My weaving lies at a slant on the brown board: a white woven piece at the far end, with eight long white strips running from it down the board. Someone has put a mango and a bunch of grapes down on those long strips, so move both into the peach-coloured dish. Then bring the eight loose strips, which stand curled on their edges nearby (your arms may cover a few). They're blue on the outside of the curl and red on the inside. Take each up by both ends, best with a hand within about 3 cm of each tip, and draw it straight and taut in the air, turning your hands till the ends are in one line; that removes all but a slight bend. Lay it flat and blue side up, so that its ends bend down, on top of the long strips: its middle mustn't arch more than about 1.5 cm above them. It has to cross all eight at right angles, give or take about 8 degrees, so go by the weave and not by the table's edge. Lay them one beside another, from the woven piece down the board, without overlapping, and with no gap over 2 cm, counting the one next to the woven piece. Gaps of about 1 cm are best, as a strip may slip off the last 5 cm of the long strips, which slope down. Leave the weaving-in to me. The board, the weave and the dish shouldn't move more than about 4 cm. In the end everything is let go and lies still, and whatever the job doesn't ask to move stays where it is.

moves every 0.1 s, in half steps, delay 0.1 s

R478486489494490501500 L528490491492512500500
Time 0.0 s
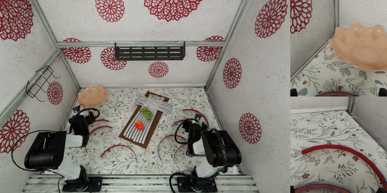C547 R585699376534529589594495466094 L394689383457525587590501544093

R456472477487478502500 L555480482486524499500
R450466476487476502500 L559474481486526499500
R441472470482474500500 L573474480484528501500
R434496464472472498500 L580492477475528501500
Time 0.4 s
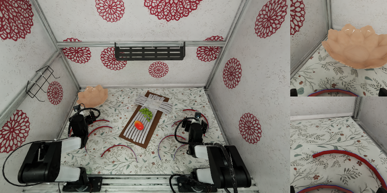C547 R580691374528528592596496472094 L399683381464526590593501537093

R426494461468470498500 L589492475471530502500
R444486472478478498500 L565486480479522502500
R447484471478480498500 L561482480482522500500
R444486466474478497500 L566486477479522502500
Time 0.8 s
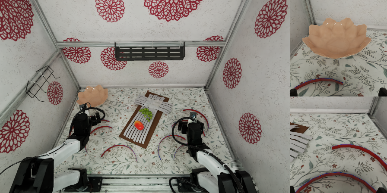C547 R570688369515536592599494486094 L411681378477535591597504523093

R435472460476476499500 L581476473477528502500
R451468472484482501500 L566474478484522499500
R451472468482482500500 L562474478484520499500
R448478463480482500500 L567480473482520500500
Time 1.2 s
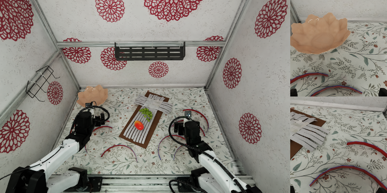C547 R561683365505544590600492499094 L422677375489542590599506510093

R435464458479478502500 L582474469480524498500
R451462468487484504500 L560470475486518497500
R455462469487486504500 L556470475486516497500
R452466464483484503500 L561472471484518499500
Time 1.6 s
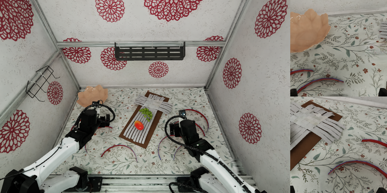C547 R552679360494551586599492512094 L433674371499550587600507497093

R439454459483480503500 L578466469482524498500
R453456468487484504500 L560470475486518497500
R456464467485486501500 L558478475484518499500
R456472465484486501500 L558484473482518498500
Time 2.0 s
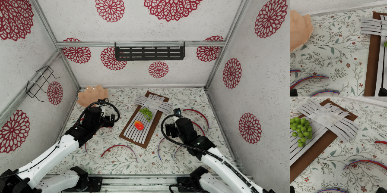C547 R543672355485556581597493523094 L444669368510555583599506485093

R448468465484482501500 L567478473482520498500
R457464471487486504500 L560474475484518497500
R474474478491492502500 L538484481488510498500
R478480479491492502500 L530490484488510500500
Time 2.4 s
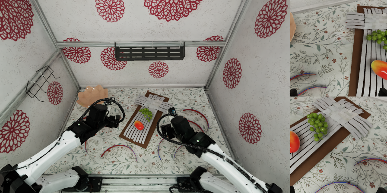C547 R535668351478562575595495532094 L454666364518561577596505474093

R479482482489490502500 L527492485488512500500
R478476485491490504500 L529484487490512498500
R478474487493490505500 L529482489493512496500
R478478485495490505500 L527484489495512497500
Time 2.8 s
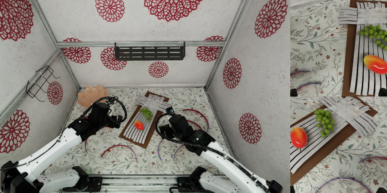C547 R533667349475566571593496536094 L457665363521566572595503469093

R478480485495490503500 L525486489494512499500
R480480488495490503500 L524486491494512499500
R480476488495490503500 L526484491494512499500
R484478491497492504500 L522484492496510499500
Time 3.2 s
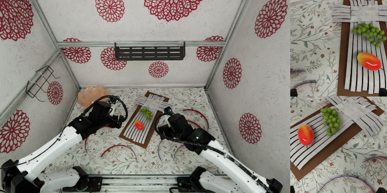C547 R530666347472568568591497540094 L460664362525568569594501465093

R487480491497494504500 L516488493498508500500
R491486494 L511488496
R493486496 L509490498
R494484499 L508488500
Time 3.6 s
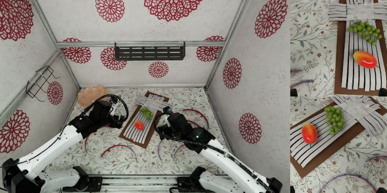C547 R529665346470569566591498542094 L461664361527569567593500463093

R494482499 L508488500
R494484499 L506488499
R496492499 L504494499
hold
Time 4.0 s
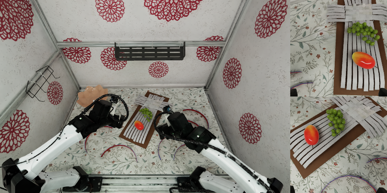C547 R529663346469568566590499543094 L462663361528569567592500461093

hold
hold
R528512504494504499460 L515508509495486495495
R555526509489508496460 L531516517490474490495
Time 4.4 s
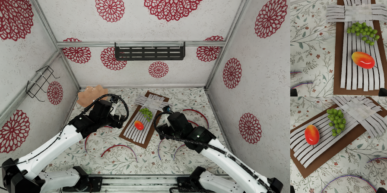C547 R528663346469569565590500544085 L463663361528569567592500461092

R554526507489508496460 L527516518490472490500
R561534502489504494469 L524520521490466488500
R562542498487500495478 L522518525492462488500
R575552501483502493493 L531518529493460486500
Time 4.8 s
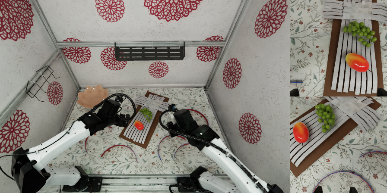C547 R537665349473572564593501537027 L469666362525572564595495469089

R580558500481502492500 L534526531491458486500
R572558496481496492500 L534528533491456486500
R570560496481494494500 L534526533491456486500
R570560498481494494500 L534526531491456486500
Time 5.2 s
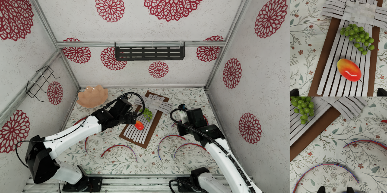C547 R551671351480577561596501529024 L478670366520575563598488483089

R567562499481494494500 L533528529490454488500
R566562499480494496500 L531528529490456488500
R566560499480494496500 L531532529490456490500
R568560497480496496500 L529534526488456489500
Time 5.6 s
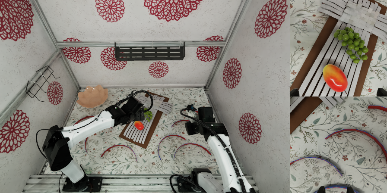C547 R565677353485582555597501525024 L487674371515577561598481500089

R566558497482496496500 L529534526487456491500
R567556499482496496500 L528536524487456491500
R567554501484496497500 L526540524487456493500
R569550504484496497500 L524542521487458493500
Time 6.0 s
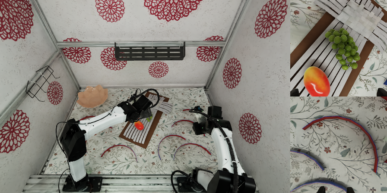C547 R577685354489588547598502521024 L496678376510580559595475518089

R570542508488498498500 L522542521487458495500
R565532513493498496500 L517540516486460497500
R558524514495498497500 L512536513488464498500
R547520511496496497500 L503532507490468500500
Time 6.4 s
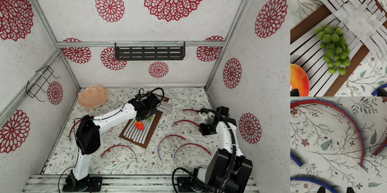C547 R589692354491592539598502517024 L504682380507583555589470534089

R531514506 L489528502491476504500
R526514503496498497500 L489526502491476504500
R522512502494498499500 L489526502491478504500
R524512503494500499500 L493526503491478504500
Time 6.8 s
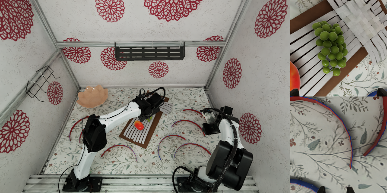C547 R594694356492592537598502518024 L506684382504585553584469544089

R525514499492502498500 L490530500491480504500
R522514494493502496500 L488530498491482504500
R522514494493502496500 L489528496491482504500
R522514494493502496500 L492526498491484504500
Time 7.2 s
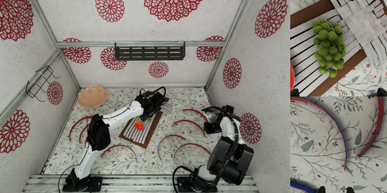C547 R597696357493593535599502517024 L508685383502586551580468550089

R522514494492502498500 L494526499491484504500
R517512495494502499500 L489528494491488506500
R511510494 L485528491492490509500
R507508493 L482526490492492509500
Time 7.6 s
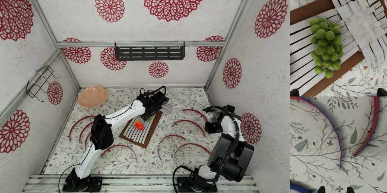C547 R599697357494594534599501515024 L509685384501586550577467554089

R505506493 L485524493495494507500
R505506493 L485524495495494507500
R504506493 L487524495495494507500
R503506495 L487524495495496507500
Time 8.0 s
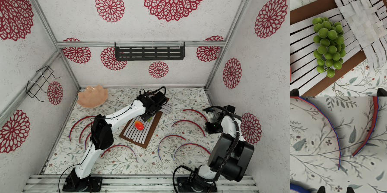C547 R600697357494594533599501515024 L508686383501587549577468555089

R501504496 L489520496496496507500
R499504496 L492510498
R499502496 L492502498
R498502498 L496500501
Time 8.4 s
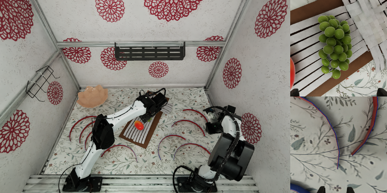C547 R600697357494594533599501515024 L507688382498588547577471557089

R496502497 L496500501
R496502497
R496500497
hold
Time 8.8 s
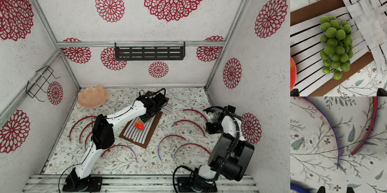C547 R600697357494594533599501515024 L507688382497588547577472558089

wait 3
L502496500
L502496500
L493514523498502500500
L483534544497502504500
L485534544
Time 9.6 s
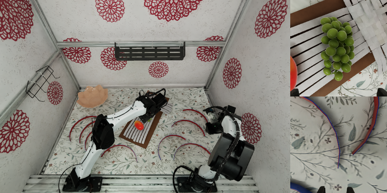C547 R600697356494594532599501515024 L507689383496588547577472557089

L484552550495500503500
L488552551496502501500
L496548548
L499540545498504498500
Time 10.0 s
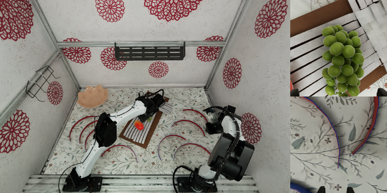C547 R600697356494594532599501515024 L503698388492589545578477559089

L504524533
L507520528499504496500
L507516526499502494500
L507516526499502494500
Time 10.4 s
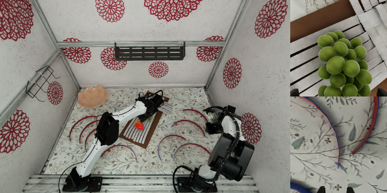C547 R600697356494594532599501515024 L503703392491589545578479559089

L503518525499502494500
L503518525499502494500
L504516523499502494500
L502520521499502494500
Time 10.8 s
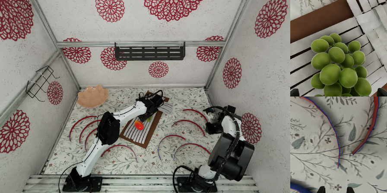C547 R600697356494594532599501515024 L503705394491589546578478558089

L500522518497502495500
L501520515
L500518512495502497500
L500514510496502497495
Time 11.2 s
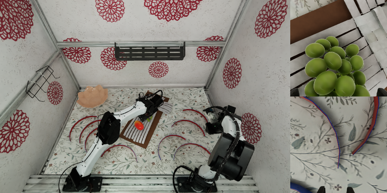C547 R600697356494594532599501515024 L503707395492588546578477558089

L500508510497502495495
L500502510497502495492
L500502510497502495492
L500502508497502495492
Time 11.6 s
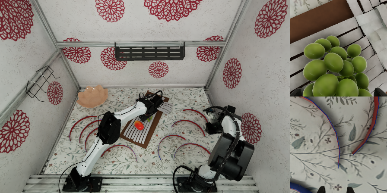C547 R600698356494594532599501515024 L503708395492589545578477558080

L503502507498502498492
L505500503500502498492
L506500501500502498492
L502498498500500500492
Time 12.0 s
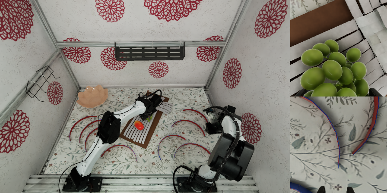C547 R600697356494594532599501515024 L503709396493589544578477558068

L502498498500500500492
L500498498500500500492
L500500498500500500492
L498500498500500500492
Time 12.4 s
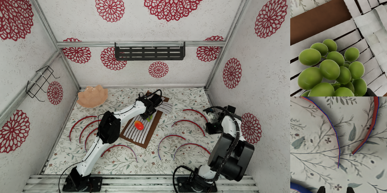C547 R600697356494594532599501515024 L503708397494589545578476558059

L500500498500500500492
L500500498500500500495
L500500498500500500495
L498500498500500500506
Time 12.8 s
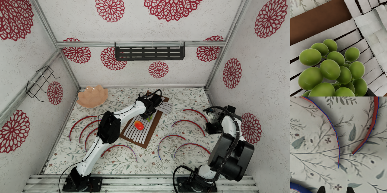C547 R600697356494594532599501515024 L503708397494589544578477558058

hold
hold
hold
L488466487
L480434478
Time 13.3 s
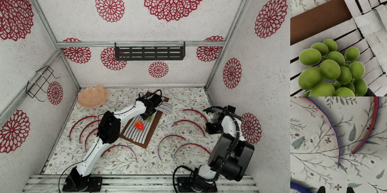C547 R600697356494594532599501515024 L503709397494589545578476558058

L448402475
L419374478
L405382497
L400400523509500498500
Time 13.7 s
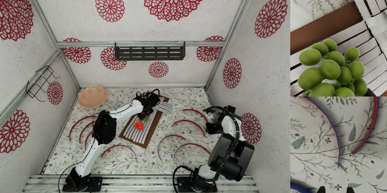C547 R600697356494594532599501515024 L496702392492591542579480558058

L403434536506502499500
L433464527504504501500
L443472527504508501500
L441464529508510500500
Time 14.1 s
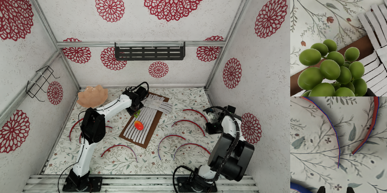C547 R600697356494594532599501515024 L480696396490591541578482560058

L430454533511510498500
L442446533513508496500
L439442541515508497500
L441446541515510499500
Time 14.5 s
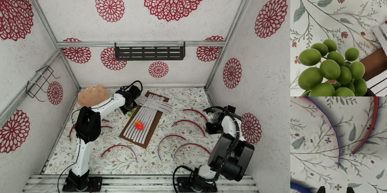C547 R600697356494594532599501515024 L469697399489591539580484558058

L429454539512510500500
L444454534510508500500
L438452534512508500500
L438450536512510500500
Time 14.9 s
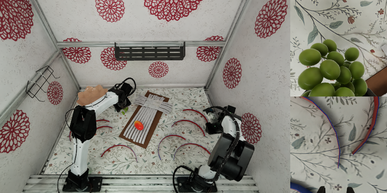C547 R600697356494594532599501515024 L458696403488591539581486557058

L429450541512510500500
L442450535515508499500
L438450536514508501500
L438450536514510501500
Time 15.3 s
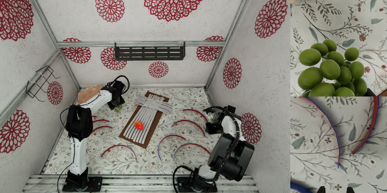C547 R600697356494594532599501515024 L447696407487591539583488555058

L428448543514512501500
L443448538514510501500
L437448540514508501500
L438448543516510503500
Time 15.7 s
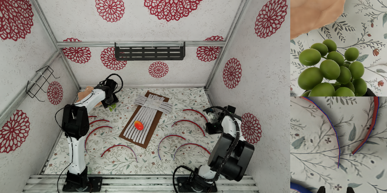C547 R600697356494594532599501515024 L435696410487591539584490553058

L431446549516512503500
L445446548516510501500
L437450551516508501500
L435462550514510503500
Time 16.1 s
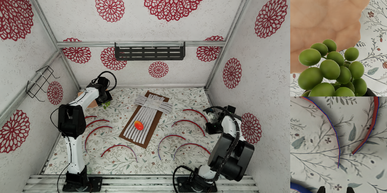C547 R600697356494594532599501515024 L425693414487590541586490550058

L427474551511510504500
L440480545509508504500
L438482545509508506500
L437478549509510506500
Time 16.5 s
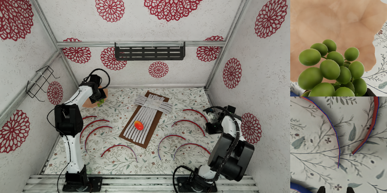C547 R600697356494594532599501515024 L413692418486590542587491548058

L426474552509512506500
L440476543507510504500
L433486538505508505500
L432494535505510505500
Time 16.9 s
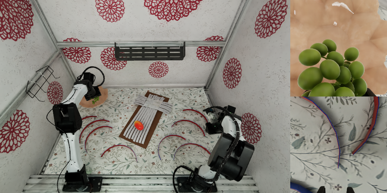C547 R600697356494594532599501515024 L403691424485588544589492546058

L424498542505510505500
L442496535505510505500
L450514537505506503500
L467530534506506501500
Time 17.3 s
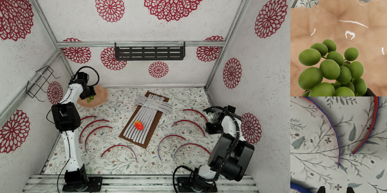C547 R600697356494594532599501515024 L392694428484588544590494544058

L474538540506506501500
L475536542508506500500
L482512539512504500500
L480498537516502501500
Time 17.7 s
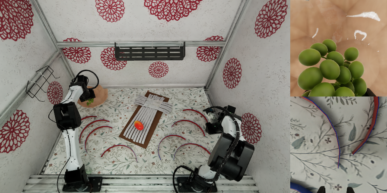C547 R600697356494594532599501515024 L389704429486590540591496542058

L484490538518500502500
L489496536516502501500
L492506531512502500500
L491514525508502500500
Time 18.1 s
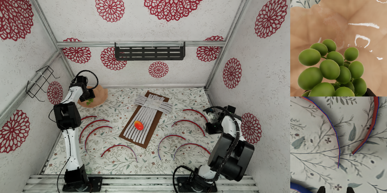C547 R600697356494594532599501515024 L388704431485589544591495541058

L491518523508500500500
L492516521508500500500
L489514522508500502500
L489508522508500502500
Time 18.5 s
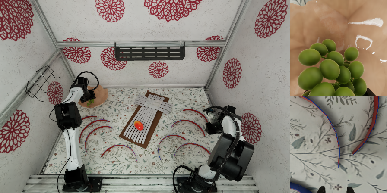C547 R600697356494594532599501515024 L388708432486589544591495541058

L490504520508500502500
L490496518508500500500
L490490520510500500500
L490490518510500500500
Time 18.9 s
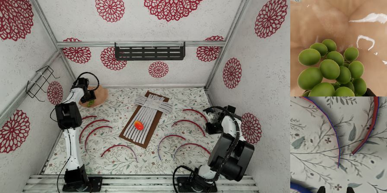C547 R600697356494594532599501515024 L387709432486589543591495541058

L490490518510500502500
L493492515508500502500
L496496511
L499498506
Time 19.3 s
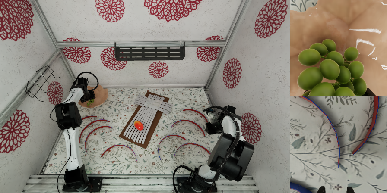C547 R600697356494594532599501515024 L386708434485587546591494541058

hold
hold
hold
hold
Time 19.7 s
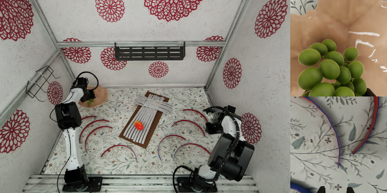C547 R600697356494594532599501515024 L386709435485587547591494541058

L500498500500500500514
L500500500500500500513
L500500500500500500508
hold
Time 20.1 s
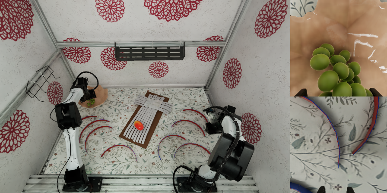C547 R600697356494594532599501515024 L386708435485587548591493541070

hold
hold
L504466491
L505432485
L523394468
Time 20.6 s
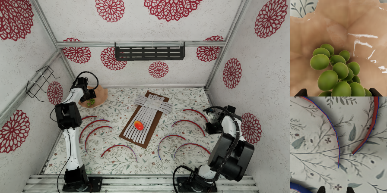C547 R600697356494594532599501515024 L386708435485587547591494541070

L542366451
L562380437
L579396434504496501500
L591430433
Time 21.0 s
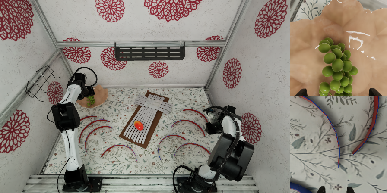C547 R600697356494594532599501515024 L390694430485587547591494540070

L569462451500494502500
L560478457503492505500
L556480454505490505500
L564476444507488505500
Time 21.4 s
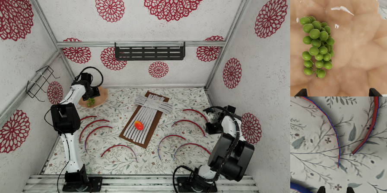C547 R600697356494594532599501515024 L402692422486588545592495539070

L558460463511490504500
L560454467515490505500
L557460462513488505500
L563470449511488506500
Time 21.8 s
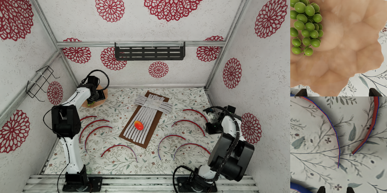C547 R600697356494594532599501515024 L413691415484588545591496540070

L553470460509490504500
L555470460511490504509
L554470456511488504509
L562474445509488506505
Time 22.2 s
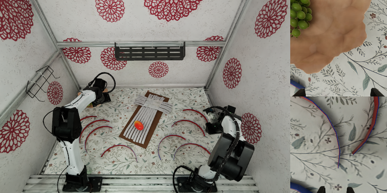C547 R600697356494594532599501515024 L423691409482587546591497541076

L554472456509490504500
L552472455509488504500
L547476448509486504500
L555478440507486505500
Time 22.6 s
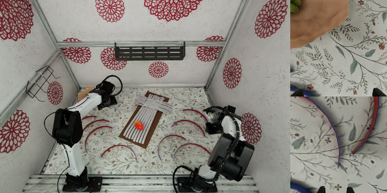C547 R600697356494594532599501515024 L434691403481586547591497542079

L547478448507488505500
L547478448507488505500
L542482441505486507500
L548484432505486507500
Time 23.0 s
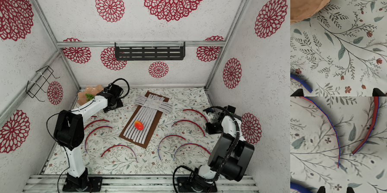C547 R600697356494594532599501515024 L444690398480585549590497543079

L540484441503488507500
L538482440505488507500
L537482440505486507500
L546482436504486509500
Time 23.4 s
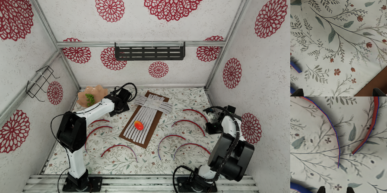C547 R600697356494594532599501515024 L455691391478585549590497544079

L536482444505488507500
L537482446505488507500
L539484449505486507500
L548484444506486509500
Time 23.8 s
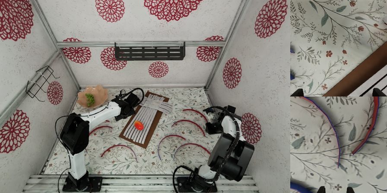C547 R600697356494594532599501515024 L465690383477584549589497545079

L538492451504488511500
L535500448502488513500
L533502447501486515500
L542498445504486513500
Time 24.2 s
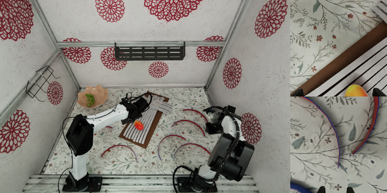C547 R600697356494594532599501515024 L475689377477583550588497547079

L532496451504490513500
L531496449502490513500
L526496450503488515500
L530496453503488515500
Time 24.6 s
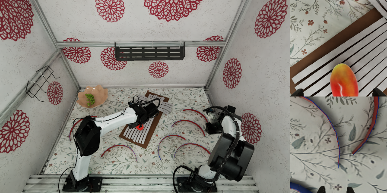C547 R600697356494594532599501515024 L486690371476583551587496548079

L526498450503490517500
L506496460501492516500
L494494468503492517500
L491492474503492517500
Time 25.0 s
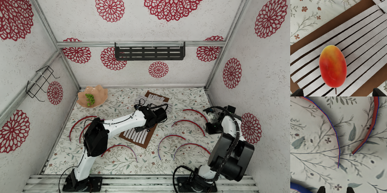C547 R600697356494594532599501515024 L495690365474583550586496550079

L495492476505492515500
L497494473503496515500
L493496474503496517500
L490494478503496517500
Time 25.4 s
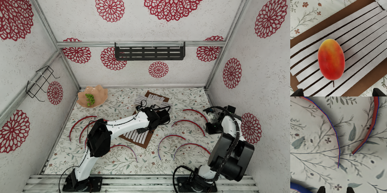C547 R600697356494594532599501515024 L497690363473582550585497552079

L492492480503496515500
L490494480503496517500
L487492481503496515500
L483494484503498515500
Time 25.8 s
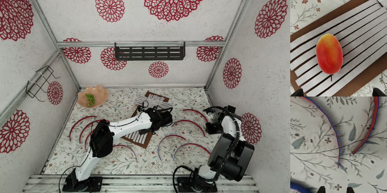C547 R600697356494594532599501515024 L500690362472582550585497553079

L478494487503498517500
L476494489503498517500
L478494489503498517500
L478494489503500515500
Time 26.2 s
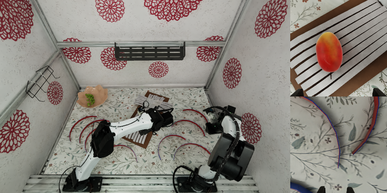C547 R600697356494594532599501515024 L500690361471582549584497554079

L482494490504500513500
L485496493502500511500
L489498496501500506500
L492500498
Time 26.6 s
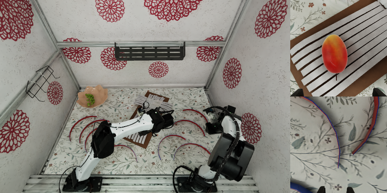C547 R600697356494594532599501515024 L498689360467580551584501553079

L496502499
hold
hold
hold
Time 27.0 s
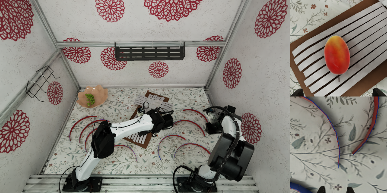C547 R600697356494594532599501515024 L497690360466579551584502554079

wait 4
L502496500
L502496500
L489520514
L478544526500502498500
L481538525
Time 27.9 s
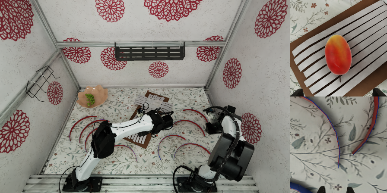C547 R600697356494594532599501515024 L496693360465579550585504553079

L484532540504504493500
L493524545506504489500
L491526545506506491500
L493524544506504491500
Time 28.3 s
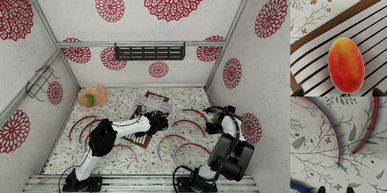C547 R600697356494594532599501515024 L491702363464579549585506553079

L499510535506504491500
L502504529505504493500
L503502525505504493500
L499502524505502495500
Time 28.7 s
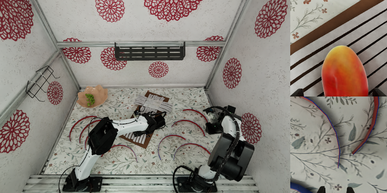C547 R600697356494594532599501515024 L490707367466580550585504552079

L495504524
L497502524
L496504522
L496506520
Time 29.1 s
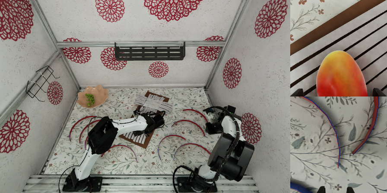C547 R600697356494594532599501515024 L490708369467580551586503551079

L494508519
L495504515
L495502513
L498500510500500500495
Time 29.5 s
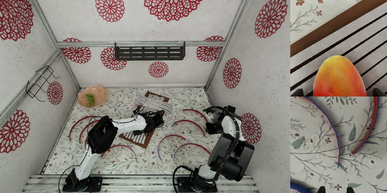C547 R600697356494594532599501515024 L489709370468580551586502551079

L498500510500500500495
L498500510500500500492
L498500510500500500492
L498500508500500500492
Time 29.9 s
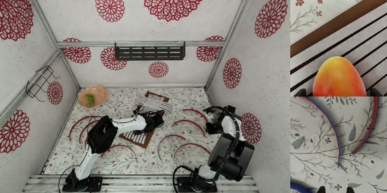C547 R600697356494594532599501515024 L489709371468580551586502551070

L501500506500500500492
L504500503502500500492
L505500503502500498492
L504500503502500498492
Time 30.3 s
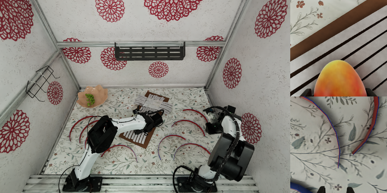C547 R600697356494594532599501515024 L488709371467580551586502551059

L504500503502500500492
L502500500500500500492
L500500500500500500492
L498502498500500502492
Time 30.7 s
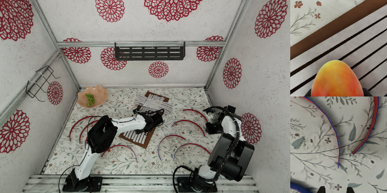C547 R600697356494594532599501515024 L489709372468580552586501551051

L498502498500500502492
L498502498500500502495
L498502498500500502506
hold
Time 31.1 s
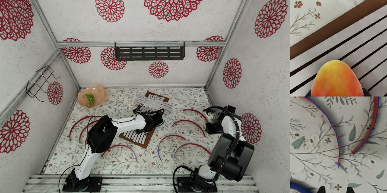C547 R600697356494594532599501515024 L489709372468580552586501551050

hold
hold
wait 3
L501468496
L503434495
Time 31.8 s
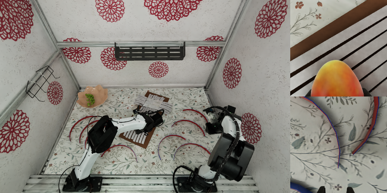C547 R600697356494594532599501515023 L488709372467579551586502551050

L487402505
L466380518
L441400531500502498500
L423418546
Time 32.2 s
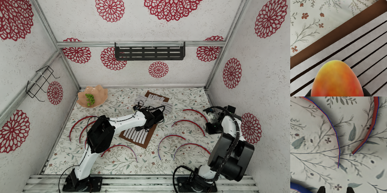C547 R600697356494594532599501515023 L488700373466579551586503551050

L418442553501506496500
L446468534500508498500
L458480534501510496500
L459482541502510492500
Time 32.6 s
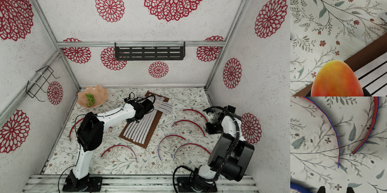C547 R600697356494594532599501515023 L474693381464579550585506553050

L449478551502510490500
L461472543504508489500
L460470545507508487500
L462474545505510487500
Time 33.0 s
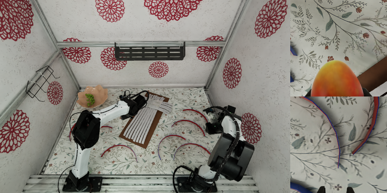C547 R600697356494594532599501515023 L465693388463579549585508552050

L455476552505512487500
L467474542505510487500
L464472546507510487500
L466470548507512487500
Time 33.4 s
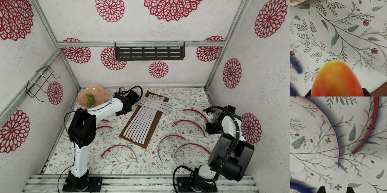C547 R600697356494594532599501515023 L456694394463580548585509551050

L458470555509512487500
L467470544509510487500
L464470548509510487500
L465470552509512487500
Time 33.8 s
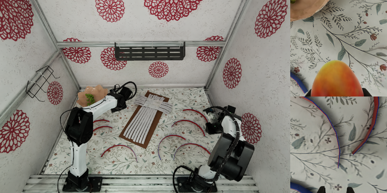C547 R600697356494594532599501515023 L447694401464580548586509550050

L459470561509512487500
L473470554511510488500
L471470562513510488500
L471480564510512490500
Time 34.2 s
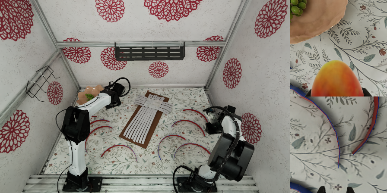C547 R600697356494594532599501515023 L438692406465581548587508549050

L461486572508512489500
L472488560508510489500
L465490560508510489500
L467486563508512489500
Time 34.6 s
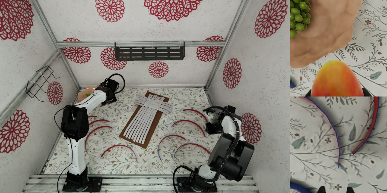C547 R600697356494594532599501515023 L429691413466581548587507549050

L460484576510514490500
L471484562510512490500
L465486560510512492500
L465486564510512492500
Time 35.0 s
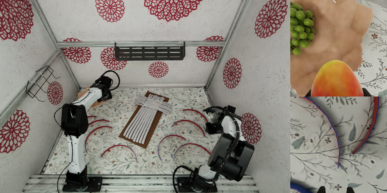C547 R600697356494594532599501515023 L421691420468581548588507547050

L456484575510514492500
L470488557508512491500
L465502552505512493500
L467512553505512493500
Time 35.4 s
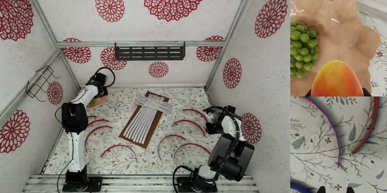C547 R600697356494594532599501515023 L412691429469581550589505546050

L460518565505512493500
L470540559505512493500
L478552549507510493500
L490552539507510493500
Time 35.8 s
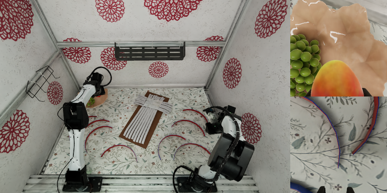C547 R600697356494594532599501515023 L405697435470582549589506545050

L502542543512510492500
L507524538512510492500
L509518535514510493500
L507512534514508493500
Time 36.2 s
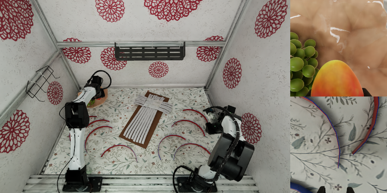C547 R600697356494594532599501515023 L403706437471583548590507543050

L505510534516508493500
L504516529514506493500
L505520525512506492500
L505520525510506492500
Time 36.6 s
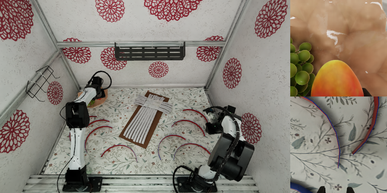C547 R600697356494594532599501515023 L403708438471582550590506543050

L505520525509506494500
L505518525509506494500
L505508524511506494500
L505498524514506493500
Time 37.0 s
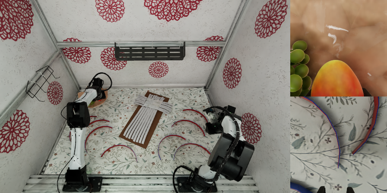C547 R600697356494594532599501515023 L403712439472583549590506542050

L505492524514506493500
L506492522512506492500
L506488522511506494500
L506490522511506494500
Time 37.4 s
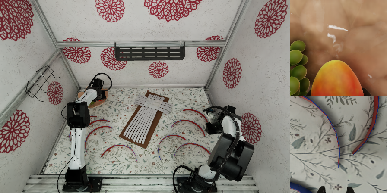C547 R600697356494594532599501515023 L403712439472582549590505542050

L504490519511504494500
L503492515509502496500
L502494509505502497500
L501492504
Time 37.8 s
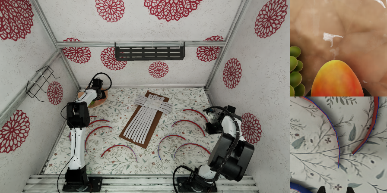C547 R600697356494594532599501515023 L403712441475581553591502541050

L502494502
L500494500
L500494500
L500494500
L500494500
L498496500
L500496500
L498496500
L498496500
L500496500
L500496500
R500500498 L500494500502500500514
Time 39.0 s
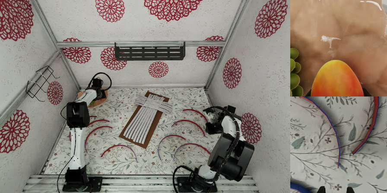C547 R600697356494594532599501515023 L404712442476581554592501540050

L500496500500500500513
L501466494500500500508
R500502498500502500500 L507438487
L507430487
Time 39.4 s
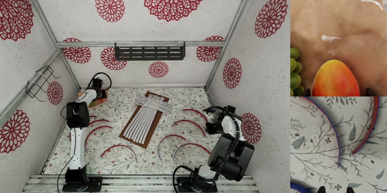C547 R600697356494594532599501515023 L404712441476581553591501540062

R501502496 L518408481502506500500
L527392477502510500500
L537388469500516500500
L537414477500514500500
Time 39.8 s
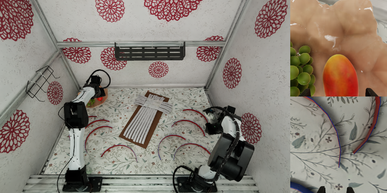C547 R600698356494595532599501515023 L404702438476582552592502539062

R502498498 L557436469496520499500
R502498498500504498500 L575456460492526498500
L588464448486532499500
L572472455488526498500
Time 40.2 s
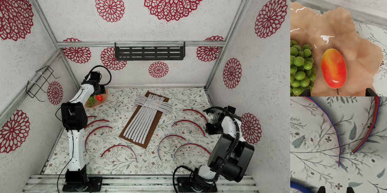C547 R600698356494594532599501514023 L410692435480582553595503532062

R502500498 L575478454490526498468
L576490448488526498468
L586494440486530499483
L575490454490526498500
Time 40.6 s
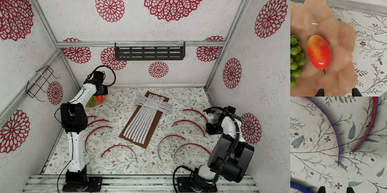C547 R600698356495595532599501513023 L420689429486585552598504520031

R500500498500502500500 L577486454490526498500
L577486450490528498500
L583490441488530500500
L571492449490526498500
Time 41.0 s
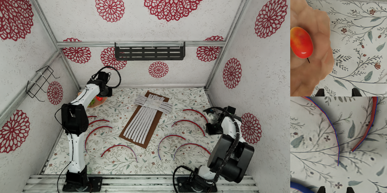C547 R600698355495595532599501513023 L430687423492586550600505508031

L573490449490526498500
R500500498 L574490448488526498500
R500500498500502500500 L582490439486528499500
L570494447488524498500
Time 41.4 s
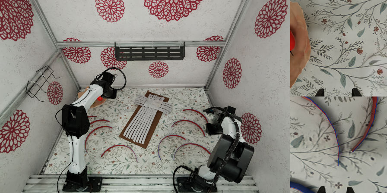C547 R600698355495595532599501512023 L440686418497588547600505496031

L572492445488526498500
L571490443488526500500
R500500498 L578490436486528499500
L568490446488524500500
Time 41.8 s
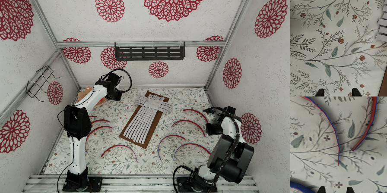C547 R600698355495595532599501512023 L451685412503590543599505484031

R500500498500502500500 L570486445490526498500
L565480450490524498500
L567476450493524496500
L566474454493524496500
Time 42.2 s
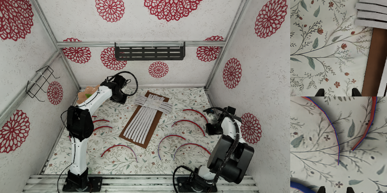C547 R600698355496595532599501511023 L461685405506593537596504472031

L548480463495518497500
R500500498 L537482467493516496500
R500500498500502500500 L533488470492516498500
L532488472492516498500
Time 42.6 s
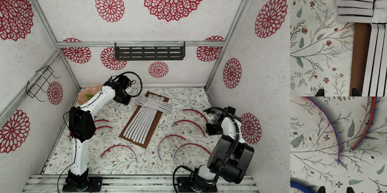C547 R600698355496595532599501511023 L467683401510593534593503464031

L534494472492516498500
L532502472492516498500
L530506473490514498500
L529506475490514500500
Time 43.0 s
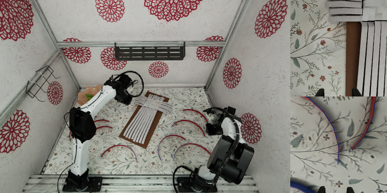C547 R600698355496595532599501510023 L470681399512594533591502459031

L529506475490514498500
L527510479490512500500
L520522480490508500500
L515522485490506500500
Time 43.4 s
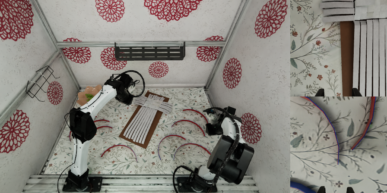C547 R600698355496595532599501510023 L473678398514594532589502455031

L515524487492506500500
L513524486492506500500
L513524486492504500500
L513524488492504500500
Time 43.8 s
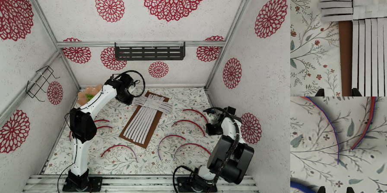C547 R600698355496595532599501510023 L473678397515594532589501454031

L508522491491502502500
L501520494493502503500
L499510496
L498496500
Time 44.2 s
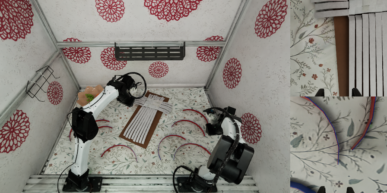C547 R600698355496595532599501510023 L475682396515595528588500453031

L498492500
L498492500
L498492500
L498494500
L498494500
L498494500
L500492500
L500492502
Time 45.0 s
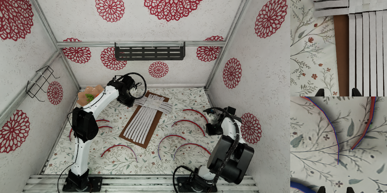C547 R600698355496595532599501510023 L475682396514595527588500452031

L500492502
R500524510500502500500 L500492502
R498546522500504500500 L500492502
R498564528 L500492502
R500568533500504502500 L500492502
R502562533 L500492502
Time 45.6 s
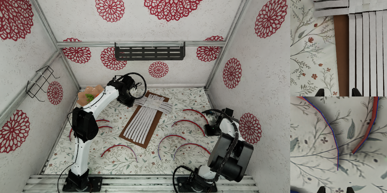C547 R600703356497595532600501508023 L475682396514595527588500452031

R502548529 L500492502
R501532525 L500492502
R500528520 L500492500
R499528516 L500494500
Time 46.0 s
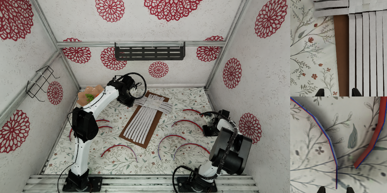C547 R601710359497594533600501507023 L475682396515595527588500452031

R497532514 L500494500
R496534511
R496532509
R496530509
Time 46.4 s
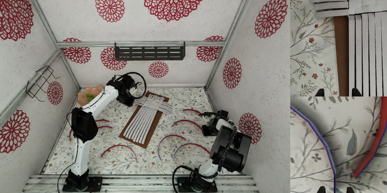C547 R601712361498594534600500506023 L475681396515595528588500452031

R496530509
R495524507
R495520505
R496516501
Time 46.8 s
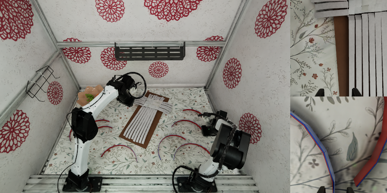C547 R601715362498594534600500506023 L475681396515595528588500452031

R496514501
R494516501
R494516499
R494512499
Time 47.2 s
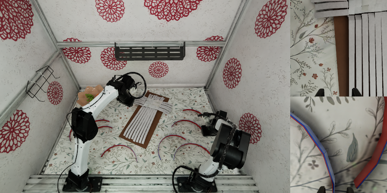C547 R601715362498594534600500506023 L475681396515595528588500452031

R498508500
hold
R500502500500502500476
R500500500500502500476
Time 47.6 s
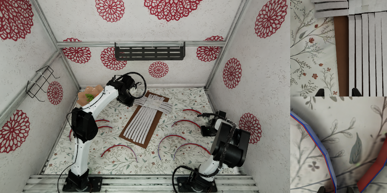C547 R600717362497594533600501507016 L475681396515595528588500452031

R500498500500502500492
hold
hold
hold
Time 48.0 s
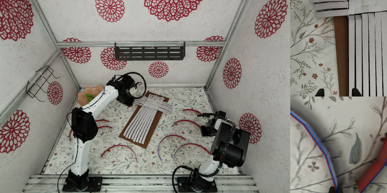C547 R600717362497594533600501506001 L475681396515595528588500452031

R500468500497500505499
R498440500495500513499
R500420500494500517499
R495404503497498516499 L500502502
R487400495498496512499
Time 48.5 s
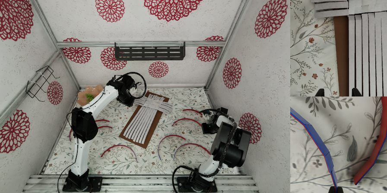C547 R601710363494595530600504505001 L475681396515595528588500452031

R482414490498494510499
R460422498500494508499
R439432510501492506499
R420434523501490506499
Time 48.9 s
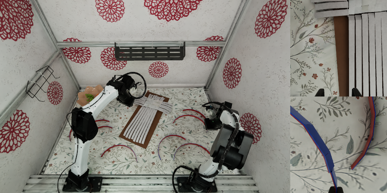C547 R599700364491595528600507506001 L475681396515595528588500452031

R441444519503494505499
R445456522
R440470523504500503499 L498502502
R426474532
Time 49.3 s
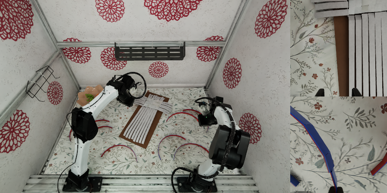C547 R588695367488596527599509511001 L475681396515595528588500452031

R441474531
R446476534506502499499 L500502500500502500500
R445480540506502499499
R431482547507500497499
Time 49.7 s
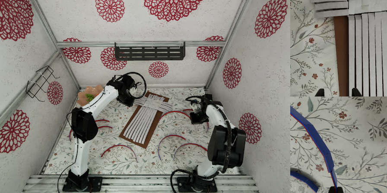C547 R577694370487596526598510514001 L475681396515595528588500452031

R444486544506500499499
R449488543
R446486544506502499499
R434486552506500499499
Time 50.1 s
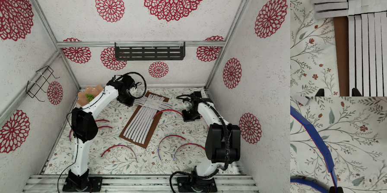C547 R566694375487596526598509517001 L475681396515595528588500452031

R442486545506500499499
R444488544506502499499
R442488543504502499499 L498504498498502500500
R429486551506500501499
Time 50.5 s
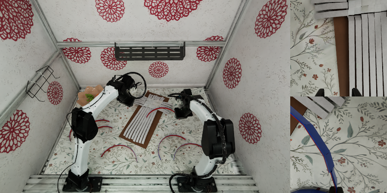C547 R555694380486596526598509520001 L475681396515595528587500452031

R442488543
R443490538504500501499
R445490540
R438488543504500499499 L498500502
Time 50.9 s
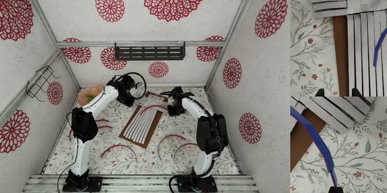C547 R545694385486595526597509522001 L475682395516595528587500451031

R442490535502498500499
R467492522
R478492520
R482494517500502498499
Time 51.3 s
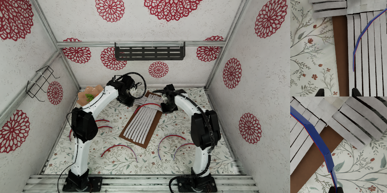C547 R535694390484595526597509524001 L475682396516595527587500451031

R478492520
R476494518502498498499
R480492516
R485492515
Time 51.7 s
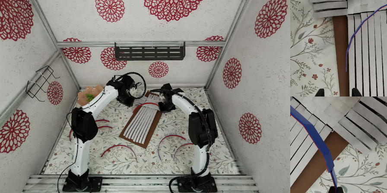C547 R532694391485595526597509525001 L475682396516595528587500451031

R487492516
R485492515502498500499
R489494514
R494494511
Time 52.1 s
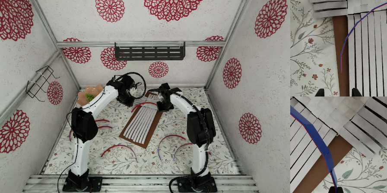C547 R529694393484595526596509525001 L475682396516595528587500451031

R496494509
R496492509
R496492509
R496492509
R499494506
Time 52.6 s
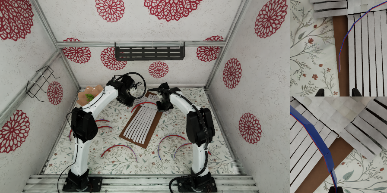C547 R529694393484595526596509525001 L475682396516595528587500451031

hold
hold
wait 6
L497526504504500491500
L495550507510498480500
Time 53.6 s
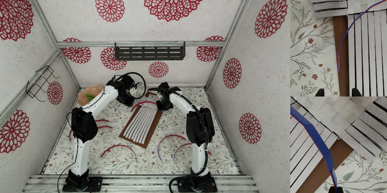C547 R528694394484595527596509526001 L475682396516595528587500451031

L500566512511498476500
L511540527520496473500
L530506543528498471500
L533494539526498475500
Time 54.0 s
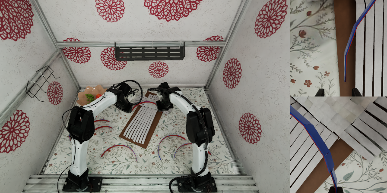C547 R528694394484595527596509526001 L472698394520595525588493453031

L527482530520498480500
L520480524517498485500
L514490519513498488500
L512496513508498491500
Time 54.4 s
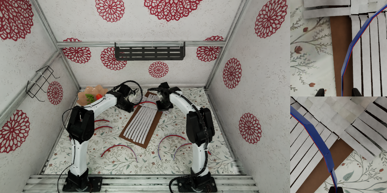C547 R528694394484595527596509526001 L475699398527591531587491451031

L512500511505498493500
L510506510505496495500
L511514508503496495500
L511520508
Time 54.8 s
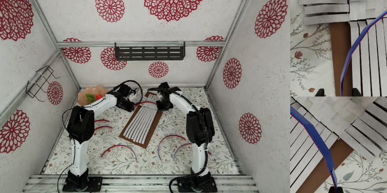C547 R528694394484595527596509526001 L476698400529590534587491451031

L509522504
L506522501
L505522497
L505520497
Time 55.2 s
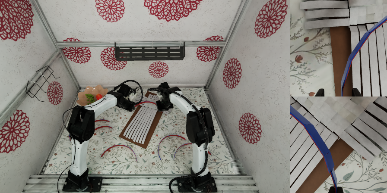C547 R528694394484595527596509526001 L476699401529589535587491451031

L505518497
L505518497
L505516497
L505512497
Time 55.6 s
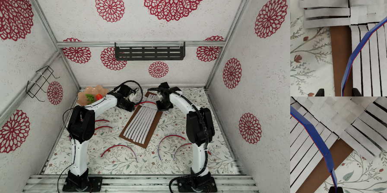C547 R528694394484595527596509526001 L476700401529589535587490452031

L504504499
hold
hold
hold
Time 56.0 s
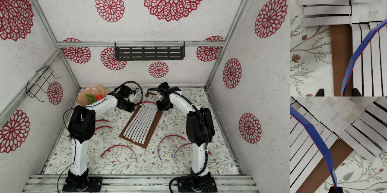C547 R528694394484595527596509526001 L476701401530589535588489453031

hold
L500498500500502502469
L500500500500502502469
L500498500500500502488
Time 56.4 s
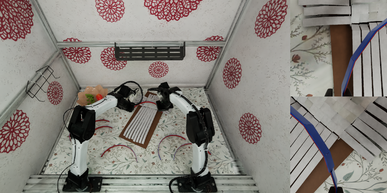C547 R528694394484595527596509526001 L477701401530589535588489453006

hold
hold
hold
R508500500507494497499 L493494507509512504500
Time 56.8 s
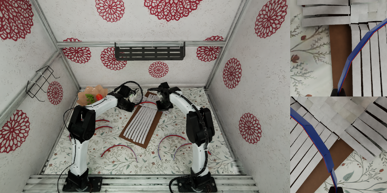C547 R528694394484595527596509526001 L477701401530589535587489453001

R516500499515486495499 L487488514517526506500
R523502498522480492499 L484486521523536507500
R526494493526476491499 L482480527529542506500
R529482498531476490499 L485472534534546505500
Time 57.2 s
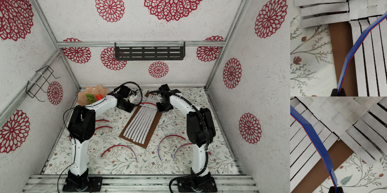C547 R529697393484594529594506533001 L475702401530589535582494444001

R532478502531476488499 L485468536536546505500
R532480504531476486499 L485466534535546507500
R532482504532476484499 L483468533535546509500
R532486502530476482499 L483468533535546511500
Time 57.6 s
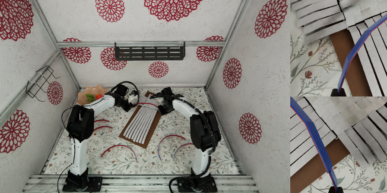C547 R531697393482591538589498546001 L474701405536585538568504427001

R534486503531478480499 L483470535535546511500
R536488503529480477499 L482474537535546511500
R536488501527480475499 L484480540534544513500
R537492499526482473499 L487484544536544513500
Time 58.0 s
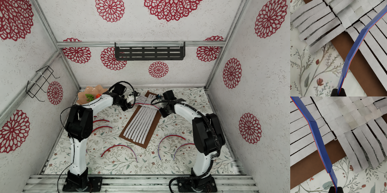C547 R533698393482587546581487557001 L473699408540583539550516415001

R537494497526484471499 L487490544536542515500
R535496497525484468499 L487494542536542515500
R533494498525484466499 L485494542535540517500
R529494498523484466499 L483494544537538518500
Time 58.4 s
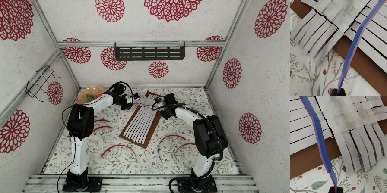C547 R535699393484583553572473564001 L474700411544580540528530409001

R527496497524486464499 L483494545537538518500
R527496495524486464499 L485496546537538518500
R527496495524486462499 L485496546537538518500
R527496497522486464499 L487498544538538516500
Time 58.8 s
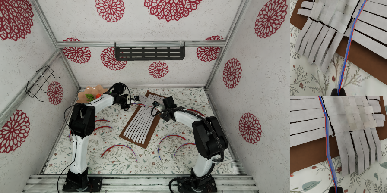C547 R535701393489580559559457568001 L475702414546579541507543410001

R527496497522488464499 L485498542540538516500
R527496497522488464499 L485498542540536514500
R525498495519490467499 L486498540538532512500
R525496497516494471499 L484496538533526509500
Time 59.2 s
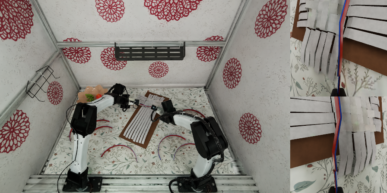C547 R536703393493576565545444570001 L476704417550576542487555417001

R525494497516496473499 L485498536531522508500
R525498497514496472499 L483500535531522510500
R524502493512496472499 L483502535531520510500
R524502493509498477499 L480500531525514507500
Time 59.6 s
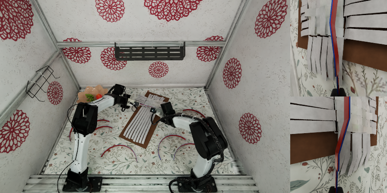C547 R537704394497572570535436568001 L477705420554572543474563427001

R522502492506502483499 L476496528519506506500
R520500492504504489499 L474494525514500503500
R520502492502506490499 L473496521509498504500
R520504490502506492499 L473498521507496504500
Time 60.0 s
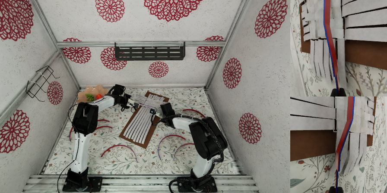C547 R537703394499570572530432567001 L478705421556570544469567433001

R521506488500506492499 L472498519507494504500
R520506490499506494499 L474498519506494501500
R518502491499506496499 L476498518505494503500
R520500494499506496499 L477500514504494503500
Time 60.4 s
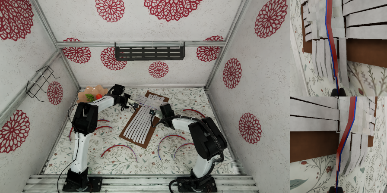C547 R536704394499569572528431566001 L478705421557569544468569435001

R520500492499506496499 L477502512504492503500
R518500493499506496499 L479502512502492502500
R518502493497506495499 L478504510501492504500
R515504495497504495499 L478506510499492504500
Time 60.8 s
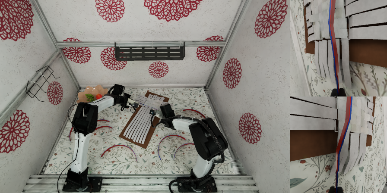C547 R537703394499568573529430566001 L478704422558568545468570436001

R513506495497504495499 L478506510501492504500
R513506495497504495499 L478506510501492504500
R513506495497504495499 L478506510501492504500
R513506495497504495499 L478506510499492506500
R513506495497504495499 L476506509499492506500
R513506495497504495499 L478506508499492506500
R513506495497504495499 L476508507499492506500
R513506495497504495499 L476506509499492506500
R508516500499502496499 L484516507502494502500
R503524507502498498499 L493526507502496498500
R503526507 L493526507
R496532509504496499499 L497530505503496496500
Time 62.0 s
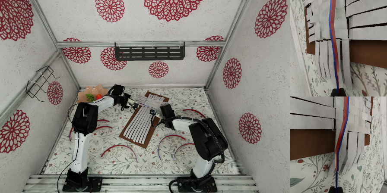C547 R537703394500567574528429564001 L479705422559567545468571437001

R493534515504494501499 L499528506
R491534516504494501499 L501526504501496496500
R489528516504494503499 L502522502501498496500
R489526514504494503499 L502522500
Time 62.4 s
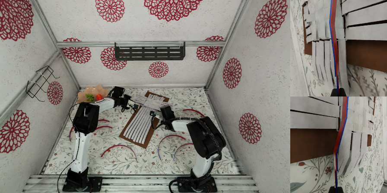C547 R537706394500565576527427563001 L479708423560565547469573438001

R490528510501494504499 L503524496
R490532508501494504499 L505528495
R490530508499496504499 L503526495
R490524508499496504499 L503520495
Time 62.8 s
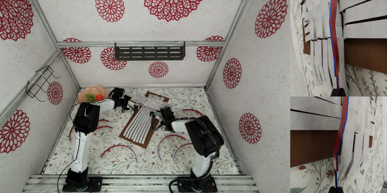C547 R537708395500564577526426562001 L479710423560564548470574440001

R490518508499496504499 L503514495
R490516508499496506499 L503510495
R491516506499496506499 L504510493
R491516506499496504499 L504512493
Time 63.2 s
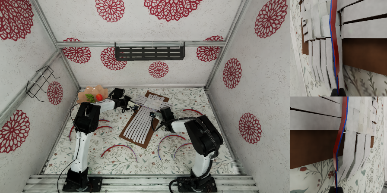C547 R537709395500564577526426562001 L479711423560564548470574440001

R489514504499496504499 L504510493
R489510504499496504499 L505504495
R489504502499496504499 L505498497
R492502500499496504499 L507498495
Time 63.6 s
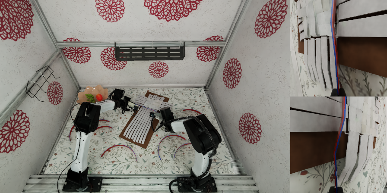C547 R537711396500564577526426562001 L478713423560564548471573438001

R492500500 L507496495
R492500500 L507498495
R492500500 L507498495
R492500500 L507498495
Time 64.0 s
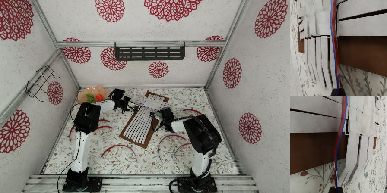C547 R537711396499564577527426562001 L478713423559564548471573438001

R494500501 L507496495
R494500501 L505498495
R494500501 L505498495
R494500501 L505498495
R496498501 L505498495
R496498501 L505498495
R496498501 L505498495
R496498501 L505498497
L505498497
L503498496
L503498496
L505498497
L505498497
L503498496
L505498497
L504498499
L504498499
R498498500500498502533 L504498499500500500533
R498498500500498502533 L504496499500500500533
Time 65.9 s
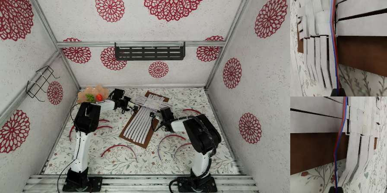C547 R537711396499565576526427563006 L478713423559565548471573438006

R498496502502500500522 L504496499500500498522
R501494504 L506496499
R503492505 L506496499
R503492505 L506496499
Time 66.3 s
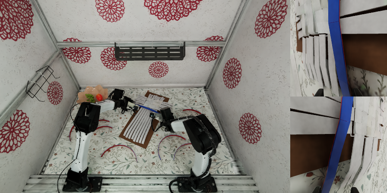C547 R536712395497566575526428564033 L477713423559565548471572437032

R497492493 L500496488
R489492484 L496496477
R486494467 L489492463
R481494451 L484486456
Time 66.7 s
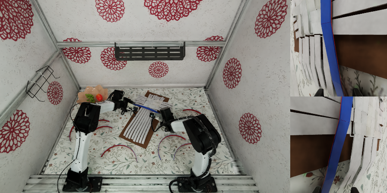C547 R536712395498566575526428564033 L477714421559565548471572437032

R483484452 L484484460
R489468461505504503500 L487482473
R498454471505506503500 L489474484
R506446473504506501500 L491466486
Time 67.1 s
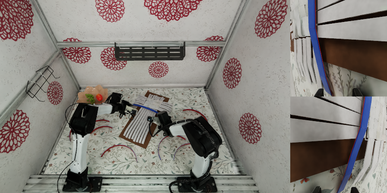C547 R532712388497566575525428564033 L474714415559566547471571436032

R511440474495506503500 L490456490497490495500
R516436473489506506500 L491446494489478494500
R525442468482508509500 L490440498482466490500
R528444463477506512500 L490440498478456489500
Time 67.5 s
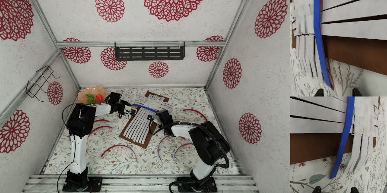C547 R533704386497567575528429565033 L472711413557567548476570432032

R540462453473506513500 L490440498474452489500
R544476444471506514500 L496440497474450489500
R545488438471504514490 L503436495474450489500
R541492437471504514490 L504432493474450489500
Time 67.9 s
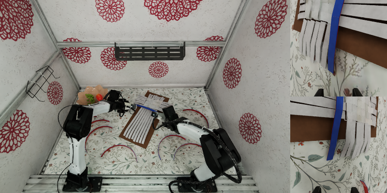C547 R539697381496574568535437570031 L470706412548571551495560420032

R541494437473502515494 L505432487474448489500
R541500437472502517500 L504434482474448489500
R540502435472502517500 L504438478474448489500
R538504432470500516500 L505442475473448491500
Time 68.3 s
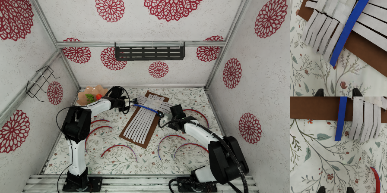C547 R547696375493581559542449575024 L471699410540577551517548414032

R537508428470500516500 L503442474473446491500
R537508428470498516500 L504444470473446491500
R535506427471496514500 L504442468474446489500
R533506427471496514500 L505444466474446489500
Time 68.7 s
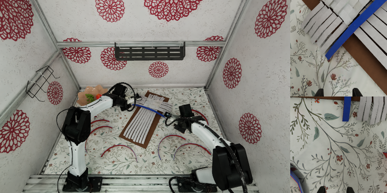C547 R555696368489586549549461578024 L472694406530582548540534415032

R533506427470494516500 L505444466474448489500
R531502429472494517500 L505446466473448491500
R528496432474494517500 L503452466473448491500
R520490439478494516500 L502464468473452493500
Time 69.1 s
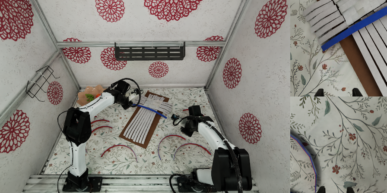C547 R563699360485592537554476581024 L473687403524587543561521424032

R510486451483492515500 L500484471476462495500
R505488456485492513500 L499496475476464497500
R502488462485492513500 L500508478476468499500
R501490464485494513500 L502508482478470500500
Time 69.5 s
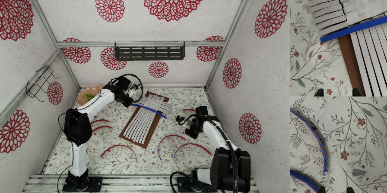C547 R567698354480594530556486582024 L474681399521589539576510436032

R500492467485494511500 L503508484482476500500
R498496467484494511500 L503504484484476501500
R496498467483496513500 L503504486482476500500
R498498467483496513500 L505502487482474500500
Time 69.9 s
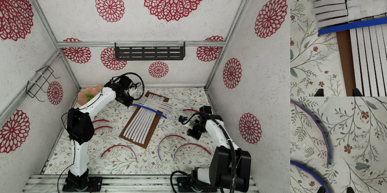C547 R570698352478594525556492582024 L474681398518592534584504445032

R496496469483496513500 L505506487482476500500
R493496474487496512500 L503510484485484503500
R488494477490496510500 L503512486489490504500
R486494479494494509500 L504512491493496505500
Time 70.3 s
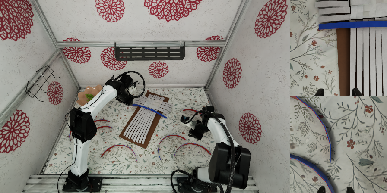C547 R571698351475595521557497582024 L474680397516594530589499455032

R486494481495494507500 L505510495
R487494483495496507500 L507508497
R489494484495496507500 L508508500
R491494486497496505500 L506506499
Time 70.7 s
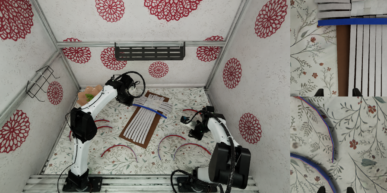C547 R571698350474594520557499582024 L474680396516595529590499456032

R494496491 L502504500
R495498495
L496498501
hold
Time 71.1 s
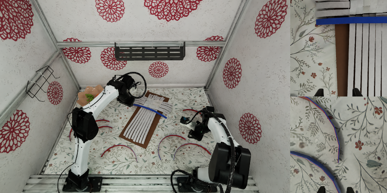C547 R569697348471594518555501583024 L475681396514595528590499455032

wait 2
R490522508500504498500
R483546515500506498500
R478566518500508500500
R480574518498510500500
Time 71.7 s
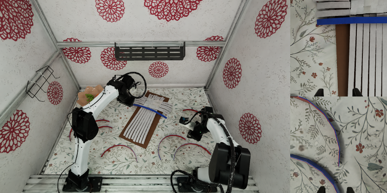C547 R568700349471594518555501583024 L475681396514595528590500456032

R485570522498510498500
R489560522500510498500
R496544518501508496500
R500540512499508496500
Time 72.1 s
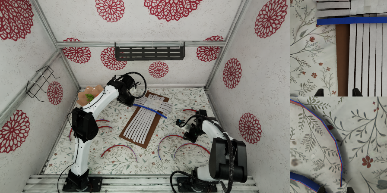C547 R564708351470594518557502582024 L475681396514595528590500456032

R500538508499506496500
R499540504497504495500
R500540500495504495500
R500538502495504495500
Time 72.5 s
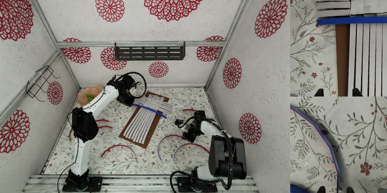C547 R563711352470593520558501582024 L475681396514595528590500456032

R500538500495504495500
R500540498495504495500
R503534496495504495500
R505528495495504495500
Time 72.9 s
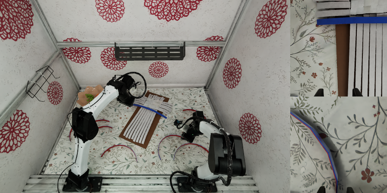C547 R563713353470593520558501582024 L475681396514595528590500456032

R505524495495504495500
R505524493495504495500
R504524493493504495500
R504524491493504495500
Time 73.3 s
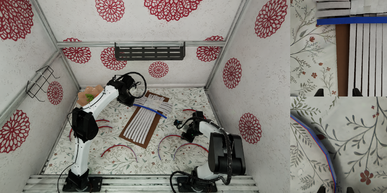C547 R563714354470593521558500582024 L475681396514595528590500456032

R504518493495504497500
R505510495
R502504500
hold
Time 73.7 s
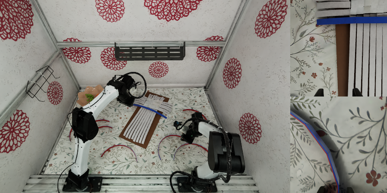C547 R563716353472594519559501581024 L475681396514595528590500456032

hold
hold
R500500498500500500476
R500500498500500500476
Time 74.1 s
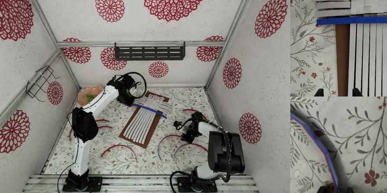C547 R563717353472594519559501580016 L475681396514595528590500456032

R500500498498500500492
hold
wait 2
R500480498487500504499
R500458500474500509499 L502500500
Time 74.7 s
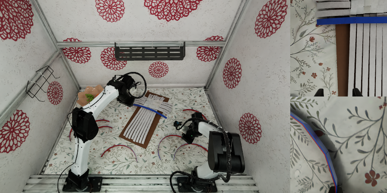C547 R563717353472594519559501580001 L475681396514595528590500456032

R500438502465500511499
R496430499460498514499 L500500500
R491422486468504516499 L500500500
R487416475475512513499
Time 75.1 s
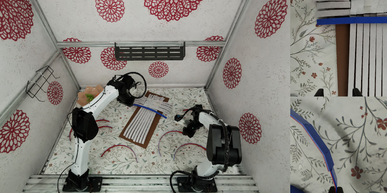C547 R564708357471595507560512579001 L475681396514595528590500456032

R486424471485512511499 L502500498
R470428496492520511499
R454430523496528509499
R443428548500534508499 L500500498
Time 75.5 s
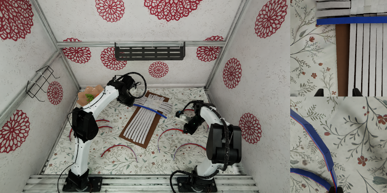C547 R563700356469595501565521573001 L475682396514595528590500456032

R451446539500526508499
R451468543498530508499
R448488547495532507499 L500494498
R436492563497534505499 L502494498502498498500
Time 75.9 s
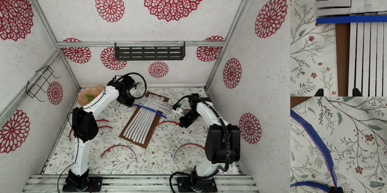C547 R556693362469595506573520565001 L474682396514595527590500456032

R449488559501528504499 L500494498
R454486568505532503499 L500494498
R452488574505534503499 L502496498
R444490585506536501499
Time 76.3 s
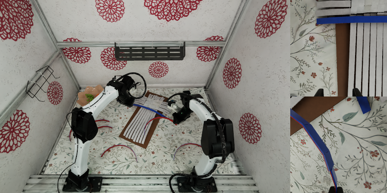C547 R547694369469595506581523554001 L474682395514595528590500456032

R453490570506530501499
R455488571508532502499
R457486571508532502499
R454486576508532502499
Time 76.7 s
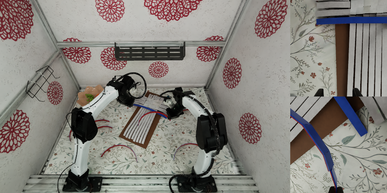C547 R539694378470595510588523542001 L475682395514595528590499456032

R455488571508528502499
R471490551506522501499
R479488545506520501499
R482488541508520500499
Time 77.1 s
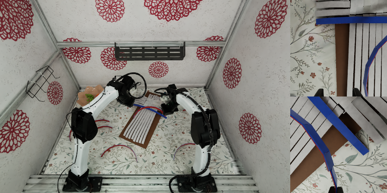C547 R533695386472595514592522531001 L475682395514595528590499456032

R480488541508518500499
R478490536508516500499
R480488537508514502499 L500500498
R484488538508514502499
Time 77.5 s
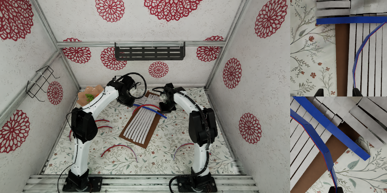C547 R530695388474595516595521524001 L475682395514595528590500456032

R484486538508512502499
R485486536508512502499
R486488530508510502499
R489490522508506500499
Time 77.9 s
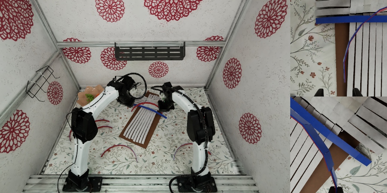C547 R529695392475595518596522518001 L475682395514595528590500456032

R494490519508504500499
R494488519508502500499
R494488519508500502499
R494488519508500502499
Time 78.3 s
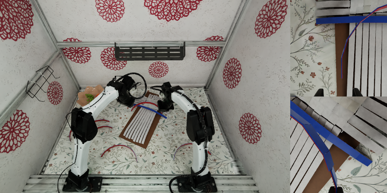C547 R528695392476595518596521516001 L475682395514595528590500456032

R494490517508500502499
R495494513
R496498507
R497498504
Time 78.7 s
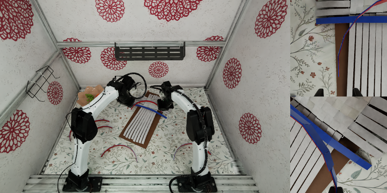C547 R528693394476595521596521517001 L475682395514595528590500456032

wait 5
L502516511500498500500
L505530524
L509544528498496500500
L509558528
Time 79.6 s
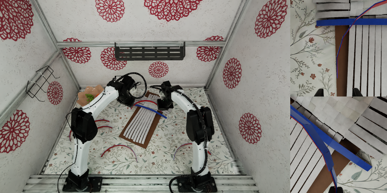C547 R527693394476595522596521517001 L475681396515594530590500457032

L507566528494498501500
L505566525494498501500
L502554519494498501500
L503552515494498501500
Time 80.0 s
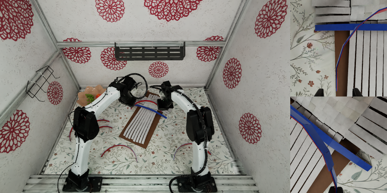C547 R527693394476595522596521517001 L477685399515594531590499457032

L502554513491498502500
L500560510491500502500
L500566510491500504500
L500564510491500502500
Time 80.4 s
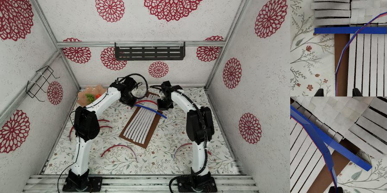C547 R527693394476595522596521517001 L477687400516594531590499457032

L500558510491500502500
L498554508491500502500
L499550506491500502500
L497546504491500504500
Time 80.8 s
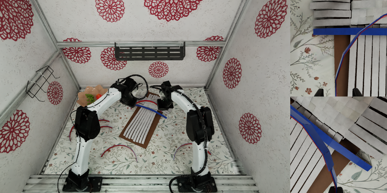C547 R527693394476595522596521517001 L478689401516593532590499457032

L497546504491500504500
L497546504491500504500
L498540502491500502500
L498520502
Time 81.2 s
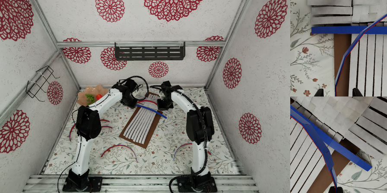C547 R527693394476595522596521517001 L478693401515595529591499457032

hold
L497494504
L497494504
L500494502
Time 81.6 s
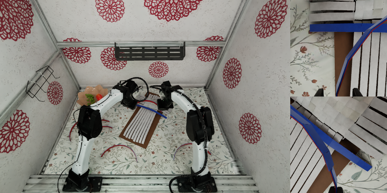C547 R527693394476595522596521517001 L477695401514595528591499458032

L502494500
L502494500
L502494500
L502494500
L502494500
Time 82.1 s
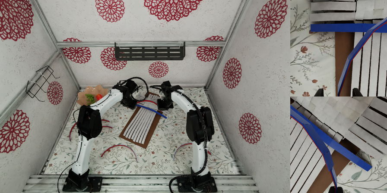C547 R527693394476595522596521517001 L477695401514595527591499458032

L502494500
L502492500
L502490500
L500492500502500500467
L500496498500500502467
L499498496500500502487
L499498496
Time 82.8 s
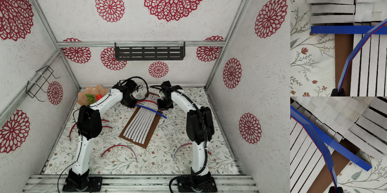C547 R527693394476595522596521517001 L477694401515595528591499458001

hold
hold
R509500498509492498499 L491500502506514501500
R517502495518486493499 L484500507513528498500
R522502492526478491499 L480500510520540500500
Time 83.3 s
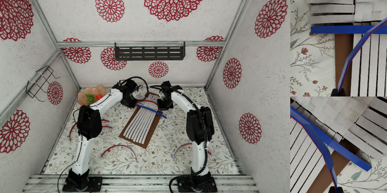C547 R528694394476595522596521518001 L477695401515595528590499456001

R526488493535474491499 L478488518527546497500
R526472501541474488499 L480474531533548496500
R527468507546474487499 L481470535535548497500
R527474509544472482499 L481478533535548499500
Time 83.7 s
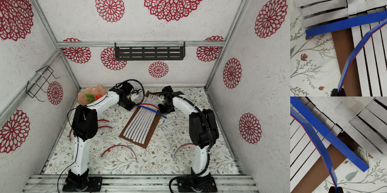C547 R530698390476593527594515531001 L475698401522593530578502437001

R529480508541472480499 L480486531534548503500
R527482506540474475499 L478490528534548505500
R527482506540474475499 L478490530533548507500
R530482504538474473499 L476488530533546507500
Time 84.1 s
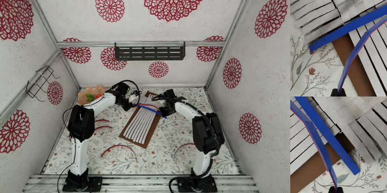C547 R532698390477590538589503545001 L474698404532588535561510421001

R529480506538474471499 L473488531535546509500
R529482506537476469499 L474490529535544511500
R529482506535476468499 L476492530535544511500
R528484504533478466499 L476494530536542513500
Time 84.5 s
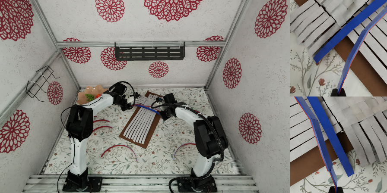C547 R533699388481586546581487557001 L473699407539584538540522411001

R526486503534478464499 L478498530536542513500
R526492501531480459499 L480504529536540515500
R529494500529482459499 L480506529536540515500
R531494500529484457499 L484510529536540515500
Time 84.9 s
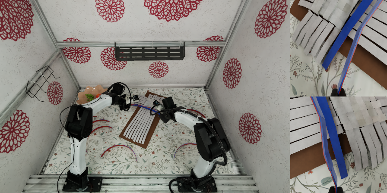C547 R532700388485582555569469565001 L472699410543580541519537409001

R533498498527484456499 L486514528536540513500
R533502496526484454499 L490518529536540513500
R536506495524486454499 L493526527534540513500
R536508493521488455499 L495528525532540513500
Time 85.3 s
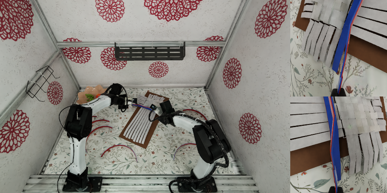C547 R531701388489577563555452568001 L472699413547576545498551414001

R538508493518490459499 L495530524532538513500
R538502495515494464499 L492526519527530509500
R536502495513494466499 L492526519527526509500
R534506493513494466499 L490528520527526509500
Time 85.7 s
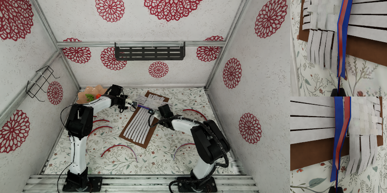C547 R532703388494573568541439568001 L473701415552572546480562424001

R533508490511494467499 L490530518523524509500
R533508490507498473499 L487530516515516507500
R532504494504502480499 L484526511509506506500
R529502496503504486499 L480522510505500505500
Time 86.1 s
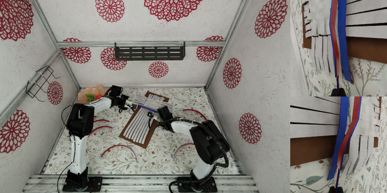C547 R532703388497570571531433567001 L475702416555569546470568433001

R528504493502506488499 L480522510
R528504493502506488499 L480524508
R526504493500506490499 L480522508
R524504493500506492499 L480518508
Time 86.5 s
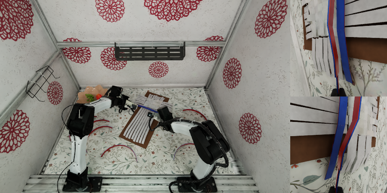C547 R533703388498569572529431566001 L475703416556569546469569435001

R520502494499506494499 L480510510502494502500
R518500493499506496499 L479504512502494502500
R515500495499506496499 L479502512502494502500
R515502495497504495499 L479500512501492504500
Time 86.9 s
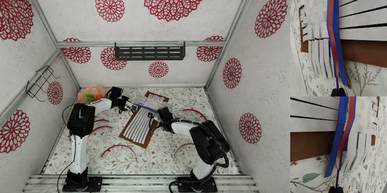C547 R534703388500568573529430566001 L475705415558568545468569435001

R513506495497504495499 L479502512501492504500
R513506495496504497499 L481502513501492504500
R511504496 L481502513501492504500
R511504496 L482500511501492504500
R511504496 L482502511501492504500
R511504496 L482502511501492504500
R511506496 L482502511501492504500
R511506496 L482502511501492504500
R511506496 L482502511501492504500
R511506496 L482502511501492504500
R511506496 L482502511501492504500
R511506496 L484502511501492504500
R506514501500500498499 L490510510504496501500
R502524509504498499499 L496520511505498497500
R502524509 L496522509
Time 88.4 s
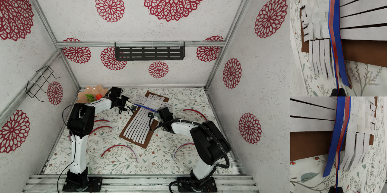C547 R534703388500568574529429565001 L475704416558568545469570436001

R498528512504496499499 L498526508505498497500
R493530515506494501499 L500522508505498497500
R488528518505494503499 L502518509505498497500
R489524516505494503499 L503514507
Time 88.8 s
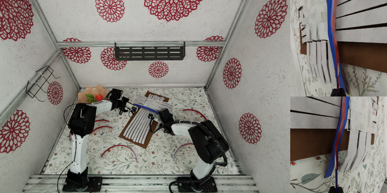C547 R535706388501566575527427563001 L476708416560566546469572437001

R489522516505494505499 L501516504
R487524512503494505499 L502516500
R488528510501494504499 L502522500
R488526510501494504499 L500520498
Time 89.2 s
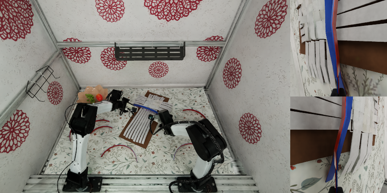C547 R535708389500564576526426562001 L476710417560565547470573439001

R488520510501496506499 L502514498
R488514510501496506499 L502508498
R488512508501496506499 L502504498
R488512508499496506499 L500506498
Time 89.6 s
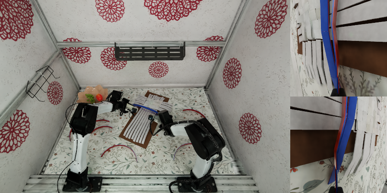C547 R535709389500564577526426562001 L476711417560564547470573439001

R488514508499496506499 L501506496
R489512506499496506499 L503506496
R489508504499496506499 L503504496
R489504502499496504499 L505500497
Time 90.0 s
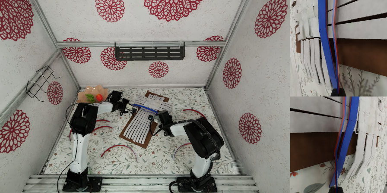C547 R535710390500564577526426562001 L476712417559565548470573438001

R491502502 L505498495
R492502500 L505498495
R492500500 L507498495
R494498501 L507498495
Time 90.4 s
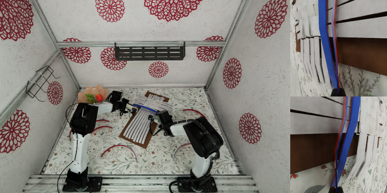C547 R534711390499564577527426562001 L475712417559565548471573438001

R494498501 L505498495
R494498501 L507498495
R494498501 L505498495
R494498501 L505498495
R494498501 L505498495
R496498501 L505498495
R496498501 L505498495
R496498501 L505498495
R496498501 L505498495
R496498501500498502533 L505498497500502498534
R496498501500498502533 L505498497500502498534
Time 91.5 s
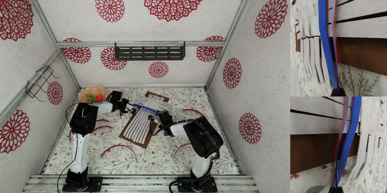C547 R534711390499565576526427563006 L475712417559565548471572438006

R493494503502498502522 L509498496499504496522
R489490506505498503500 L527494489501508496500
R488488508505498503500 L531494488501510496500
R490488508505498503500 L531494488501510496500
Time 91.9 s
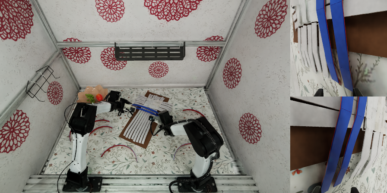C547 R536712389500566575526428564033 L471713419556566550472572436033

R488488498505500503500 L521494478501508496500
R482488486505500503500 L507494473501506496500
R478490469 L489494461
R475492454 L482482456
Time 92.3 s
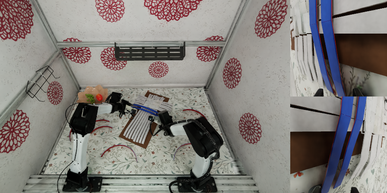C547 R534712389499566575526428564033 L474714416558565548471572437033

R486490458 L477476454
R496482471506504501500 L475468462
R504476482506506501500 L478448477
R506478481506506501500 L478426489
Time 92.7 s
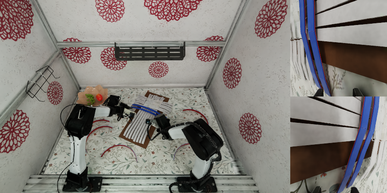C547 R530713383497566575525428565033 L472714408559566546471571436033

R506476481504506501500 L471410494505498497500
R506474479502506502500 L461406490503496496500
R508472479497514505500 L449422480495482493500
R510472480494520511500 L442442466488468489500
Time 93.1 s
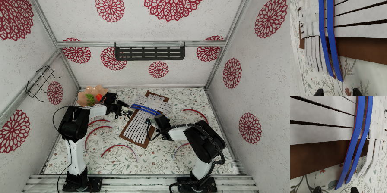C547 R529710382497565576527428564033 L469703406559564548473573437033

R510470482491524513500 L434464454482456486500
R507464487491528516500 L427476455478448485500
R508458489491528516500 L422480462481444484500
R509458487491530516500 L420480470485442485500
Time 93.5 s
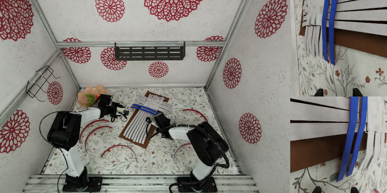C547 R530708380500569572537433564033 L461700398555566552488567427033

R511460484489530516500 L420480470485440485500
R512462482489530516500 L422478472487440485500
R512462482489528516500 L422476472487440483490
R509462484489528516500 L420478470487438483490
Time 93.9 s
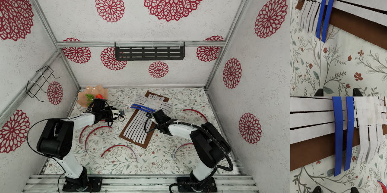C547 R530703380503573568551440562033 L451699390545569557512559420031

R507460485488528518500 L419484467487438485494
R507460485488528518500 L420488463485440485500
R505460485486528518500 L418492459482440486500
R506462483486528518500 L419494457480440486500
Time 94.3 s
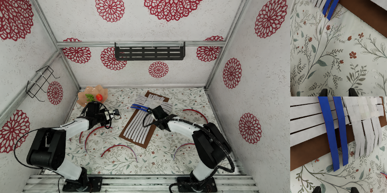C547 R530699380505577564562448558033 L442698384535570563538551423024

R504464482486528520500 L420496453480440486500
R506468483484528517500 L420498451480440486500
R504472480482526517500 L418500449478440485500
R504474482482526517500 L419502447478440485500
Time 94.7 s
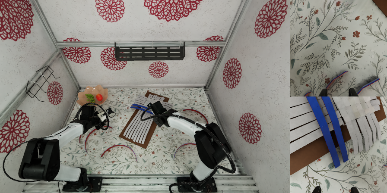C547 R528693380505580559574457552033 L432697377523573564560540431024

R504480482482528517500 L419502445478440485500
R506486483481528514500 L420506443476440487500
R506490483479528514500 L422506441476442487500
R506488483479528514500 L422506440476442487500
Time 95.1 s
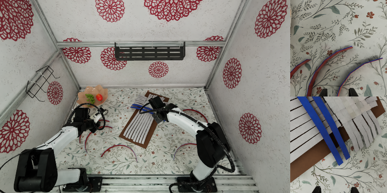C547 R526688380504584555583467545033 L422696370513578561580529447024

R506488483479528514500 L425506438476442487500
R504488482481528514500 L425504436476442487500
R504490482480526516500 L427504436476442487500
R504492482480526516500 L427502436476444487500
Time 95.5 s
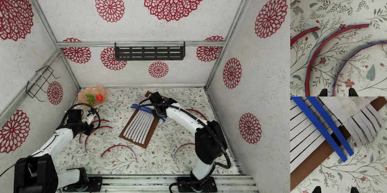C547 R525684380503587549590477536033 L412697362504584554593517468024

R505492485481526514500 L428496441478446487500
R503494484481526513500 L435490448482450488500
R503496484484520509500 L448484463487460493500
R506498483484518509500 L457484469491464494500
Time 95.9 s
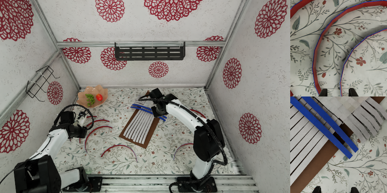C547 R524682380500590543595487527033 L402699354498590544599506491024

R507498483484518507500 L461484472491466496500
R507498485486516507500 L462484474491468496500
R507498487489514506500 L466482479492472498500
R507502487489510502500 L473484484494480501500
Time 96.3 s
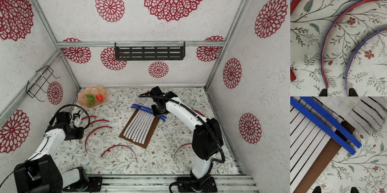C547 R524681379499592539598493520033 L399699350496592539600502505024

R506500489489510502500 L475488485494480501500
R506500491489510504500 L473488484492478500500
R506498489491512504500 L469488483490474498500
R508498489491514506500 L469488483490472498500
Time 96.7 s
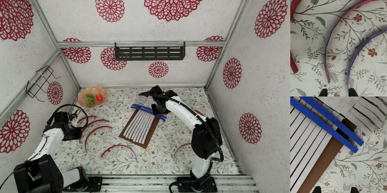C547 R524681379498593536599496516033 L397698348496593537599499513024

R506498489491512504500 L473490484490474500500
R506498489491508502500 L478492487491482502500
R508500491492506498500 L482492490495488503500
R508502489494504499500 L481490492497490504500
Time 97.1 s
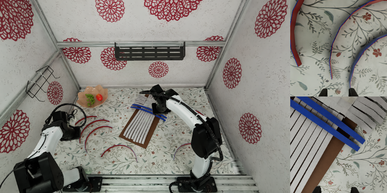C547 R523680379496594535599500512033 L395698347496594533598497522024

R508504489495502497500 L483490494497492505500
R508504489495502497500 L483490494497494505500
R508502491 L487490495497496505500
R507502495 L491494496
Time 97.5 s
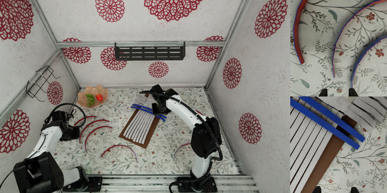C547 R524680378497594533599499511033 L394697347494594532597498524024

R504500499 L495498497
hold
hold
hold
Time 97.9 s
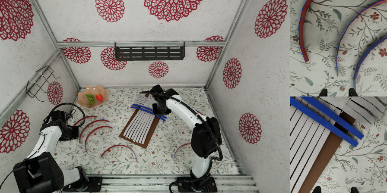C547 R525680377498595532599499511033 L393697346492595531597500525024

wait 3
L498526500502496500500
L496550497502490498500
L494572501502488498500
L493576503502488500500
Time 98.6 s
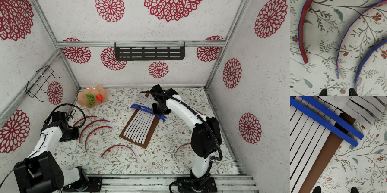C547 R524680377498595532599499511033 L393700346492595531596499527024

L491564515504490501500
L490548518507492504500
L493532517507494504500
L495528513505496503500
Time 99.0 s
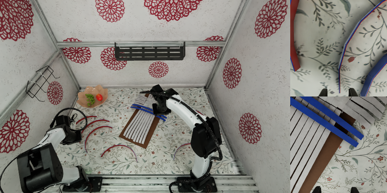C547 R524680377498595532599499511033 L392710346491595529595499532024

L496526509
L499528506
L502530502
L502528502
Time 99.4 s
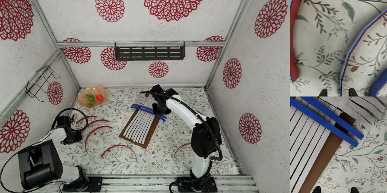C547 R524680377498595532599499511033 L391712348490595531594499533024

L502528502
L502528502
L504524499
L505518497
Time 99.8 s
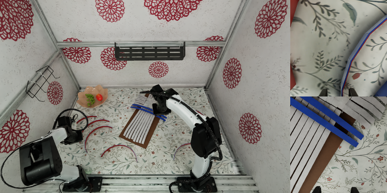C547 R524680377498595532599499511033 L390715349490595531594499533024

L505514495
L504512493
L505512493
L506512491
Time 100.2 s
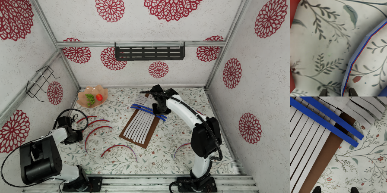C547 R524680378498595532599499511033 L390716350489594532594499533024

L505510493
L503506496
hold
L502502500502500500476
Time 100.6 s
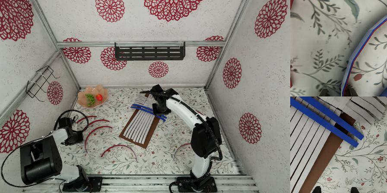C547 R524680378498595532599499511033 L390717349490595531594499534024

L502502500500500500476
L502500500500502500492
hold
hold
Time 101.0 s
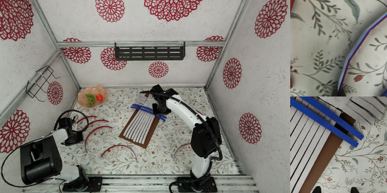C547 R524680378498595532599499511033 L390717349489594531594499534001

hold
L502470498500502492500
L502440498501502484500
L502420500502502480500
R502500500 L503402505505504485500
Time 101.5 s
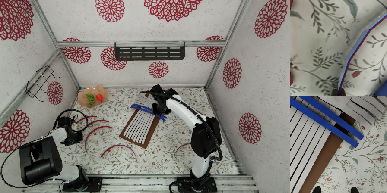C547 R524680378498595532599499511033 L390714349492595530594497534001

L510400500502508488500
R502502498500498500500 L516422493498508491500
L534434503497516493500
L555444513497524493500
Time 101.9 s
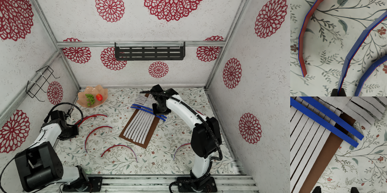C547 R524680378497595532599499511033 L390701351496594533594493533001

R504502499 L568440526497530493500
R505504497 L576450538501530496500
R505504497 L578468540501530496500
R503504496500496500500 L582488539497528495500
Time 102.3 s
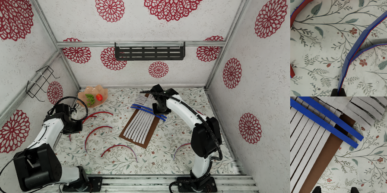C547 R525680378497594533599499511033 L400693356501594533598493518001

R503504495 L556492528497516495500
R503504495 L552488535501514496500
R501498496 L555484542503516496500
R500492498 L571484551503522496500
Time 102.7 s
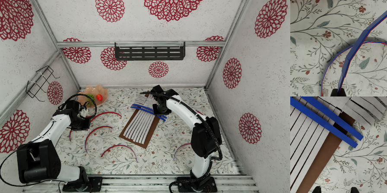C547 R525682378498595532599498512033 L411694360506595530600492505001

R498492498 L553484541502516498500
R500492498 L553484543502516498500
R500494498 L556484548504518499500
R500496498 L571486555504522499500
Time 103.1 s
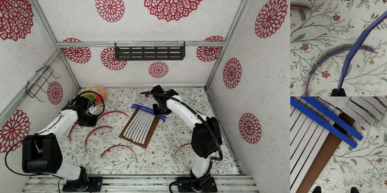C547 R525681378498595532599498513033 L420694366510596528599492493001

L553488541502516498500
R498500498498498500500 L553486543505516497500
R500502500 L556484548505518497500
L573484555505524497500
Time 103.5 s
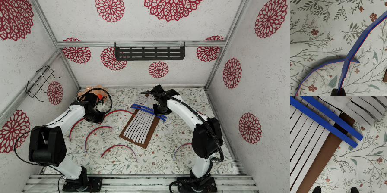C547 R525681378497595532599499513033 L430694372513596526598492482001

L559488542503520496500
L557490540503520496500
R502502500500498500500 L561488541503522496500
L576486550503528496500
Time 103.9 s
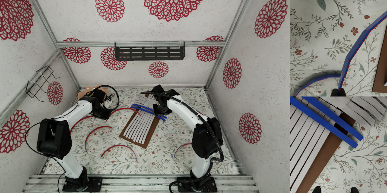C547 R525681378497595532599499514033 L439694379515595526596492472001

L562488537501524496500
L559492532498524498500
L561492533496526497500
L575492542498530498500
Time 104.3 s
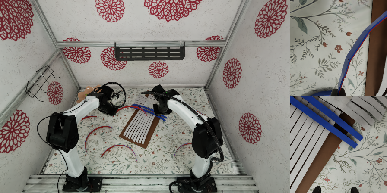C547 R526681378496595532599499514033 L449694386518595525592493461001

L562494529498524498500
L560496524496524497500
R500500500500498500500 L556494526495524497500
L561492533496526497500
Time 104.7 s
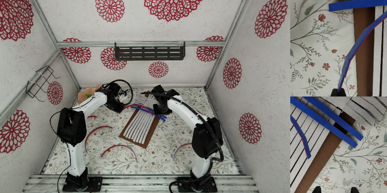C547 R526681378497595532599499514033 L459694392521595523587493451001

R500500500 L556498524496524497500
L537498507495518497500
L530498504495518497500
L525496507495518497500
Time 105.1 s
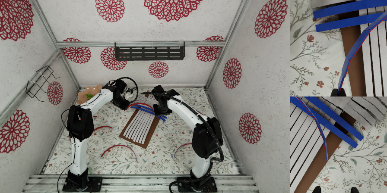C547 R526682377496595532599499515033 L467694397523595521582493443001

R502498500 L529496510496518497500
L527498506496518497500
L526500501495516497500
L522498500495516497500
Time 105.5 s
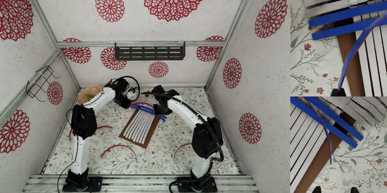C547 R526682378496595532599499515033 L470694400524595520578493438001

L522498502495514497500
L522498502495514497500
L518498500495512497500
L513500495495510497500
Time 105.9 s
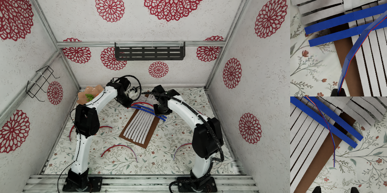C547 R526681378496595532599499515033 L473694401525595518575493434001

L508500491495506497500
L505498493496506497500
L507498495497504495500
L507498495497504495500
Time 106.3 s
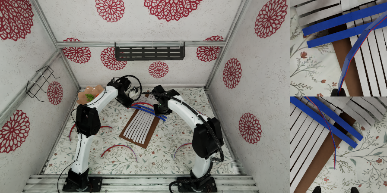C547 R526681378496595532599499515033 L473694401525595517574492433001

L507498497
L504498499
hold
hold
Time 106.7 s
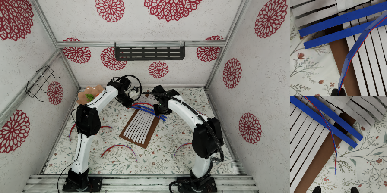C547 R526681378496595532599499515033 L474693400527595516573490432001

hold
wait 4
R498512510
R496524522500504500500
R495536525500506500500
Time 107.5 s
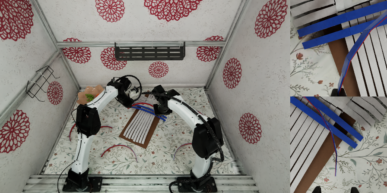C547 R526681378496594532599499515033 L474694400527595515572490432001

R495546525498508500500
R495556524495508497500
R496556522493508496500
R498552518495508497500
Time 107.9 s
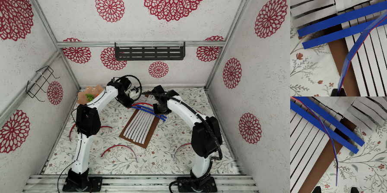C547 R525684381495594534599500514033 L474694400527595515572490432001

R501546516496506497500
R501544515496506497500
R501544515496506497500
R499544514495504497500
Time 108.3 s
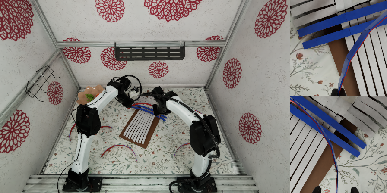C547 R525687382495594534599500513033 L474694400527595515572490432001

R502540511495504495500
R502534509495504495500
R503530507495504495500
R503530505495504495500
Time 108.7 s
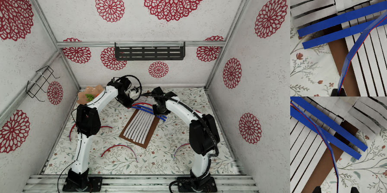C547 R524689383495594534599500513033 L474694400527595515572490432001

R503530505495504495500
R504526503495504497500
R504516503
R502506500
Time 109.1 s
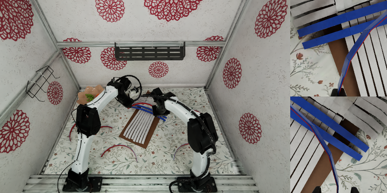C547 R524692383497595532599499512033 L474694400527595515572490432001

R502500500
R502500500500502498467
R500500500500500500467
R500500500500500500486
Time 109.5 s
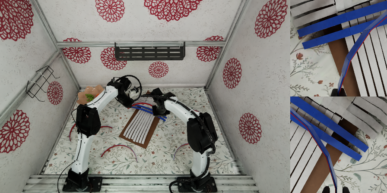C547 R525692383498595532599499511007 L474694400527595515572490432001

hold
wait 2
R507502497507488497499 L493502505511512498500
R515504495516478493499 L486502509519526496500
R522504492520468490499 L483502513527536495500
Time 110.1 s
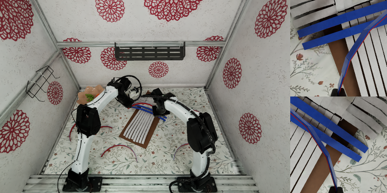C547 R525694383498595532599498512001 L474696400527595515571490430001

R525482499529462489500 L480478520536542491500
R522464511535460489500 L479456533545544489500
R524464515535460487500 L478452536549544491500
R526472511534460482499 L479462534548546493500
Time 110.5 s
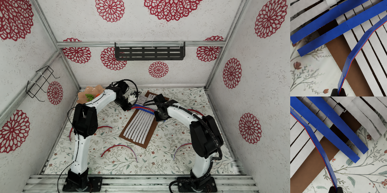C547 R528698381495592539595493529001 L472700401534593518556496417001

R529482508531462478500 L480472531547546497500
R529484506527462475499 L478474530547544501500
R531484506528464473499 L475472534549542502500
R529482508526466471499 L475470534550540504500
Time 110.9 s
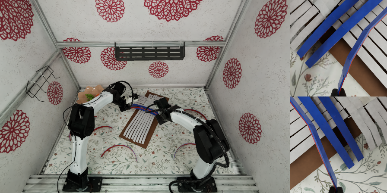C547 R530699381492588548587483546001 L472701403541588524535509407001

R529482506527466469500 L473470533550540506500
R527484506525468466500 L475472534551538508500
R526486503526468464500 L475474534551538510500
R524488503524470462499 L473476531553536513500
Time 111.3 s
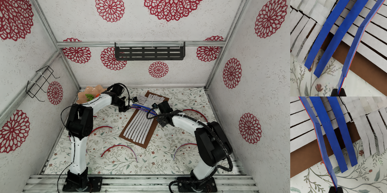C547 R531701381492583555575469558001 L472703405547584529514525404001

R522490502524470460500 L473476533552534515500
R520490504524472460500 L471476533554532515500
R520490504524472460499 L473476535555532513500
R520490504524474460499 L473476533553530513500
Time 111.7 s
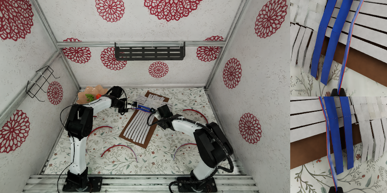C547 R532703381494579561559453566001 L473706406550580534494542410001

R520490504522476462499 L473476533551530512500
R520486504519482467499 L473472531545522511500
R520486504519486467499 L472476529543520511500
R520492504517486467499 L472480529541518510500
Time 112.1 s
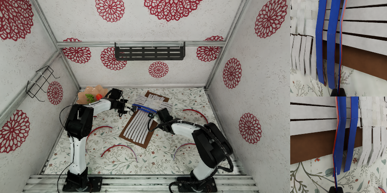C547 R532705381496575566543441569001 L473707408554575539478557420001

R518494502517488469499 L470482527539514510500
R518492502511492476499 L469480524531508508500
R516492501507496483499 L467480522523500507500
R516492501505500487499 L467478522517496506500
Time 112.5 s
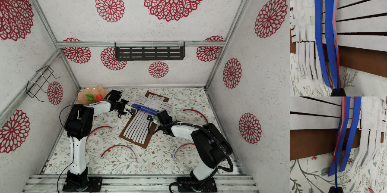C547 R532705382499571571532433567001 L474708409557571542470565431001

R515494499504500491499 L465480520513494505500
R515496497502502490499 L464482517511492506500
R513496496502502492499 L464482515509492506500
R513496495502502492499 L467484514507492505500
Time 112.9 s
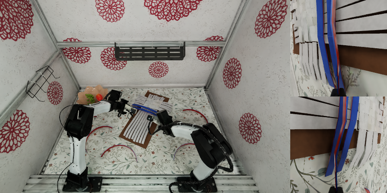C547 R532704382499570572529432567001 L474707409558570543468567433001

R515498495501504494499 L468484516507490504500
R520500494499504494499 L474488515505492503500
R522502492497506493499 L479494512503492505500
R522504492495506493499 L481496513503492505500
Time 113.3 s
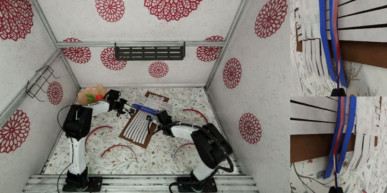C547 R531703383498568573529430566001 L472705410558569544468569435001

R522506494495506493499 L481500513501492504500
R520506494497506493499 L481502513501492504500
R520506494495506493500 L482502511501492504500
R520508494495506493499 L481502513501492504500
R520508494495506493499 L481502513501492504500
R520506494495506493499 L481502513501492504500
R520506494495506493499 L481502513501492504500
R520508494495506493499 L481502513501492504500
R520506494495506493499 L481502513501492504500
R514516501499504494499 L490512510504494501500
R509526506503500496500 L498520510505496497500
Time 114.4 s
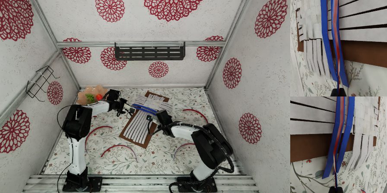C547 R531703383498568574529430565001 L473705410558568545468569435001

R509526506 L498520510505496497500
R504532509503498496499 L502522511505496497500
R502532513503498496499 L506526509503498495500
R499534514502498498499 L509532504
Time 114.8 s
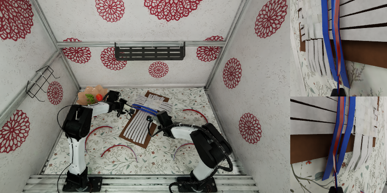C547 R531704383497565576527428564001 L473705410559566547469572438001

R500532512502498498499 L512534500497500493500
R502532509 L515540497495502495500
R505534507 L515546495493502495500
R505536505 L516552491491502494500
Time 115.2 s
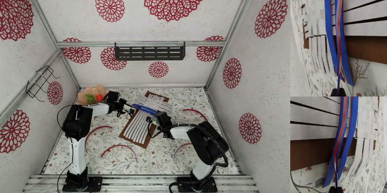C547 R531707385496563577526426562001 L472705412558563551470575441001

R505534503 L516552489489502496500
R505528503 L516546489489502496500
R505522503 L516540489489502496500
R506520501 L516536489489504496500
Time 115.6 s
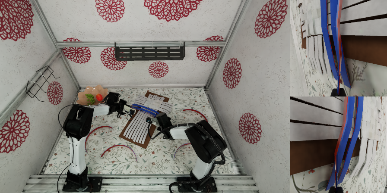C547 R531709385496563577526426562001 L472707412558563551471575441001

R504520501 L516538489489504496500
R504522501 L516538489489504496500
R504518501 L515534489491504496500
R502510500 L514518493493502496500
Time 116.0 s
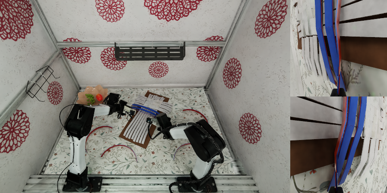C547 R531710385497564577525426562001 L472711411558564550471574439001

R500504500 L513504495
R498504498 L511502494
R498504498 L511502494
R498504498 L511500494
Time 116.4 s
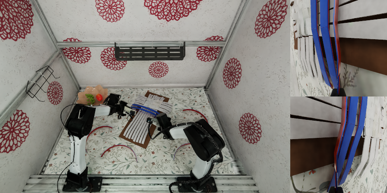C547 R532710385497564577526426562001 L472712411559564549472573437001

R498504498 L509500496
R496504497 L509500496
R496504499 L507500495
R496502499 L505500495
R496502499 L505500495
R496502499 L505500495
R496502499 L505500495
R496502499 L503500495
R496500499 L503500495
R496500499 L503500495
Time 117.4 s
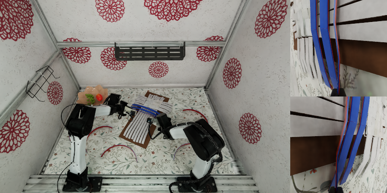C547 R532711385498564577526426563001 L473712411558565549472573437001

R496498499 L503500496
R496498501 L503500496
R496498501 L503498496
R498496502 L503498496
R498496502 L504498499
R498496502 L504498499
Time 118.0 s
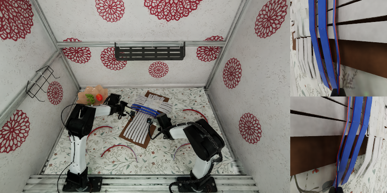C547 R532712385498565576525427563001 L473712411558565549472572437001

R498496502502500502533 L504498499502502498533
R498496502502500502533 L504498499502502498533
R495494503504498503522 L502498498502502498522
R486484509507498505500
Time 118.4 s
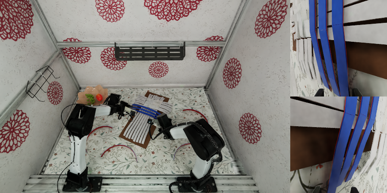C547 R533713384499567574525428565033 L473712411559565548472572437032

R485482511507498505500
R485482511507498505500
R484482501507498505500 L494500491
R480484490507498505500 L490500480
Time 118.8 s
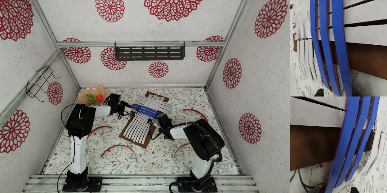C547 R533713384499567575525428565033 L473712411559565548472573437032

R475486473505498503500 L483498464
R472488456 L477482461
R479482463 L474476458
R489478475505502503500 L475472464
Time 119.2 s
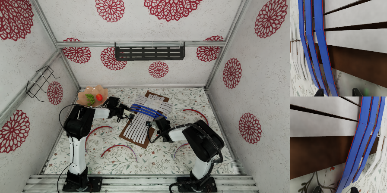C547 R529714380497566575524428565033 L472714405560565547472572437032

R499478485504504501500 L478454479
R501480486 L480438486
R499480484 L481420494
R499476484 L477416491
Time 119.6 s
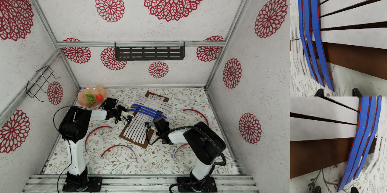C547 R528712378497565576526427563033 L469711401559565548472572437032

R501474484499508504500 L469426480496488497500
R503474484496514507500 L463434470491476492500
R503472484494518511500 L457448459486462487500
R500466490491522515500 L450464453482452486500
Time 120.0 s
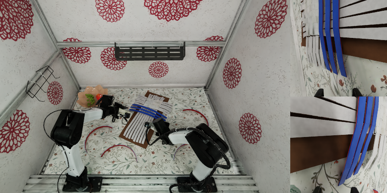C547 R528711375499566575529428564033 L466701398559563550476573436032

R499458494493524517500 L444476456481444484500
R499454496492524519500 L440480462483440484500
R504458491491524516500 L442480464487438483500
R504460489491524516500 L441476468489438484500
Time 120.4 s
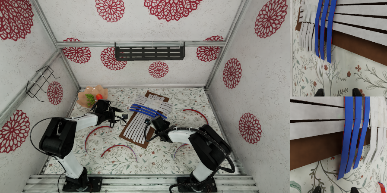C547 R528707375502569572541434563033 L459700388552566555496565424032

R504462489491526516500 L443476468489438482500
R502460490491526516500 L443476468491438482500
R500458490491526516500 L444478466491438482491
R500456490491524516500 L442480466489438484491
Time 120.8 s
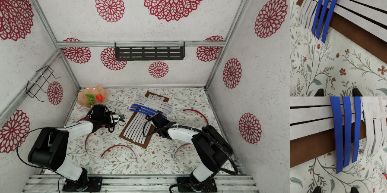C547 R529704374505573568554441560033 L452699381541567561521558422031

R500458490491524516500 L442482464489438484494
R498458487488524518500 L443488458485438483500
R496458487488524518500 L442496452483438484500
R495460487488524518500 L443500448483440484500
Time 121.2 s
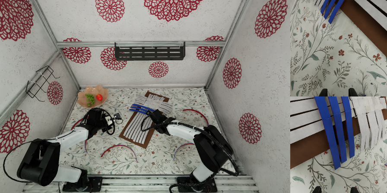C547 R528699374508576564565447555033 L445697375530568567546551428024

R495464487486524518500 L444500446483440484500
R495468485486522518500 L442502443481440484500
R495470485484522517500 L442502443480440486500
R497476485484522517500 L442504442480440486500
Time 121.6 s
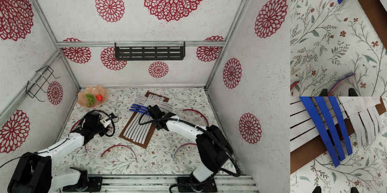C547 R527694374508579561576456548033 L438696367519571568568541439024

R495478485482524517500 L441508437480438486500
R495480487483524515500 L440508435480440486500
R495484487481524514500 L440508435480440488500
R495484485481524514500 L438508434480440488500
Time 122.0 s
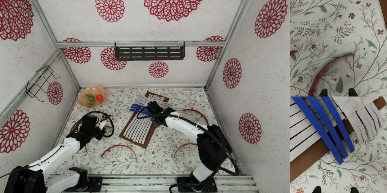C547 R525689374507583556584465540033 L432696359509576565585529455024

R495484485481524514500 L436510434478438487500
R497484485483524515500 L436508434478438487500
R499484485483524515500 L434506434480438488500
R499484485483524515500 L433502436482438488500
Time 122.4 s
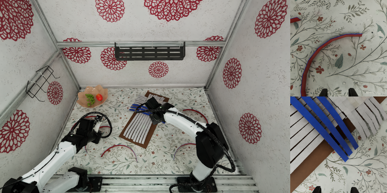C547 R523686374507586551591474532033 L426697350500582558595517475024

R499484485480524516500 L435496436482438488500
R499486485480524516500 L437494436482440490500
R499488485481524514500 L441492439482442490500
R499490484483522513500 L447488447485446491500
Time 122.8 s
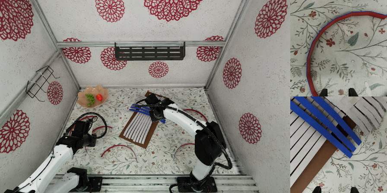C547 R522683374505589545596484522033 L418698341493588548600508501024

R499494484486516509500 L458488457489456494500
R501494484486516509500 L465486462491462494500
R500492488486514509500 L470486467493466496500
R500492492488514508500 L473484472493468496500
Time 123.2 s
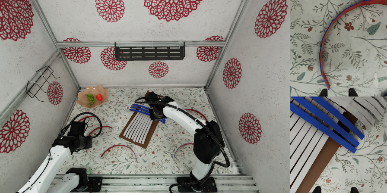C547 R521682373503591540599490513033 L413699335488591539598504521024

R502492490488510508500 L476484475495472497500
R502494488489510506500 L476484477495470497500
R502494488488510508500 L478486477493470496500
R500492490488512508500 L478486477493468495500
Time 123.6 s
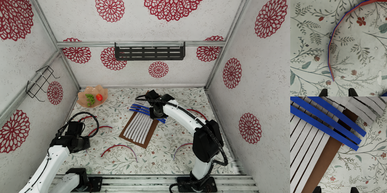C547 R521682373502593538600495508033 L411698332487593534594501533024

R500492490488512508500 L480486480493470496500
R500494490491508504500 L483488484494478499500
R502496490491504502500 L488488489496486501500
R504498489494502499500 L489488492499490504500
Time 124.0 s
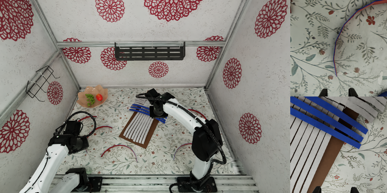C547 R520681373500594535600499502033 L410698330487595530590499543024

R504498491494500499500 L489486494501492504500
R504496493 L489486494501494504500
R501496494 L489486494499496506500
R501498496 L489488496499496506500
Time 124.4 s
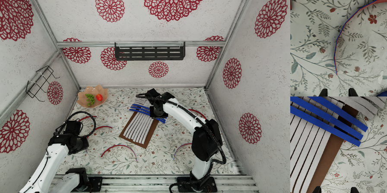C547 R521681372500594534600499502033 L409698330487595529589498545024

R503502496 L491492496501496504500
L491498496
L493500496
L496500499
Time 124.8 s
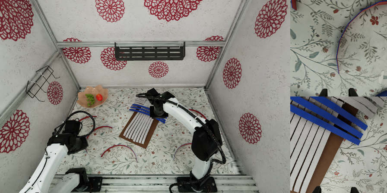C547 R521680372501594533600499502033 L409696330486595529589499546024

hold
hold
hold
hold
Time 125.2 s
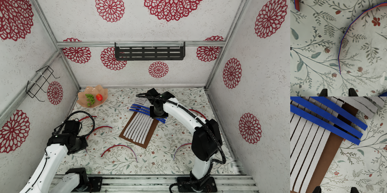C547 R521680372501594533600499502033 L408696330485595529588500547024

L502528502500492500500
L501554504500484500500
L498574510500480500500
L496568518504482501500
L493556527506486501500
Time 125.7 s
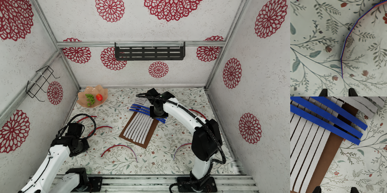C547 R521680372501594533600499502033 L408704328483595526585501553024

L494542529510488502500
L497528526510492502500
L496522522508496502500
L496520520506498501500
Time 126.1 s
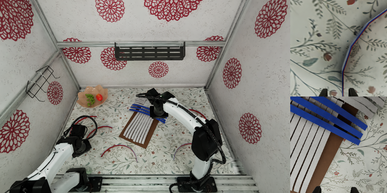C547 R521680372501594533600499502033 L407711331481595525582501558024

L497524514
L496524509
L496524509
L496524509
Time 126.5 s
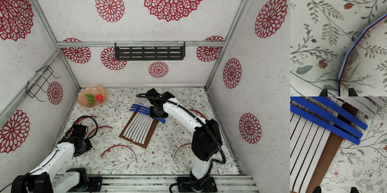C547 R521681372501595533600499502033 L407713332481595526582501558024

L495524507
L495518505
L497512504
L499508504
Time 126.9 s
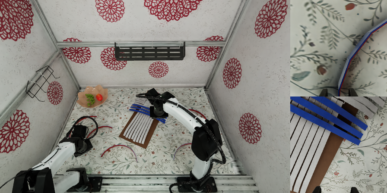C547 R521681372501594533600499502033 L406716333480594527581500559024

L500508500
L498508498
L498508498
L500508498
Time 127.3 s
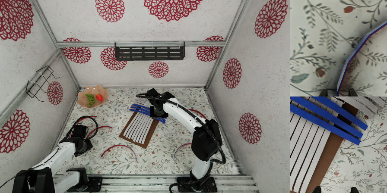C547 R521681372501594533600499502033 L406716334480594527581500559024

L500506498
hold
hold
L500500498500500500476
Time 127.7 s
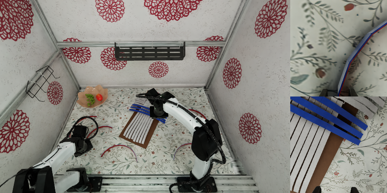C547 R521681372501594533600499502033 L406717334480594527582501558024

L500500498500500498476
L500500498500500498492
hold
hold
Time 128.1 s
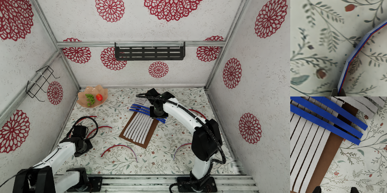C547 R521681372501594533600499502033 L406717334480594527582501558001

hold
L502470498502500492500
L502440500505500485500
L504422503506502481500
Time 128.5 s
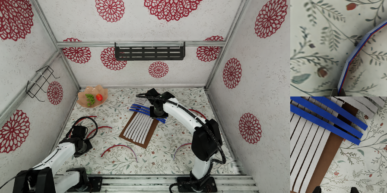C547 R521681372501594533600499502033 L405716333481594527581499559001

L509406508505506485500
L514410501498512489500
L515436495495512493500
L529446508493520495500
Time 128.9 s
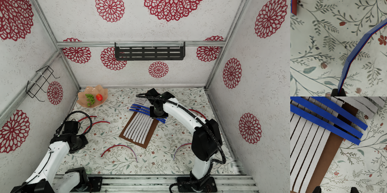C547 R521681372501594533600499502033 L405702335487594532581492557001

L545450521493526496500
R500500502 L552444535496532497500
L562456549500534498500
L565472552500534498500
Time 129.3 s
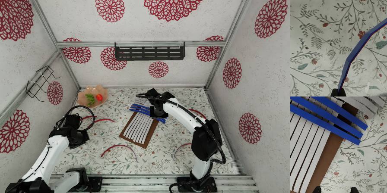C547 R521681372501594533600499502033 L410695339492595531588492547001

R500502502 L570484557498534498500
L573486566500532498500
L573484574505532497500
L574482578509532498500
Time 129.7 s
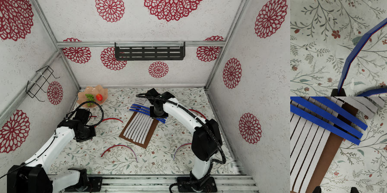C547 R521681372501594533600499502033 L420694345497596528595494531001

L576484580509534496500
L578484581509536496500
R502502502 L578484581509536496500
L580484579507536495500
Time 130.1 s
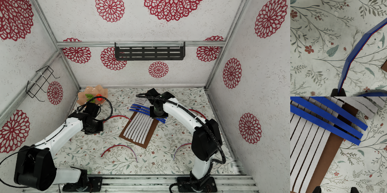C547 R521681372501594533600499502033 L430694355502596528599494515001

L582484578507536495500
L583486576507536495500
L585488574507538495500
L585490574505538497500
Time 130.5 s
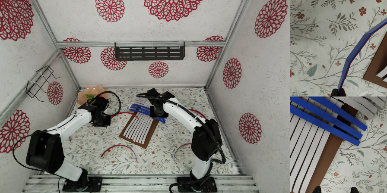C547 R521681372501594533600499502033 L441694366507596527600493498001

L585490572505538497500
R500502500 L586492570505538497500
L585494566503540496500
L583496562501540496500
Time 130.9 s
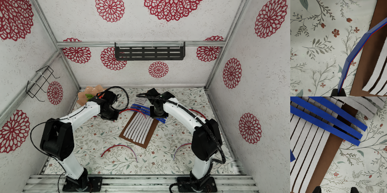C547 R521681372501594533600499502033 L452694377512595527598493480001

L582498559499540496500
L576500548498538498500
L570500539496534497500
L560502528496530499500
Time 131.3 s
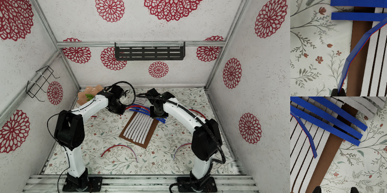C547 R521681372501594533600499502033 L462693388517595526593493464001

L546502515496522499500
L538502512496520499500
L537504509494520499500
L538502512496520497500
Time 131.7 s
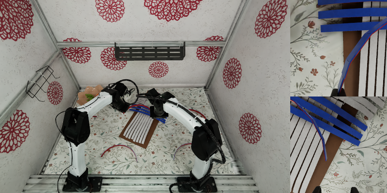C547 R521681372501594533600499502033 L466693392519595524589493455001

L537506509496520497500
L536506505495518497500
R500502500 L537504507496518497500
L537504507496518497500
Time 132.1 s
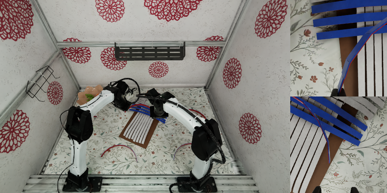C547 R521681372501594533600499502033 L469693394521595522586493449001

L534506505496516497500
L531506500496512497500
L525508497496510497500
L523506496496508497500
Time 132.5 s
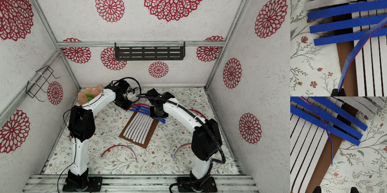C547 R521681372501594533600499502033 L471693396522595521583493445001

L523506496496506497500
L523506498496506497500
L523506498497504495500
L519506498496504497500
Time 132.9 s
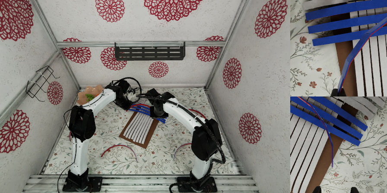C547 R521681372501594533600499502033 L472693396522595521582493443001

L511502496
L506500501
L502498500
hold
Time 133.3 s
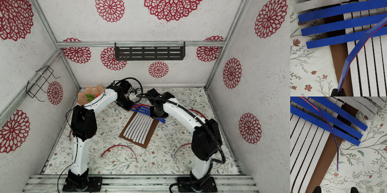C547 R521681372501594533600499502033 L474694395524595519581491442001

hold
hold
R502512513
R503526527500502500500
R502540533
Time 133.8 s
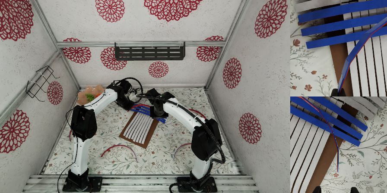C547 R521682373501594533600499501033 L474694395524595519581491442001

R500542529
R498536522
R496524520502500502500
R495512515
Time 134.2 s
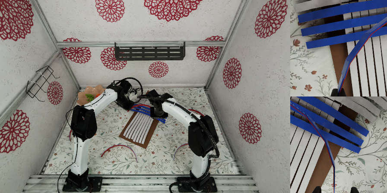C547 R522689377502595531600498500033 L474694395524595519581491442001

R496510511
R496512509
R498516508
R498520508
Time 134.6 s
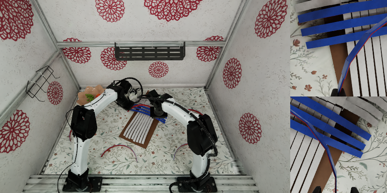C547 R522691379501595532600499500033 L474694395524595519581491442001

R500520508
R498514508
R499508506
R497502504
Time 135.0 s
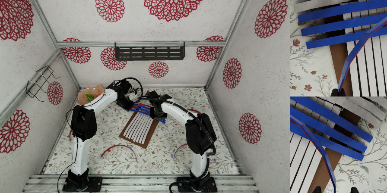C547 R522694380501595532600499500033 L474694395524595519581491442001

hold
hold
R500502500500500500467
R500502500500500500467
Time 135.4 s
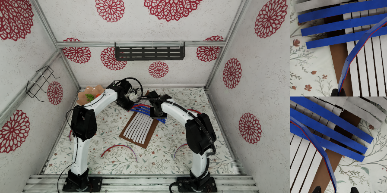C547 R522694380501595532600499500023 L474694395524595519581491442001

R500502500500500500487
hold
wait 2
R509502496507490497499 L491502506509512498500
R516502491514478493499 L484502511517526495500
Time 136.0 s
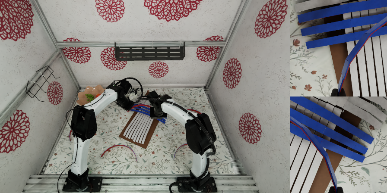C547 R522694380501595533600499500001 L474694395524595519581491442001

R523498488520468490499 L478500516526536493500
R526476493527464489499 L479480524535542489500
R522458504533462490499 L474458536545542489500
R522456511535464489499 L471452541549544489500
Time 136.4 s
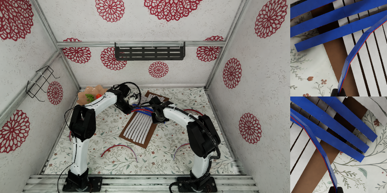C547 R524700376499594535599495516001 L473701393528594517570492429001

R524462511534464484499 L473458542548544493500
R529472508530466482499 L474468538546544495500
R529474508529466477499 L474472538545544499500
R531474508529468477499 L471470535547542501500
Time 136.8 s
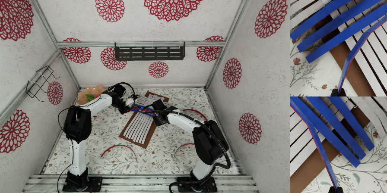C547 R526699375494589545593489534001 L471700396537590524552502415001

R531474508529468475499 L470468537548542504500
R533474509530468473499 L468468536548540506500
R531476510528470471499 L470470537549540508500
R528478512527472469499 L471474535549538508500
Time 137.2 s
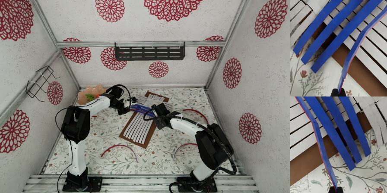C547 R527701375492585552583477550001 L470702398544585528531515406001

R526480511525474466499 L469476534549536512500
R525480509525474466499 L469474534551534512500
R523482507526474464499 L470474537553534513500
R521482506524474462499 L471476535552534515500
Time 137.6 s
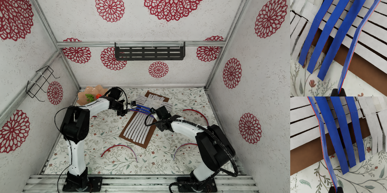C547 R529702375493582557570463561001 L470704399548582532511531406001

R521482508524474462499 L470476537554534515500
R521484508526474462499 L472476537554532515500
R521486508526476462499 L471478535552532515500
R519486508524478462499 L471480535552530515500
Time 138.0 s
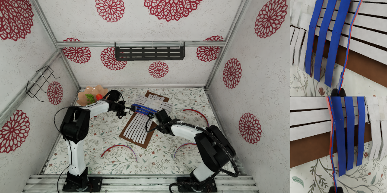C547 R529705375494578562553449568001 L471706401551577537491547412001

R520478510520486469499 L469476533543520511500
R520480510520488469499 L469480531542518513500
R519486508519488467499 L469484531542518515500
R517490506516490471499 L470486529538514514500
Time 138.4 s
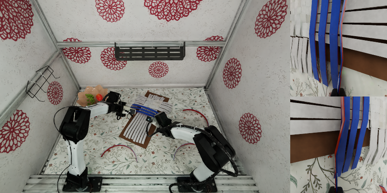C547 R530705376496574567538439569001 L471707402555573540477560423001

R520490504513496476499 L468484528529508510500
R519488506509500484499 L466484526521500508500
R518490504506504489499 L465486524515496505500
R516492501506506491499 L463488521513494505500
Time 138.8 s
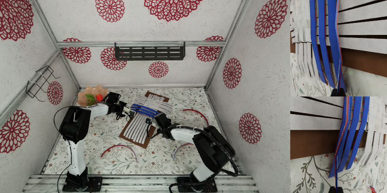C547 R530705377498571571529433568001 L472706403557570543469566432001

R516492499504506493499 L463488521511492504500
R516494499504506493499 L464490519509490504500
R515496497501506494499 L468490518507490505500
R515498497501504496499 L470488518507490505500
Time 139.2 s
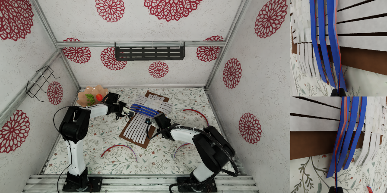C547 R530704377499569572528431567001 L471706403558569543469568433001

R515500497499504496499 L474488519507490505500
R515502495499504496499 L474492517505490505500
R518504493497504495499 L479498514503490505500
R518504493497504495499 L479502512501490506500
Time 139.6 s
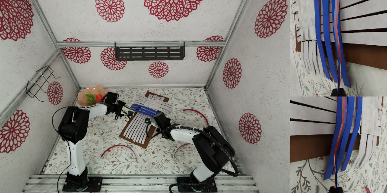C547 R529703378498568574528430565001 L471704404558568545469569435001

R518506491495504495499 L479504512501490506500
R518506491495504495499 L479504512501492506500
R518506491495504495499 L479504512501492506500
R518504493497504495499 L479504512501492506500
R518504493497504495499 L479504512501490506500
R518506491497504495499 L479504512501490506500
R518506491495504495499 L479504512501490506500
R518506491495504493499 L479504512501490506500
R518506491495504495499 L479504512501490506500
R513514498499502496499 L488512510504494503500
R505524503503500496499 L496522511504496499500
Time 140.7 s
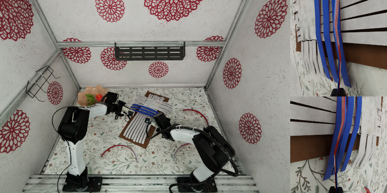C547 R529703378498567574528430565001 L471704404558568545469569435001

R508526502 L496522511504496499500
R503528507503498496499 L502524513504498499500
R500530508503498496499 L507530507503500496500
R498532508503498496499 L511538504
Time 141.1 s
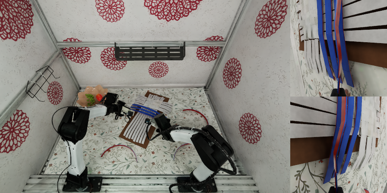C547 R529704379497565576528428563001 L470704405559565548470573438001

R501532506 L515542499497502495500
R502530502 L515542497495504495500
R502528500 L515542495495504497500
R500530500 L514544493493504496500
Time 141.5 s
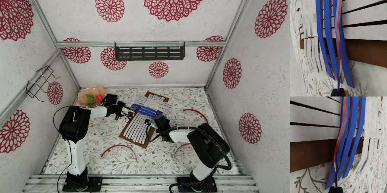C547 R528707380497564577527426562001 L470706406559564550471574440001

R500528498 L514542493493504496500
R500524498 L514538491493504496500
R501520496 L514534491493504496500
R501516496 L514530491493504496500
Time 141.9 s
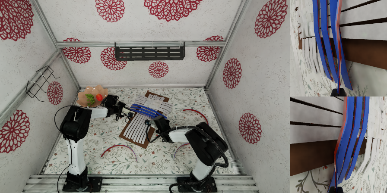C547 R528709380497563577527426562001 L470708407559563550471575440001

R501516496 L514532491491504496500
R501516496 L513532488490504498500
R501516496 L513528488490502498500
R498514498 L510518492494502499500
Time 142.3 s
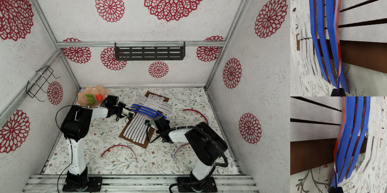C547 R529710380498564577527426562001 L471710406560564549471574439001

R496508499 L509506494
R496506499 L509504496
R496504499 L507502493
R496504499 L507502493
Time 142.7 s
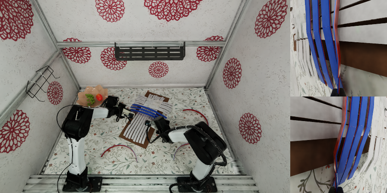C547 R529711380498564577526426562001 L471712406560564549471574439001

R496504499 L507502493
R496502499 L507502493
R496502499 L507502493
L507502495
L505502495
L505502495
L505502495
L505502495
L505502495
L505502495
L505500495
L505500497
L503500496
hold
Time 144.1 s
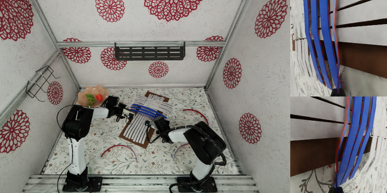C547 R529711379499565576526427563001 L471712406559564548471573438001

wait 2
R498496502
R500496502
R500494502
R499494504
R499494504
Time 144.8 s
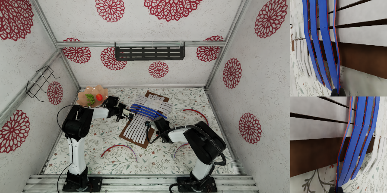C547 R529712379498565576526427564001 L471712406559565548471573438001

R497494504
R497494504
R497494504504500501533 L502498500500500498534
R499494504504500501533 L502498500500500498534
R497494504504500501522 L502498500500500498522
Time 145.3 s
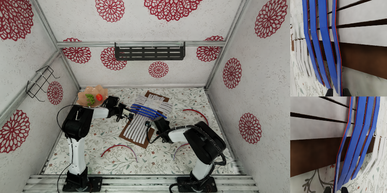C547 R529712379498566575526427564022 L471712406559565548471573438022

R497492505
R497492505
R497492505
R493494493 L498498489
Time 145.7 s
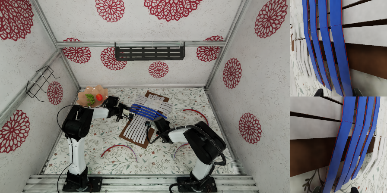C547 R529712379498565576526427563033 L471712406559565548471573438033

R489496482 L492498478
R485496464 L485498464
R478492455 L480484459
R480478455 L479482461
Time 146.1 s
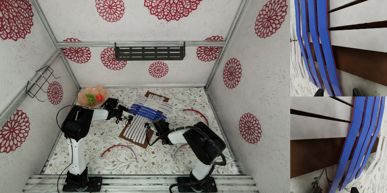C547 R528713376498565576524427564033 L470714402560565547471572437033

R488464459503506505500 L481480472
R498444467503506505500 L483474482
R507430473502506502500 L485468485
R529428477497518505500 L484460489498492500500
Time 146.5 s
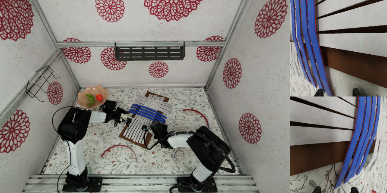C547 R524708370496564577524426563033 L468714397560565547472572436033

R545430480494528511500 L485452493492484498500
R562444486492538519500 L484444497486474497500
R578458487491544523500 L484442501482466496500
R590476488489550524500 L483440505480462496500
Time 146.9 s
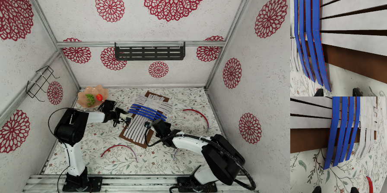C547 R530699368500565576536429561033 L466712395558568546477567430033

R591486486489550526500 L484436509480458496500
R587492485488550528500 L489434506480458498500
R584494486490548531500 L491432502478458498500
R581496484489548533490 L492432498478458498500
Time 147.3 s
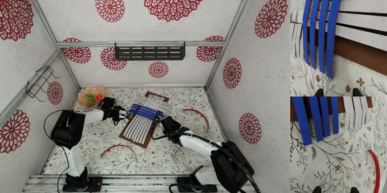C547 R545697368512569572558436551033 L465707395551572546492558419033

R579498483489546533490 L491434496478458498500
R577498483489546533494 L490438490478458498500
R575498482489544533500 L492438488478458498500
R573496484491544533500 L493436486478458498500
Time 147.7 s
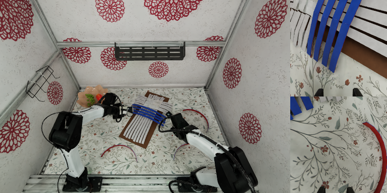C547 R560698366520574564577447536024 L465701394544578545508546412033

R570490488493544535500 L493434484478458498500
R567486491495544536500 L493434482478456498500
R566482495495544534500 L492436480478456500500
R564482495495542534500 L492438478478458500500
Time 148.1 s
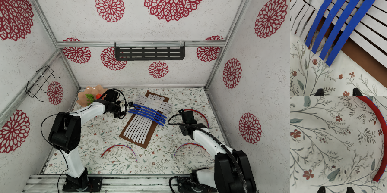C547 R574699364525580554590461517023 L465696392537583541526533409033

R565488493493542533500 L492438478478458500500
R565494491491542533500 L493442476478458500500
R565500491489542535500 L493446476478458500500
R563498492491542533500 L493456476478458500500
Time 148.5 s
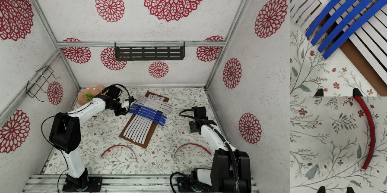C547 R587698364526585546596473494023 L466689390532587537543521412033

R556496493492538531500 L490464478478462500500
R536494493495528525500 L489474482481468502500
R526494493495526524500 L491482484483472503500
R522496494495524524500 L493488486483476505500
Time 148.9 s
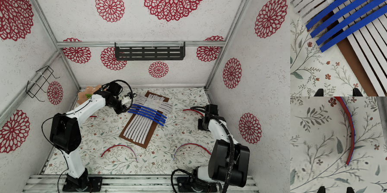C547 R598698363525589538595484475023 L466684388529590532558511419033

R521494496494524521500 L495488487485478505500
R519494498496520520500 L494486491489480504500
R507494495497514514500 L493488493493486505500
R503494495497514514500 L493488493495486505500
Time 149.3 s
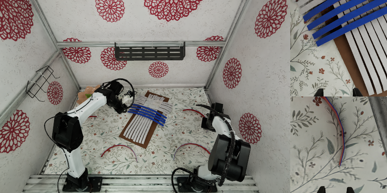C547 R603698363522591534593491464023 L466683386527592527566504425033

R505494497495516515500 L496486497495486505500
R509492498495518515500 L496484497493486505500
R513492498497520516500 L496484497493486505500
R509492496496520518500 L495486495491484504500
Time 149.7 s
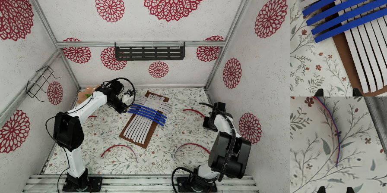C547 R605698362520593531591494458023 L466683385525593525570500429033

R503494496497516514500 L495488493495488505500
R496494497498510512500 L495490495497492505500
R491494496496504507500 L496490497501496506500
R493492496496502507500 L496490499503498507500
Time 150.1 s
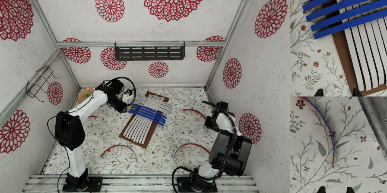C547 R607699362519594529588497452023 L466682385524594522574497433033

R492492498499502506500 L498490502503500505500
R494492499499502506500 L496490501503500505500
R494494499 L496490501
R496496499 L496492501
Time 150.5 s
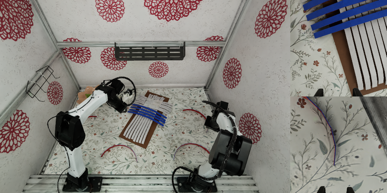C547 R606698362517594528587499451023 L466682385523595523574497433033

L498496500
hold
hold
hold
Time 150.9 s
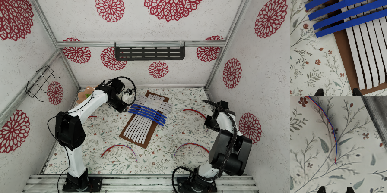C547 R606698362516595528587500451023 L465681385522595523575499433033

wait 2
R505520513500504498500
R511544525500508498500
R516560532502510498500
R516562530503510496500
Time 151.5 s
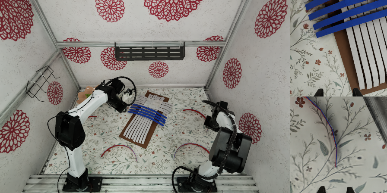C547 R606701363515595527586500449023 L465681385522595523575499433033

R514554523505508497500
R511546518503506495500
R508532512503504495500
R507528507501502494500
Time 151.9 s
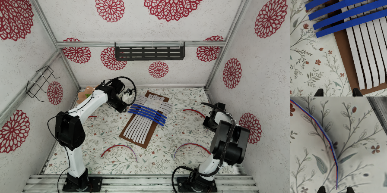C547 R608709367516595527584501446023 L465681385522595523575499433033

R505526505
R505530503
R504532499
R503530496
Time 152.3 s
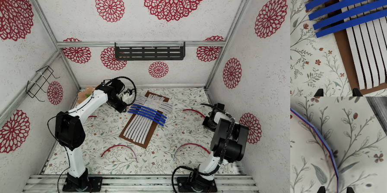C547 R609712369516595528584502446023 L465681385522595523575499433033

R503528496
R503528496
R503524496
R502518492
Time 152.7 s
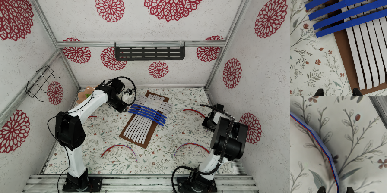C547 R609714370516595528584502446023 L465681385522595523575499433033

R502514492
R500512490
R500512490
R500512490
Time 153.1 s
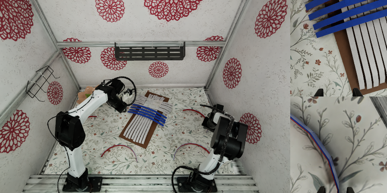C547 R610715370517594528584502446023 L465681385522595523575499433033

R500510492
R499506496
hold
hold
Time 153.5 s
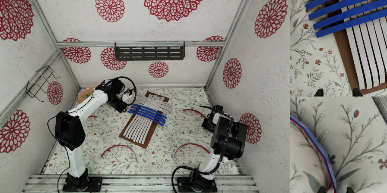C547 R610716369518595527584500445023 L465681385522595523575499433033

R500500500500500500476
R500500500500500500476
R500500500500500500492
hold
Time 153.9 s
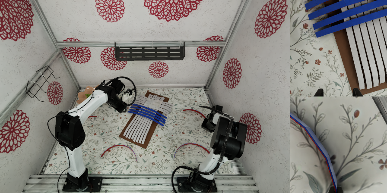C547 R610716369518594527584499445001 L465681385522595523575499433033

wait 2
R500480500504500513499
R500460500509500526499
R498440500511500539499
R497424504516498544499
R488404508514494533499
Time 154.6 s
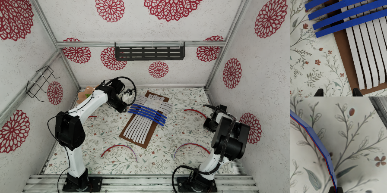C547 R611713369509596528582509443001 L465681385522595523575499433033

R476394505510488522499
R473402501507488514499
R451408500506484509499
R429420498505482507499 L502500500500498500500
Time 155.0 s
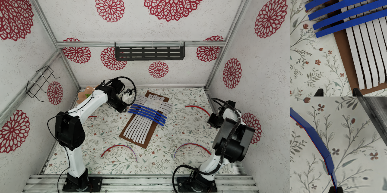C547 R611703370500595531581518445001 L465681385522595523575499433033

R410426500503478505499
R430436502505482505499
R432448503507486504499
R428460504507488504499
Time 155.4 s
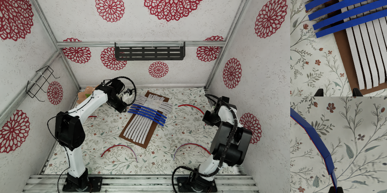C547 R600696370495595530587519454001 L465681385522595523575499433033

R411468505507486504499
R425474499505488505499
R429480496503490505499 L500502500
R429482498504490503499
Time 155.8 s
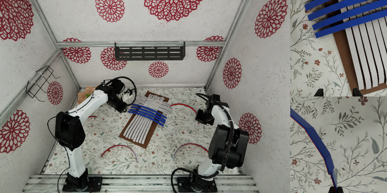C547 R587694371492595530591520462001 L466681385522595523575499434033

R415482497504488503499 L500502500500498502500
R429480498505490503499
R435478499506492501499
R432478503508492502499
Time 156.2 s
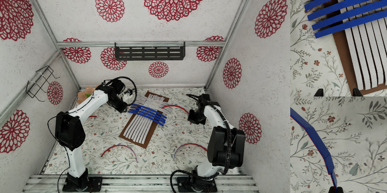C547 R575695371488595528593520470001 L466681384522595523575499434033

R420480504508490502499
R434480505508492502499
R438478506507492504499 L498502500500498500500
R434480505508492502499
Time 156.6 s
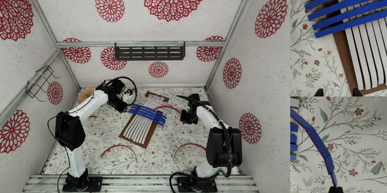C547 R563695371486595527595520478001 L466681384522595524575499434033

R419480508508488502499
R433480509507492504499
R436482512505494503499
R433482517505494503499
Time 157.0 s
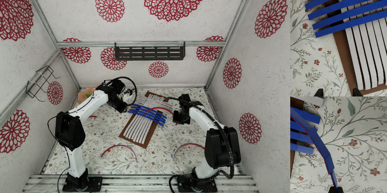C547 R551695370484595526597520486001 L466682384522595523576499435033

R418482520506490501499 L502500500
R431482519505490503499 L502498500502498500500
R433480519505492503499
R435482520505492503499
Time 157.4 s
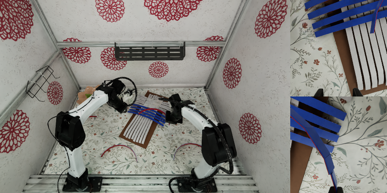C547 R539695371482595525598520493001 L466682384522595523576499435033

R433482519505492503499 L502496500
R434484515505490503499
R458482514505496503499
R466480516505498503499
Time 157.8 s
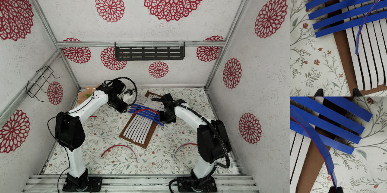C547 R529696371481595523598520500001 L466682384521595524576499435033

R470480516505496503499
R466482516505494503499
R469484514505494503499
R473484513504496503499
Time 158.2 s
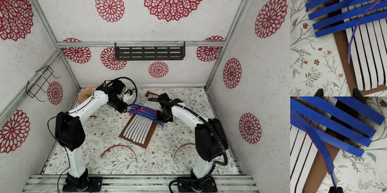C547 R525695372480595523598520503001 L466682384521595524576499435033

R475482513505496503499
R477480514505496503499
R477482512504496503499
R481482514504496503499
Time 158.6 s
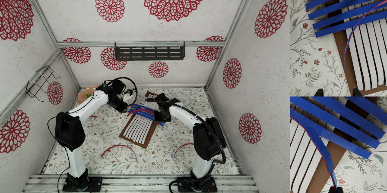C547 R522696372479595523598520506001 L466682384521595524576499435033

R485484511
R492484509
R495484507
R495484507
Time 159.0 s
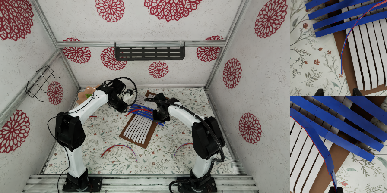C547 R520695373479595523598520507001 L466682384521595524576499435033

R495484507
R495486505
R498492502
hold
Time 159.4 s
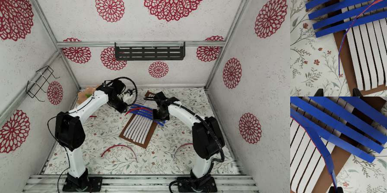C547 R520694374478594524598521507001 L466682384521595524576499435033

hold
hold
hold
hold
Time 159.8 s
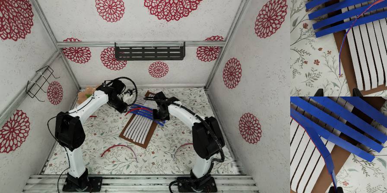C547 R520694374478595524598521507001 L466682384521595524576499435033

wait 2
L507516507499498496500
L513534517499498494500
L516548524499498494500
L516560522497498493500
L516564520495498495500
L515568515491498494500
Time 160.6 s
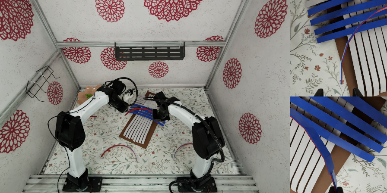C547 R520694374478595524598521507001 L467684387523593528577500436033

L512556511491500496500
L511552508493500496500
L509550506492500498500
L509552506492500498500
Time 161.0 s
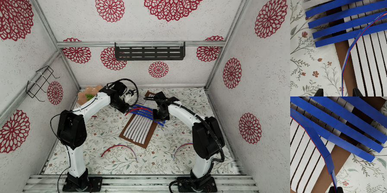C547 R520694374478595524598521507001 L469687389524593528577499437033

L509554504490500498500
L510558502490500500500
L510556502490502500500
L508550500490502500500
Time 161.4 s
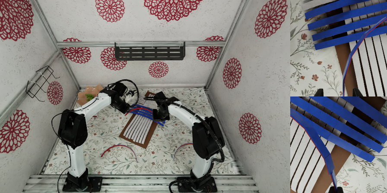C547 R520694374478595524598521507001 L469690390525593528578499437033

L507544497490502500500
L505540497490502500500
L505540495490502500500
L505540495490502500500
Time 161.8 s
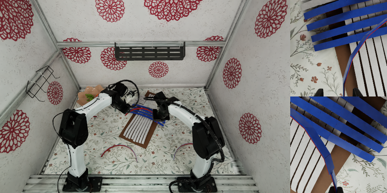C547 R520694374478595524598521507001 L470691390525593528578498437033

L503536495492500500500
L501522496
L502506498
L504496503
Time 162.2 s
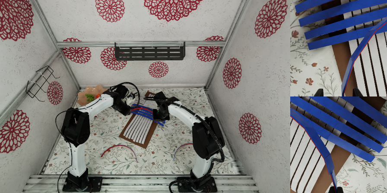C547 R520694374478595524598521507001 L470696389524594524577496437033

L502496502
hold
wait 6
L500498500500500500467
L500496500500500500467
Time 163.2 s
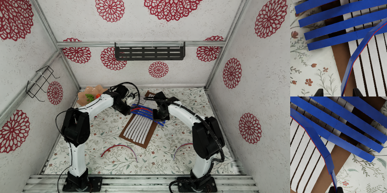C547 R520694374478595524598521507001 L470696390525594524578496437023

L500498500500500500486
hold
hold
hold
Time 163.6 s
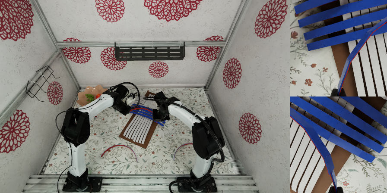C547 R520693374478595524598521507001 L470696389525594524578495437001

R507500497511492496499 L493496507508514500500
R513502495520484492499 L485496511517526497500
R520502490527476487499 L479496514523536496500
R523498486532472484499 L476494516527542495500
R522490494536468481499 L471484521533544496500
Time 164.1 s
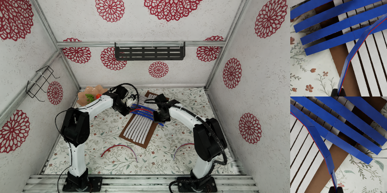C547 R521696372479594528597517515001 L470698390529593524570497429001

R522488500539468479499 L469480524535544499500
R524490503538468475499 L469482522536544503500
R524494501536470473499 L469488520536544505500
R525498499535470470499 L467492520535542507500
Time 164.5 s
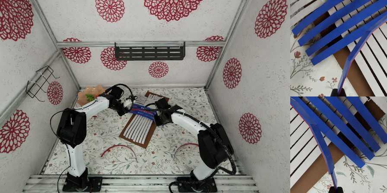C547 R523696371480590538594506534001 L469698392538588529553505415001

R527498497535470470499 L467492520537542507500
R527498499533470468499 L465492522539540510500
R529498500531472466499 L465494524538540512500
R526498501530472463499 L464496525540538514500
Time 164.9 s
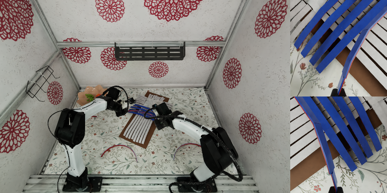C547 R525697370484587547587490549001 L468699394545584531534517407001

R526502501528474461499 L466498526540536516500
R527504499527474458499 L469502522542534517500
R527506497527476456499 L469504522541534518500
R527506497525476456499 L471504523541534518500
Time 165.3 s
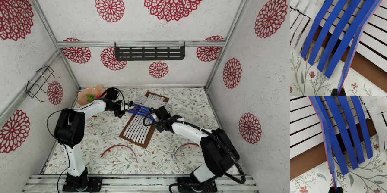C547 R525699371488583555574471560001 L468700395548580535514532406001

R525506499525476456499 L471502525543532519500
R526506501525478456499 L472504527544532517500
R525508499525478456499 L473508525544532517500
R525510499523478458499 L473508525544532517500
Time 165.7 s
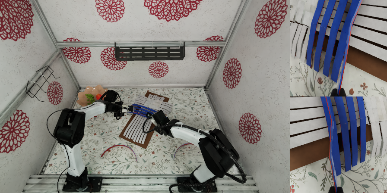C547 R526700371494578563558452566001 L468702397551577538495547412001

R525514499520480459499 L474510525544530517500
R527512497515486468499 L473510521534522513500
R525514497513488468499 L475514522534520513500
R525518495511488465499 L475518522534520515500
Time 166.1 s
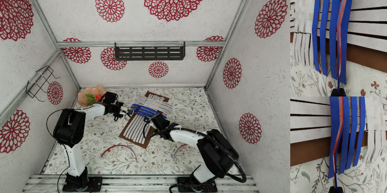C547 R526701372496572569542439567001 L468702398555572543480561423001

R524522493509490467499 L474522517528516514500
R524522491505496475499 L473520515520508512500
R524520493502500482499 L471520513513502509500
R524518491501502486499 L469518510509498508500
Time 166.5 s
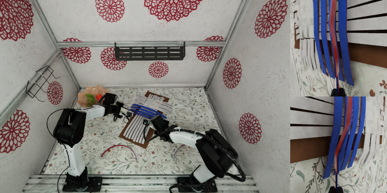C547 R526701372498569572531432566001 L468703400557569545471568433001

R522520490498504487499 L469518510505496507500
R523520488498504489499 L470520508503494507500
R523518488498504491499 L472518509501494506500
R522516490496506491499 L474512509501492506500
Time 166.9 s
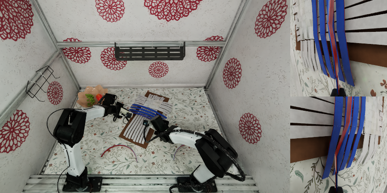C547 R526702372499568573530430565001 L468703399558568545469569435001

R520512492496504491499 L475506513503492505500
R518508493497504493499 L477502514503492505500
R518508493497504493499 L479500514503492505500
R518508493495504493499 L479500514503492505500
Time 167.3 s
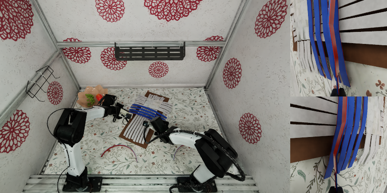C547 R526702372498568574529430565001 L468705399558568544468569435001

R515508495497504493499 L481500513503492505500
R516508493495504493499 L481500513503492505500
R518508493495504493499 L481500513503492505500
R515508495495504493499 L481500513503492505500
R516508493495504493499 L481500513503492505500
R516508493495504493499 L481500513501492504500
R518508493495504493499 L481500513501492504500
R518508493495504493499 L481500513501492504500
R518508493495504493499 L481500513501492504500
R517508495495504493499 L481500513501492504500
R512518502499500494499 L490510510504492501500
R507526507503498495499 L496518509504494499500
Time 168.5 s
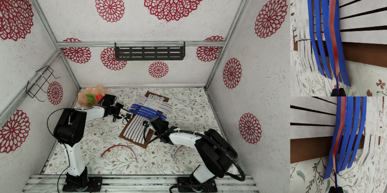C547 R526702372498567574529430565001 L468705399558568545468569435001

R507528507503498495499 L496518509504494499500
R504524509505496497499 L502518509505496497500
R502518513506496499499 L507508507505496495500
R501516515508494502499 L509508506505496493500
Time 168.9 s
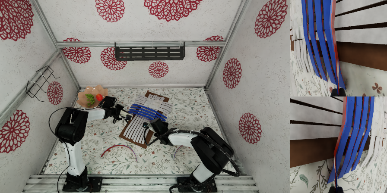C547 R526706372498567575526428565001 L468708399558567546469571436001

R499512516506496501499 L511506504504498493500
R500512512 L511506504501498494500
R498512510 L509506504
R498516508 L510510500
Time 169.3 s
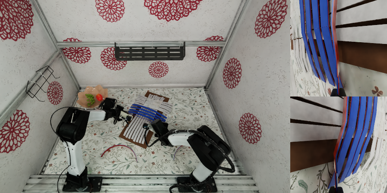C547 R526709373498565576524427563001 L468711400559565548470572438001

R497512505 L511510498
R497508505 L509506496
R499502506 L511500498
R497502504 L509498496
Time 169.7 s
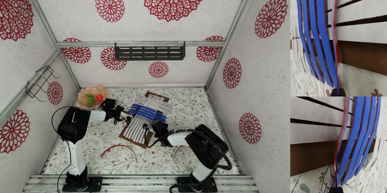C547 R526710374498565576524426563001 L468712400559565549471573438001

R497502504 L509500496
R497502504 L509500496
R497502504 L509500496
L509500496
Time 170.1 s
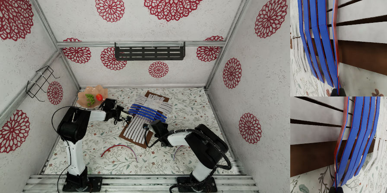C547 R526710374498564577525426563001 L468712400559565549472573438001

L509498496
L509498496
L509498496
L509498496
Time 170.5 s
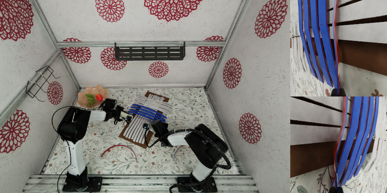C547 R526710374497564577525426562001 L467712401559565549473573437001

L509498496
L509498496
R498502498500498502533 L509498496500504498533
R498502498500498502533 L507498495500504498533
R494498501500498502522 L509498494500504498522
R480484508505496505500 L512498492499506496500
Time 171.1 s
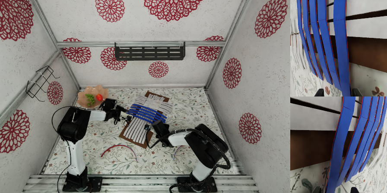C547 R529713373500566575524427564033 L467712401557565550473572437032

R477480512507496507500 L512498492499506496500
R479480514507496507500 L512498492499506496500
R475480503507498507500 L506498481499506496500
R473482491507498507500 L500498471
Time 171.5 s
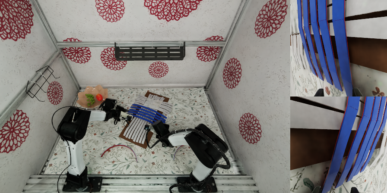C547 R528713373499566575524427565033 L467712401557565550473573437032

R471486470505498505500 L490498457
R476488458503502505500 L485486452
R487472453504506503500 L482480456
R500458449504508503500 L483478464
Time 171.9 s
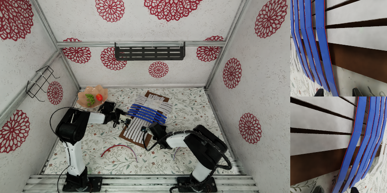C547 R522712369494565575522427565033 L466714395558565548473572436032

R521436455502512502500 L486470479502500498500
R538426461500512502500 L489462484502498498500
R543440470496512497500 L492462488
R560456467489516502500 L490458490493486496500
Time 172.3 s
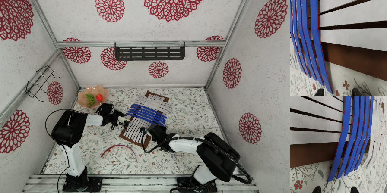C547 R521702364493564577525427563033 L464713391558565548473572436032

R575472464485520505500 L488460489482476496500
R575482462482518507500 L485464491480472496500
R580492457482518511500 L485458495478468498500
R584510448477516512500 L488452500476464497500
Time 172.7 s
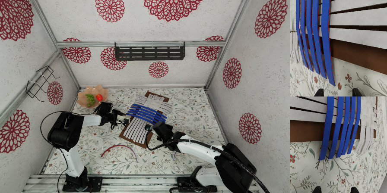C547 R530694360496566575533430564033 L462709390555567549480568429032

R578520448475514511500 L491450502478468496500
R580522447475514511490 L494446499478466496500
R578522444473514513490 L493448493476464495500
R570524447475512511494 L494452491478468498500
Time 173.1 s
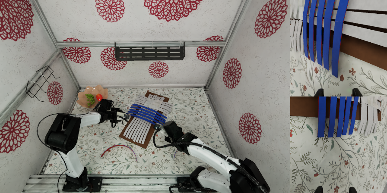C547 R542693356497572570543438566026 L461705390550572549493559420032

R571524443475512513500 L494450489478466498500
R571526441473510515500 L495448487476464497500
R564526444475508513500 L495452487478466498500
R565524442475506513500 L495448485478466498500
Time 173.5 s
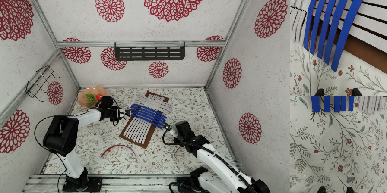C547 R555693350499577564555447565023 L461701389544577547506549413032

R561528439473504513500 L495448483478464498500
R552528443475502513500 L496450481480466498500
R551526441474500515500 L496448479480466498500
R551522441474498517500 L495446476478464498500
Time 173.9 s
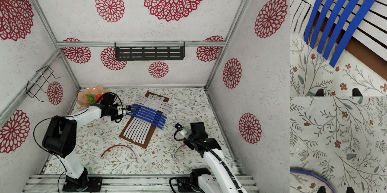C547 R567694345500582557565456563023 L461697388538581544520539410032

R542516445476498518500 L494448478480466498500
R541508449480496518500 L496448477480464498500
R538502453482494521500 L495450473478464498500
R537500458484496519500 L497452475480468498500
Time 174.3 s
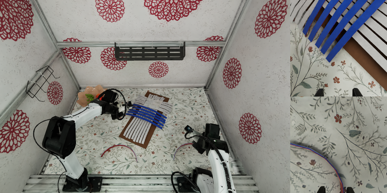C547 R579696338498587549572467561023 L462692386533585540535528411032

R537502456484496519500 L495452475478466498500
R535502456484494521500 L495456475476464497500
R533498460486496520500 L495464475478466500500
R530498463488496518500 L495474475478468500500
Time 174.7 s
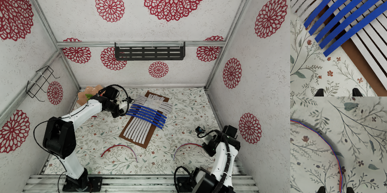C547 R590697332494591540579480557023 L462686384530588536549518415032

R519498467490494518500 L493484474477470502500
R517498469490496518500 L492488478477472502500
R512498472491498516500 L494490480481476502500
R498496479495496515500 L495492485485482503500
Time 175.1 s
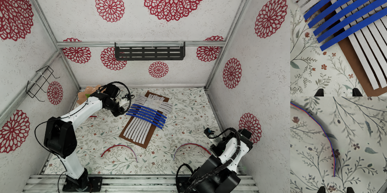C547 R599697328491593535582487556023 L463683382528591532561509421032

R493496482495498515500 L495492485485484503500
R491496482493500517500 L496490487487484504500
R493496484493502517500 L496490487487484504500
R493496484493502517500 L497490485487486504500
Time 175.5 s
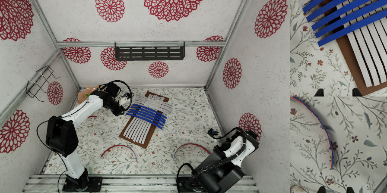C547 R602697326488594533582491556023 L462683381526592528567504426032

R491496482493504515500 L496490487489486504500
R491496482491504515500 L496490487489486504500
R489498482491504515500 L498490487489488504500
R487498485493502515500 L498492489493492505500
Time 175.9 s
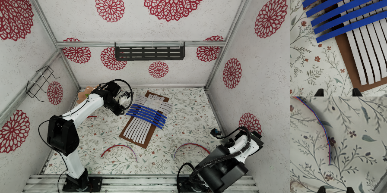C547 R605697326486594531584495554023 L462682381525593525571500430032

R483498484493500513500 L498494491495496505500
R478498485494498511500 L496496489497498505500
R478498487496498509500 L496494491
R478498487496500509500 L497494493
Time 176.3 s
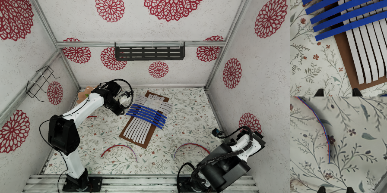C547 R605697325485594530584496553023 L462682380524594524573498432032

R478498487496500509500 L497494495
R480498488496500509500 L498494498
R485498493497500505500
R491498496
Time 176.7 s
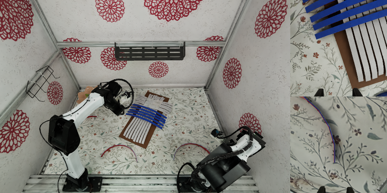C547 R603697324482594528584500554023 L462681379523595523573499432032

R496498499
hold
hold
hold
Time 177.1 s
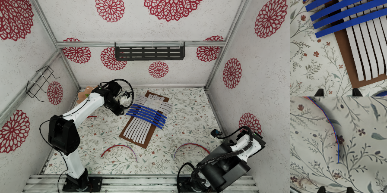C547 R603697323480594528584502554023 L462681379522595523573500432032

hold
hold
hold
hold
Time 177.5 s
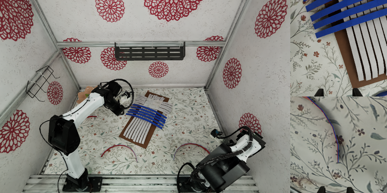C547 R603697323481594528584501554023 L462681379522595523573500432032

R495524513
R489546524
R486566528
R487572526500500502500
R495564525
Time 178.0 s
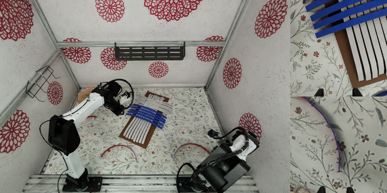C547 R600703326481594528584501555023 L462681379522595523573500432032

R499556524
R502538519
R501534515
R498532512
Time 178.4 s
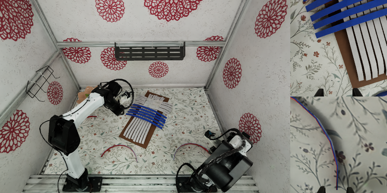C547 R600709328481594528584500555023 L462681379522595523573500432032

R492534509
R491534506
R493532507
R493532505
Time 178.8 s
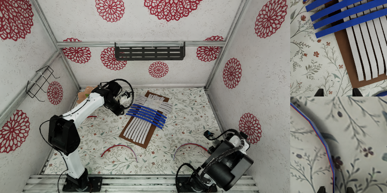C547 R600712330482594529584500555023 L462681379522595523573500432032

R493532505
R493526503
R494520501
R494516499
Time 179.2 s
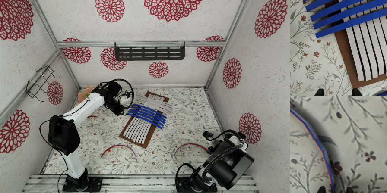C547 R599714331482594529584499554023 L462681379522595523573500432032

R492516498
R491516496
R491516496
R493514496
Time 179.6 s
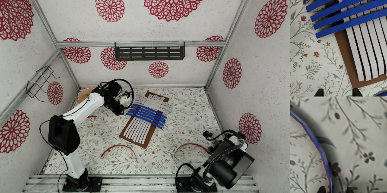C547 R599715331482594529584499554023 L462681379522595523573500432032

R496508497
hold
hold
R500500500500500498476
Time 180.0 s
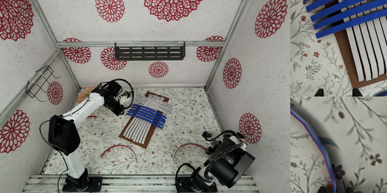C547 R599716331481594528584501554023 L462681379522595523573500432032

R500500500500500500476
R500500500500500500492
hold
hold
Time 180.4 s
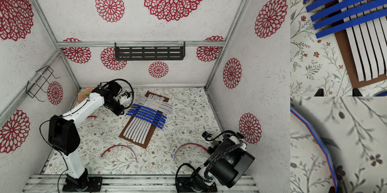C547 R598717331481594528584501554001 L462681379522595523573500432032

hold
R500478500490500508499
R500458498478500518499
R502440500471500525499 L500500500
R499432496466500528499
R485424485471502525499 L500502500
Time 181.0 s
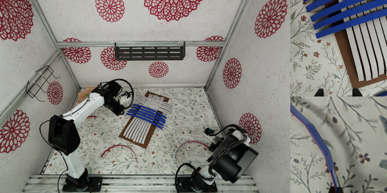C547 R601711333475594522584510554001 L462681379522595523573500432032

R474416478478504520499
R472426476483504513499
R451434490488506510499
R434438505493508505499
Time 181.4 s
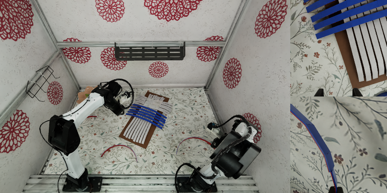C547 R600701333468594514583521551001 L462681380522595524573500432032

R421436517495512503499
R446448514498514502499
R445464520499518504499 L498504498
R438478526499518504499 L498504498
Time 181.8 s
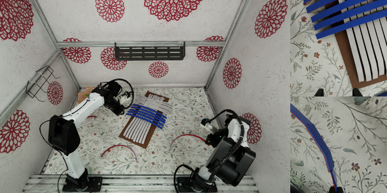C547 R590694335468594512584522550001 L462681380522595524573500432032

R419484537501518504499 L498504498
R435486530503518505499 L499504496
R437490530503522505499 L499504496
R436492536504522503499 L499504496
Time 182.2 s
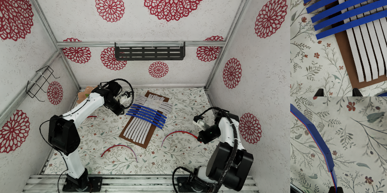C547 R579693339469594511586523546001 L462681380522594524573500432032

R422494543505520503499 L498502498
R440492537505518503499
R443492540505522503499 L498500498
R438490543506524501499
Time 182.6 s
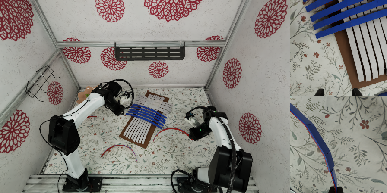C547 R567693343469594512588524542001 L462681379522595523573500432032

R425492546506522501499
R445492540506520499499
R451494543506522499499
R445496548506522499499
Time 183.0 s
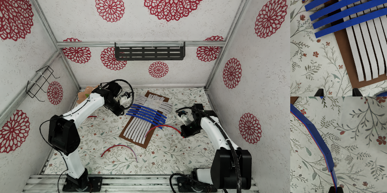C547 R556693347469594513590525537001 L462682379522595523573500432032

R432496556506520499499 L500498500
R448490555509518498499
R447484561511520498499
R442480566513522498499
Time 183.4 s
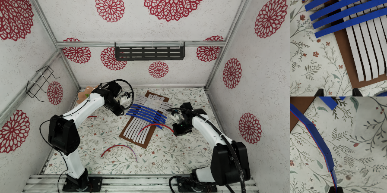C547 R546695350470595512592525531001 L462682379522595523573500432032

R425482569512520500499
R443484560512518500499
R443484562512520500499
R443484562512520500499
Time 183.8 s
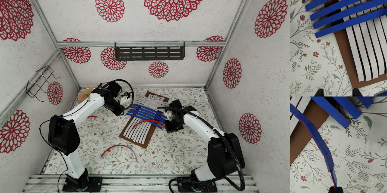C547 R535695355472595514594524526001 L462682379522595523573500432032

R434482562512518500499 L500500500500502500500
R441484560512516500499
R462482549512514500499
R469482545512514500499
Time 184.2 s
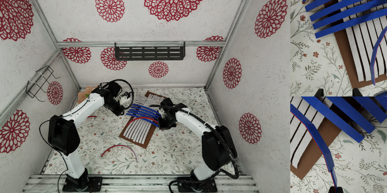C547 R526695359474595515595523521001 L462681379522595523573500432032

R473482542512512500499
R469484541512510500499
R471484541512508502499
R476484538512508502499
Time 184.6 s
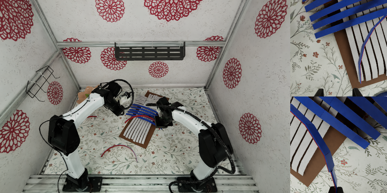C547 R522695362475595516596522517001 L462681379522595523573500432032

R478484538512508502499
R476482538514508501499
R474484538514506501499
R478484536512506500499
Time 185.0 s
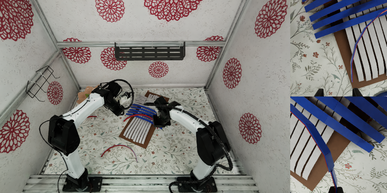C547 R519695363475595517596522514001 L462681379522595523573500431032

R485484534512504502499
R492484531512504502499
R492484529512504502499
R493484527512502500499
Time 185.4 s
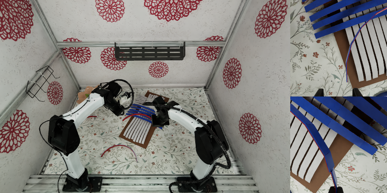C547 R518695364476595517597522513001 L462681379522595523573500431032

R494484527512502500499
R493484525510502502499
R494490517508500502499
R498496510
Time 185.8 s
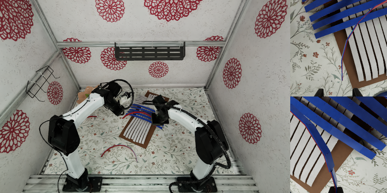C547 R517693366475594521597522513001 L462681379522595523573500431032

hold
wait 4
L505518507498498500500
L509534514496496497500
L513546519496496497500
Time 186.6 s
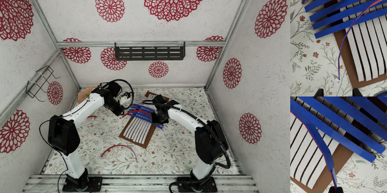C547 R517693367475594523597522513001 L462681379523595523573500431032

L514558519494496499500
L513560519494494499500
L511550516494494499500
L510536512496496499500
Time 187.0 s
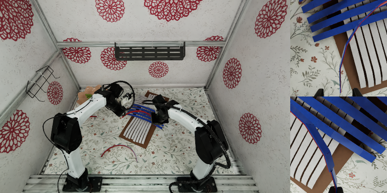C547 R517693367475594523597522513001 L464687381523595522573498432032

L510530510
L509532508
L511536508
L509540506
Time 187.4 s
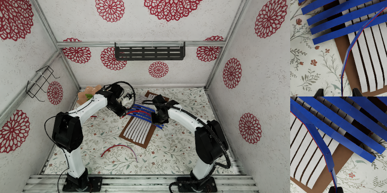C547 R517693367475594523597522514001 L464689383523595523573498432032

L511542506
L509536504
L509530504
L508526502
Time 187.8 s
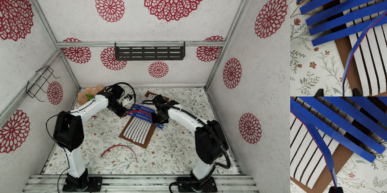C547 R517693367475594523597522514001 L465691383523595523573498432032

L508524500
L506524499
L506524499
L506522499
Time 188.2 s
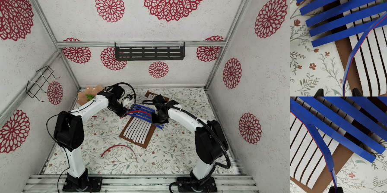C547 R517693367475594523597522514001 L465692384523595523574498432032

L504514499
L502504500
hold
hold
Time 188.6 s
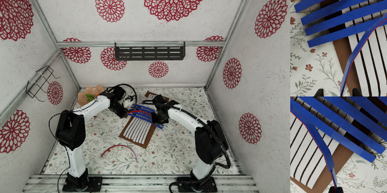C547 R517693367475594523597522514001 L466695383523595521574497433032

L498498500502500500467
L498498500502500500467
L498498500500500500487
L498496500
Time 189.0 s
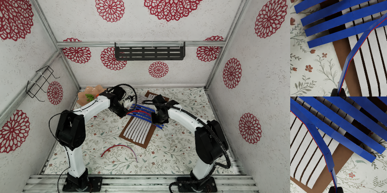C547 R517693367475594523597522514001 L466695383523595521574497433001

L498496500
L498496500
R507502497511492494499 L493496505509512498500
R515504495520484490499 L485498511517526495500
R524504493529476486499 L484498517525538495500
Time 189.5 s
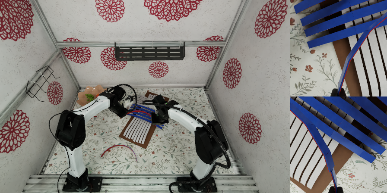C547 R517694367476594523597521515001 L466696383523595521573497431001

R523490496538472483499 L483484525534544493500
R522478504545468480499 L482472537540546494500
R522476511547468479499 L482472539542546494500
R524482511544468476499 L482478539543548498500
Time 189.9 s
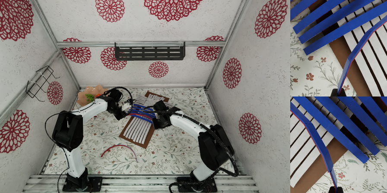C547 R520697364478593531594511532001 L465698384532592524557501418001

R527488509542470472499 L480486537543546500500
R525488509541470469499 L478486536544546505500
R527488509539472467499 L476484538544544505500
R526488511538472465499 L474484538545544507500
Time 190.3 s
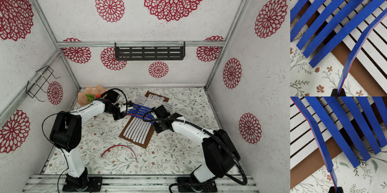C547 R522698363482589542587495549001 L464700386541587527537512408001

R526488511536474464499 L474486538547542509500
R525492509535474460499 L474488536549540512500
R525494507533474458499 L476488536548538514500
R525494509533476456499 L478486538550536514500
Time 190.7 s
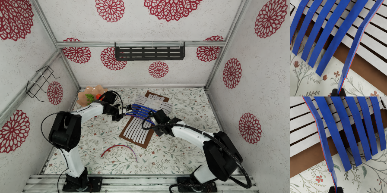C547 R523700364487585551575475561001 L464702387546583531515527405001

R525494509531478455499 L480486539552536515500
R525496509531478455499 L480488539552536515500
R525498509531478455499 L480490539553536513500
R523500509529480457499 L480488539553534513500
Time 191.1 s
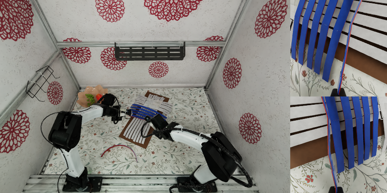C547 R523701364493580560559455567001 L464704389550579536496543410001

R525502509525482458499 L482492539551532512500
R525502507519488465499 L483490535543524511500
R525506507517488467499 L483492535540522512500
R524514503515488466499 L481500533540520512500
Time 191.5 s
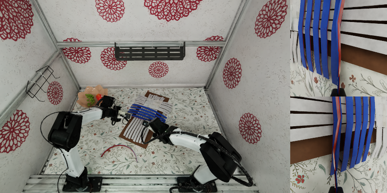C547 R524702365496574567543440568001 L465704391554574540480558421001

R522516502513490466499 L480504531536518511500
R522512500509496473499 L480506527527512509500
R524508501508502481499 L481500525519506506500
R526504501505504485499 L482500521513500505500
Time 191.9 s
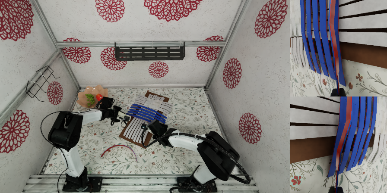C547 R523703365498571571531433568001 L465705393556570544471566431001

R527506499505506487499 L480500518509498504500
R525506497502506488499 L480502516507496504500
R523508496502506490499 L478504516507496504500
R522508494500506490499 L479504514505496503500
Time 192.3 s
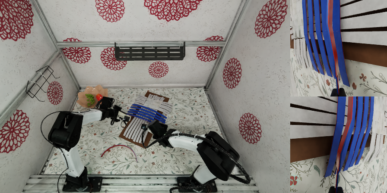C547 R523703366498569573530431566001 L465704393557569545469568434001

R519508496498504491499 L481504514504494503500
R519508496497504493499 L483502515503494505500
R517508495497504493499 L483502513503494505500
R515508495497504493499 L483500513503494505500
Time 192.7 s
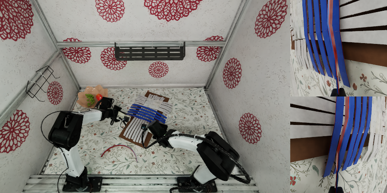C547 R524702366499568574529430565001 L465705393558568545469569435001

R515506495497504495499 L484500511501492504500
R515506495497504495499 L484500511501492504500
R513506495497504495499 L484500511501492504500
R513506495497504495499 L485500511501492504500
R513506495497504495499 L485500511501492504500
R513506495497504495499 L485500511501492504500
R513506495497504495499 L485500511501492504500
R513506495497502495499 L485500511501492504500
R513506495497504495499 L485500511501492504500
R513506495497504495499 L485500511501492504500
R510516502501500496499 L492510511504494501500
R505524507505498497499 L498518510505496497500
R505524507 L498518510
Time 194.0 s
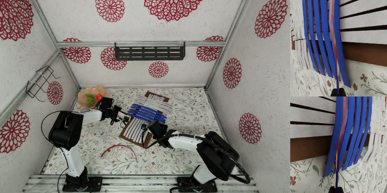C547 R524703366499567574529429564001 L465705394558568545469570436001

R500520510507496497499 L503520507503498496500
R497514514508496500499 L507510507505500493500
R495514515508496502499 L509510506505500493500
R493512513505496503499 L509510504504500493500
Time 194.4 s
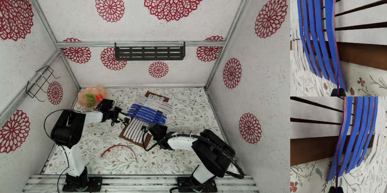C547 R524707367499565576527427563001 L465709394559566546469571437001

R494510511505496503499 L508508502502500492500
R492510511505498505499 L508508500501502494500
R492512509503498505499 L509512498499502494500
R493510507501498504499 L507510497499502494500
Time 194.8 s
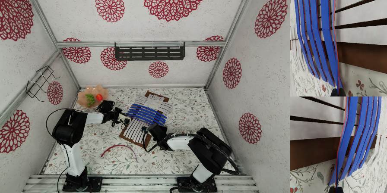C547 R524709367499564577526426562001 L465711395559565548470573438001

R493504507501498504499 L507506495499502494500
R493500507503498507499 L507500495
R493498507503498507499 L507498495
R493500505501498506499 L507498495
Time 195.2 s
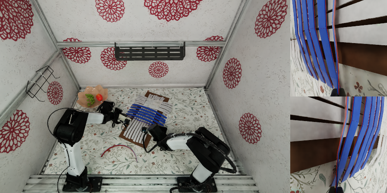C547 R524710367500564577526426562001 L465712395559564548470573439001

R491500504501496504499 L507500493497500495500
R491500504501496504499 L507500493495500495500
R491500502 L505500493495500495500
R494502501 L507500493
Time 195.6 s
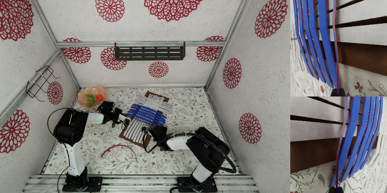C547 R524710368499564577526425562001 L465712395559564549471573439001

R494502501 L507500493
R494502501 L507500495
R492502498 L505500495
R494500499 L505500495
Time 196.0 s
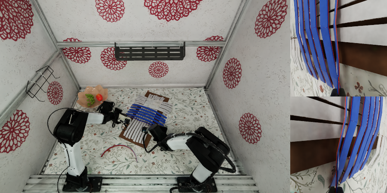C547 R524711368499564577526426562001 L465712395559564549472573438001

R494498499 L505498495
R494498501 L505500495
R496498501 L505500495
R496498501 L505500495
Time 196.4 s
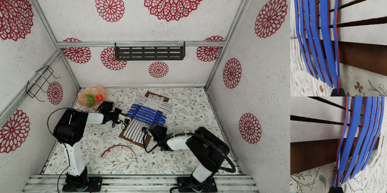C547 R524711368498564577526426562001 L465712395560564548472573438001

R496498501 L505500495
R496498501 L505500497
R496498501 L505500495
R496498501 L505500497
R496498501 L505500497
R496496501 L505500497
R496496501 L505500497
R498496502500500502533 L505500497500502500534
R498496502500500502533 L505498497500502500534
R493494503502500502522 L505498497500504500522
R484486507507498507500 L509500496
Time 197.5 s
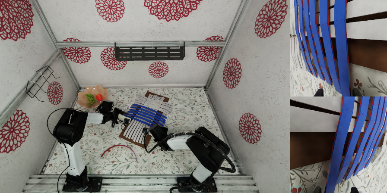C547 R526712367501566575524427564033 L464712395559564549473573437033

R484484509507498507500 L511498494
R486486509507500507500 L511498496
R482486498507500507500 L505496487
R478488485505500507500 L496496477
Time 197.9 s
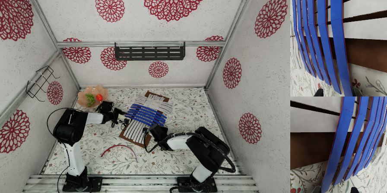C547 R526712367500566575525427564033 L464713395559565548472572437033

R474490468503500505500 L489496461
R474492456 L483490452
R482486456 L486482456
R492480458502506502500 L488480469
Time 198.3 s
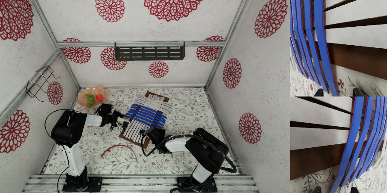C547 R521712363498565576524426563033 L463714389559566546471571436033

R502462468501506504500 L487472481507500497500
R507448473501506504500 L489464485507498497500
R509436475494516509500 L488454489497486495500
R505428475489524516500 L487450491487474493500
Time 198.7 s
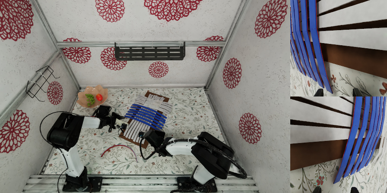C547 R520708358498565576526427563033 L461713386559566546471571436033

R493436464484530521500 L485452493477462491500
R488450449481532523500 L484454497471454492500
R487472434478534520500 L486452499469450494500
R486486428476536520500 L490446500469450494500
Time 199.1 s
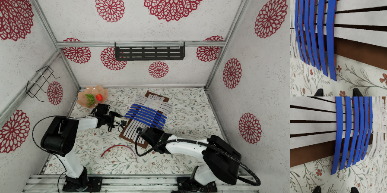C547 R516698354499569573540434563033 L459707385554569548483565426033

R484492429478538520490 L493444495469448492500
R483502431476540520490 L492448488467448491500
R481508431476540520494 L493450482467446493500
R479506431475540522500 L494452480467446493500
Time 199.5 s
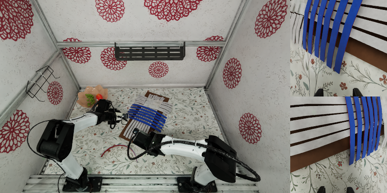C547 R510696344501575566556445562024 L459700384546575548503553415033

R475504430475540524500 L494452478467446493500
R475504430475540524500 L493452476469446494500
R473504429475540524500 L493450474469446494500
R475506430473538521500 L493450472469446494500
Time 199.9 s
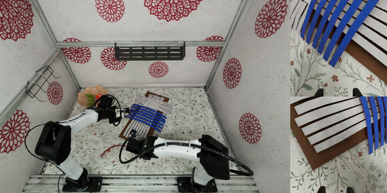C547 R504696335502581559572458556023 L460694381538581544524538411033

R473506429473538521500 L495450473469446494500
R473504429473538521500 L496452471471446494500
R473504429475538522500 L496458471470448496500
R477502434476536520500 L493466472472450496500
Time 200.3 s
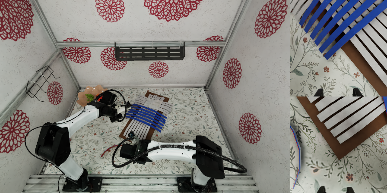C547 R498697325500587550584473547023 L461688378531587539545523414033

R486502448479530514500 L492474478478460498500
R491500455482526511500 L492484480478462498500
R493500462484524509500 L493490482480466500500
R493500464484520509500 L496490487482470500500
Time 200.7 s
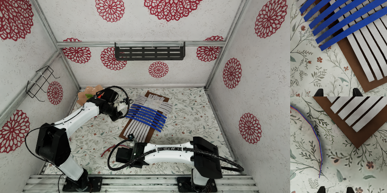C547 R493697319497590543592486537023 L461684375527590534560512421033

R494500468486518507500 L498492489484474501500
R499500475489512504500 L497496493489480502500
R496498477489512504500 L497496493489480502500
R496498477489514504500 L499494494487478502500
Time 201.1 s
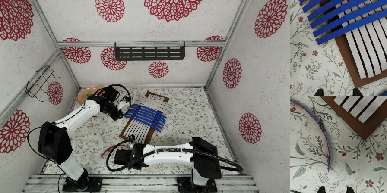C547 R492698316495592540595492530023 L461683374524592530568505427033

R493498474487516505500 L499490496488476500500
R493498472486516507500 L499488494486474499500
R498498477489512504500 L497492493489480502500
R502498482491508502500 L499496496493486503500
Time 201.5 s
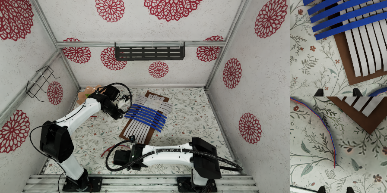C547 R490698313493593536597498523023 L461681373523594526575500434033

R503496486494504499500 L499500496497492504500
R504496489495502497500 L500500498499494504500
R506496489
R504496489
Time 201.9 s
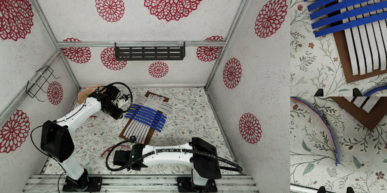C547 R490698313493593535598499521023 L461681373522594524577498436033

R504496491
R505498493 L497498504
R507502497 L497498504
R504502499
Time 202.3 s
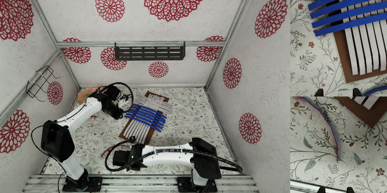C547 R490697311494594534598499521023 L461681373521595525578499437033

hold
hold
hold
hold
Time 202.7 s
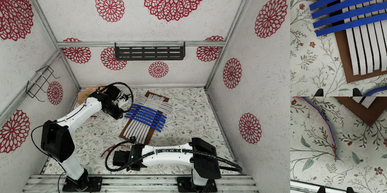C547 R490697311495594533598498521023 L461681373520595525578500438033

hold
R495522515502498502500
R493546527502496502500
R493568535
R495576536500494498500
R492564531502492500500
R489550524501492504500
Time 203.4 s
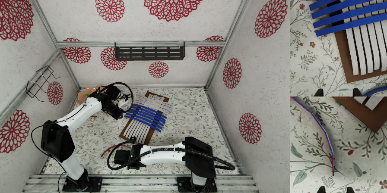C547 R490706315496594533598496521023 L461681373520595525578500438033

R491532516501494504500
R493528515501496504500
R495528513
R501530515
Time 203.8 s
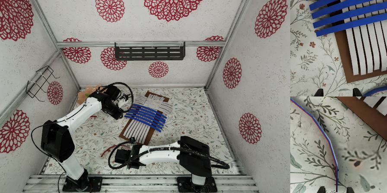C547 R488711317493594533597498523023 L461681373520595525578500438033

R504530513
R505528513
R504528511
R506528511
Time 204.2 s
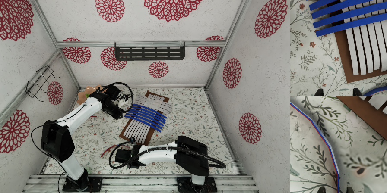C547 R488714318493594534597499523023 L461681373520595525578500438033

R506524509
R507518507
R507512505
R507510505
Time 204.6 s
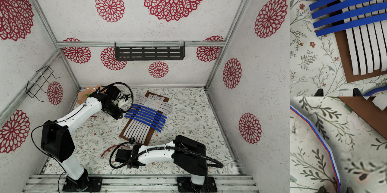C547 R487716319493594534597499523023 L461681373520595525578500438033

R509512504
R509512504
R509510504
R505506503
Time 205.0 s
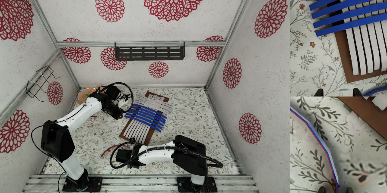C547 R488717319493594534597499524023 L461681373520595525578500438033

hold
hold
R500500500500498498476
R502500500500500498476
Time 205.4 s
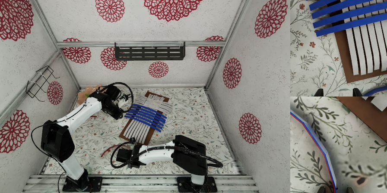C547 R488717320493594533597499524016 L461681373520595525578500438033

R502500500500500500492
hold
hold
hold
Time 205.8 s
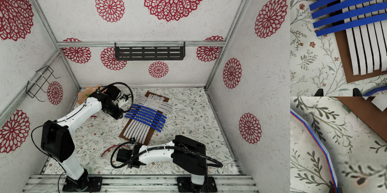C547 R488717320493594533597498525001 L461681373520595525578500438033

R500480500492500511499
R500460500485500524499
R500440498479500534499
R495422495477498542499
R483402494485498536499 L500500500500502500500
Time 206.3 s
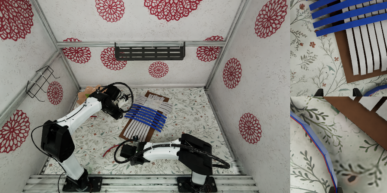C547 R491714320487595527597507522001 L461681373520595525578500438033

R479394494491498525499 L498502500
R483416494495498513499 L498502500
R499420516498500510499
R519426536500502508499
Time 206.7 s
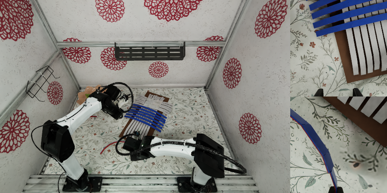C547 R489704320477595522596518521001 L461681373520595525578500437033

R528422553501504506499 L498502502500502500500
R530430563502502509499
R530444565502500509499
R535458568502500509499 L500502500498502498500
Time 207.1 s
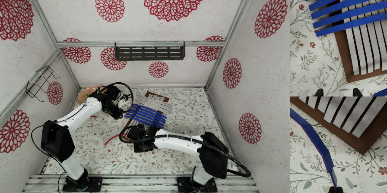C547 R495697330479595522597518516001 L461681373520595525577500437033

R520464545504496509499
R515464546506496509499
R516464554506496511499
R525464570506498511499
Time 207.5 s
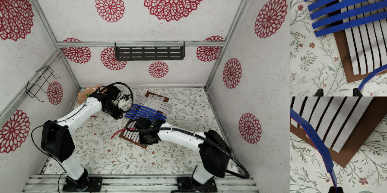C547 R502697338481596521598517513001 L461681373521595525577500436033

R515464558506498511499
R509466555506496509499 L498502500500502500500
R508470553506494509499
R513476558505496507499
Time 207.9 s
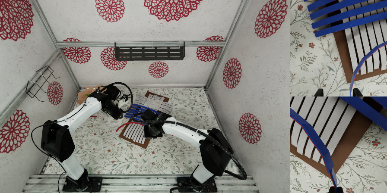C547 R508696347479595522598519510001 L461681373521595524576499436033

R515480558505498507499
R500480539505496507499
R496478532505496507499
R494476529505496507499
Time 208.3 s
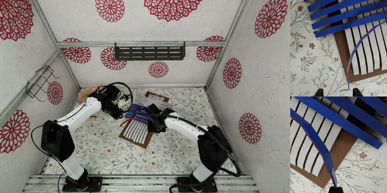C547 R513696355480596522598519508001 L461681373522594525576500435033

R496476532505498507499
R496478530505498507499
R495480525505498505499
R493480523505498505499
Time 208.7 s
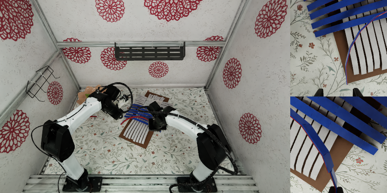C547 R514696358479595522598519508001 L461681373521595524576499435033

R495480525505500507499
R495478525505500507499
R491478523505500507499
R486478518505498507499
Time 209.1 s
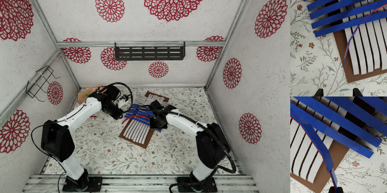C547 R516696360480595522598519507001 L461681373521595524576499435033

R485478513505496505499
R485478511505498505499
R485478511505498505499
R485478511505498507499
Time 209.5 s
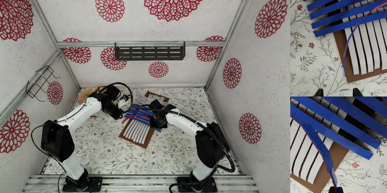C547 R515695361480595522598519508001 L461681373521595524576499435033

R488482510505498505499
R493490505
R496494501
R496496501
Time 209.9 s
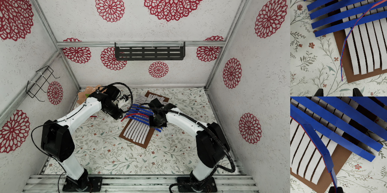C547 R514694362478595523597521508001 L461681373521595524576499435033

R498496502
R498496502
R500496502
R498496502
R500496502
R500496502
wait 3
L503518505498496500500
L509536508498492498500
L512548511498488498500
L515550515498488498500
L517542518498488498500
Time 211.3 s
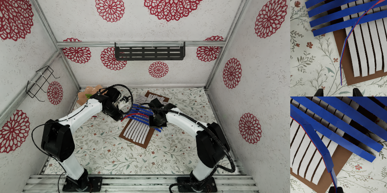C547 R514693362478595523597521509001 L461686373521595524578498437033

L514534519500490498500
L512522513500492498500
L512520511
L511520508
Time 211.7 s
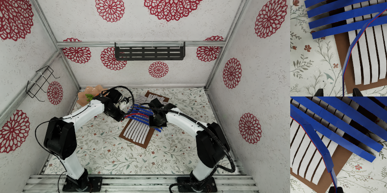C547 R514693362478595523597521509001 L462690375522595524580497440033

L511526506
L511530504
L511528506
L511522506
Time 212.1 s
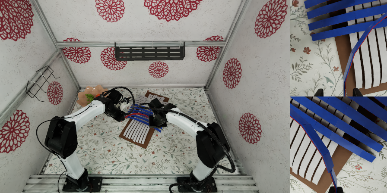C547 R514693362478595524597521509001 L462693376522594525580497440033

L511516504
L510512500
L508512500
L509512498
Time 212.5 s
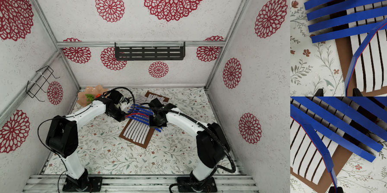C547 R514693362477594524597521509001 L462694377522594525580497441033

L509512498
L507510497
L502506498
hold
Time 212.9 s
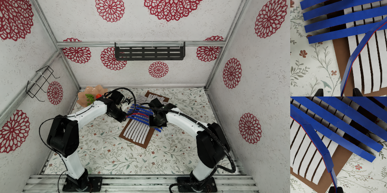C547 R514693362477594524597521509001 L464695376522595524580497441033

hold
hold
L500500500500500500467
L500500500500500500467
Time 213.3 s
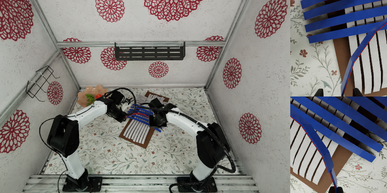C547 R514693362477594524597521509001 L464695376521595524581497441024

L500500500500500500486
hold
hold
hold
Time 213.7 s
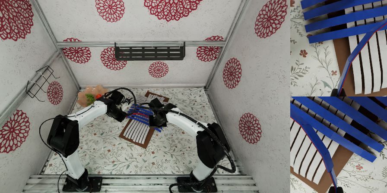C547 R514693362477594524597522509001 L464695376521595524581497441001

R509502498509492496499 L493500507508514500500
R515504495520484492499 L487500514515526497500
R522506492527476487499 L482498517521538498500
R527506497534474482499 L476492520525544499500
R523502507539472479499 L469486520528546502500
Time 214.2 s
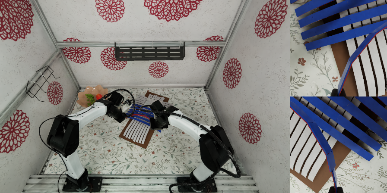C547 R516694359477594527597519518001 L464697378527593527573498432001

R524504511540472475499 L467484522532548502500
R526504511540472473499 L469488522532548504500
R529506510538472471499 L469490522533546509500
R529508510537474469499 L469492524533544511500
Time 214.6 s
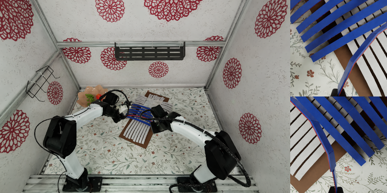C547 R518694358479590537593507536001 L463697380537588531556506417001

R529508510535474468499 L466492526535544511500
R529508510533474466499 L462494527536542513500
R531510508532474464499 L462496525538542516500
R529512508530476461499 L464500525537540518500
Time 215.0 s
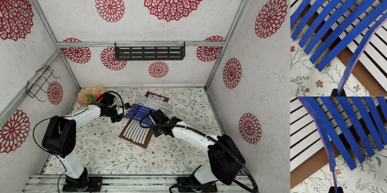C547 R519696358482586547586490551001 L462698382544583533536517408001

R527512506529476459499 L464500527539538518500
R527514506527476456499 L465500530541536518500
R527516506527478455499 L470502529543534521500
R528520504526478454499 L472504529543534521500
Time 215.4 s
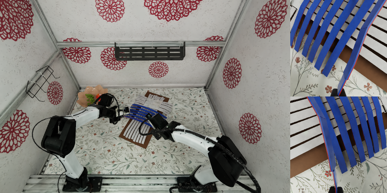C547 R520697359487582555574471561001 L461700383549580535515532406001

R528520504526478454499 L473502531545534519500
R524520505524478454499 L473502535545534519500
R524522505524478454499 L474504536545534519500
R524526503521480455499 L474508536545532519500
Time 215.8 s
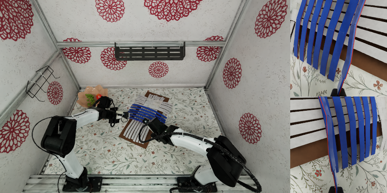C547 R521698359493577563558452566001 L462701384552576538495548412001

R524532501517482456499 L477514534543530519500
R522532500511488464499 L476512530534520515500
R522534500511488464499 L475508532534518515500
R521538498509488463499 L475506532536518515500
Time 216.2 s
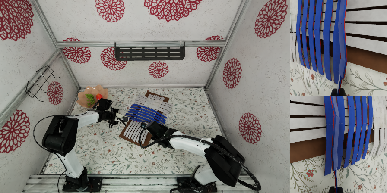C547 R521699360496572569543438566001 L462704386555572541479560423001

R524538495507490467499 L476506530532514513500
R524534495504494472499 L476504526524508511500
R524528495502500480499 L477498524517502507500
R524528493499502484499 L475494524513498507500
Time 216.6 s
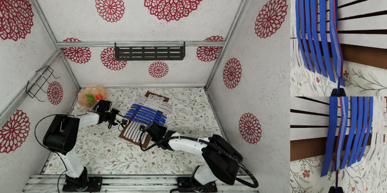C547 R521700361498569573533432566001 L462705387557570543471567432001

R522530490499502485499 L475496522509496506500
R522532490497502485499 L474498519507494505500
R522530490497504485499 L476498518507494505500
R524522493496506487499 L478498516505494503500
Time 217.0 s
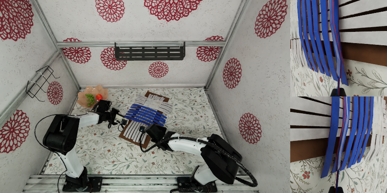C547 R521701361498568573531431565001 L462705387557569545469569434001

R526516493496506489499 L481500514504494503500
R526514493496506489499 L483500513504494503500
R524512493496504491499 L484502511501494504500
R522512494496504491499 L485500511503494505500
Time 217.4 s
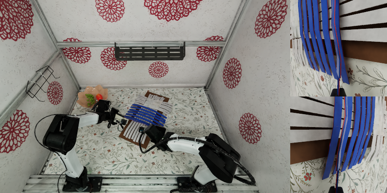C547 R520702360498567574530430565001 L461705388558568545469569435001

R522512494496504491499 L484500511501492504500
R522510494496504491499 L484500511501492504500
R522510494496504491499 L484500511501492504500
R522510494496504491499 L484500511503492505500
R522510494496504491499 L484500511503492505500
R522510494496504491499 L484500511501492504500
R522510494496504491499 L484500511501492504500
R522510494496504491499 L484500511501492504500
R516520499500502492499 L492508511504496501500
R509530504504500493499 L500518512505498497500
R509528504504500493499 L500518510
R505524505505500495499 L504516509505500495500
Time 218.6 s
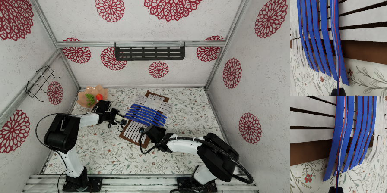C547 R520704361498567575529429564001 L462707388558568545469570435001

R500516508507500497499 L509506508507502493500
R498516510507498497499 L513504509507504493500
R496514507 L513504505505504493500
R499514504 L512506502504504493500
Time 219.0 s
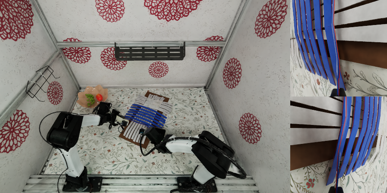C547 R521707361499565576528427563001 L462710389559566546469571437001

R497514504 L510506500503504495500
R498518502 L509510498501504494500
R498516502 L509506498
R498510502 L509500496
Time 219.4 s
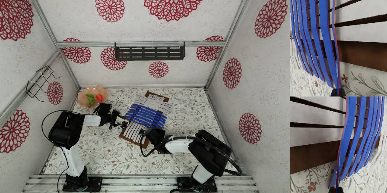C547 R521710362500564577527426562001 L462712390560565547470572438001

R496504501 L509496496
R496504501 L509494496
R496504499 L509494496
R498502500 L509494496
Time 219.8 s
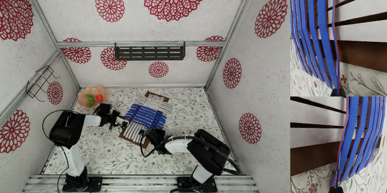C547 R521710362500564577527426562001 L462712390560565547470573438001

L509496494
L509496494
L507496493
L507496495
L507498495
L507498495
L507498495
L505498495
L505498495
L505498495
L505498495
L505498495
L505498495
L505498495
L505498495
L505498497
L505496497
L505496497
R498500502502500502533 L505496497500502500533
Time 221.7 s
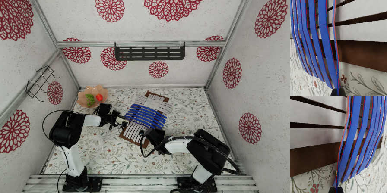C547 R521711362499564576526426562001 L462712390560564547470573438001

R498500502502500502533 L505498497500502500533
R495494505504500503522 L502498498500500500522
R484484511507500507500
R481482513506500509500
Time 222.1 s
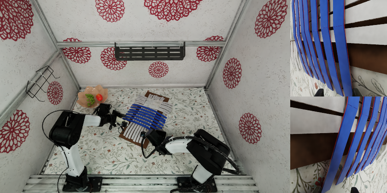C547 R523713360502566575524427564033 L463712390562563546471573438032

R481482513506500509500
R477484502507500507500 L494500491
R474486489507498507500 L488500479
R473490472505500505500 L482500468
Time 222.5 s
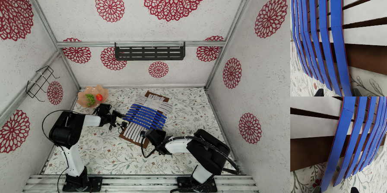C547 R522712361501565576525426563033 L462712388562564545471573438032

R472492458 L479494463
R483494464 L477486471505498503500
R493494474499506504500 L478480479508498502500
R501490486499506504500 L482468490508500502500
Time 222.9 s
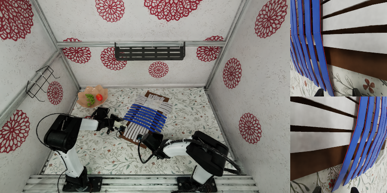C547 R517712356499564577524426563033 L460713381561565545471571436032

R499486485501506504500 L484462491506500501500
R495482487 L485454493
R493476486 L485450493
R496472489500506508500 L478452489496494499500
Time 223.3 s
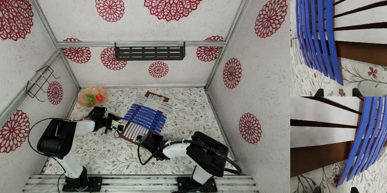C547 R518712354500565576525426563033 L457706380561563548472573438032

R498470489498510510500 L471454490493484495500
R500470490493516513500 L462458488490470490500
R500470490491518515500 L454466487486460487500
R502472488489520516500 L445486479480452486500
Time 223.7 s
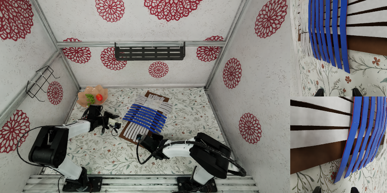C547 R517709353501565576531428562033 L453698378559562552480574435032

R505474485489520516500 L439498480478448485500
R507476483487520516500 L435504479479446484500
R507478483484520517500 L435506481481444484500
R506476483484520517500 L434504483481444484500
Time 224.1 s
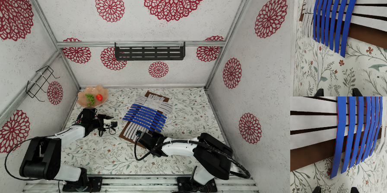C547 R517705353504568573541432561033 L445696374551562559502568427032

R506476483484520519500 L436504485483444484500
R506476483484520519500 L434504485483444484491
R507476485484520519500 L433506480481444484491
R507474485482522519500 L433506480481444484494
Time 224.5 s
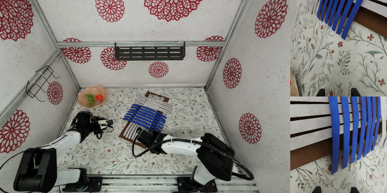C547 R516701352505572570551438560033 L437696370541563566527561426027

R507474487482522519500 L433508478481444484500
R505472485484522519500 L433510476480444486500
R505474485484520517500 L431512476478444485500
R506474483482520517500 L431510476480444486500
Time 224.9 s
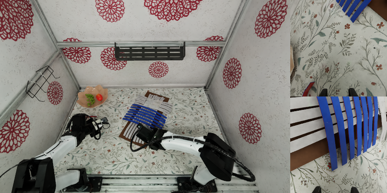C547 R516698352506576565562446557033 L428695367529565570551552431024

R505474485482520519500 L430512474481444484500
R505474487484522519500 L432512472481444484500
R505474485484522517500 L433512470479444484500
R503474484482522517500 L435512471478446485500
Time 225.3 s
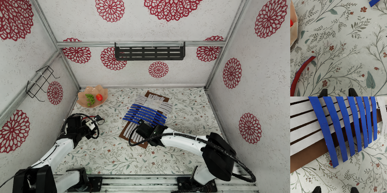C547 R516694351506580560571454553033 L419695363516569571571541443024

R503474486482522517500 L435510471480446486500
R503478486482522517500 L434502474482446486500
R503482484481520514500 L431496476484446487500
R504486482481520514500 L431490478484446487500
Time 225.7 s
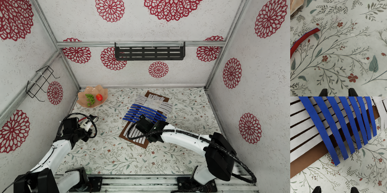C547 R515689352505583556580463547033 L410698358506576565587528460024

R503488484481520514500 L433486480486446487500
R503490484479522514500 L433488480486446487500
R501492484479522514500 L433490478484446489500
R499492485479522514500 L433494476484446489500
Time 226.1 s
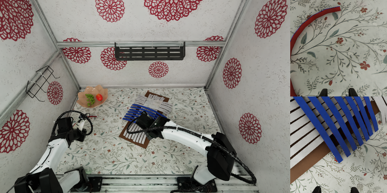C547 R514685352503586552587472541033 L401698354496580560597518482024

R501494484479520514500 L434496474482446488500
R501494484479520514500 L434498472482446486500
R501494484479520514500 L434496472482448486500
R499494484479520512500 L436496475482448488500
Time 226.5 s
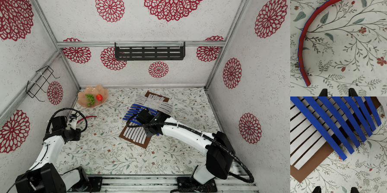C547 R514683352501589546592481534033 L393697350489585551599509507024

R499496484481520513500 L444496476484454489500
R501500484482516509500 L457496481485464493500
R503502484482514509500 L462496484487466493500
R503500484484512507500 L466496487487468495500
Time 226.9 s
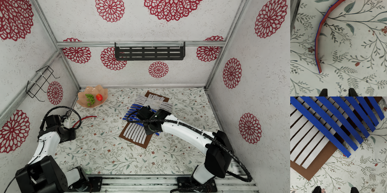C547 R513681352499591542596489527033 L386697347486589542596502528024

R501500486484512507500 L464496487487470495500
R501500486486510507500 L468496487488474498500
R501500486486512507500 L468494487488472498500
R501500486486512507500 L469494490489470496500
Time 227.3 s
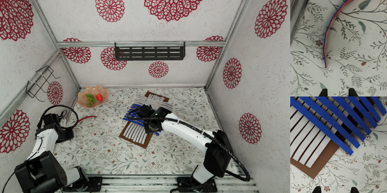C547 R513681351498592539597493522033 L383697346485592536592499540024

R500498488486512509500 L467494489487468495500
R500498488486510507500 L471496490488472498500
R502502488489508504500 L477498491490482500500
R501504486489504502500 L483498493491488502500
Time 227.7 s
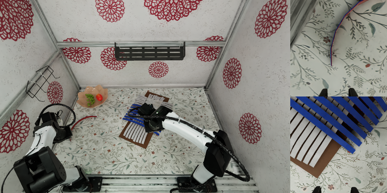C547 R512680351496593537598497517033 L381697345485594531586497551024

R501504486490502500500 L483496494493494505500
R501504486492502500500 L482494496495496507500
R502504488492502500500 L482494498495496507500
R502504490494502501500 L486496499497498505500
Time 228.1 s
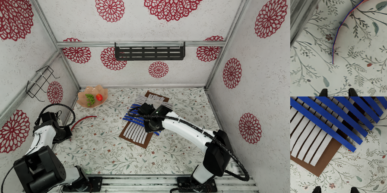C547 R512680351496594535599498516033 L380697344485594529584497554024

R502502492 L490498498
L496500497
hold
hold
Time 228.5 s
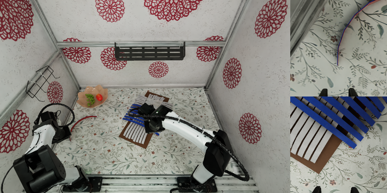C547 R513680350496594532599499516033 L379697344482595527583500555024

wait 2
L491522513500504500500
L483546525500506500500
L477566532502508500500
L479568533504508503500
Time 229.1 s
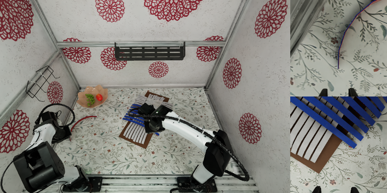C547 R513680349496595532599499516033 L377701345483595526584500555024

L484560527505508503500
L487548526507506504500
L492532521508506502500
L495530515506504501500
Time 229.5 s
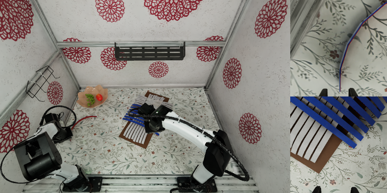C547 R513680349496595532599499516033 L375709349483595526585501553024

L498530510
L501532506
L504532503
L503530505
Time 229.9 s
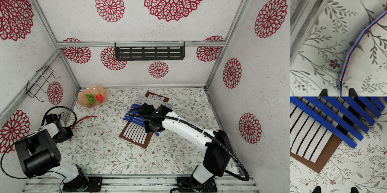C547 R513680349496595532599499516033 L373712351482595527585501553024

L503530505
L504532503
L506526501
L506520499
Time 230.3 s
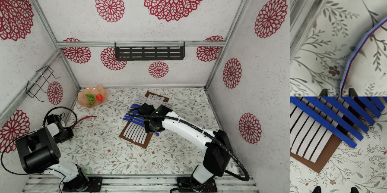C547 R513680349496595532599499516033 L373715352482594527585501553024

L507514497
L509514496
L509514494
L509514494
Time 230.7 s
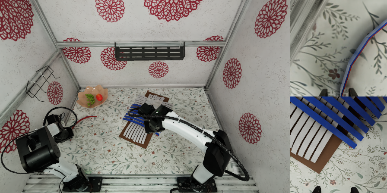C547 R513680350496594533599499516033 L372715352482594528585501552024

L507512495
L504506499
L504504501
hold
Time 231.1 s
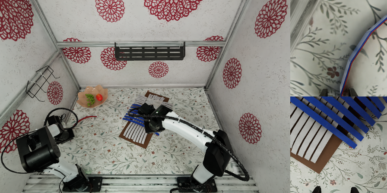C547 R513680350496594533599499516033 L373717351482594528586501552024

hold
L502500500500500498476
L500500500500500500476
L500500500500500500492
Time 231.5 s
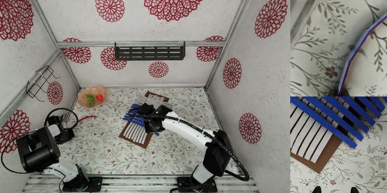C547 R513680350496594533599499516033 L373717352483594528586500551004

hold
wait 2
L500470500502500492500
L500440500503500484500
L500420500506500481500
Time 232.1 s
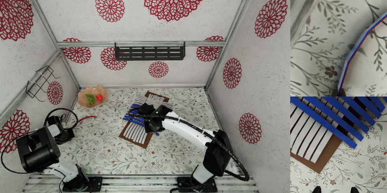C547 R513680350496594533599499516033 L373716351485595528586498552001

L503400505507504487500
R500502500 L514394503504510493500
L517420497501510494500
L539432500499518496500
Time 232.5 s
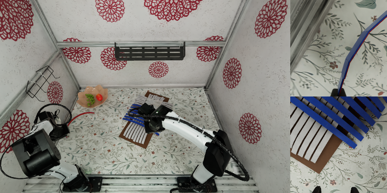C547 R513680350496594533599499516033 L372704353490594531586492551001

L563438502497528495500
R502502500 L570434508498534498500
R502504498 L582440519502538498500
R502504498 L590456518502538498500
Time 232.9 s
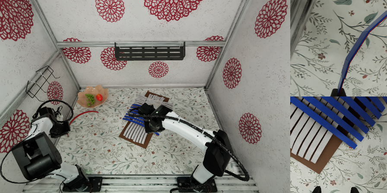C547 R512680350496594533599499515033 L379697353495595530591492541001

R502504498 L595470517500536498500
R502504498 L596478519502536498500
R505504497 L594480519502536500500
R505504497 L593482517504536501500
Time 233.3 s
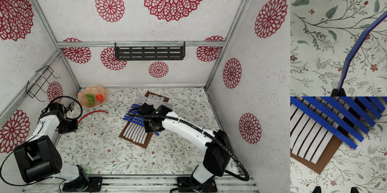C547 R512680350496594533599499515033 L392694357502595530597491522001

R504504499 L595486515502536500500
L593486515502534498500
R500498500 L591488514502534498500
L591488514502534498500
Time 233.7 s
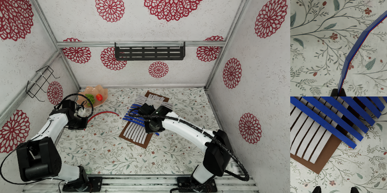C547 R513681350496595532599499515033 L407694360507595530600491503001

R500500498500498500500 L592488519502534498500
L591490522502534498500
L591488526502534498500
L592484531504534499500
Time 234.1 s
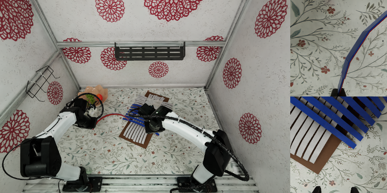C547 R513681350496595532599499515033 L421695362513596527598491484001

L591482533506534499500
L594482531506536499500
L594484531505536497500
R500500498 L592484531505536497500
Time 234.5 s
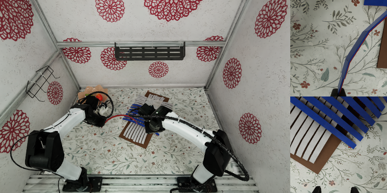C547 R513681350496595532599498516033 L435695365517596523594491466001

L592484529505536497500
L587486526505534497500
L577484522505530497500
L566486517503526496500
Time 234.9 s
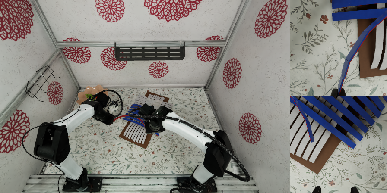C547 R513681349496595532599498516033 L448695370522595520586491450001

L547484511503518496500
L541486508502518498500
L536486505500518498500
L538488506500520498500
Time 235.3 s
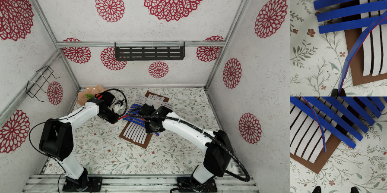C547 R513681349496594533599499516033 L454695372524595519581491443001

L536488503500518498500
L533488500500518498500
L533488498500516498500
L533488500500516498500
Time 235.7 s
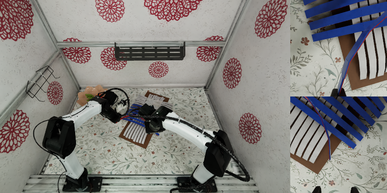C547 R513681349496594533599499516033 L457695373525595518577492437001

L531488500498516498500
L525488499498512498500
L519488498498508498500
L515488495498506498500
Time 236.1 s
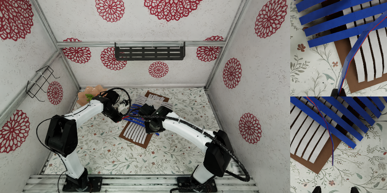C547 R513681349496594533599499516033 L459695374526595517574492433001

L515488495
L515488497
L515488497
L513490496
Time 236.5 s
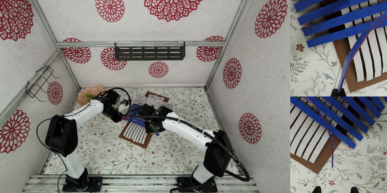C547 R513681349496594533599499516033 L460695373527595516573491432001

L507494495
L503498496
hold
hold
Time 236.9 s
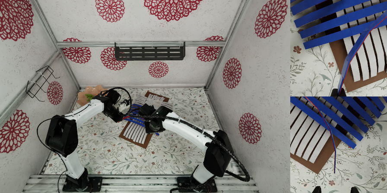C547 R513681349496594533599499516033 L461694373528595515572490431001

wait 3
R498512512
R495524524502504500500
R494536529502506502500
R494544529500506500500
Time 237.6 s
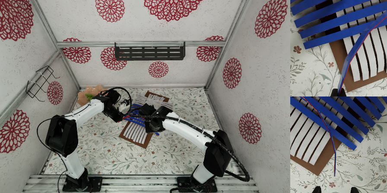C547 R513682351495594534599500515033 L461694373528595515572490431001

R493546527
R491544525498504498500
R492538519
R495536515
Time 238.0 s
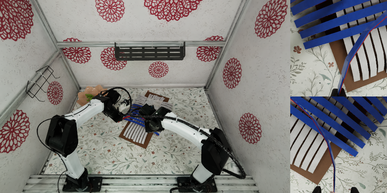C547 R513686354495594534599500513033 L461694373528595515572490431001

R497536514
R497536514
R497536514
R498532512
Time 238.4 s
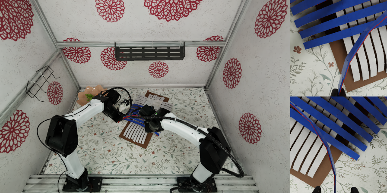C547 R512689355495594535599501512033 L461694373528595515572490431001

R500526508
R501522506
R501520506
R501520504497500495500
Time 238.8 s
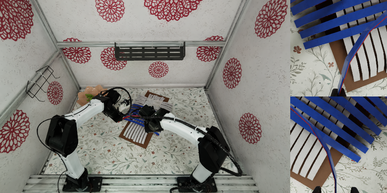C547 R512690356494593535599501512033 L461694373528595515572490431001

R501520504495500495500
R502518502
R502512502
hold
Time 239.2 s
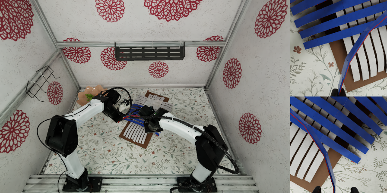C547 R512693356496594533599500512033 L461694373528595515572490431001

hold
hold
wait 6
R498498500500500500467
R498498500502500500467
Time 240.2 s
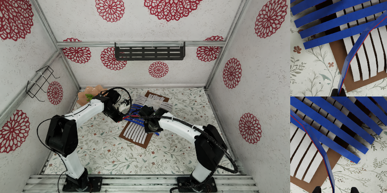C547 R512693356497594533599499512023 L461694373528595515572490431001

R498498500502500500486
hold
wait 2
R509500498509490498499 L493502507511512498500
R517502495516480493499 L485502511519524496500
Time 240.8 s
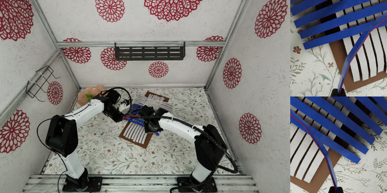C547 R512693356497594533599499512001 L461694373528595515572490431001

R524506493520470490499 L481504514527534495500
R528500491525466487499 L477500514532540494500
R525496495527464485499 L474490517538542495500
R525494497528462481499 L474486519540544496500
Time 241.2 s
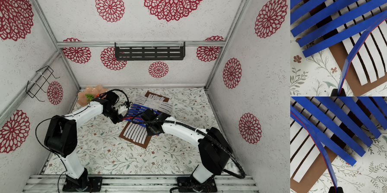C547 R515695355495592539597495525001 L461697374533593519559495420001

R527498499527462479499 L475490522541544498500
R529502498527464475499 L475494522541544500500
R531506496526464473499 L475496522542542502500
R532506494524466470499 L473494523544540505500
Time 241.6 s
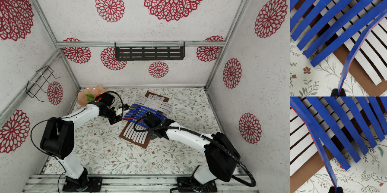C547 R517696354492587548590485542001 L460698376541588524540507408001

R531504496523468468499 L471494523545538507500
R531506496523468466499 L471494525545538509500
R531508496522470464499 L473496525547536511500
R531510496520470461499 L474498525546536513500
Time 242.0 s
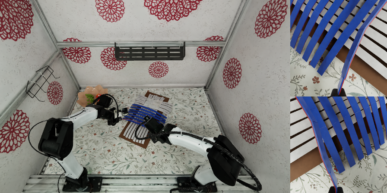C547 R518698354491583555579471555001 L459699378547583529519523405001

R529512498518472459499 L475500524548534516500
R529512498518472459499 L474498525550532516500
R527514497521474457499 L475500524550530516500
R527516497521474457499 L474500525550530516500
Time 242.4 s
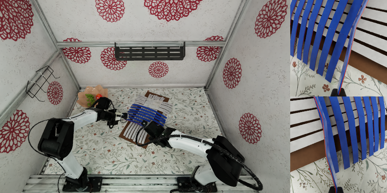C547 R519699354494579561564456563001 L460702379551579534499541409001

R525516499520476459499 L474500527548528516500
R524518501518478461499 L472502527546526515500
R524516501515484464499 L473502523538520514500
R525520499513484464499 L471508521536518513500
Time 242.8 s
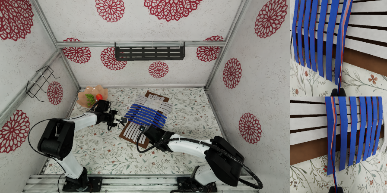C547 R519701354496574567547442566001 L460703381555573540482557420001

R525524497512486462499 L474512519534516513500
R527524495511488464499 L474516517530514514500
R527522495508492471499 L474516515522508511500
R529516496505498476499 L473512513515502509500
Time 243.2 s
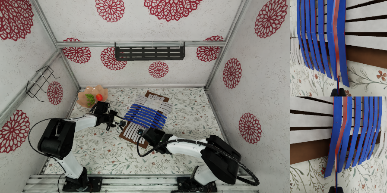C547 R518702354498570571535434566001 L460703382557569544471567431001

R527512495502500482499 L472510509509496508500
R527512495501502484499 L470510508505492507500
R528514493501502486499 L470512506503492507500
R528514493501502486499 L471512504503492505500
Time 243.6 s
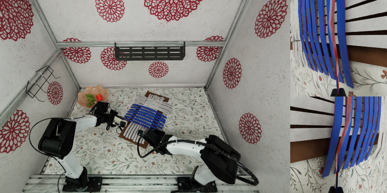C547 R518702355499569573532432566001 L461703383558568545469569435001

R526514491498502487499 L472510507503492505500
R524512493498504487499 L474506509503490505500
R522510492498504489499 L479498514503490505500
R522512492496504489499 L479498514503492505500
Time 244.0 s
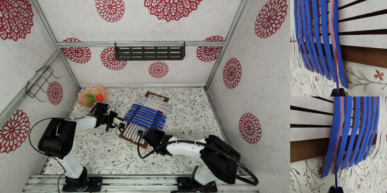C547 R519702355499567574531430564001 L460705382559568544468569435001

R520512494496502491499 L481498514503492505500
R520510494496504491499 L481498514503492505500
R520510494496504491499 L481498514503492505500
R520510494496504491499 L481498514503492505500
R520510494496504491499 L481498514503492505500
R520510494496504491499 L481498514503492505500
R520510494496504491499 L481498514503492505500
R520510494496504491499 L481498514503492505500
R520510494496504491499 L481498513503492505500
R520510494496504491499 L481498514503492505500
R514520501499500494499 L489508512505492503500
R511528508503498495499 L498516512506494499500
R511528508503498495499 L498518510506494499500
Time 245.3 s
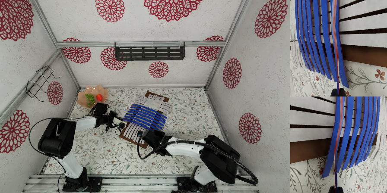C547 R518703355498567574530429564001 L460705382559567545469570436001

R506524511505496495499 L502520509505496497500
R503518515507496497499 L509514508505498495500
R501518516507496497499 L511512506504498493500
R499514516506498499499 L511512504501498494500
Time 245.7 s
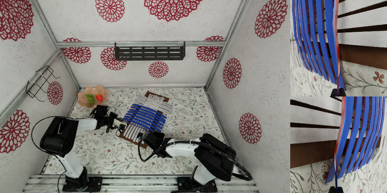C547 R518707355497565576526427563001 L460708382559566547469572438001

R500512512 L512512502
R500512510 L512514500
R500514508 L511518498
R500512508 L511516496
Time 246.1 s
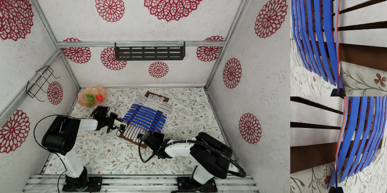C547 R518710356498564577525426562001 L460710383559564548470573439001

R500506508 L511510496
R500502508 L511504496
R499502506 L511504496
R499502504 L511506494
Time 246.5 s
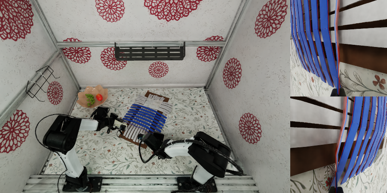C547 R518711356498563577525426562001 L460711383559564549471574439001

R499502504 L509506494
R500502502 L509504494
L509502494
L509502494
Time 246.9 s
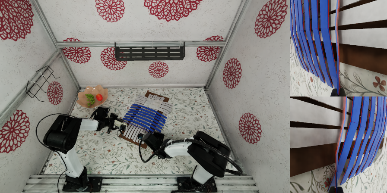C547 R519711357498563577526425562001 L460712384559564549472573438001

L507500493
L507500495
L505500495
L505500495
L505500495
L505500495
L505500495
L505500495
L503500496
L503500496
L503500496
L503500496
L503500496
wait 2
R498500502500500502533 L502500498500502498533
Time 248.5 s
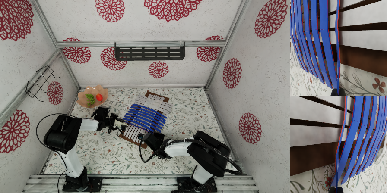C547 R519711357498564577525426562001 L460712383559564549472573438001

R498498502500500502533 L502500498500502498533
R494496501501498504522 L502500498500502498522
R483486505504498509500
R480484506504498509500
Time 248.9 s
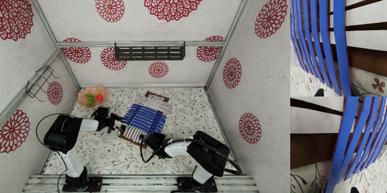C547 R521713356501566575523426564033 L460712383559564549472573437032

R482484509506498509500
R478484498504498509500 L496500487
R475486485505498507500 L493500476
R474488468503500507500 L485498462
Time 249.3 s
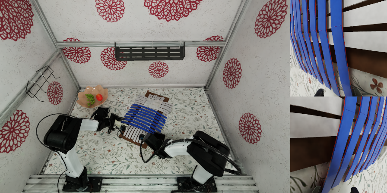C547 R520713356500565576524426563033 L460713382559565548472572437032

R474488458 L479484461
R483482462504506503500 L479476463
R490474469506508501500 L482470470
R496456481505508503500 L485456483
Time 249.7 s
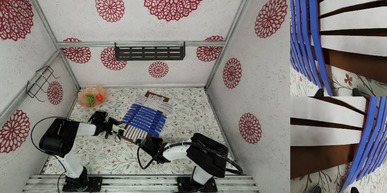C547 R516714349496566575522428565033 L457714375559565547472572436032

R501444486505508503500 L484446487
R506430491504514513500 L485434491496486491500
R510426492500516520500 L485430493487474483500
R516426491497518526500 L489428492480462476500
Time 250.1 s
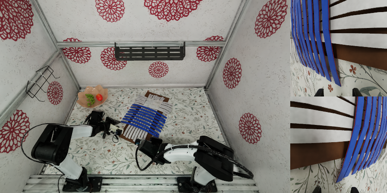C547 R514707346495566575527428564033 L455707373560564549474573437032

R518430489493518527500 L492428490475456473500
R519434487490518529500 L494430489473450472500
R521436488488518530500 L496430487471448472500
R523438488486518530540 L501432484471448472540
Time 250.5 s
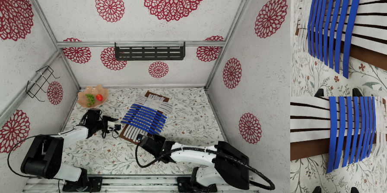C547 R516696345491566575542434563033 L455697371558561554495568427032

R525438487486518530540 L504430482473448470540
R523438486486518530540 L503428484475446471540
R526438485485516532521 L503424484475444471522
R526438485485516532512 L503422486475444471512
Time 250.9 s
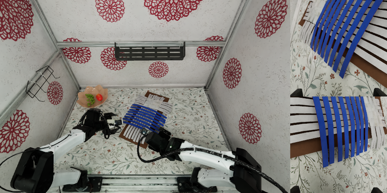C547 R519687344487568572556445562087 L457688366554562557520557420086

R526438485485516532500 L501424484475442471500
R524438484487516532500 L502426482475442471500
R524438484487516532500 L500428480475442473500
R526438485487516532500 L498426481477442473500
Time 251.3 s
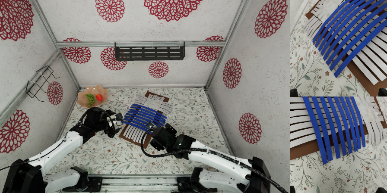C547 R523678343481569570569459560093 L460679362549563561544543421092

R526436485485516532500 L496424481477440471500
R523438486485514534500 L494426480477440471500
R522440484487514534500 L492428480479440471500
R520446484487514534500 L489432482479440471500
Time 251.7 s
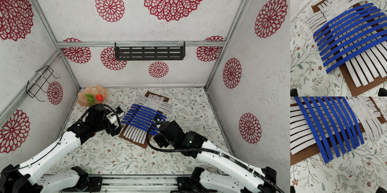C547 R526669342476570568579474555093 L462670359543565562565526428092

R516448483487514534500 L487436481479440471500
R513452484487514534500 L487440485479440471500
R511456486487514534500 L486446489481440472500
R507468487491508527500 L485462495488452479500
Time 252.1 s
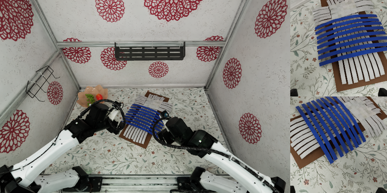C547 R529663341471569566586489550093 L464662355537568564582509443092

R504478491494504517500 L482478500492466488500
R500484492498502510500 L481484502499476496500
R499484494498502508500 L487480505503484496500
R501484496501502506500 L490474508507488497500
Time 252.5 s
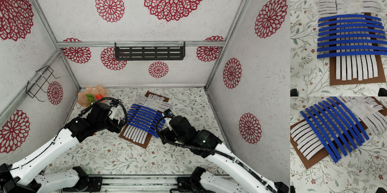C547 R530661340468569565588497547093 L463662354532571563589500455092

R501484496 L492470509509490498500
R500484498 L494474509509494498500
R500488498 L495482505506496499500
R502494500 L498492502
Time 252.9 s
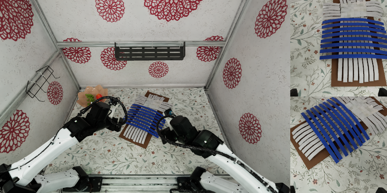C547 R530660339467568565588499547093 L462660355530569566591500458092

L498492500
L500494498
L500494498
L500496498
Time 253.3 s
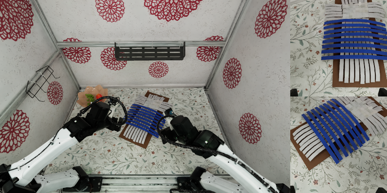C547 R530659339466568565589499546093 L462659355529569567591501459092

hold
hold
hold
hold
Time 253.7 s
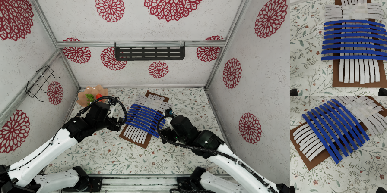C547 R530659339466568565589499546093 L462659355529568567591501459092

hold
hold
hold
hold
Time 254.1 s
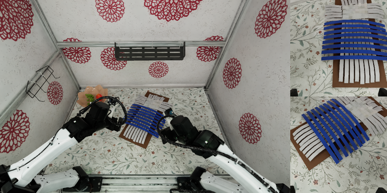C547 R530659339466568565589499546093 L462659355529568567591501459092

hold
hold
hold
hold
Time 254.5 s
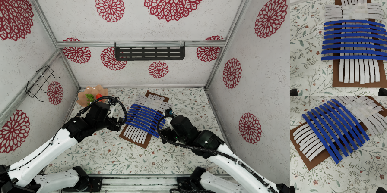C547 R530659339466568565589499546093 L462659355529568567591501459092

hold
hold
hold
hold
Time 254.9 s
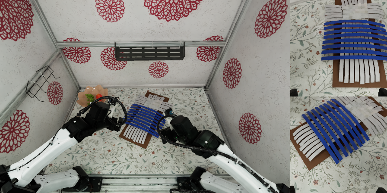C547 R530659339466568565589499546093 L462659355529568567591501459092

done
